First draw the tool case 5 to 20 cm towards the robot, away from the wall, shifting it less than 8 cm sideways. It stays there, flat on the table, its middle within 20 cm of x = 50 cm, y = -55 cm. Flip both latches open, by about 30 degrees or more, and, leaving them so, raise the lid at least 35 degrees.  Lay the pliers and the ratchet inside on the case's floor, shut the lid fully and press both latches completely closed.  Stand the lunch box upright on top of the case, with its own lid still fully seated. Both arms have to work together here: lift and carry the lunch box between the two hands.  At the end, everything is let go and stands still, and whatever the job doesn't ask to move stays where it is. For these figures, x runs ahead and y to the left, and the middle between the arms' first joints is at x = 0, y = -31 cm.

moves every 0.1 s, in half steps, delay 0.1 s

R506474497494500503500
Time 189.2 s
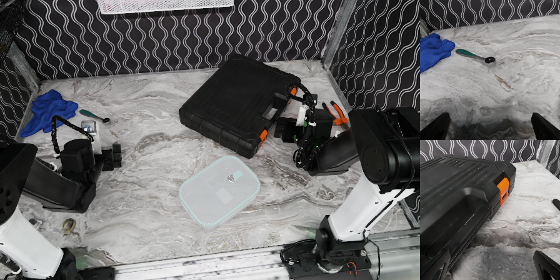C553 R565664396498543590599511497093 L417667375486542590599512510093

R513450495485502506500
R504440504466504516485
R496448514451508525485
R483492510428510532481
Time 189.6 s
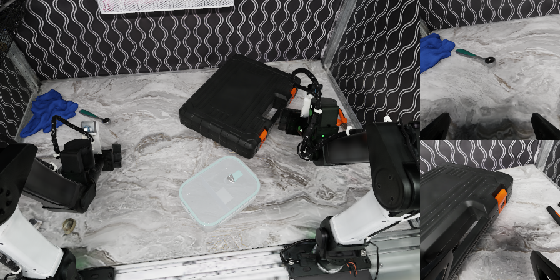C553 R566653398497546589599514495083 L417667375486542590599512510093

R474532495410512534489
R471552487402516536484
R470552481400520533489
R471544473402526532484
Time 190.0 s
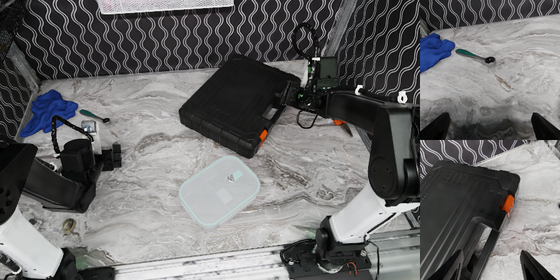C553 R563649406493571570595525484061 L417667375486542590599512510093

R471534467404528530489
R470526463409528526485
R470524461411528524490
R473520453423524520490
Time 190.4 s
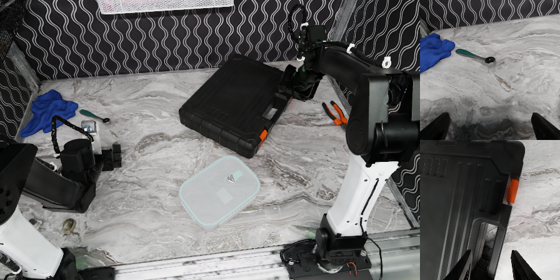C553 R560650411489591540588528462041 L417667375486542590599512510093

R475518449434520517495
R482514444451514511500
R487510452465508506500
R490508459475504503500
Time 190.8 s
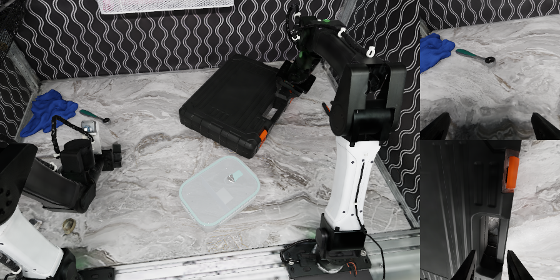C553 R558651410484597519582523448034 L417667375486542590599512510093

R491506471484502502500
R492504481488502503500
R492504485490502503500
R493504489492500501500
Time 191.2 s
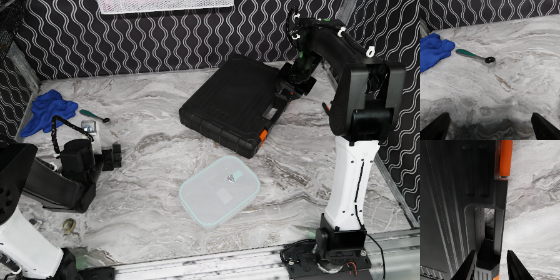C553 R558651407484598514581521446034 L417667375486542590599512510093

R493504491
R496502496
hold
hold
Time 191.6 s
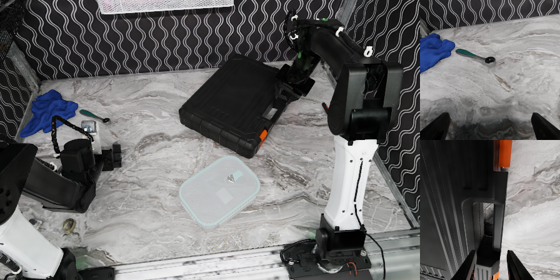C553 R557652406483598510581520445034 L417667375486542590599512510093

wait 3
R500524502
R502548502
R500568500
R500574502
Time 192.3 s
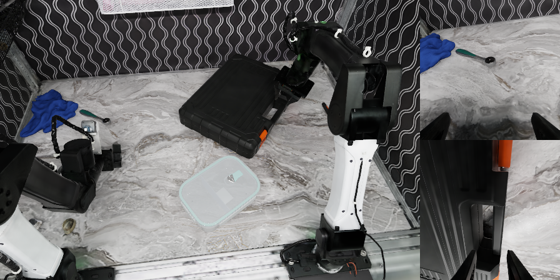C553 R557655405483598510581519445034 L417667375486542590599512510093

R499566508
R499560512
R499558510
R499556508
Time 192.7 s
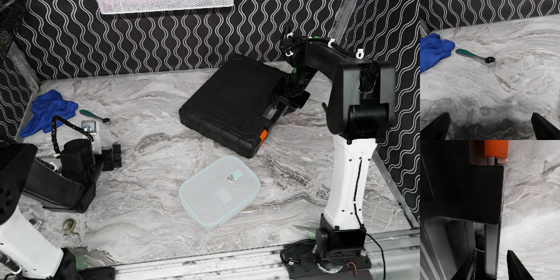C553 R557665405483598508581519445034 L417667375486542590599512510093

R497542506
R498526504
R498512504502500500466
R498508500502500500466
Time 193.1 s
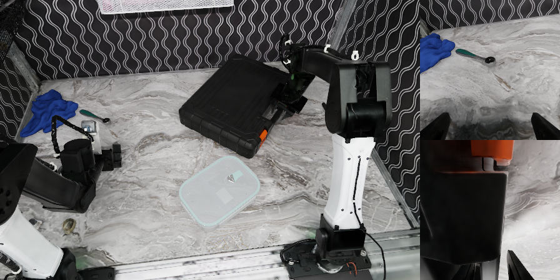C553 R556670406483598510581519445027 L417667375486542590599512510093

R498508496500500500481
R498508496500500500481
R498508496500500500481
R514506481
R530506465498498500490
R544504450496496498490
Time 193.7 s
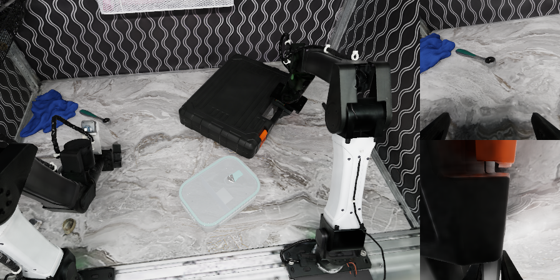C553 R556670406483598511581520445020 L417667375486542590599512510093

R553502437492494497490
R564500431490492497490
R569498423488492497490
R571498419486492496490
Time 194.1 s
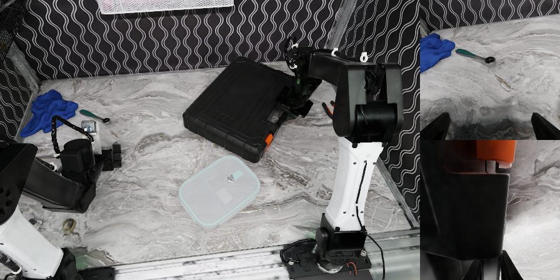C553 R561670402483598512582520446020 L417667375486542590599512510093

R571496419486492496490
R567494421486492496490
R563492420486494496490
R538494446494494501515
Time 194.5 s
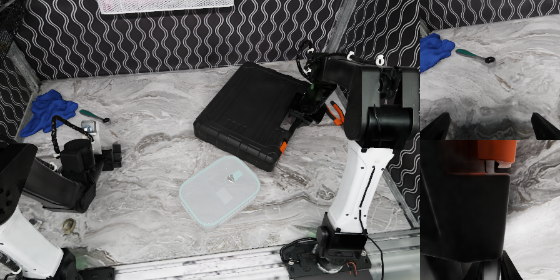C553 R570670395485598510584518448019 L417667375486542590599512510093

R513498473501492506515
R502468484501494506514
R497434494506494505500
R523404515506496503500
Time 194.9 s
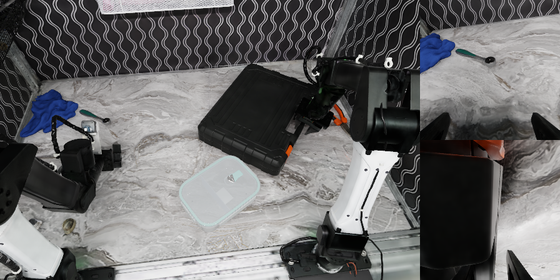C553 R573671390483598507584518449033 L417667375486542590599512510093

R545384533508496501500
R575410552506498501500
R591460552
R579510531488496503500
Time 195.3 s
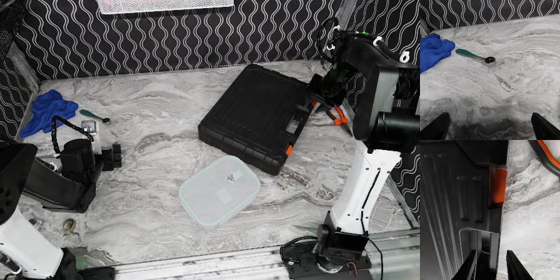C553 R580654401484597516584522450033 L417667375486542590599512510093

R561524517483494504500
R530508497490492503500
R513490495496492502500
R501488488498494502500
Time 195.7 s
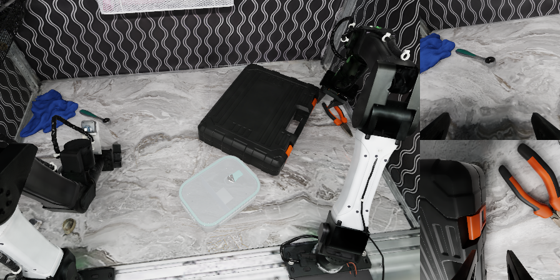C553 R590658406483598511583520449033 L417667375486542590599512510093

R501488490
R501490494
R500490496
R500490498
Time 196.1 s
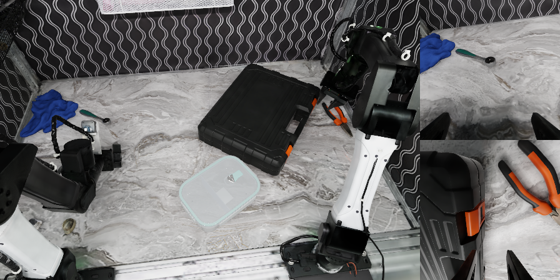C553 R590658405483598509584519450033 L417667375486542590599512510093

R502490498
R502490500
R500492500
R500494500
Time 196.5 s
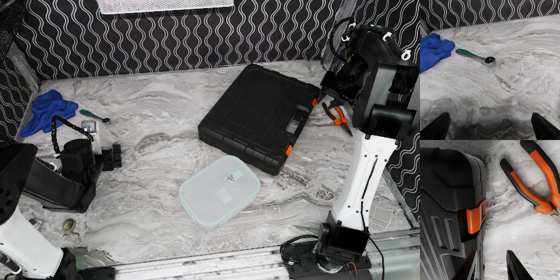C553 R590657405482598508585520451033 L417667375486542590599512510093

R502494500
R502496500
R500496500
R500496500
R500496500
R500496500
R500496500
hold
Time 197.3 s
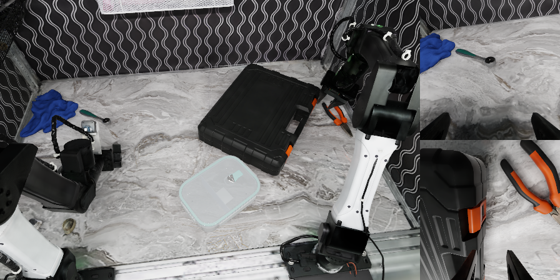C553 R590657405482598509585520451033 L417667375486542590599512510093

hold
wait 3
R507508513
R511514525500504500500
R516516536
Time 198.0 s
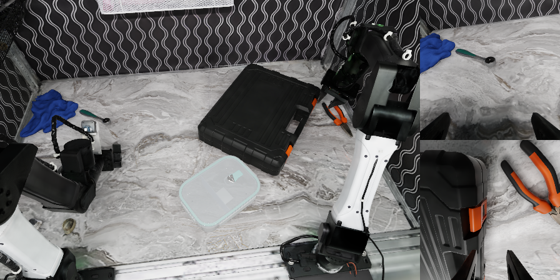C553 R590655405482598510585520451033 L417667375486542590599512510093

R518530536496506502500
R506544523490506503500
R493548511487506505500
R483544506490504503500
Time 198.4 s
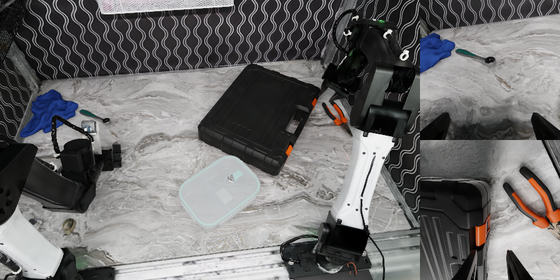C553 R592656411483598514584521451033 L417667375486542590599512510093

R481540510492502503500
R479542512494502501500
R476548514494500501500
R483550510492500501500
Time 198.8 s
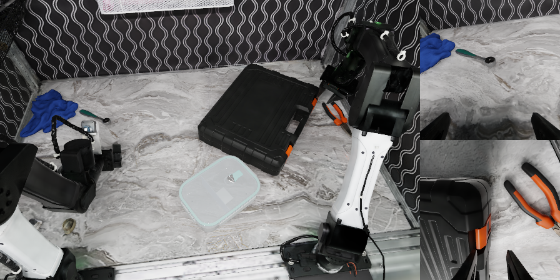C553 R591657412483598513583521449033 L417667375486542590599512510093

R487554505492500501500
R494556501490502503500
R496556500492500501500
R498552500492500501500
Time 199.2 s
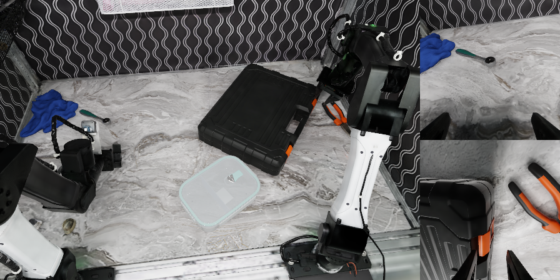C553 R590660412483598513583521449033 L417667375486542590599512510093

R500552496492500501500
R513544489494500501500
R526542483494500501500
R528536481
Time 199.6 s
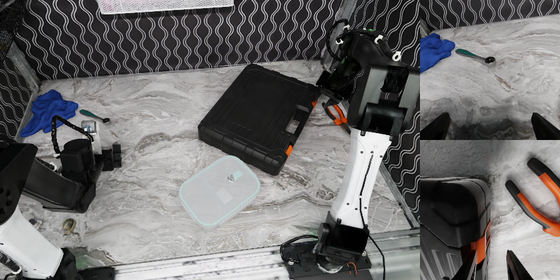C553 R590663411482598511583521448033 L417667375486542590599512510093

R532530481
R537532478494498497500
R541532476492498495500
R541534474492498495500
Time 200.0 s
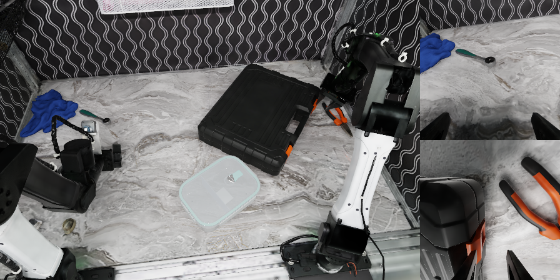C553 R593664410479597513582525449034 L417667375486542590599512510093

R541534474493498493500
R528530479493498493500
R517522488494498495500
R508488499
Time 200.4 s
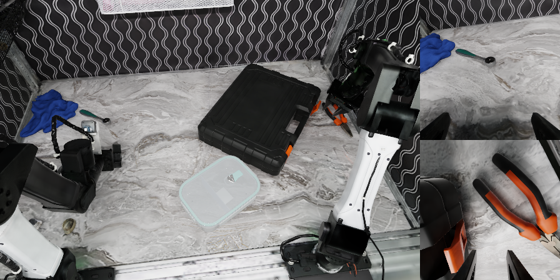C553 R598667406480597511582522447034 L417667375486542590599512510093

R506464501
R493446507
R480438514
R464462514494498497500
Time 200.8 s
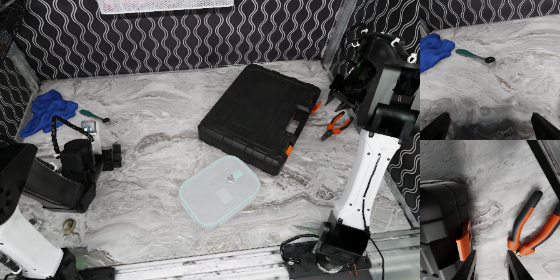C553 R599661408481597513582523448034 L417667375486542590599512510093

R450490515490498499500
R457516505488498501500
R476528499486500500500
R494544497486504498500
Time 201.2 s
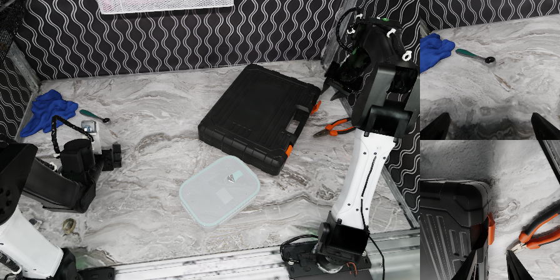C553 R592654411482597515584523451034 L417667375486542590599512510093

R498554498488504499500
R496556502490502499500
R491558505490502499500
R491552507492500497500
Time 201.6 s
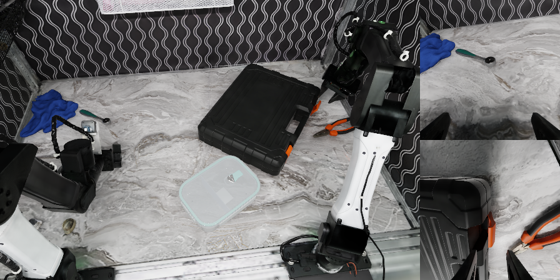C553 R592656411481597513583523449034 L417667375486542590599512510093

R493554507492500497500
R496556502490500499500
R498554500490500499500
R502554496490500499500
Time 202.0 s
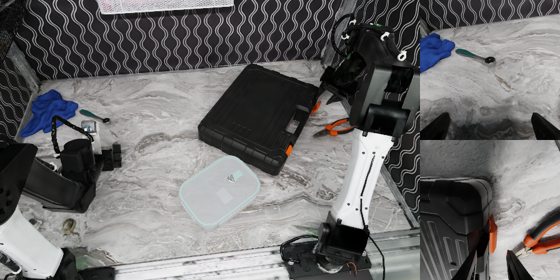C553 R591658411481597513583523449034 L417667375486542590599512510093

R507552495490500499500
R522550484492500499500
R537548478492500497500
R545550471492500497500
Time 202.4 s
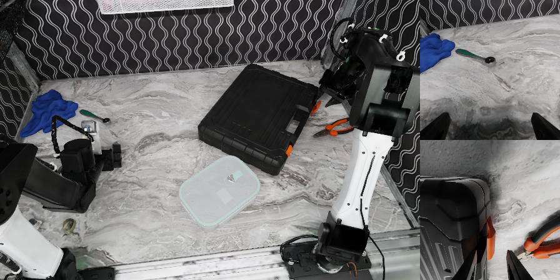C553 R591662410481597512583523449034 L417667375486542590599512510093

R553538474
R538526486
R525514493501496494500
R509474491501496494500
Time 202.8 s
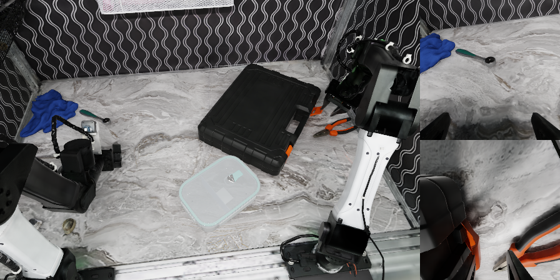C553 R596667407479597510582523448034 L417667375486542590599512510093

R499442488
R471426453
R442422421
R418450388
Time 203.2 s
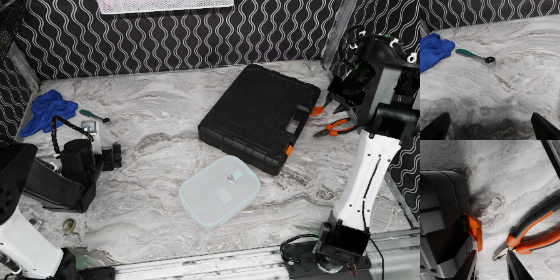C553 R595661403481598511583522448034 L417667375486542590599512510093

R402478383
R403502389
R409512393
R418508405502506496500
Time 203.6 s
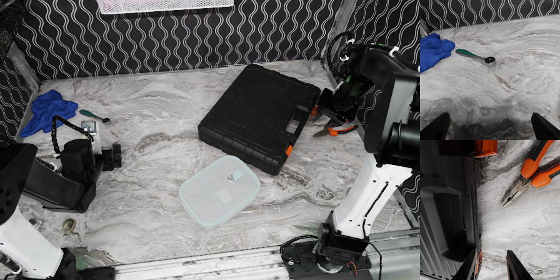C553 R579655381480598508584522450034 L417667375486542590599512510093

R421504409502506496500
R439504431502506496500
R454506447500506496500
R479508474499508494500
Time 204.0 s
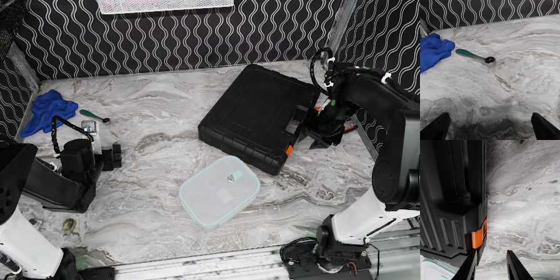C553 R565655364479597510584523451034 L417667375486542590599512510093

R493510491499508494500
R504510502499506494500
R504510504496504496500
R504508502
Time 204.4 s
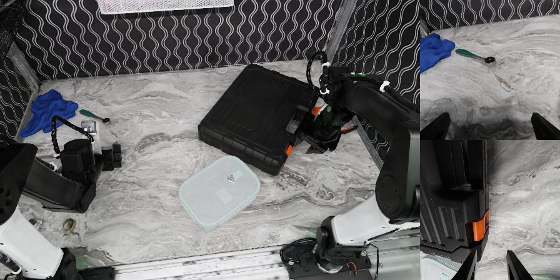C553 R563655362480597511583523449034 L417667375486542590599512510093

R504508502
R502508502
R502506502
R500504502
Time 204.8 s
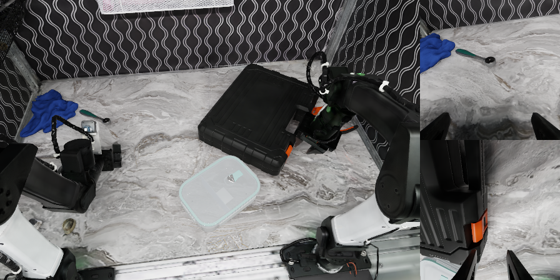C553 R563655362481598510583521448034 L417667375486542590599512510093

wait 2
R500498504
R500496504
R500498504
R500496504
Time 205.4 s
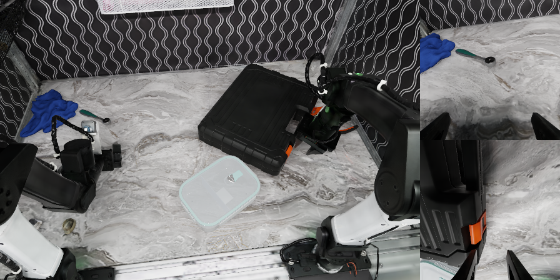C553 R564656362482598509583520448034 L417667375486542590599512510093

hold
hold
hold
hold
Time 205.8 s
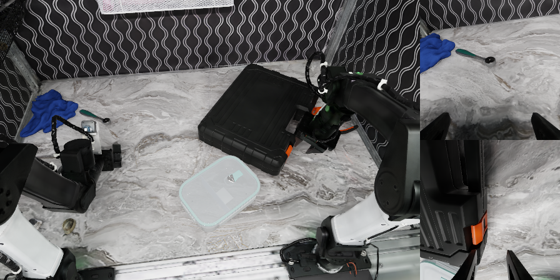C553 R564656362482598510583521448034 L417667375486542590599512510093

hold
R500510502
R499520506500502500500
R493524507
R487526507
R483528504
R483530504
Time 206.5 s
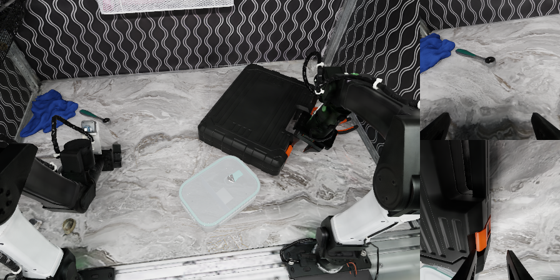C553 R562657365482598511583521448034 L417667375486542590599512510093

R488530501
R490528499
R494528495
R497532492
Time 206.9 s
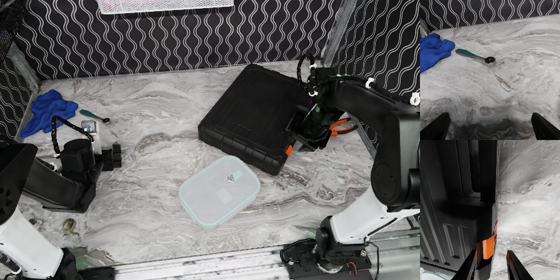C553 R560659367481598512583522448034 L417667375486542590599512510093

R502536486
R504542484494502497500
R508546481494502497500
R510548479492502497500
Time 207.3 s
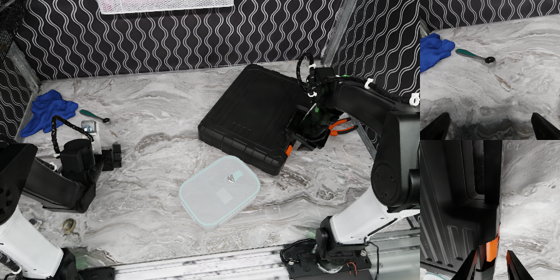C553 R559659367481597514582523448034 L417667375486542590599512510093

R523550470490502497500
R536552462488500497500
R541554456488500497500
R550554451485500492500
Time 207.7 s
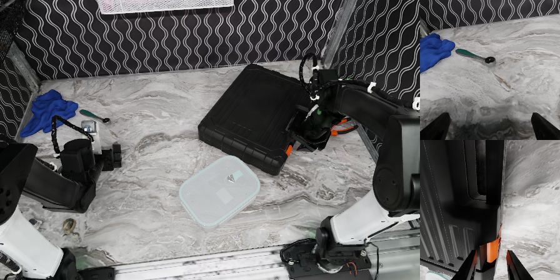C553 R559660367477596517581529450034 L417667375486542590599512510093

R556556448483500486500
R565556443480502482500
R571558437478504478500
R576558432477504475500
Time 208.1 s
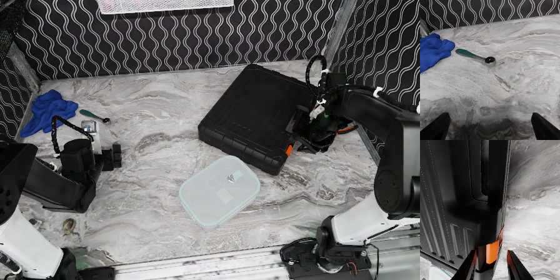C553 R560660368470593520580537453034 L417667375486542590599512510093

R574558432475506471500
R568558433471506469500
R547524441474504477500
R522474468487498489500
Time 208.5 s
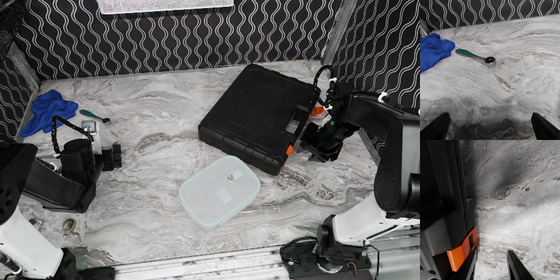C553 R568666362479597514581526447035 L417667375486542590599512510093

R499448490495498493500
R483434504
R467452508
R459476508
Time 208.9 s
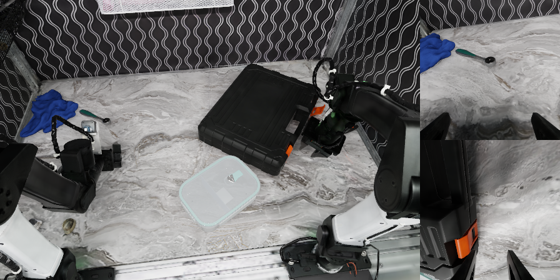C553 R567659363482598513583522449035 L417667375486542590599512510093

R472494497492504501500
R491502493492506501500
R501514492494506499500
R501524492496504500500
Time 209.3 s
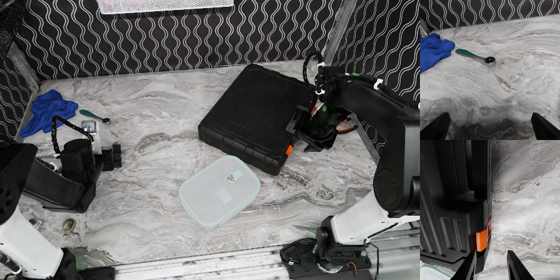C553 R563657365481598512583522449035 L417667375486542590599512510093

R496528496
R490534495
R492532495
R497528494
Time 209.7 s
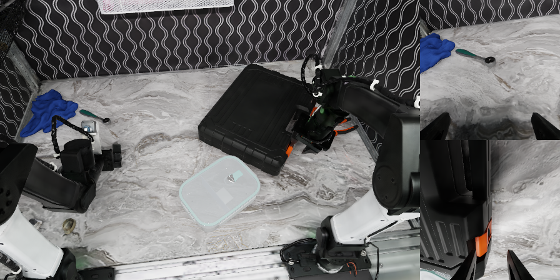C553 R562659365481598511583522448035 L417667375486542590599512510093

R503526492
R505526490
R507526487
R510524485
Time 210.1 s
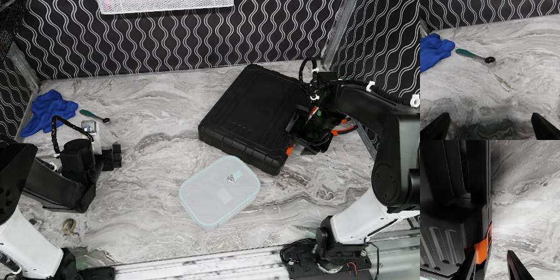C553 R562662365482598511583521448035 L417667375486542590599512510093

R525526477
R538526468
R548526463
R555532456
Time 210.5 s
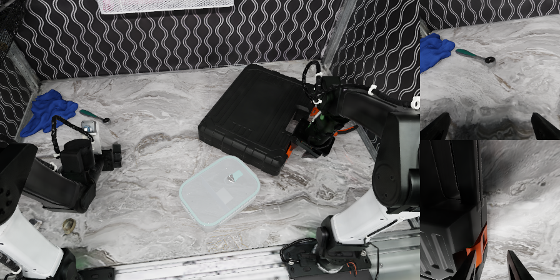C553 R564664364480597512582523448035 L417667375486542590599512510093

R542528462494498495500
R523522470494496495500
R510484485500486500500
R505448492506478503500
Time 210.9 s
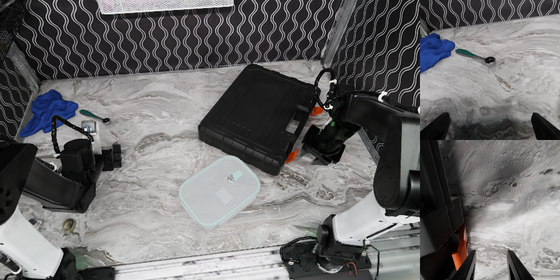C553 R570666360481598511582522446035 L417667375486542590599512510093

R504442500519458508505
R503446506531442513505
R500470502536428518508
R493484505538420520505
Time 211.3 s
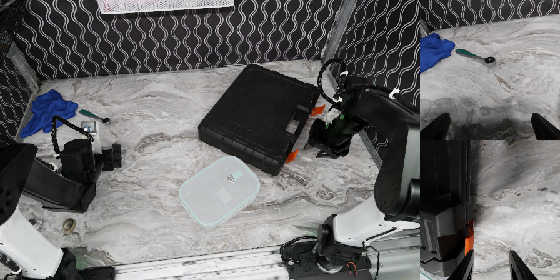C553 R572660362477596516589527464040 L417667375486542590599512510093

R489488513542416523507
R488492519544414523505
R487494523550416520507
R489488525561420517505
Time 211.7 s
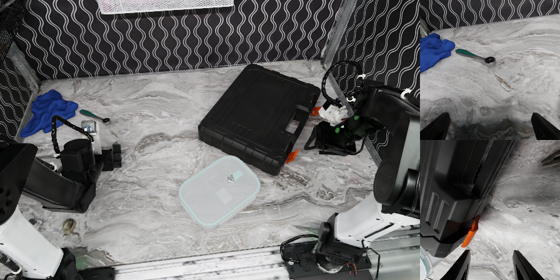C553 R573659364462590520592538502049 L417667375486542590599512510093

R487484525569424512507
R487486523576430508505
R486492519576432506506
R486496515576434506500
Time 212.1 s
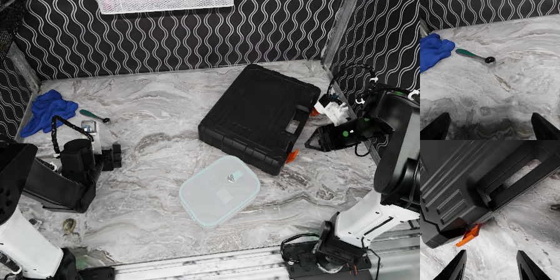C553 R573658368451581531583533544057 L417667375486542590599512510093

R486492519576436506506
R486492517574440508505
R485492510563450509505
R485490506553458508500
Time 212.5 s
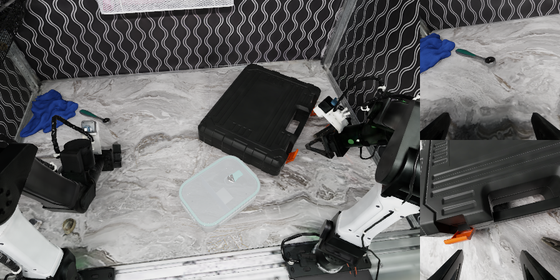C553 R574659371441570540566514574064 L417667375486542590599512510093

R484488500537472508500
R484490496523482509500
R489490495513492509500
R489492493507496511500
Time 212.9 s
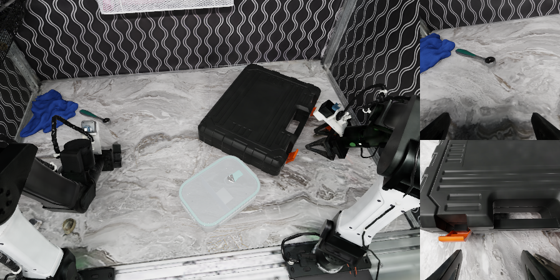C553 R573658372435563542555500584065 L417667375486542590599512510093

R491494493505498511500
R491494493503500512500
R493496491501500510500
R493500491499500508500
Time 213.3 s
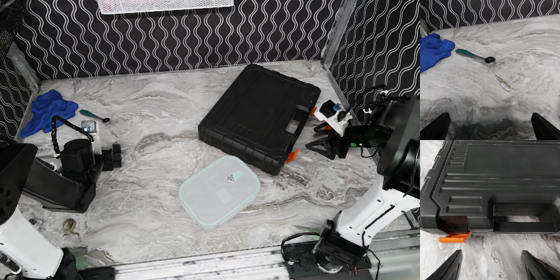C553 R573657373434561544554498584065 L417667375486542590599512510093

R493502491
R495502493
R496502496
hold
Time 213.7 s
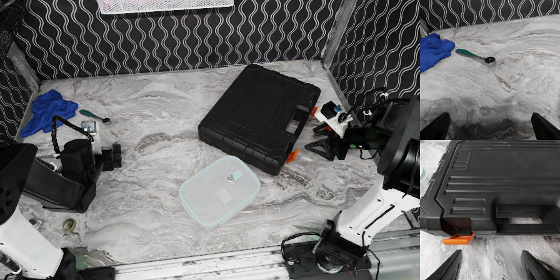C553 R572657372432559544554499584065 L417667375486542590599512510093

hold
hold
R486506500496500496500
R472510503495500491500
R465512504493500489500
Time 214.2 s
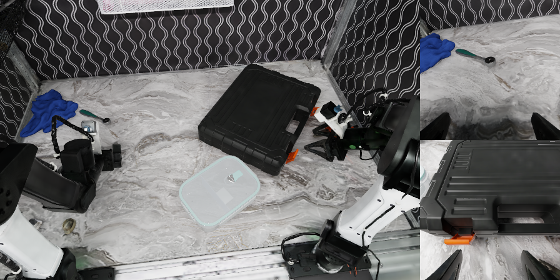C553 R571658371431559542554502584066 L417667375486542590599512510093

R467508510496500483500
R486510515500502484500
R498516516502504486500
R511520513503504488500
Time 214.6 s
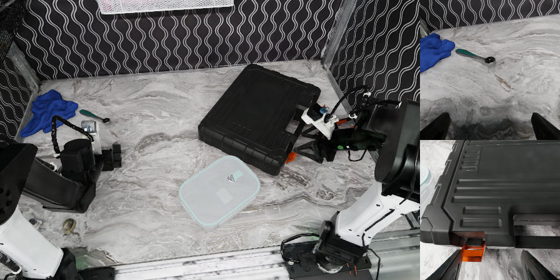C553 R565660370431562538551504586066 L417667375486542590599512510093

R511520511505504489500
R515520506503502490500
R522522502503502490500
R526522501503502490500
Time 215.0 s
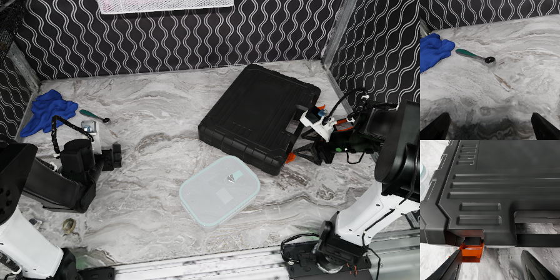C553 R565662370432562539552503585066 L417667375486542590599512510093

R528520499503502490500
R522518500503500490500
R516514502503498490500
R516496502503498490500
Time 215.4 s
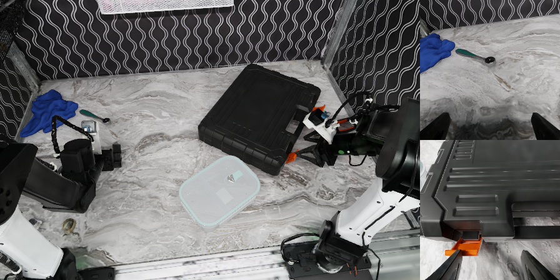C553 R567664370433562540553503585066 L417667375486542590599512510093

R518480502503498492500
R522472504506500499500
R525464513512500503500
R519472512512500503500
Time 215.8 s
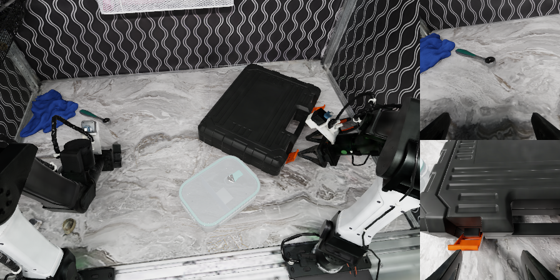C553 R569662369432562540553503584066 L417667375486542590599512510093

R509478511510498503500
R503486508506496501500
R503488508
R507490511506498497500
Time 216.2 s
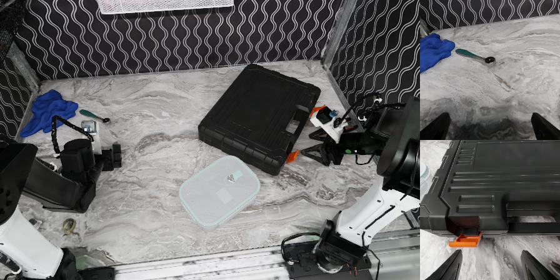C553 R570660369431559541553503585066 L417667375486542590599512510093

R507490511506500497500
R505492511
R505494509
R503494506
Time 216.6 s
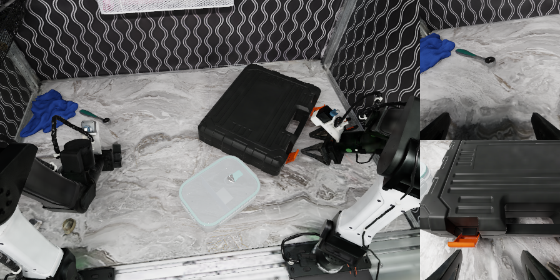C553 R570660370431559542553502585066 L417667375486542590599512510093

R504496504
R502498504
R502498502
hold
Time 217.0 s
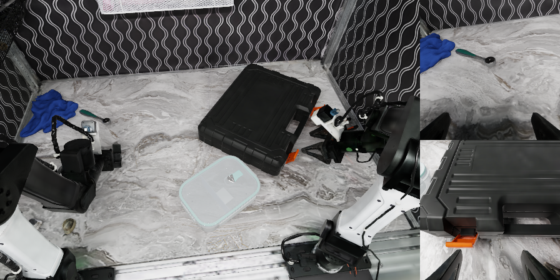C553 R570659371431559542553500585066 L417667375486542590599512510093

hold
hold
R496496502491500489500
R490496503484500476500
R483496506473500457500
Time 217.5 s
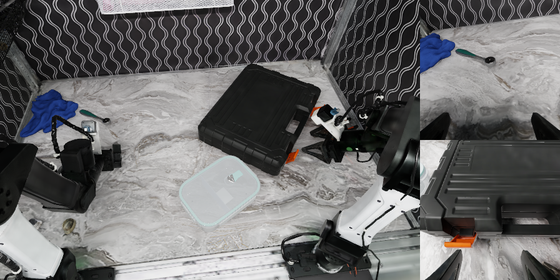C553 R570659371432560543553499585066 L417667375486542590599512510093

R479500504462502444500
R484508500455506437500
R494514495451512434500
R505520490454514441500
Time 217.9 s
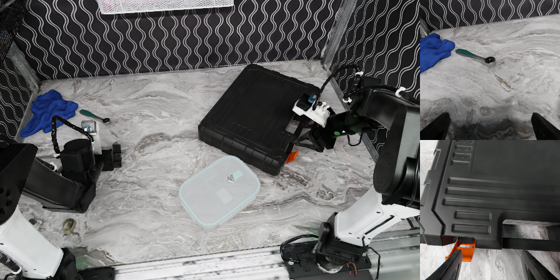C553 R564655374447578532548496588066 L417667375486542590599512510093

R511520487459514449500
R520526482468514464500
R520528480477512475500
R516536484484508484500
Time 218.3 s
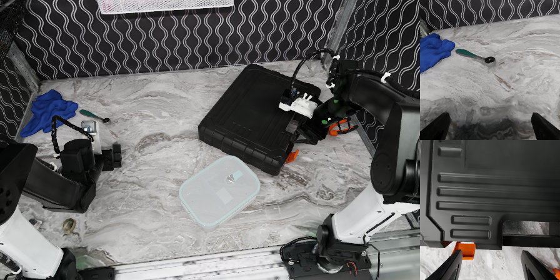C553 R563655375465591523551498586066 L417667375486542590599512510093

R509544491487504489500
R505550492489502491500
R503556490491502491500
R507550489493502491500
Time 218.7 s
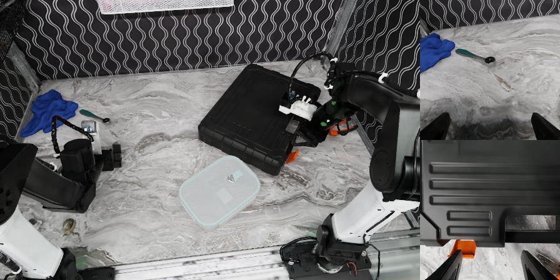C553 R564658374468592520553500585066 L417667375486542590599512510093

R511544489495500491500
R519540488495500491500
R528540483495500493500
R537540478495500493500
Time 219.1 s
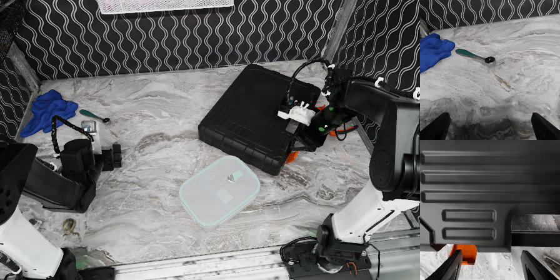C553 R564661373468593520553500585066 L417667375486542590599512510093

R541538474495500493500
R528530479495496493500
R516522486497494494500
R503496492502494504500
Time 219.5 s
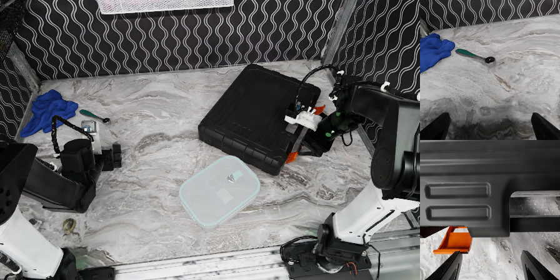C553 R569664371469593520554500584066 L417667375486542590599512510093

R496474496507496513500
R498472496519498532500
R496472498529496545500
R498482496536494556500
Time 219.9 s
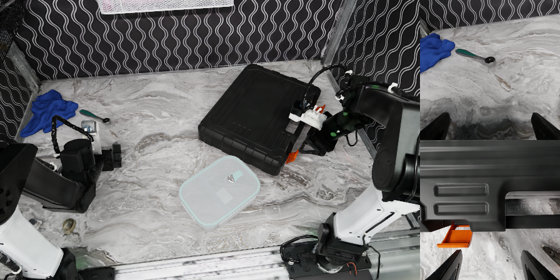C553 R570661371462589526555500583066 L417667375486542590599512510093

R492492495539492563500
R488492499538490556500
R486494502533488548500
R482496502523488531500
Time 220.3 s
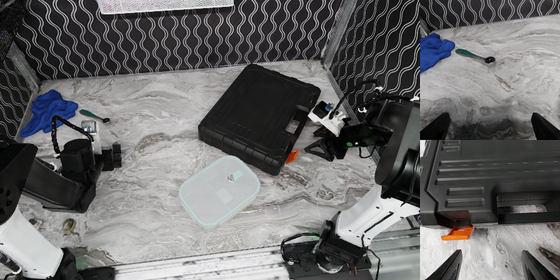C553 R573659371440569540557501582066 L417667375486542590599512510093

R482498500514490518500
R484502496507494511500
R489510493501496506500
R491514491497498506500
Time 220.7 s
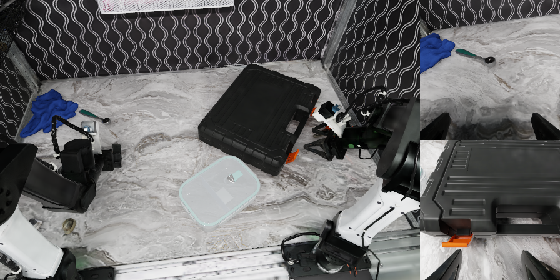C553 R571657372433560544554498584066 L417667375486542590599512510093

R491514489
R495514491
R496510496
R498506498
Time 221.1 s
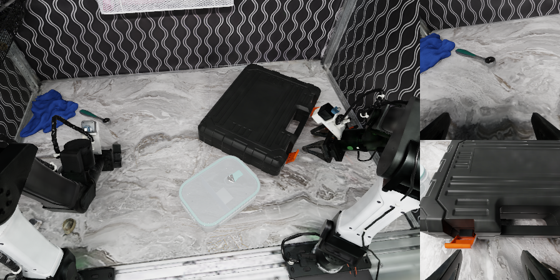C553 R571658371432559543553500585066 L417667375486542590599512510093

hold
hold
hold
R490500495491500487488
R481498490485500474488
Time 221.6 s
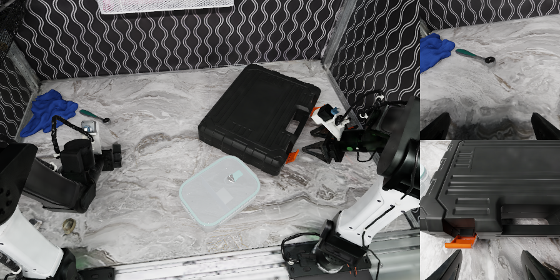C553 R570659371431559543553501585063 L417667375486542590599512510093

R470496483473500453474
R464492478465502438480
R469496474457508431471
R481498476453514429481
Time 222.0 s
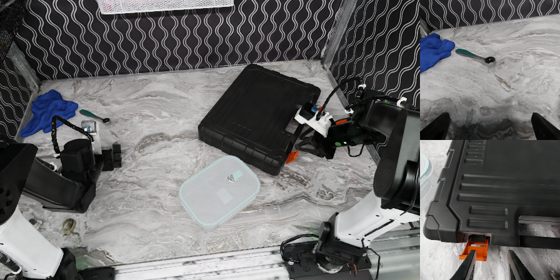C553 R562658368441574532547499588031 L417667375486542590599512510093

R498498480461518435483
R508496483470518442492
R522496486480518460500
R525494493489514473500
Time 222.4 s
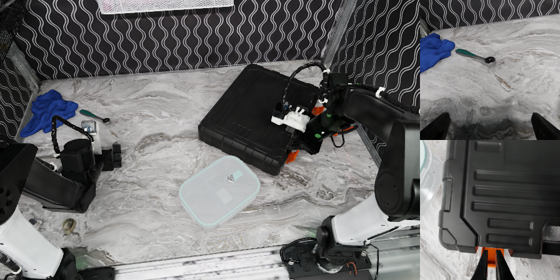C553 R556658365463591517548502588009 L417667375486542590599512510093

R524508501494512481500
R515520508500508486500
R511528509501506488500
R509532509501504490500
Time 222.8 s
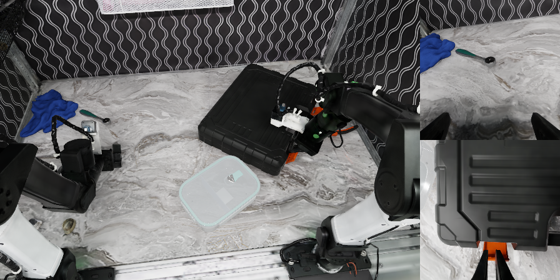C553 R558660364470594515551503586009 L417667375486542590599512510093

R509528507503504490500
R511524509505504490500
R511514509505504490500
R511508509503504492500
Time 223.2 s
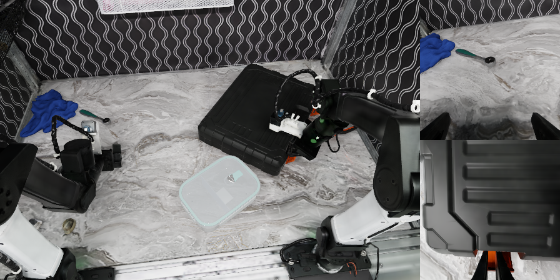C553 R558664364470595514552504586009 L417667375486542590599512510093

R515512506503504492500
R518514502503504492500
R522516498503502492500
R527518495503502492500
R529518493501502490500
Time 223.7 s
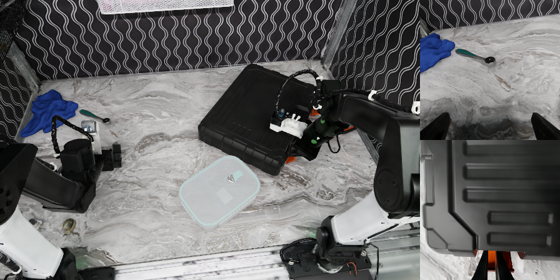C553 R558664364469594515552503585009 L417667375486542590599512510093

R531518491499502488500
R529516491500500486500
R523508496499500488500
R520504500499500488500
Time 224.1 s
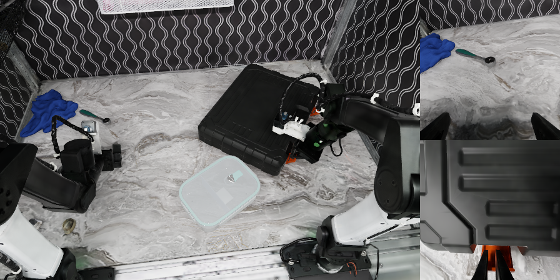C553 R560665363469594516552503585009 L417667375486542590599512510093

R520504500499502488500
R520504500499502488500
R520504500499502488500
R516504500499502490500
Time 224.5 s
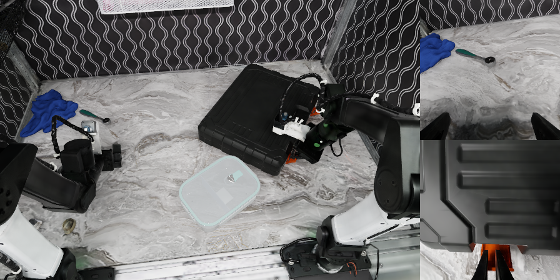C553 R560666363470594516552502585009 L417667375486542590599512510093

R512502499501502494500
R508500501
R504500500
hold
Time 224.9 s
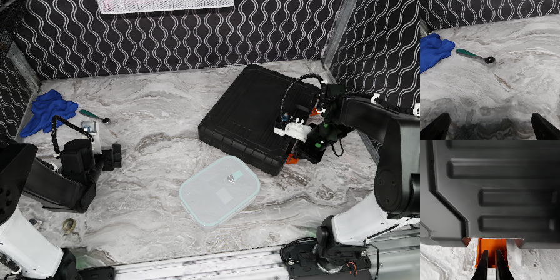C553 R562666363474595516553500585009 L417667375486542590599512510093

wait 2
R494474503504500504500
R487450507505500509500
R496442514516500524513
R505440525528500539513
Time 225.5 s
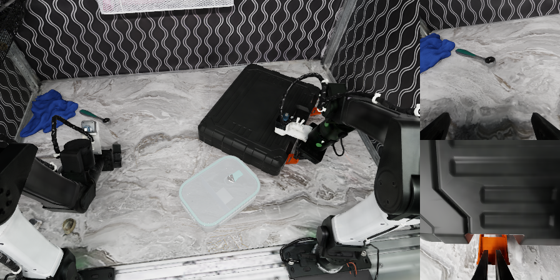C553 R563664362474595516553501585011 L417667375486542590599512510093

R513456532536498556527
R508472535541492565521
R500482536543488565527
R496486538545486565517
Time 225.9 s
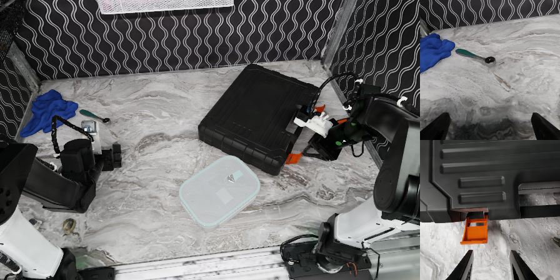C553 R570661365457585530558501581045 L417667375486542590599512510093

R490480537542486555517
R488474535541488547509
R481470526533488534505
R480472520524490523500
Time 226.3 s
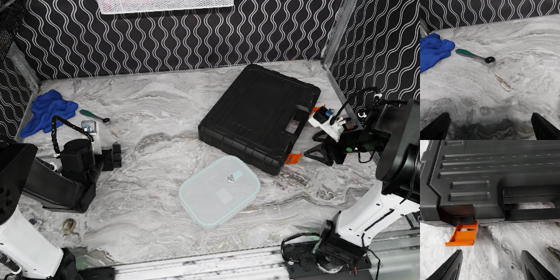C553 R572662369439568539556503583065 L417667375486542590599512510093

R482474514516494516500
R485478512513496513500
R487482511509498513500
R487482509509498513500
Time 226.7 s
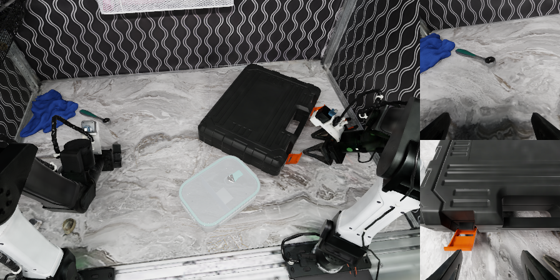C553 R571661370435564541554500584065 L417667375486542590599512510093

R489486507507498511500
R491490505505498507500
R496494504
hold
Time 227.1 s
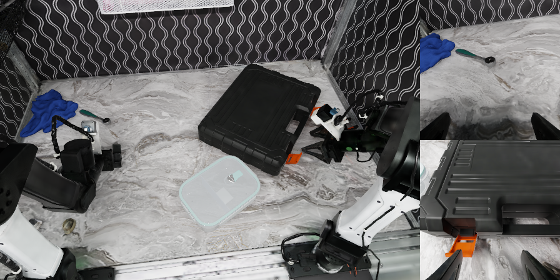C553 R570659371432559543553500585065 L417667375486542590599512510093

hold
hold
hold
R489510507
R476520516500500502500
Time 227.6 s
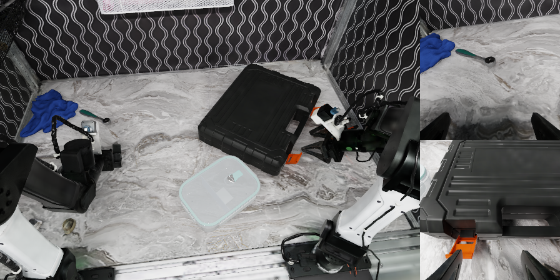C553 R570659371431559543553500585065 L417667375486542590599512510093

R470526517
R468528517
R474520517498504502494
R476514519500504502494
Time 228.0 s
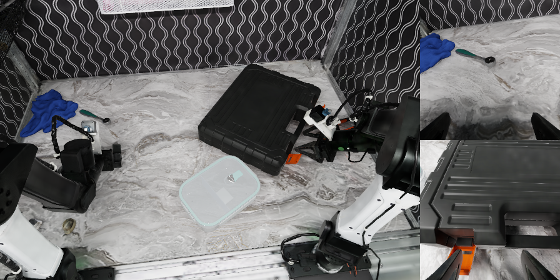C553 R566662373430558542552499586064 L417667375486542590599512510093

R485512512
R491508507
R498506502496504500494
R496506498496502500494
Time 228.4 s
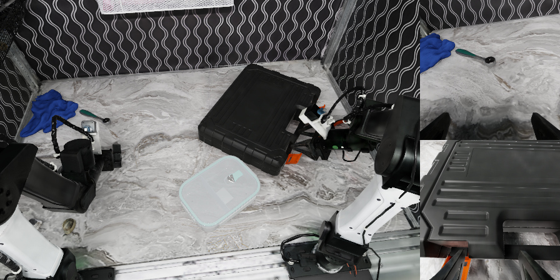C553 R564663376430557544552498585059 L417667375486542590599512510093

R494506495496502500489
R494506495496502500489
R496506496496502500489
R500504500498502500489
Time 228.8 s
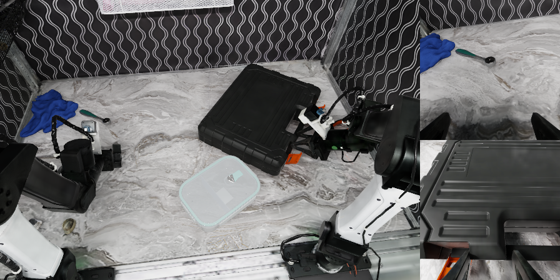C553 R563663375430557543553500585044 L417667375486542590599512510093

R500502500500500498489
R500500500500500498489
R500500500500500498494
R500500500500500498494
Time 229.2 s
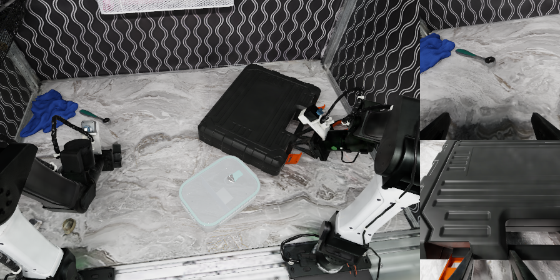C553 R563663375430557543553501585038 L417667375486542590599512510093

R498474502497500494494 L506470499502502500500
R496448504495500489504 L514438498504502502500
R491422509492500483500 L551412490510504503494
R489402511490500483500 L590406486515508506494
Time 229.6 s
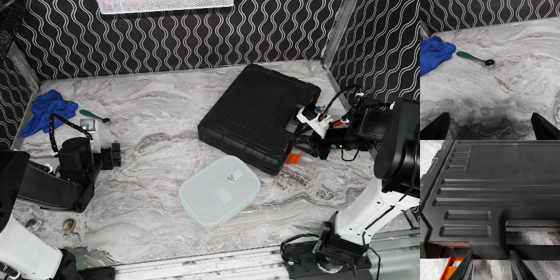C553 R563661375433561542553500585038 L418661375487540591599511509091

R483396512488500483500 L619436477513506505489
R478394516488500485500 L620462469511500505489
R474392519490500485500 L618468469513494505489
R470392519490502485500 L614458472518490504489
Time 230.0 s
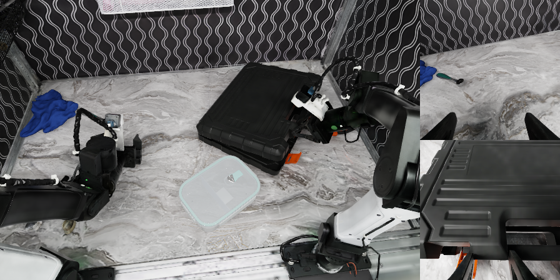C553 R561649377442574535552500585038 L442650371498531595599514498077

R464394520491502489500 L613460478520488502489
R459394522493502491500 L615462478520486500489
R457400525493502493500 L617466479520486498489
R457408527493502493500 L621466477523488494489
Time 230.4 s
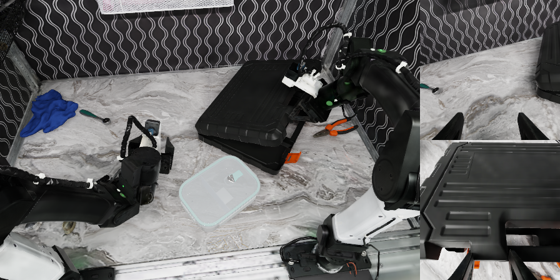C553 R556636380452582530552499585038 L466647365502524597598518494060

R452412531494502495500 L621470477524490486489
R448414533496502498500 L623476475522492482489
R448418535496502500500 L626478473520492478489
R448424535498502502500 L632478474521494476489
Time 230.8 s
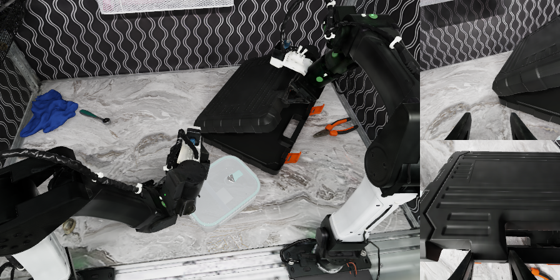C553 R550624384459588525552500585038 L490644361505514599599515493043

R463446526 L626482473519496478489
R478466518503502508500 L619488475516496482489
R489478511503502508500 L591492480513496487489
R489480511503502508500 L570494486509496491489
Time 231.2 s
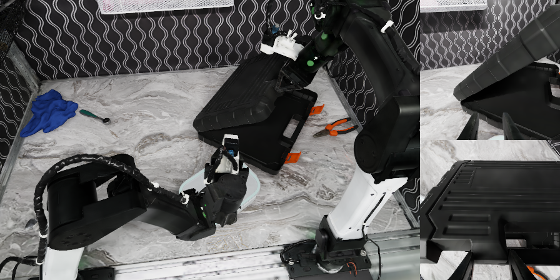C553 R545619386462589524552500585038 L513643356509504600599504491027

R489480511503502510500 L533498492507494495489
R489480511503502510500 L512498497502494498489
R491482509505502511500 L500502500502496502491
R491484509503502510500 L500504500500496504493
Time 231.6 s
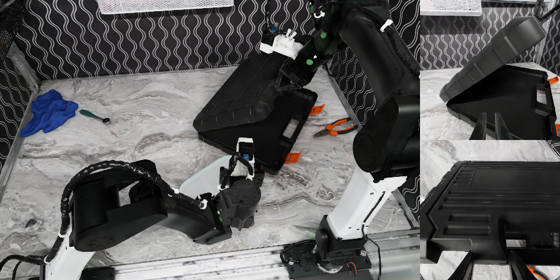C553 R545618386462589524552500585038 L520642355508500600600500492010

R493486507503502508500 L502504500500498504495
R491486507503500508500 L502506498
R494490503503500508500 L502508498
R496494502501500506500 L502508498
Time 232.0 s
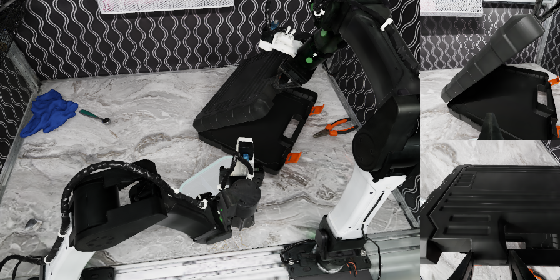C553 R544617387460588525552500585038 L520641355507500600600500493000

R498496502 L502508498
L502506498
hold
hold
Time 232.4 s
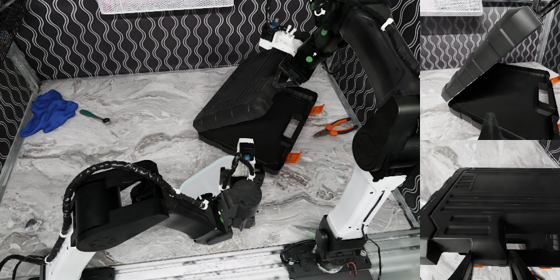C553 R543616387459588525552500585038 L520642355507500600600502493000

hold
hold
hold
hold
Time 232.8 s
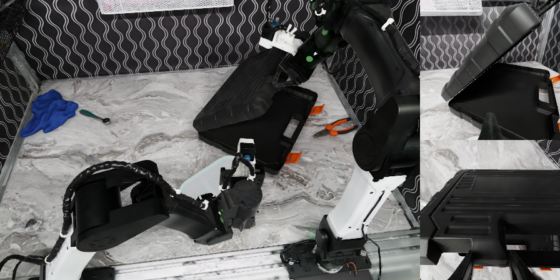C553 R543616388457587525552501585038 L520642355507501600600502493000

R502502498
R502502498500500498490 L522504522
R502502498 L541510547
R502504498 L558512575
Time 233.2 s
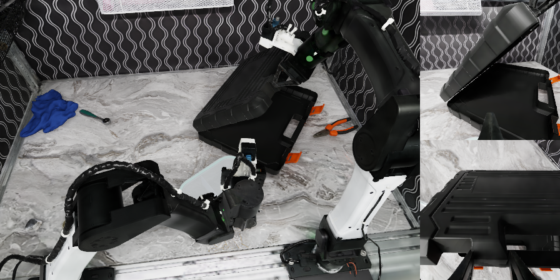C553 R543616388457587525552501585038 L522642356507500600600501493000

R502504496 L560514593
R502504498 L532496594
R502504498 L509476583
R502504498 L489462567
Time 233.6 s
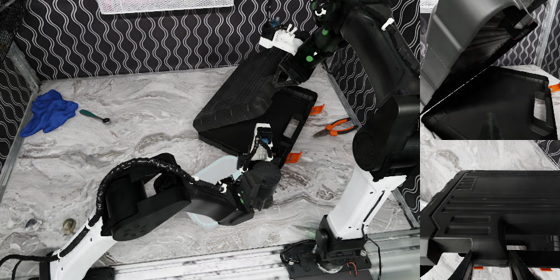C553 R543616388457587525552501585038 L530643368505500600600501495000

R502504498 L484452559
R502502498500500498518 L488452539
R502502498498500498518 L494450521503504494500
R505504494499500494514 L492452517503502492500
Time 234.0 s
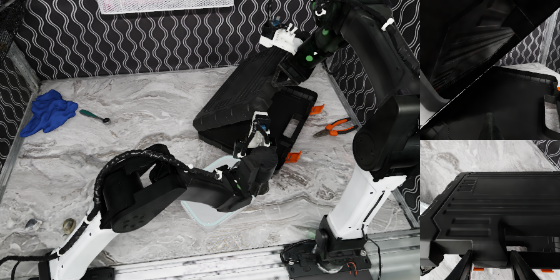C553 R542616388455586526553502585048 L529643375506502600600505493000

R511508495499498490500 L488456517503500492500
R511508495499498490500 L486452517505500489500
R511508495499498490500 L486452517505498489500
R521492488499498490500 L486452517505498489500
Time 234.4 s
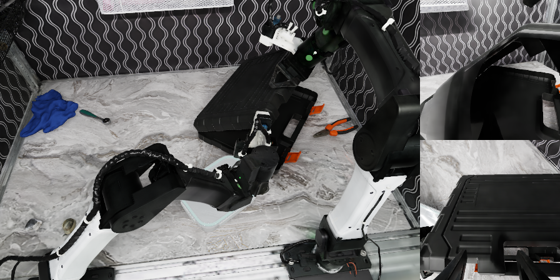C553 R542615388455585526553503584055 L530643375508503600599507492000

R532474481499498492500 L486456515505498489500
R534460480 L491466509503498490500
R536456482 L498484502503500494500
R552480469496504498500 L492482503
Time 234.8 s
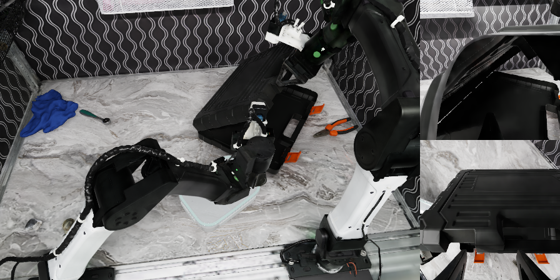C553 R546611386458587527554500584055 L527637378506501600600503494000

R569502459490510499500 L479472510
R583522463484530498500 L464458520
R580532470482544498500 L449452527
R568542489480558498506 L446458530
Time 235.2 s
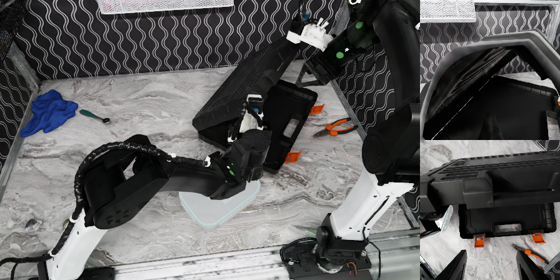C553 R558611382462588528562502578055 L524631380507500600600501493000

R566546507478570498506 L449474529
R566552525478580496506 L453492527495502508500
R569556534480586496500 L453504525493504509500
R571560536481588494500 L453510527493504511500
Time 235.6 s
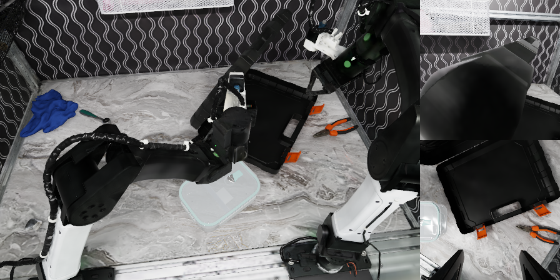C553 R567617380472592528584509554063 L515621386505497600600497494000

R572560538479590494500 L451512529493504511500
R574562540479590494505 L457516523493504509500
R574570540476590495505 L468524519493504509500
R576574539483592494506 L481530512491504509500
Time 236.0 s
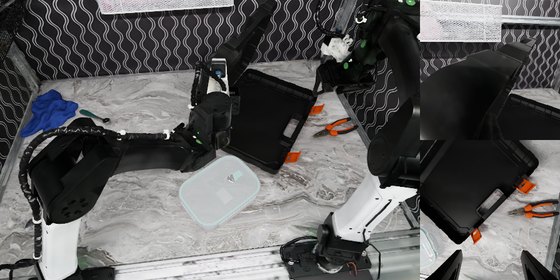C553 R577624384486595527598510515067 L505616392505497600600498495000

R575574536489592493500 L487536509491506511500
R575572534495594489500 L496540502491506511500
R576570539497594488500 L502542498491504511500
R578570541499594488505 L507544495491504509500
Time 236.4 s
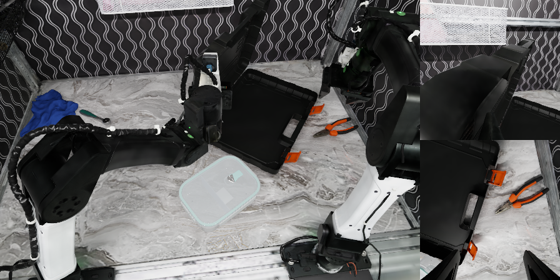C553 R585634387499597524596508472071 L502615394506497600600498494000

R580570541499594488505 L507542495491502509500
R576572537499596488506 L517544488491502509500
R575572532500596486500 L528548479491502509500
R567572527500592486500 L541550454491502509500
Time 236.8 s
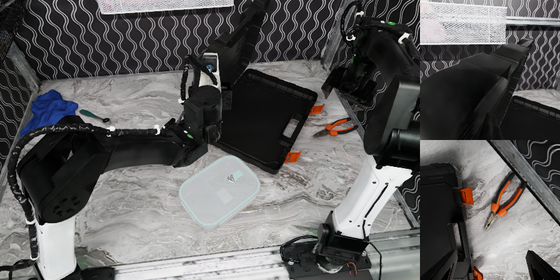C553 R595643392512597519575504434078 L502615394506497600600498494000

R566568525502588484500 L552554431491502507500
R556570522504570484500 L535566397485496506506
R548574521505552487500 L506570376481488504506
R536554516503534488500 L440566383474476501509
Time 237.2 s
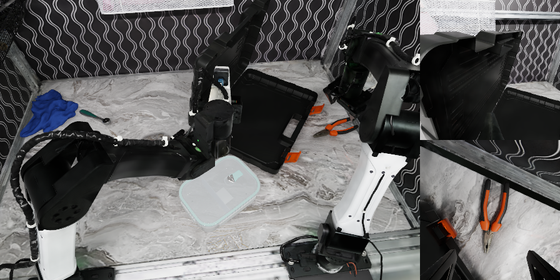C553 R601653395522597512546500411079 L508620384509501600600500491001

R527542507501520490500 L390554398470468499507
R521526506499512492500 L352556434468464499508
R518522502497508492500 L335568464468464501505
R516520500495506493500 L335588498462460500508
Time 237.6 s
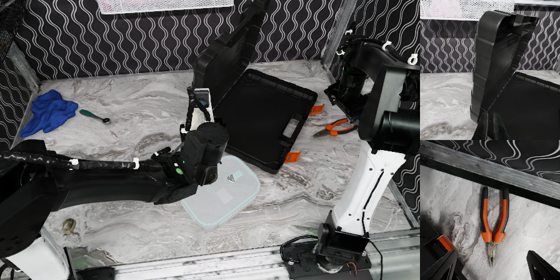C553 R603657396524596512538502408079 L494623369499513599600495502010

R516520498495506493500 L337598522458456499505
R514518498494504495500 L345596539454452493508
R510512499496504496500 L352592544451452487506
R506504501 L363578553452452483508
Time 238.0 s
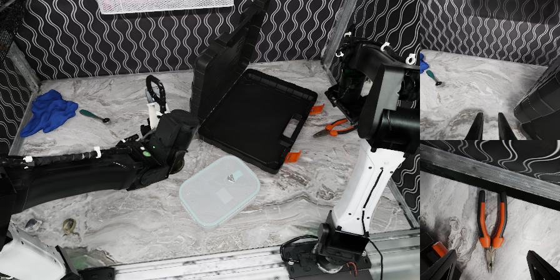C553 R605659396527596510536499407079 L466631375476530592596492528020

L371574558454454481505
L376588563451458485507
R498498502 L376602563449462486505
R498498502 L380600563449464484507
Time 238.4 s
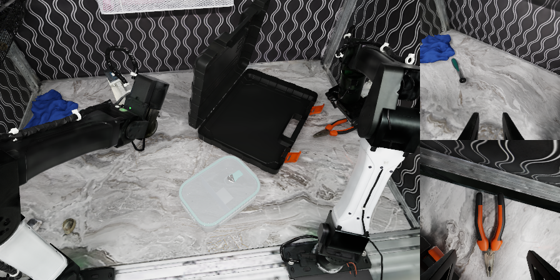C553 R605660396528596509535498406079 L442635388458548577582485555029

R498498502 L384590566454464483505
L386586566454466483507
L386588564454466483505
L389598556450464482507
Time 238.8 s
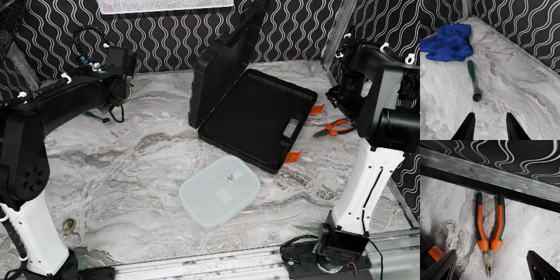C553 R605660396528596509535498406079 L420641403449564558566486573038

L394606549446460480505
L429618522450468482500
L458626493455474487500
L492612463458486493500
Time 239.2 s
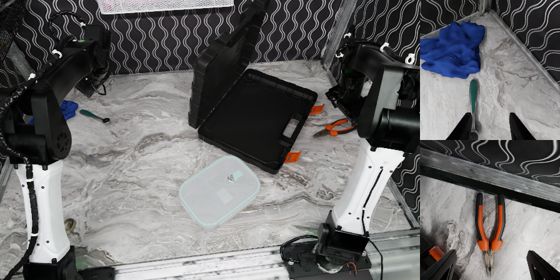C553 R605659396528596509535498406079 L401648417447575539548489587044

L508584465468494497500
L513558473478498500500
L512546481482500502500
L512544483484500502500
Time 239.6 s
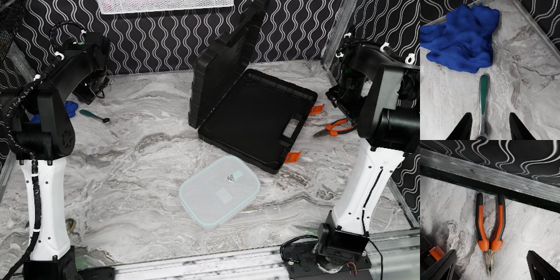C553 R605659396528595509535499406079 L400655415448580530544494590044

L510544483484500502500
L509542487486500502500
L509534491488502503500
L505518494494502503500
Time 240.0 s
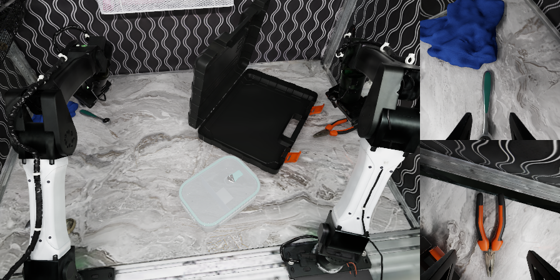C553 R605659396528595509535499406079 L401659413448582526544499590044

hold
L496490502
L494490501
L494490501
L496492502
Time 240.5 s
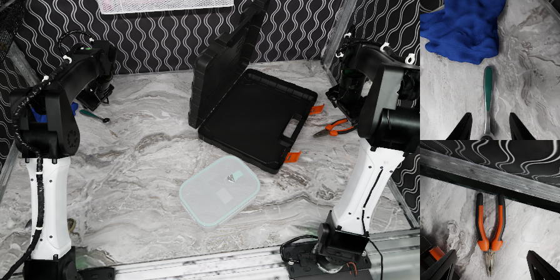C553 R605659396528595509535499406079 L402662412448582524544502590044

L496492502
L498494502
L498494500
L498494500
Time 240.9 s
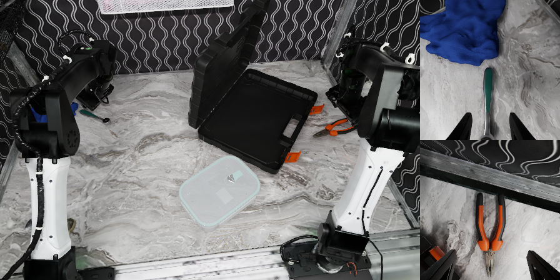C553 R605659396528595509535499406079 L401661413447582524544502590044

L498496498
L500496498
L500496498
L500492500
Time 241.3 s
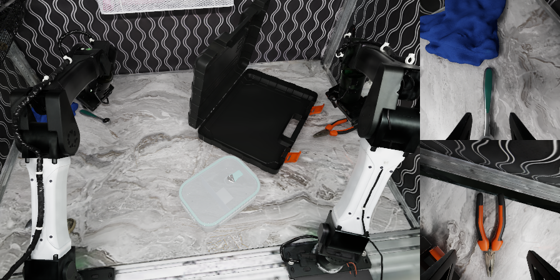C553 R605659396528595509535499406079 L401662413447581524544502590044

L500492500
R504522502 L496522498
R510544505 L490552497500504500500
R513566507 L488570497
R516584502 L489570507
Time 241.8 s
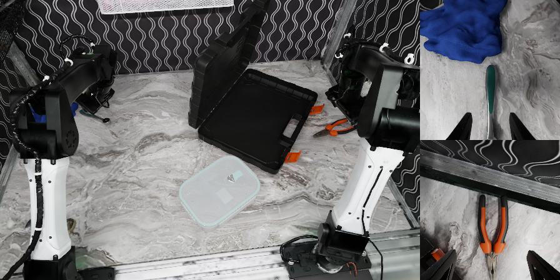C553 R606661397529595510535500406079 L401666411447582523545504589044

R514578500 L488556517506502499500
R512562501 L486554519508502497500
R508548503 L488546515
R508546501 L491538507
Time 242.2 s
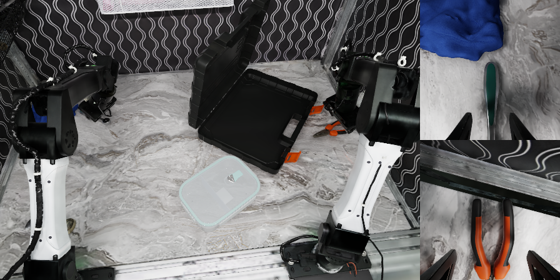C553 R608672398528596509534499406079 L400673411447581526547502588044

R504538496 L495526510
R503528492 L497526506
R501518492498500502492 L498528502496498496492
R501514490498500502492 L498528500496498498492
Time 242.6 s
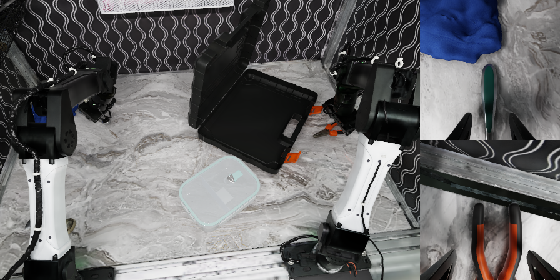C553 R608675399528595510534500406077 L400673412447580528547500588042

R501514488496500502484 L496528500496498498484
R501514488496500502484 L498526500496500498484
R499512490496500502484 L500520500496500498484
R496510496498498500484 L502510502498500498485
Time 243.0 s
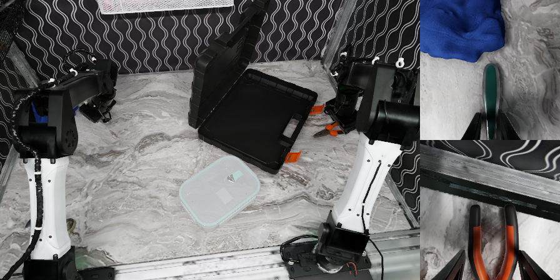C553 R609676398528595509534499406056 L399676412448581526547502588021

R496508498500498500484 L502500502500500498488
R496508498500498500484 L502500500500500498490
R498508498500498500492 L502500500500500500494
R498508498498498500492 L502498500500500500494
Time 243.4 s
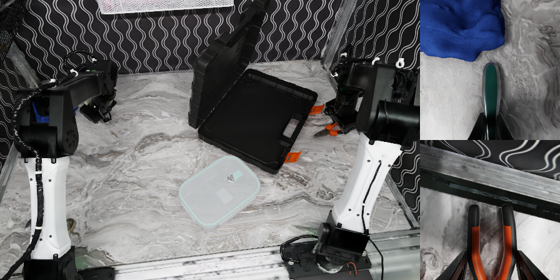C553 R609676398528595510534499406053 L399677412448581526547501588014

R492474497498496500492 L507468493500502500494
R486442496 L512438485500504498490
R472394501498492502490 L525390471498508498490
R457348507500490500490 L536344462500512498490
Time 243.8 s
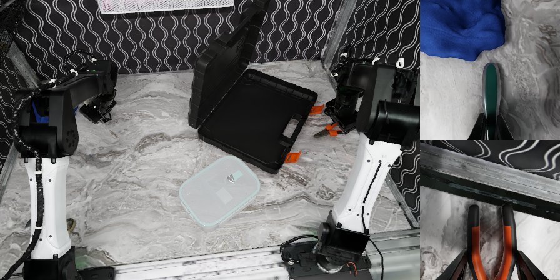C553 R608675397527596508534498406053 L399677411449582525547503588014

R430346533506466499490 L566326447506524501490
R407364542508446499490 L594328436512534501490
R384410546504428502490 L626376415510544501490
R374444553500420502490 L637426404504546500490
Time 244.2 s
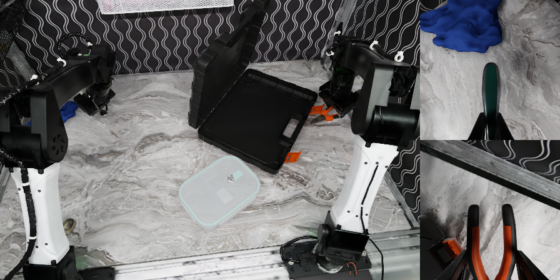C553 R598660403525596513550499414053 L408657403453583530556502583014

R368460564502418502490 L637460406502546500490
R369470572504416500490 L632468412506546501490
R369480576504416500490 L630458416510544499490
R371482574504414498490 L632450418514544498490
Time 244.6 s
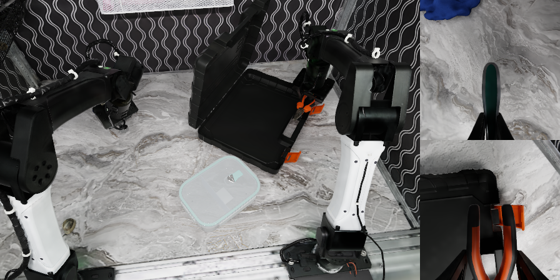C553 R577658412516597520581499442053 L431654386461585537575505566014

R382480570506416499490 L631446420515544496490
R393480561508416499490 L630452416513542495490
R417488545508434501490 L628460413510542497490
R436498537508450501490 L627464409508542497490
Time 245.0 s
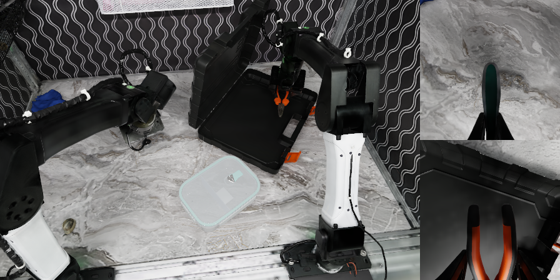C553 R559660422506597525598499480053 L453649372474584548590503544014

R459492528508470501490 L626468411508544497490
R473480525510482501490 L624468415508546497490
R483466522512492501490 L629468428508550497490
R485458523514496502490 L634466436507556495490
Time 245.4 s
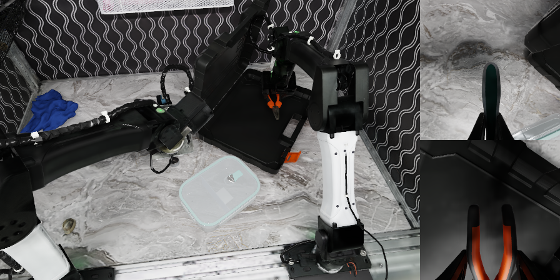C553 R554665423502597523600499495053 L476648358488584553598502519014

R487460523514498504490 L647466460509556495490
R488460521512498503490 L661472481509556493490
R488464519512498503490 L665488518511552495490
R491474511508498501490 L660496542511548495490
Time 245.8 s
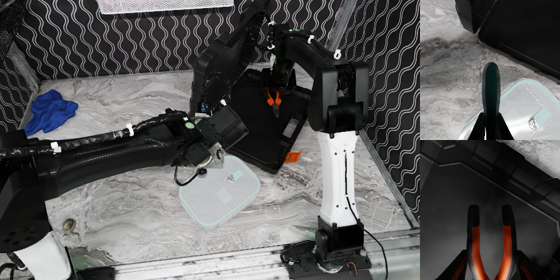C553 R554662425502596527600499496053 L499646351505584554600501490014

R496486502 L642498582511546495490
R498490498 L627496606513544493490
R502490498 L609494627513544493490
R502490498 L595494639513542493490
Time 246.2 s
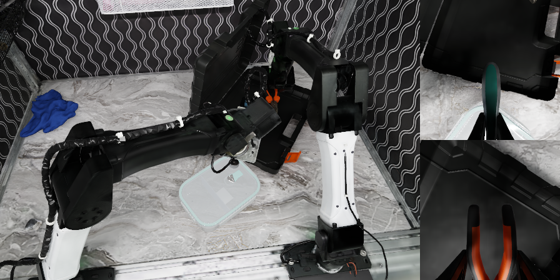C553 R553661426501596528600499497053 L521651363517583553595501469014

R502490498 L592502633513546493490
R502490498 L590512618511548495490
R502490498 L566530576508544497490
R502492498 L546542539506538499490
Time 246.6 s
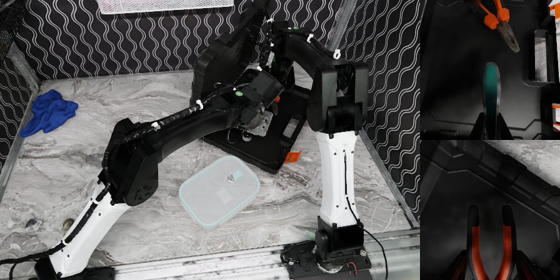C553 R553661426501596529600499497053 L534655386529580552588499453014

R502494498 L523528507504526500490
L524498503507518495490
R502504498 L524482505509512493490
R502506498 L521480506509508493490
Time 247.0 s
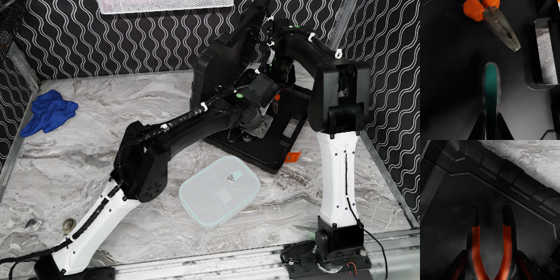C553 R553659426501595530600500497053 L536662388532582547582500443014

R502506498 L517480508509504493490
R502506498 L517478508509504491490
R502506498 L515480508509502493490
R502506498 L512484503507502495490
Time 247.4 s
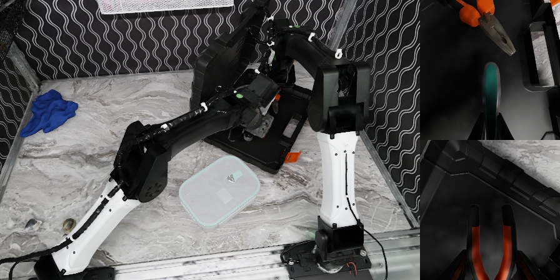C553 R553659426501595530600500497053 L537662388534581548581500441014

R500506498 L508480501504500496490
R500504498 L504482502
R500506498 L500486500
R500504498 L498486502
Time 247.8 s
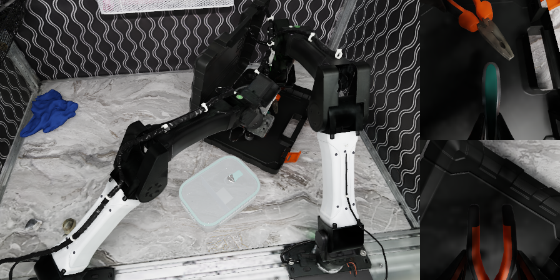C553 R553659426501596530600500497053 L538662389535580549581500441014

R500504500 L500486500
R500504500 L498486502
R500504500 L498486500
L498486502
L498486502
L498486502
L500486502
L500488500
L500488500
L498494500
hold
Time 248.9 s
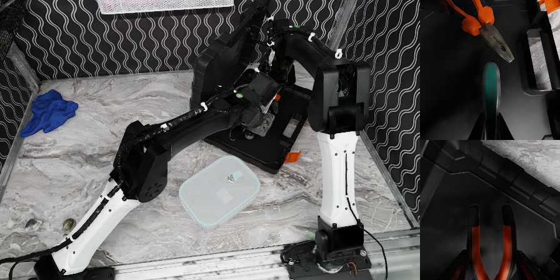C553 R553659426501596529600500497053 L538660389536579550581501441014

hold
L500504498
L500506498
L498506500
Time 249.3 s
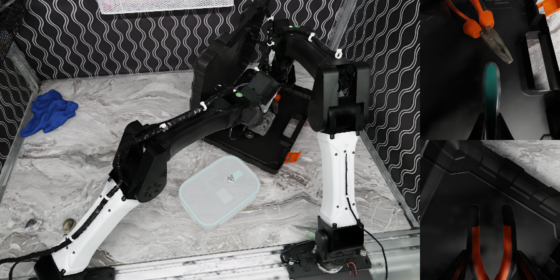C553 R553659426501596529600500497053 L538659389536579550581500441014

L498506500
L498506500
L500506498
L500506498
R500532500 L500536498
R500560500 L498564500
R500578500 L500580500
R500574504 L506574505
R498558514506500501490 L513552511505500492490
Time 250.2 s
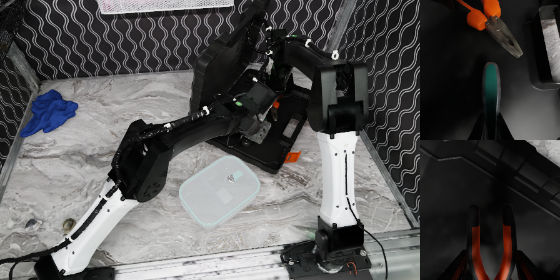C553 R553668423502597526600499497053 L536669388533582548581501441014

R498548518508500501490 L515546514507500491490
R498530518508500501490 L513536511505500492490
R498518514506500503490 L511528507
R497508510504500502516 L509516507502500496520
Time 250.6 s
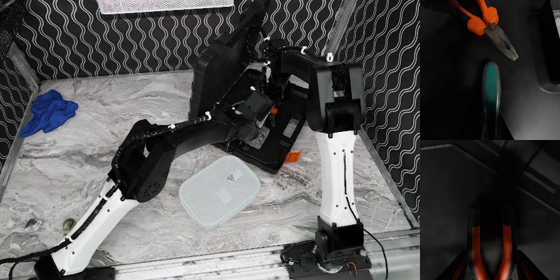C553 R553675424501596527600499497053 L537674388535580549581501441014

R497504506504500500516 L508518505500502498520
R498506504502500500512 L506520503500502500516
R500506502 L504524498
R500508498 L502524496
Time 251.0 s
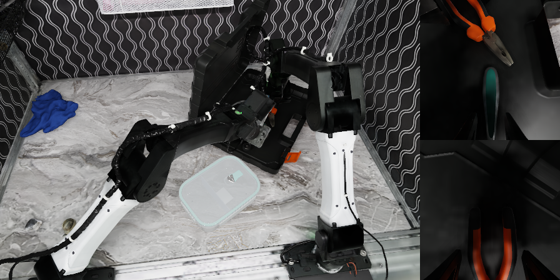C553 R552674426501596530600500497068 L538673389537578551581500441033

R500508496 L500526498
R500476496500500502500 L495494491498502502500
R500444496500502504500 L490462485500506500500
R493394491501506510500 L476420465502512498500
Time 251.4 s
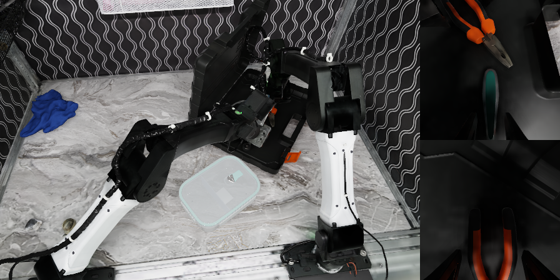C553 R552675426501596529600500497068 L538673389537578551581500441033

R487348493506508519500 L463374448507518495500
R474318481512518540492 L450352420511540487500
R465304468514526556492 L444354403514560481500
R455302455513530570489 L430392386512578481500
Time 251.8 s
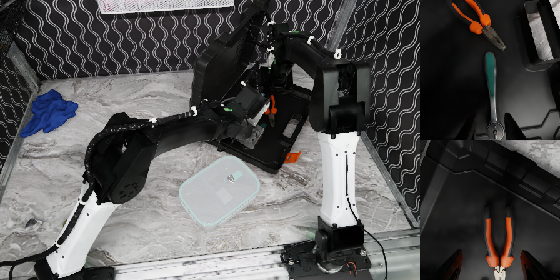C553 R550659425493595531599510493063 L530661379541578547575501433033

R447310454512532576494 L422426387512584483500
R437322451505528579491 L414454402510588483493
R433328448499524580493 L413462412508592483493
R433332446493518582490 L411464432506596481484
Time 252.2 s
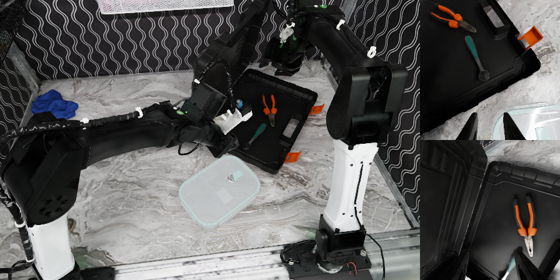C553 R543632420467585541588543481050 L514651364560574530547498412028

R435324449493514584493 L404470439504598480488
R428328460494512578492 L402484439502602484486
R419336469496510574495 L405494433498604486491
R417370487498506554500 L426504444494606483492
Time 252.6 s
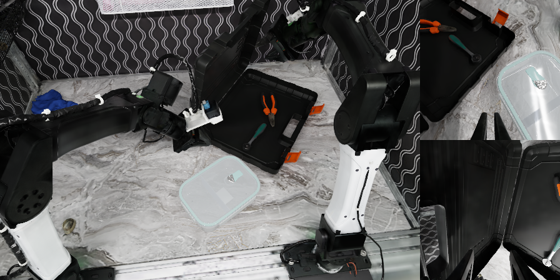C553 R535612416442570542564571471039 L497648362571570506508501400007

R415404501498502538500 L439524453488606483500
R435428503502498522500 L459548453481596486500
R461462504500498514500 L475552449477586485500
R486492498495500508500 L490552443479560488500
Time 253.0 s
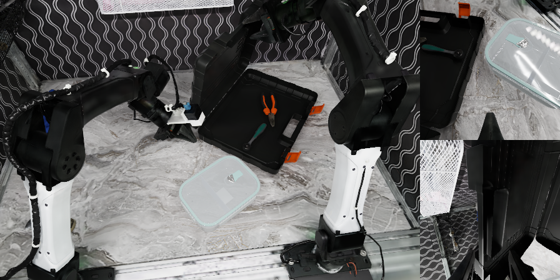C553 R525598416431558544550582471038 L489654366569568476463504407000

R494498497 L496554445479536488500
R494496497 L500554446479518490500
R494496497 L505558456481508492500
R494498497 L506544464481504494500
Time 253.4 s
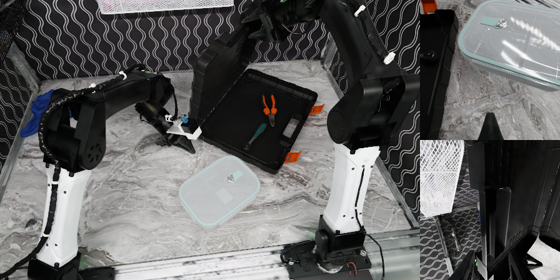C553 R524598416431557543548582469038 L487664363564566462446504416000

R496496498 L507524471483502494500
R496496498 L507506475485500494500
R496496498 L507498473483500494500
R498496498 L505498468483500494500
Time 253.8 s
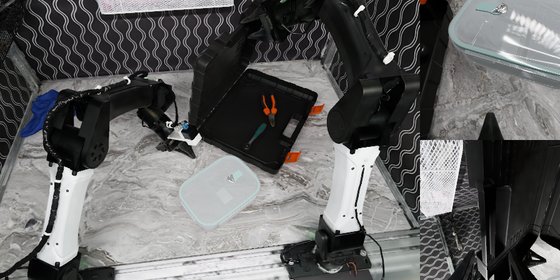C553 R524598416430557543548582468038 L488668363564566461445504417000

R498496500 L504498466480500496500
R498496500 L503498468482500496500
R498496500 L503496476486500498500
R498496500 L500498484490500499500
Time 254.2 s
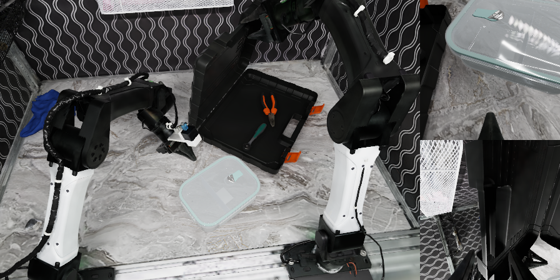C553 R524598416430557543548582468038 L488668361566563458445502416000

L499502492494500501500
L498504496
L498504500
hold
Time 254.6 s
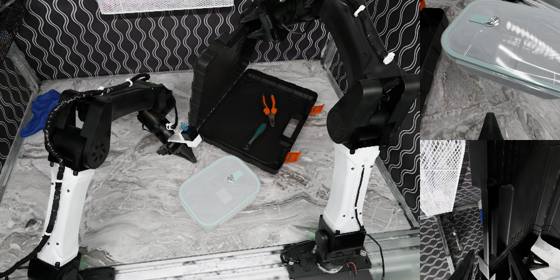C553 R523597416430557543548582469038 L488668359566561456445499416000

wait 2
R487512509498500498500
R474524515498500496500
R463534522497500494500
R463540528497502494500
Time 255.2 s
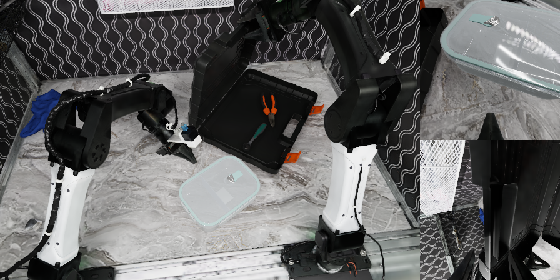C553 R520599417429558541548582469038 L488668359566561456445498416000

R496534516499504492500
R530528499499506492500
R563524479499506488500
R583516461500506484500
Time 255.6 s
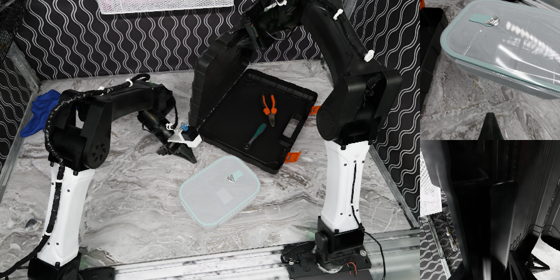C553 R517606418430561537551579466038 L488668359566561456445498416000

R600520451496506481500
R602524447496504479500
R597528444496502479500
R591532440496500479500
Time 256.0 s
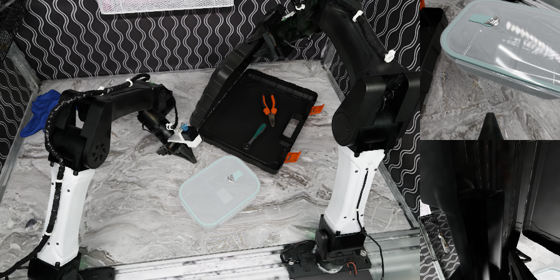C553 R530610412435567537555574462038 L488668359566561456445498416000

R585536441501498488500
R583540443507498495500
R576542448516498504500
R565536459523496513500
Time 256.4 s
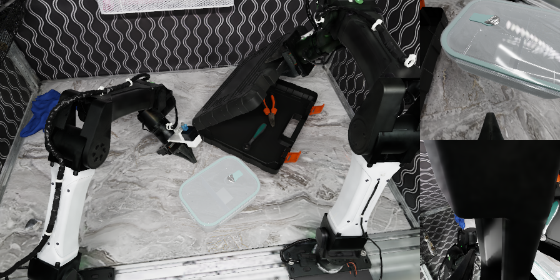C553 R543621403440573533558568456038 L488668359565561456445499417000

R554532468528494517500
R547530473532492520500
R541534476534492520500
R539536478534492520500
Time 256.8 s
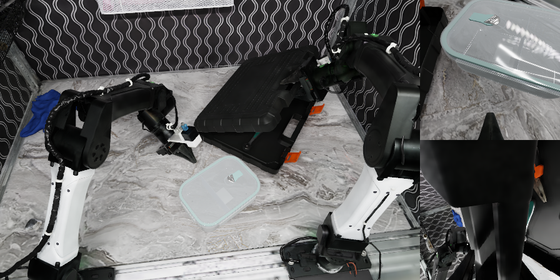C553 R554633396435567536552573457038 L488668359565562456445499417000

R532538483536492520500
R530538485536494520500
R521530488534494518500
R517524494531494515500
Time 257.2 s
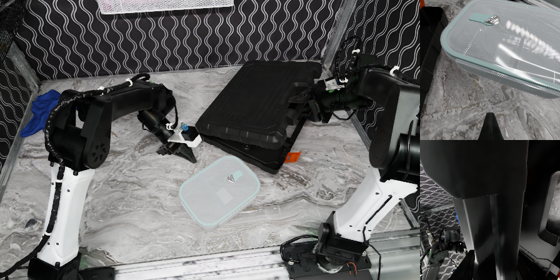C553 R560646391430559540545580461038 L488668359565562456445499417000

R512520497527492513500
R512528497523494511500
R512538497519496510500
R510540497519496510500
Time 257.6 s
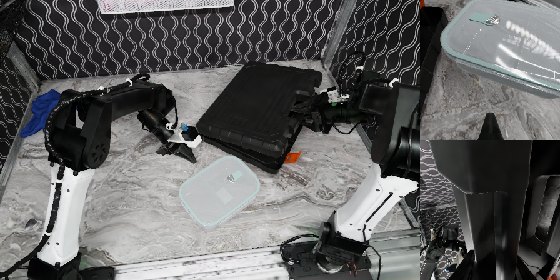C553 R562652390427553543542585467038 L488668359565562456445499417000

R508538497517496510500
R508538497519496510500
R524522486517496508500
R539506476515498506500
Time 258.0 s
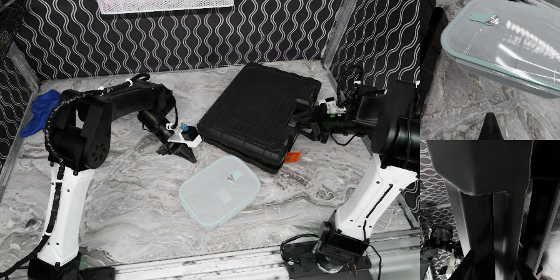C553 R564661389425549544539587470038 L488668359565562456445499417000

R550488467516496504500
R551478461514494504500
R540466466523484492500
R532464467528474481500
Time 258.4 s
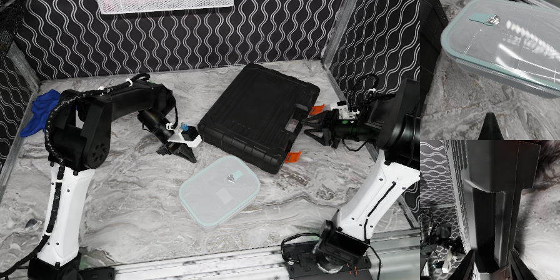C553 R573661387426547548541588476038 L488668359565562456445499417000

R517474470537464470495
R511484473545458461495
R509498475547456455494
R513506477550456451500
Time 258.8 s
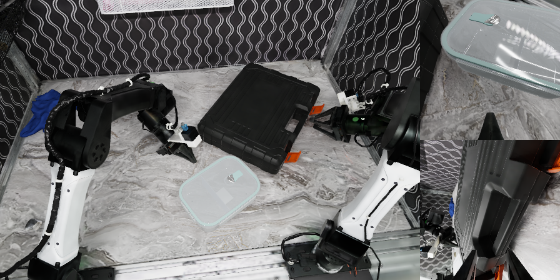C553 R577656386426549546556583502033 L488668359565562456445499417000

R518508484552456449500
R522508486552454447500
R521506488552452447495
R520506486550448447495
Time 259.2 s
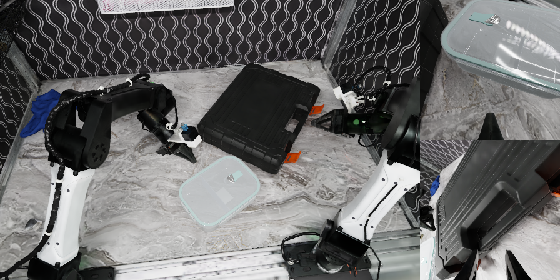C553 R579657386429554544570562536029 L488668359565562456445499417000

R518508484548446449495
R516510484546446451500
R514512481541446452500
R514512481539448454500
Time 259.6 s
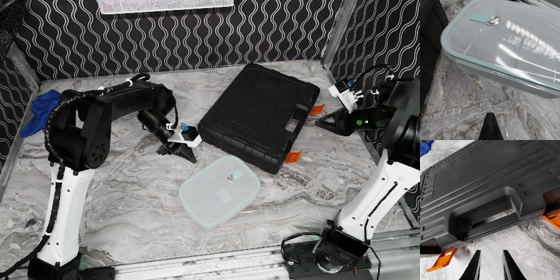C553 R582656386433561543569529566024 L488668359565562456445499417000

R512512481532456461500
R508510481526464469500
R504510480512476481500
R502506482505486490500
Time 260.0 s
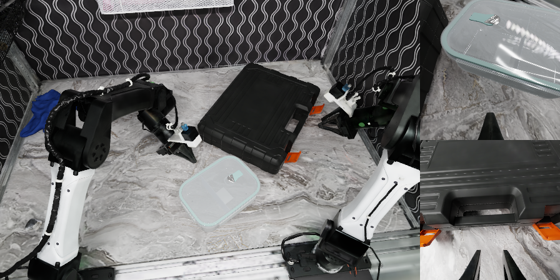C553 R584657386437565541557503582024 L488668359565562456445499417000

R502504482498494496500
R500504482
R500504482494500501500
R500502482494500501500
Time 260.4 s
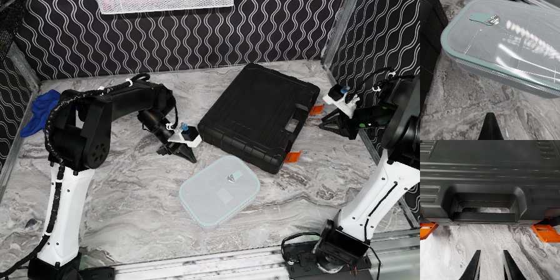C553 R584657386437566541553498585024 L488668359565562456445499417000

R498502486494500501500
R497502488
R499500492
R501500494
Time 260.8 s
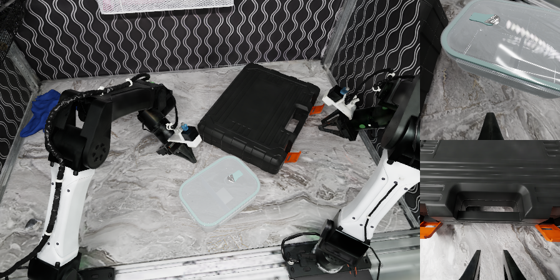C553 R584658385437567539552500585024 L488668359565562456445499417000

hold
hold
hold
hold
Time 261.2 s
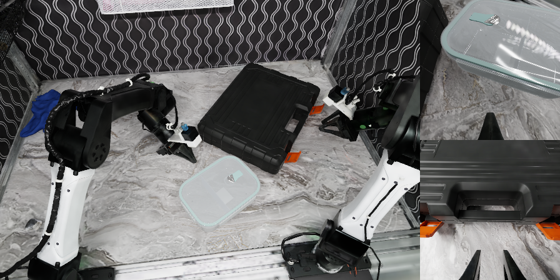C553 R584658384437567539552500585024 L488668359565562456445499417000

hold
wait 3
R513506513498516498494
R525514525494530495494
R546526543491554491492
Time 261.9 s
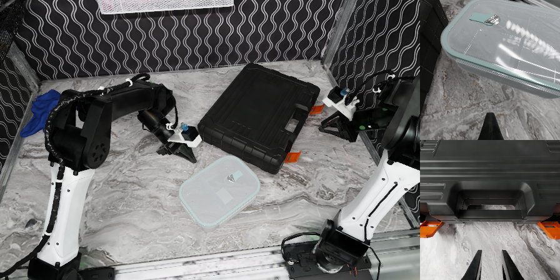C553 R584659384438568539554501584020 L488668359565562456445499417000

R564534561489570487495
R574538575490580485494
R581538585490586483500
R580542597496564485500
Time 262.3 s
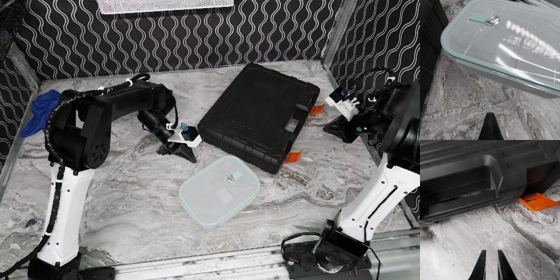C553 R591665388455575549577505563012 L488668359565562456445499417000

R579550607501542490500
R554550596503524494500
R525536583504514496500
R489514565506508497500
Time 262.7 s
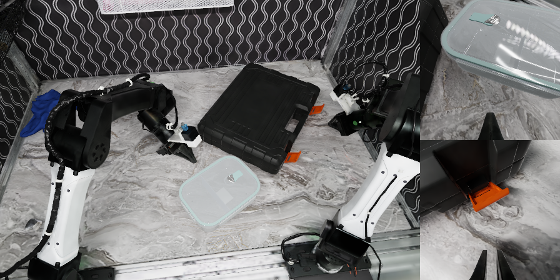C553 R600673399469579553589504546011 L488668359565562456445499417000

R471500563508504497500
R465484559508502497500
R470472553506504497500
R470464553506504497500
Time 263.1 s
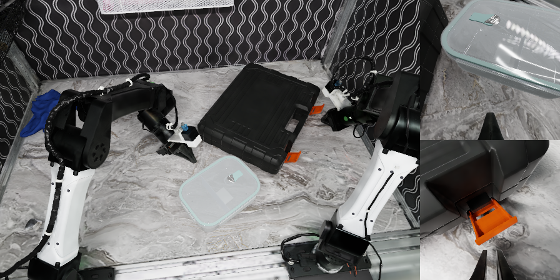C553 R595673405470579554589503546011 L488668359565562456445499417000

R468462553506504499500
R462462552506504499500
R457458558508504499500
R470462551512502497500
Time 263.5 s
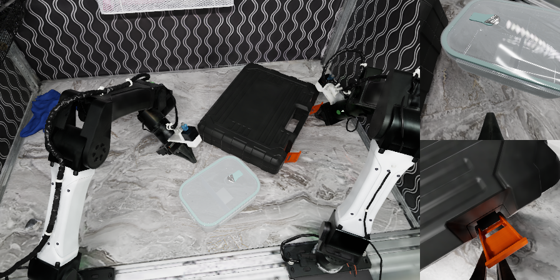C553 R590671408471580552590504544011 L488668359565562456445499417000

R481466546514502498500
R492470539514500498500
R496470538514500498500
R518474522514500498500
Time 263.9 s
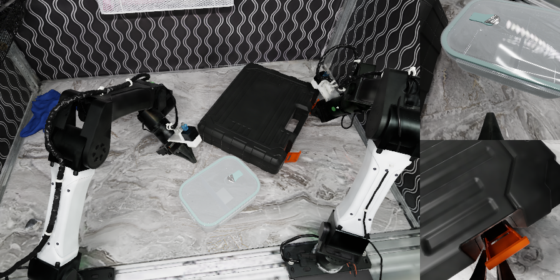C553 R587671409471581552590504544011 L488668359565562456445499417000

R540476506514500498500
R546480467514500498500
R548482429512500497500
R522486388513480495500
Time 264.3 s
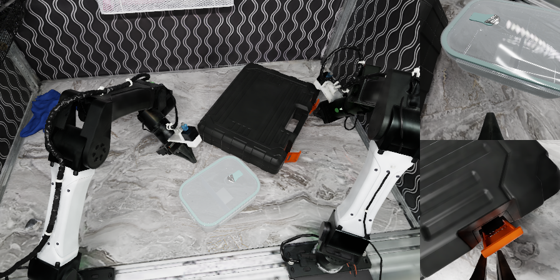C553 R591670406471580553590504543011 L488668359565562456445499417000

R482490373510456499500
R444496367510434501500
R423504359506422503500
R412510352506416505500
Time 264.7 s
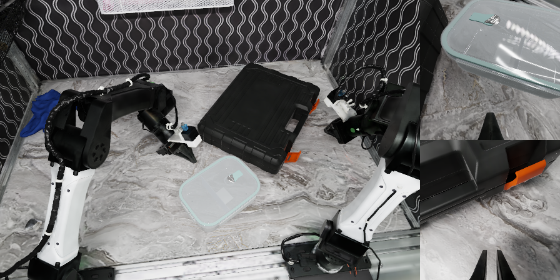C553 R591668386465579550582501557011 L488668359565562456445499417000

R408512347503416506500
R412520364503438506500
R416526382503460508500
R425522427503478508500
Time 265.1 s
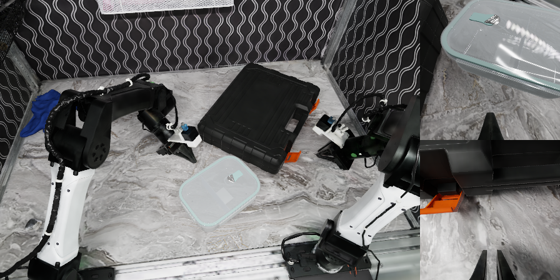C553 R580671365450579536559500581011 L488668359565562456445499417000

R439514473503488506500
R447506510506494505500
R449502525503498506500
R455488525501504506500
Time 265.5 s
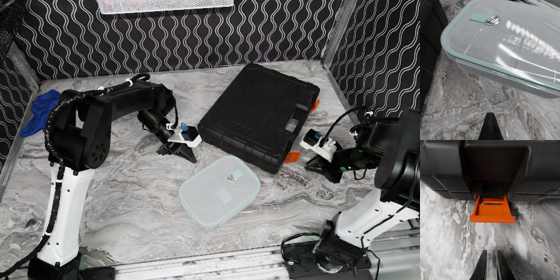C553 R571674359447578533551499586011 L488668359565562456445499417000

R463474524499506506500
R463468522499506506500
R463470524497506506500
R463474526497504506500
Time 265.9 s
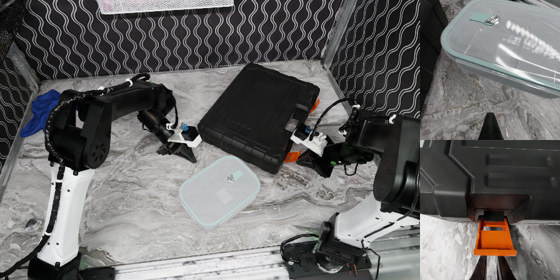C553 R565670362447578534552498586011 L488668359565562456445499417000

R463478530497504506500
R464480530
R464480532
R473482527
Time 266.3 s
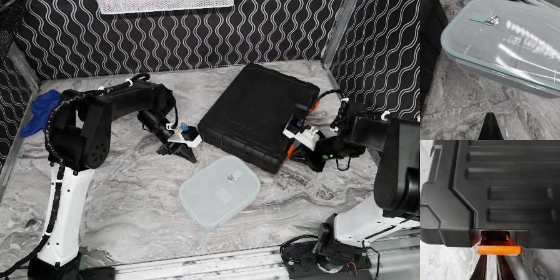C553 R559668364446578532552501585011 L488668359565562456445499417000

R483484522
R487484523508500505500
R487484523510498505500
R505486511510498505500
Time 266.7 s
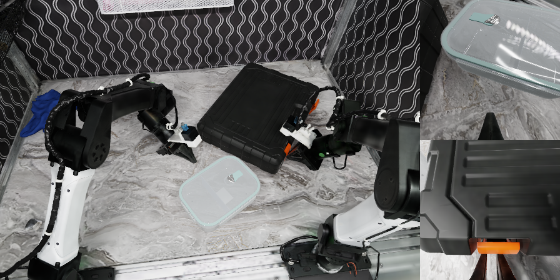C553 R558668365448579531554503584011 L488668359565562456445499417000

R522488500510498505500
R535474490510496505500
R543464478506496505500
R531454473504494504500
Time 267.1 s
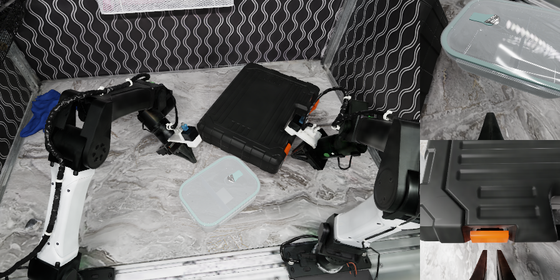C553 R562666365448578535555500583011 L488668359565562456445499417000

R517450470500492504500
R503468472495492506500
R496484477493494505500
R494498481493496507500
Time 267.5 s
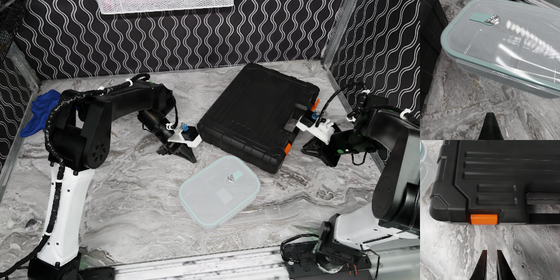C553 R566659364448577536554496584011 L488668359565562456445499417000

R496502483493498505500
R495500487495498506500
R497500490495500506500
R497500494
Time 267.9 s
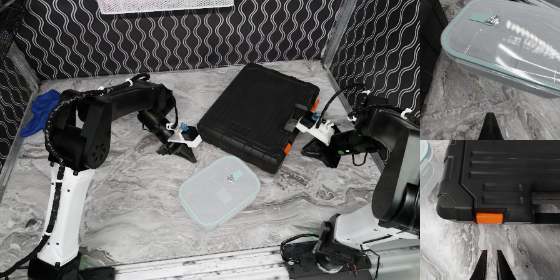C553 R566659362447577534553498585011 L488668359565562456445499417000

R498500496
hold
hold
hold
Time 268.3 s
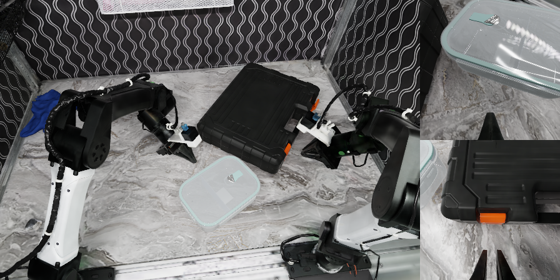C553 R566659361446577534553500585011 L488668359565562456445499417000

hold
R519504530500504500500
R538508558500508500500
R566512600500516500500
R583512624504520498500
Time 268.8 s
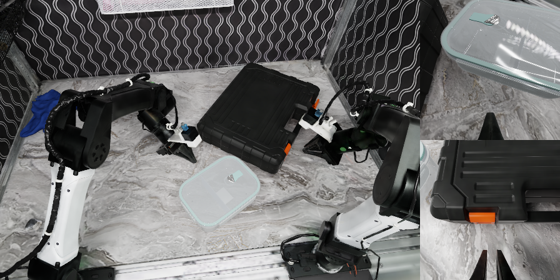C553 R569660366446577533555502584011 L488668359565562456445499417000

R591512641504524496500
R595512645504526496500
R591514645502526498500
R591518641500526498500
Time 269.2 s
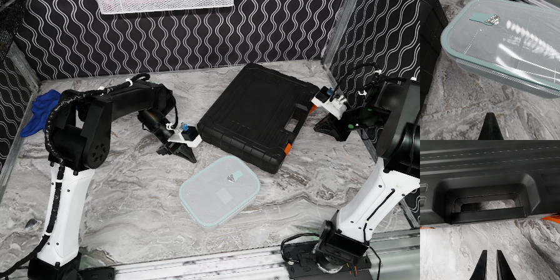C553 R583662388449576540563501578011 L488668359565562456445499417000

R569520620498522498500
R547522602496518498500
R507520569494514497500
R478518550494510497500
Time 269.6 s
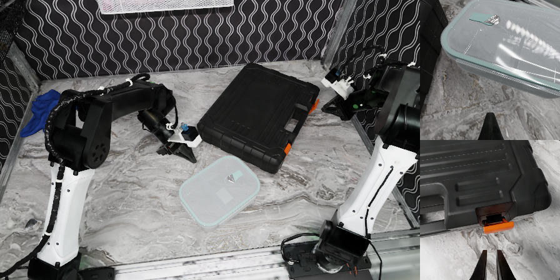C553 R594663408453575546569499572011 L488668359565562456445499417000

R454514537494506497500
R450510537494506495500
R473512529496506496500
R486516519497506494500
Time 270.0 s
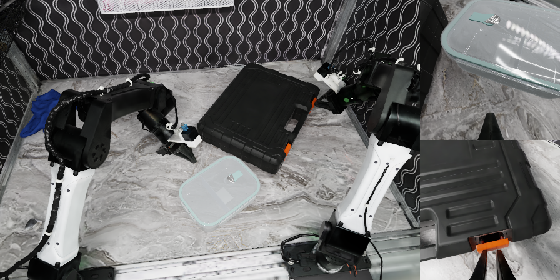C553 R588663413453575546571501571011 L488668359565562456445499417000

R493518513496504496500
R493520511497504494500
R508524503499502494500
R521526494499502494500
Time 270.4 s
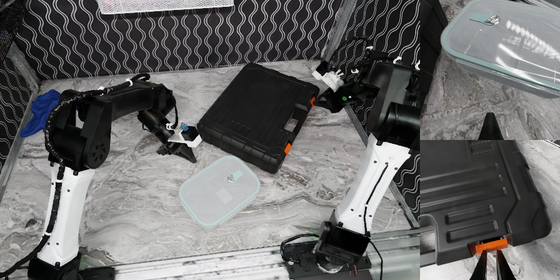C553 R587663414453576546572502570011 L488668359565562456445499417000

R519526494499502494500
R517526492
R513526493
R511526491
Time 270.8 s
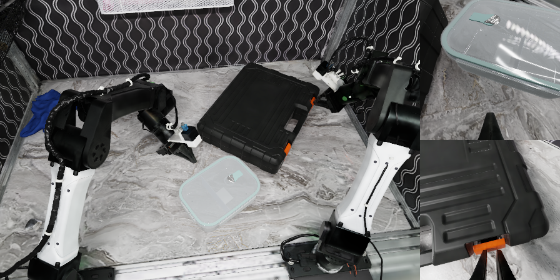C553 R588663414454576547572501570011 L488668359565562456445499417000

R511526491
R509526491
R507522491
R503518494
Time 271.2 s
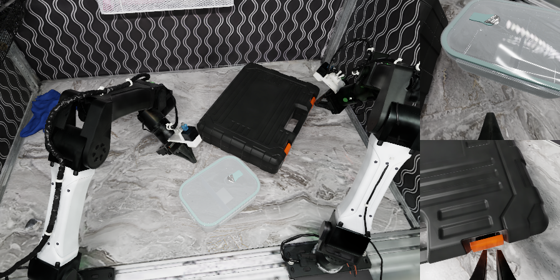C553 R589665413455576546572501569011 L488668359565562456445499417000

hold
R502492502
R500490504
R500490502
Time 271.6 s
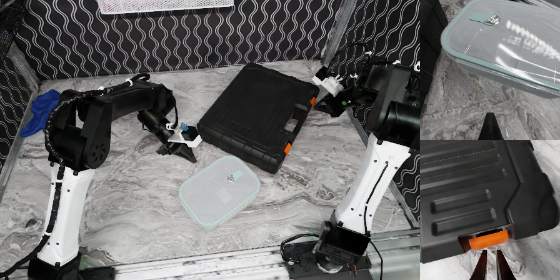C553 R589667412456578545572501569011 L488668359565562456445499417000

R500490502
R500490502
R500492502
R500490502
R500492502
R500492502
R514476479502502500500
R527460457502506500500
R497450417502510500507
R460446389502514502507
R421452375502514504511
R410454384504514502507
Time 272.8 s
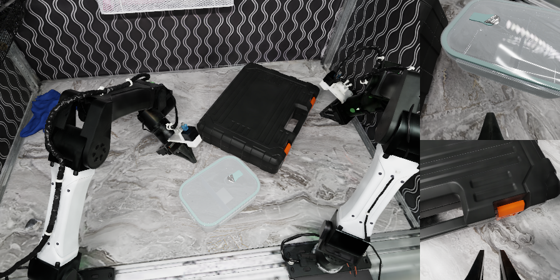C553 R588661398458577547576501565019 L488668359565562456445499417000

R405462395504516500510
R404468401502518500507
R398472404502520502511
R397476408502520504508
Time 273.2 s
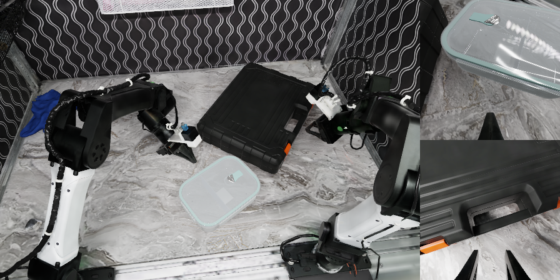C553 R571653378460576551578499562031 L488668359565562456445499417000

R393480412500522504512
R392484416497524506508
R397490414495526506512
R405496411493532505508
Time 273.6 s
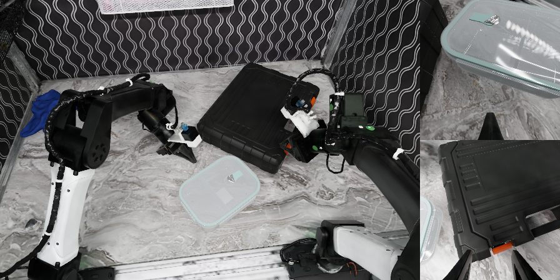C553 R550648362459573555578497563046 L488668359565562456445499417000

R425506413493532505506
R442510419494534503500
R462514423498534504500
R468512426502534502500
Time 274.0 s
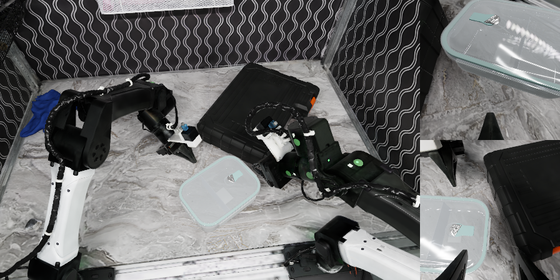C553 R531646344455571554577500564053 L488668359565562456445499417000

R476514425506532503500
R480512427508534505500
R487516436511532507500
R492522447515532508500
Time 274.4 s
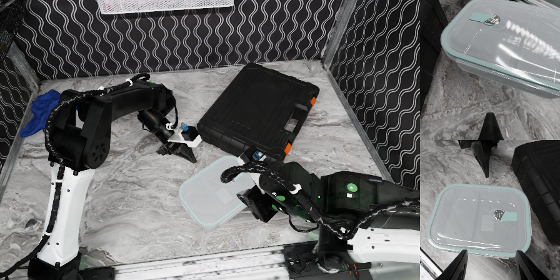C553 R521648326452571552575501566053 L488668359565562456445499417000

R506536462517528510500
R515546471519522512500
R521554488517520514500
R517554496514516516500
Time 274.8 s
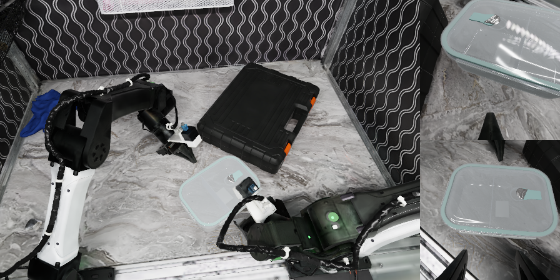C553 R520656314454569556576498565053 L488668359565562456445499417000

R507554507512514515500
R499550510510512515500
R491526511508512517500
R487502509508508517500
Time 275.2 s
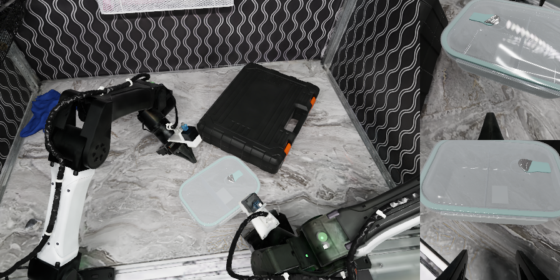C553 R523667313456567559578496563053 L488668359565562456445499417000

R485486506506508517500
R493486509509506511500
R497490512509506507500
R499490510509506507500
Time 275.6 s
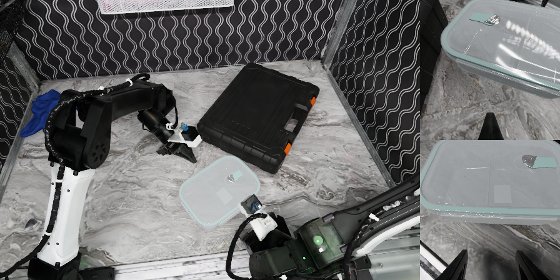C553 R522668313454566560579500562053 L488668359565562456445499417000

R501492510508504505500
R501494508506504503500
R503498506
R502500502
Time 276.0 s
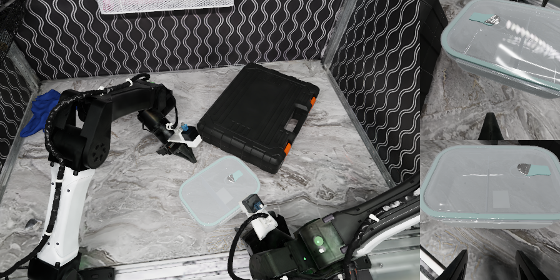C553 R521667314453563562580500560053 L488668359565562456445499417000

R502500500
hold
hold
hold
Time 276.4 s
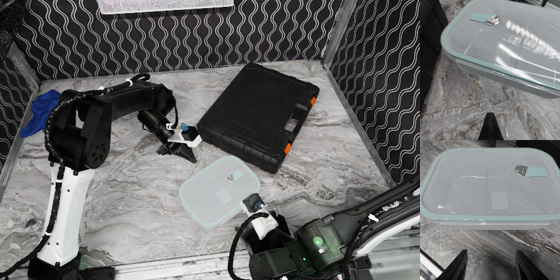C553 R522667315453562563581500559053 L488668359565562456445499417000

R497520508 L511512489
R494538517 L524524479
R487546523 L529534471
R476540521 L532530469
R460522512495492506500 L528518479
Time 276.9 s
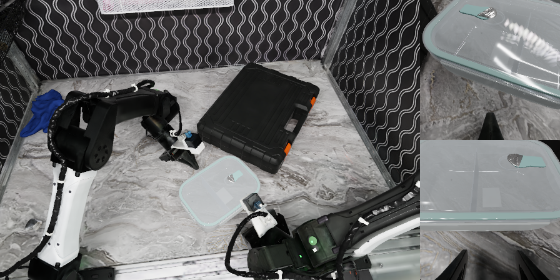C553 R523672318458562566582496557053 L490673355564562454444496417000

R457514509493490509500 L524508486505498494500
R457504509495490511500 L526494485505498494500
R457498511495492511500 L528486481503500494500
R463490506497492510500 L523482474500502496500
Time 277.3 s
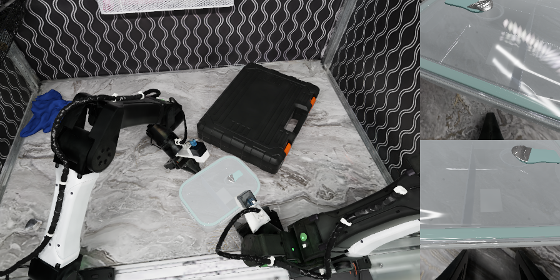C553 R520676322458562566583496556053 L493677352564561453444496417000

R470488503499494508500 L519480472496502496500
R482482500500494504500 L510470479
R490478501498496502500 L508460481494500497500
R494464499498498500500 L506442479494500499500
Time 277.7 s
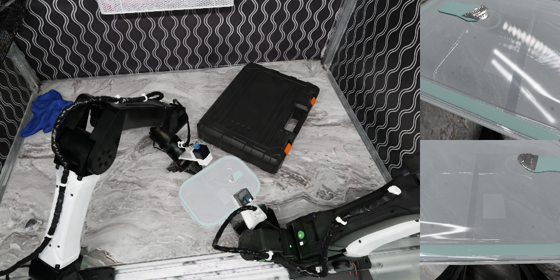C553 R519675323457562566582495558053 L495677350564560453444495417000

R498454500498498496500 L505424476492500499500
R498432502 L506398479494500497500
R496416502 L506380481494500497500
R492404501500500502500 L508370483
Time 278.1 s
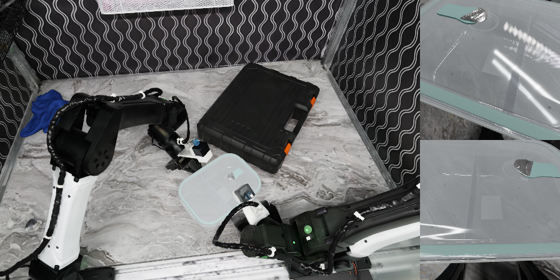C553 R520669323458563565581494558053 L495671349564560452444493417000

R488400501500500504500 L508370483
R486410500499498506500 L508384483496502498500
R484420500499496508500 L506396481496502496500
R476434501497494512500 L506416485496500496500
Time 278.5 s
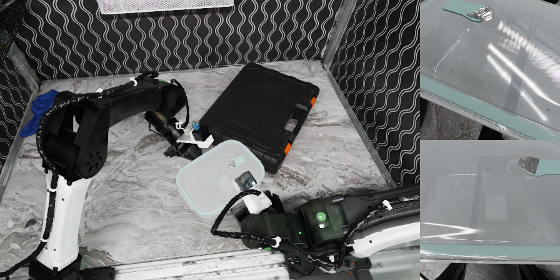C553 R519655323457562565581495558054 L496657351564560452444494417000

R468440502496490514500 L507430489
R463452510498486516500 L508442501499496494500
R458456516498482516500 L509452509501494494500
R457456523500478518500 L510462519499490494500
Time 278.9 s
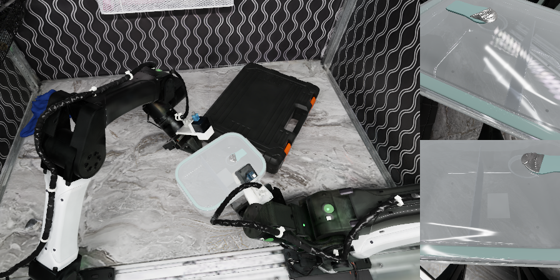C553 R518651324456563564580495559054 L496651352565560454445495417000

R456456531502472520500 L511468525497488494500
R458456538504470523500 L515472532497486494500
R459458542506466523500 L518482534494486495500
R461456542510464521500 L521488532492484495500
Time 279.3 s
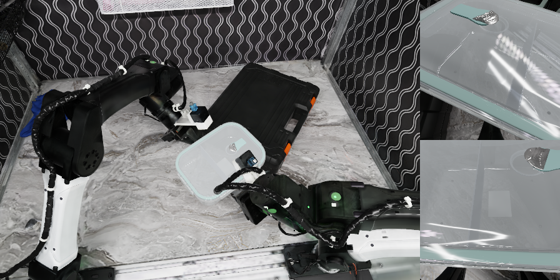C553 R519650331453564561578497563054 L495648358568561460450498413000

R461450544512464523500 L523490533490484495500
R463446546516462524500 L523490533493482493500
R465442548517460524500 L526488535493482493500
R468442551520458522500 L528486535495482491500
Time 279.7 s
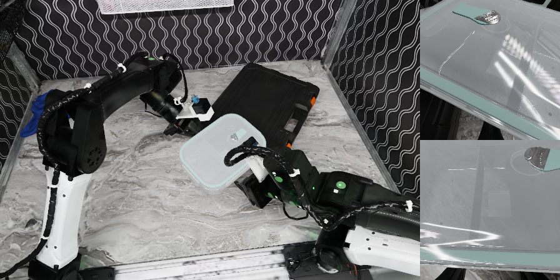C553 R521650339449564557574499567054 L496649365571562465458497409000

R470442553522458522500 L532486538495482491500
R474438553524458521500 L534486538495480491500
R476434556528458521500 L536484540497480492500
R480432558528456521500 L538484540497480492500
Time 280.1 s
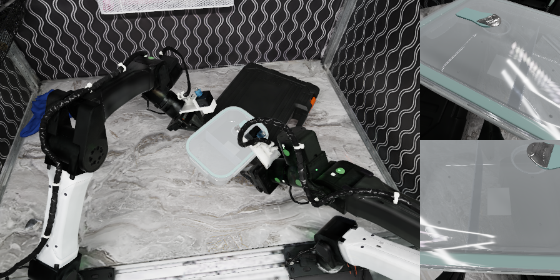C553 R525652347445566552569500573054 L498649371574561472467497406000

R484430559528456519500 L539484545499480492500
R488430559526456519500 L542486543501480492500
R492436557526456517500 L544486543503478492500
R496438556526456517500 L548486541503478492500
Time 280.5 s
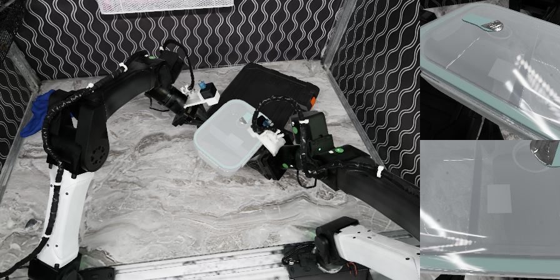C553 R530653356441567546563501578054 L501648377577560479478495403000

R500444552522456517500 L550490540503478494500
R503448549520456516500 L552492536502480496500
R505450547518456516500 L555494534504480496500
R507452543518456518500 L557494534504480496500
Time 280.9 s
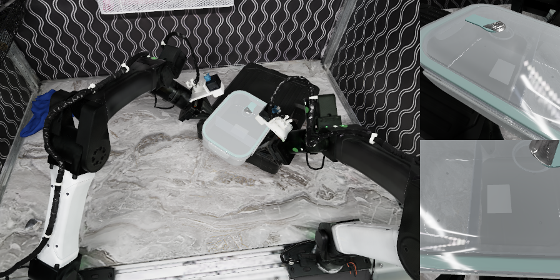C553 R536653365437567540555501584054 L505648383579560489490495401000

R509454543518458520500 L561492535505480494500
R510454541516460520500 L563492535507480495500
R510456539514462522500 L563490535507478495500
R510456537514464522500 L562486537509478495500
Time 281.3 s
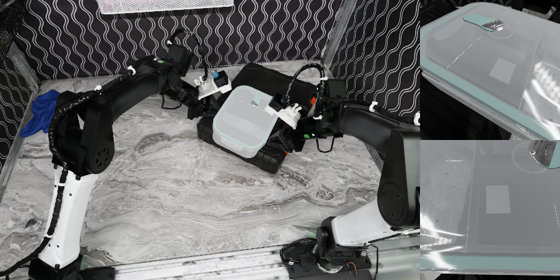C553 R543653373434567533545502589054 L509649388579561497501494400000

R512456536512466523500 L564482537511478493500
R513458532512468523500 L569480536511480493500
R513458532509470525500 L568478538513480493500
R513460532509472525500 L569474536513482491500
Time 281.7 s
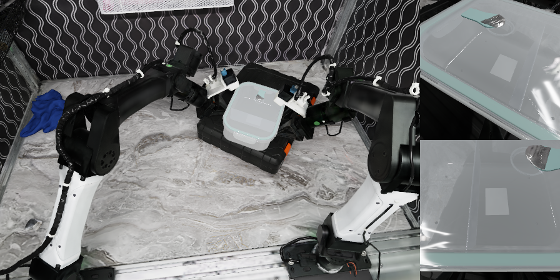C553 R550652381431568526536501593054 L515650392578563505513493401000

R511460531507476525500 L567472533513482491500
R505462527507480525500 L563468529515486490500
R501462524507484525500 L560466525515490490500
R496468522509488525500 L554470522517494488500
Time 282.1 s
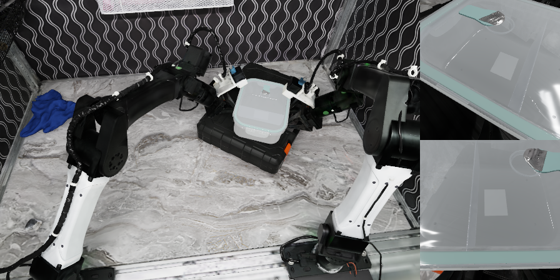C553 R556652387430568520528500596054 L520651395576564512521493403000

R491474523511490525500 L550472520519498488500
R484486518509494525500 L545482515519502488500
R480494514509496525500 L541492513519504488500
R477500510507498527500 L537502510517504488500
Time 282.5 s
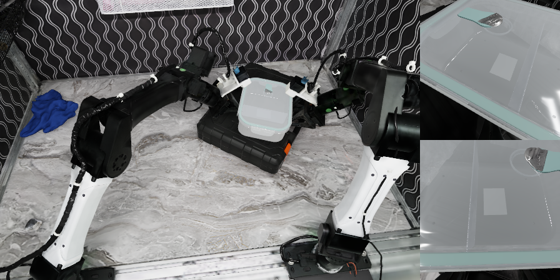C553 R559654390429568519525499597054 L522652396576564515524494403000

R475506505507498527500 L536512506515504488500
R474504501505498527500 L534514502513504489500
R476498499503498526500 L532510499511504491500
R482494498502498522500 L521504506509500495500
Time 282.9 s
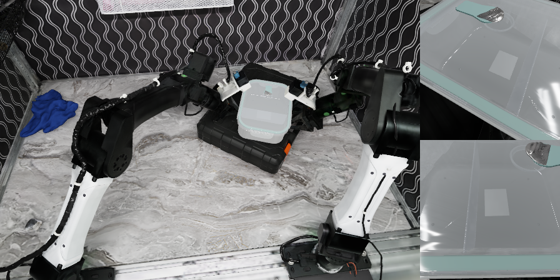C553 R558657390428567520525498597054 L522656397576563515524495403000

R488498497498500518500 L513506509508498497500
R494498495498500516500 L502504516508496499500
R501496494498500514500 L493504523508494501500
R511494491498500514500 L483498526508494501500
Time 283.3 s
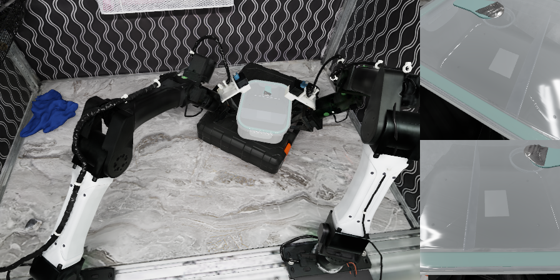C553 R558657391428566520525498597054 L522657397576563515524495403000

R519492488498500514500 L475496527508494501500
R528488485496500514500 L469490527508494499500
R532482487498500514500 L459484530510496499500
R519482490499498512500 L465484526510496499500
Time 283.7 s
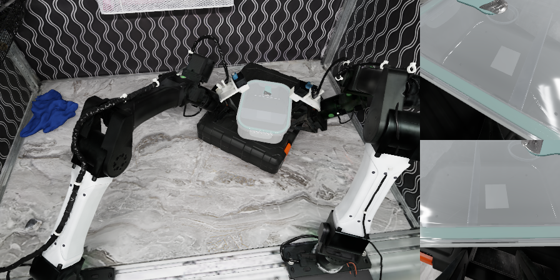C553 R562657389427566520526499597054 L521657397576563515524494403000

R505482492501498512500 L472484521510496501500
R495486493501498512500 L480484516508494503500
R494488495499498512500 L485484512508496503500
R494488495499498512500 L484484514508494503500
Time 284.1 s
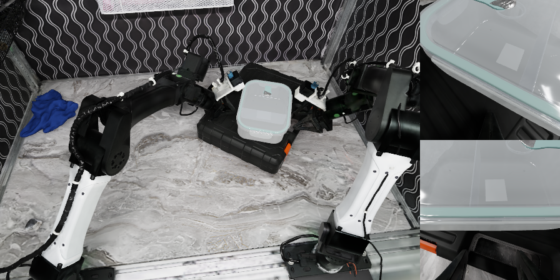C553 R564657389427566520526499597054 L519657399577562515524494403000

R494488497499498512500 L485484512508494503500
R494488499501500512500 L485486512508494503500
R494488501501502512500 L489486513508496501500
R496490502501502508500 L495486511506498499500
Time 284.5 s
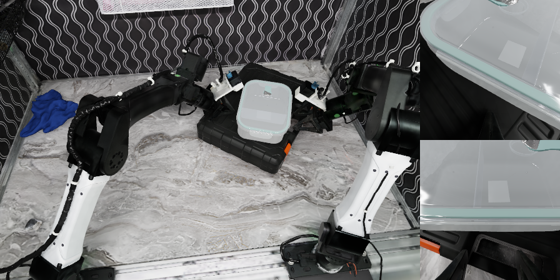C553 R564656388426564519524500597054 L517657399575564517526496403000

R496494502501500506500 L501486506506500499500
R498496502 L506486503
L506486503
L508486501
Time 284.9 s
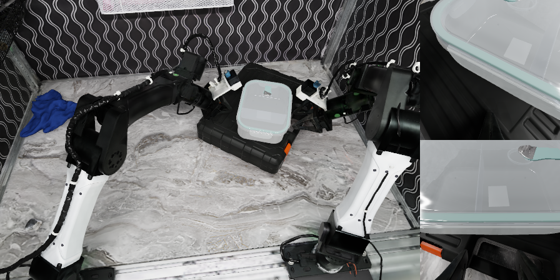C553 R563655388424562519525501597054 L516657400574564519527497404000

L508486501
L508486501
L508486501
L508488501
L508490501
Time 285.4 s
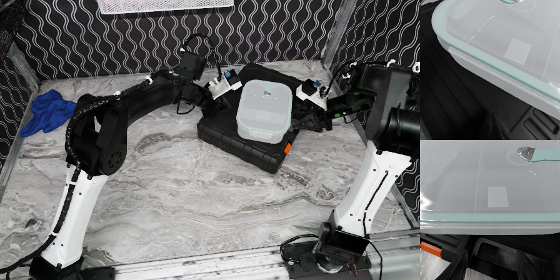C553 R563655388423561519525500597054 L516657400574564519527498404000

L506490501
L504492500
L504492500
L502494500
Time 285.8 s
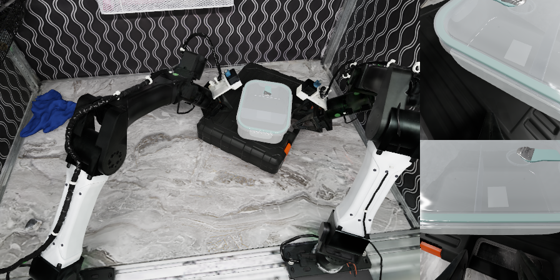C553 R563655388423561519525500597054 L516657401575564520527498404000

L502496500
hold
hold
hold
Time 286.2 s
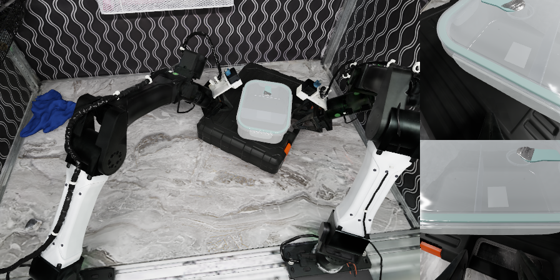C553 R563655388423561519525500597054 L516656401575563520527499404000

hold
R517488496500510498500 L485486494
R531472493500520498500 L471472491
R547454489500530498509 L455456485498500500540
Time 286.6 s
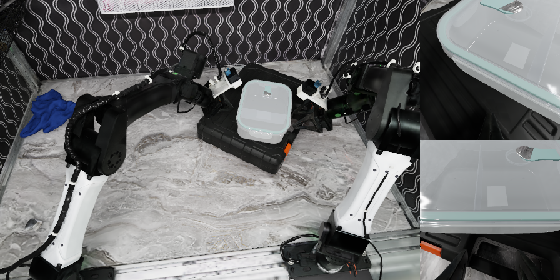C553 R565655388424561520526501596054 L516654401576562520526499403000

R552436486502536498509 L438454481496500502540
R544436487502534498512 L436472481492498503540
R534446488500528500508 L442492480489498505531
R517470492498518500500 L464518480487500507522
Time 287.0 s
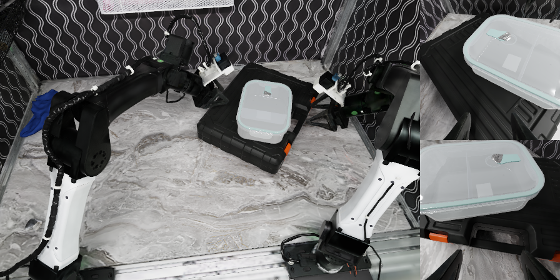C553 R573646387429562533542499591067 L510641400577559523526503404054

R505488492498510502500 L480536482485502508508
R497494494498506500500 L488542485485500506500
R497494494 L489540487487500507500
R496492496 L489538491489500505500
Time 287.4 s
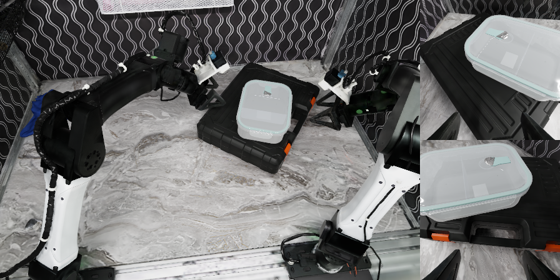C553 R575645387430562536546501589069 L507639399577560522526502403069

R496492496 L489538491489500505500
R498492498 L491536493489498505500
R498496498 L490528495491498505500
L494520499496498504500
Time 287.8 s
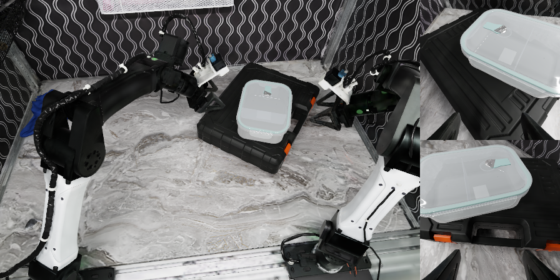C553 R575644386431562537548500588069 L507642398577561520526500403069

L496516502
L498514502
L500510504
L500508504
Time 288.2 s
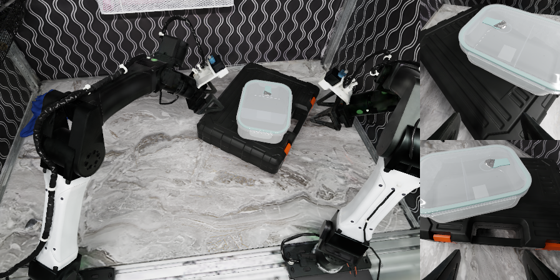C553 R575644386431562538548500588069 L506643397576562519526498403069

L500508504
L500508504
L500508504
L500508504
L500508504
L500506502
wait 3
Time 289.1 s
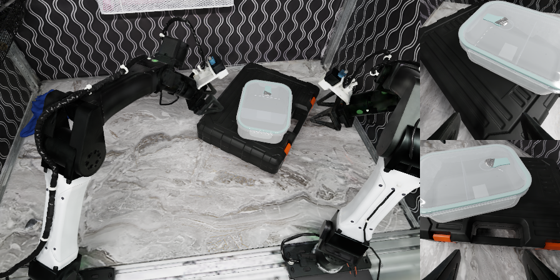C553 R575644386431562538548500588069 L506644397575563519526498404069

hold
hold
hold
hold
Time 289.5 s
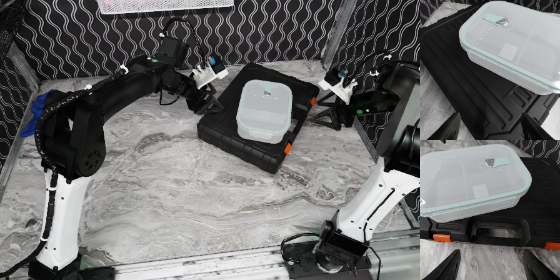C553 R575644386431562538548500588069 L506644398575563520526499404069

hold
hold
hold
hold
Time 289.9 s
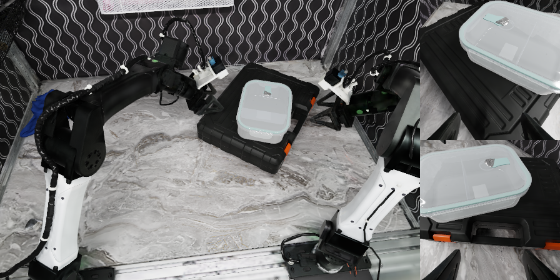C553 R575644386431562538548500588069 L506644398575563520526499404069

hold
hold
hold
hold
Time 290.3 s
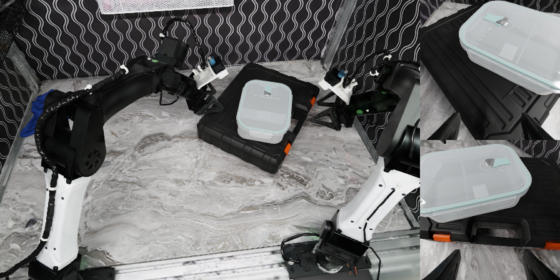C553 R575644386431562538548500588069 L506644398575563520526499404069

done
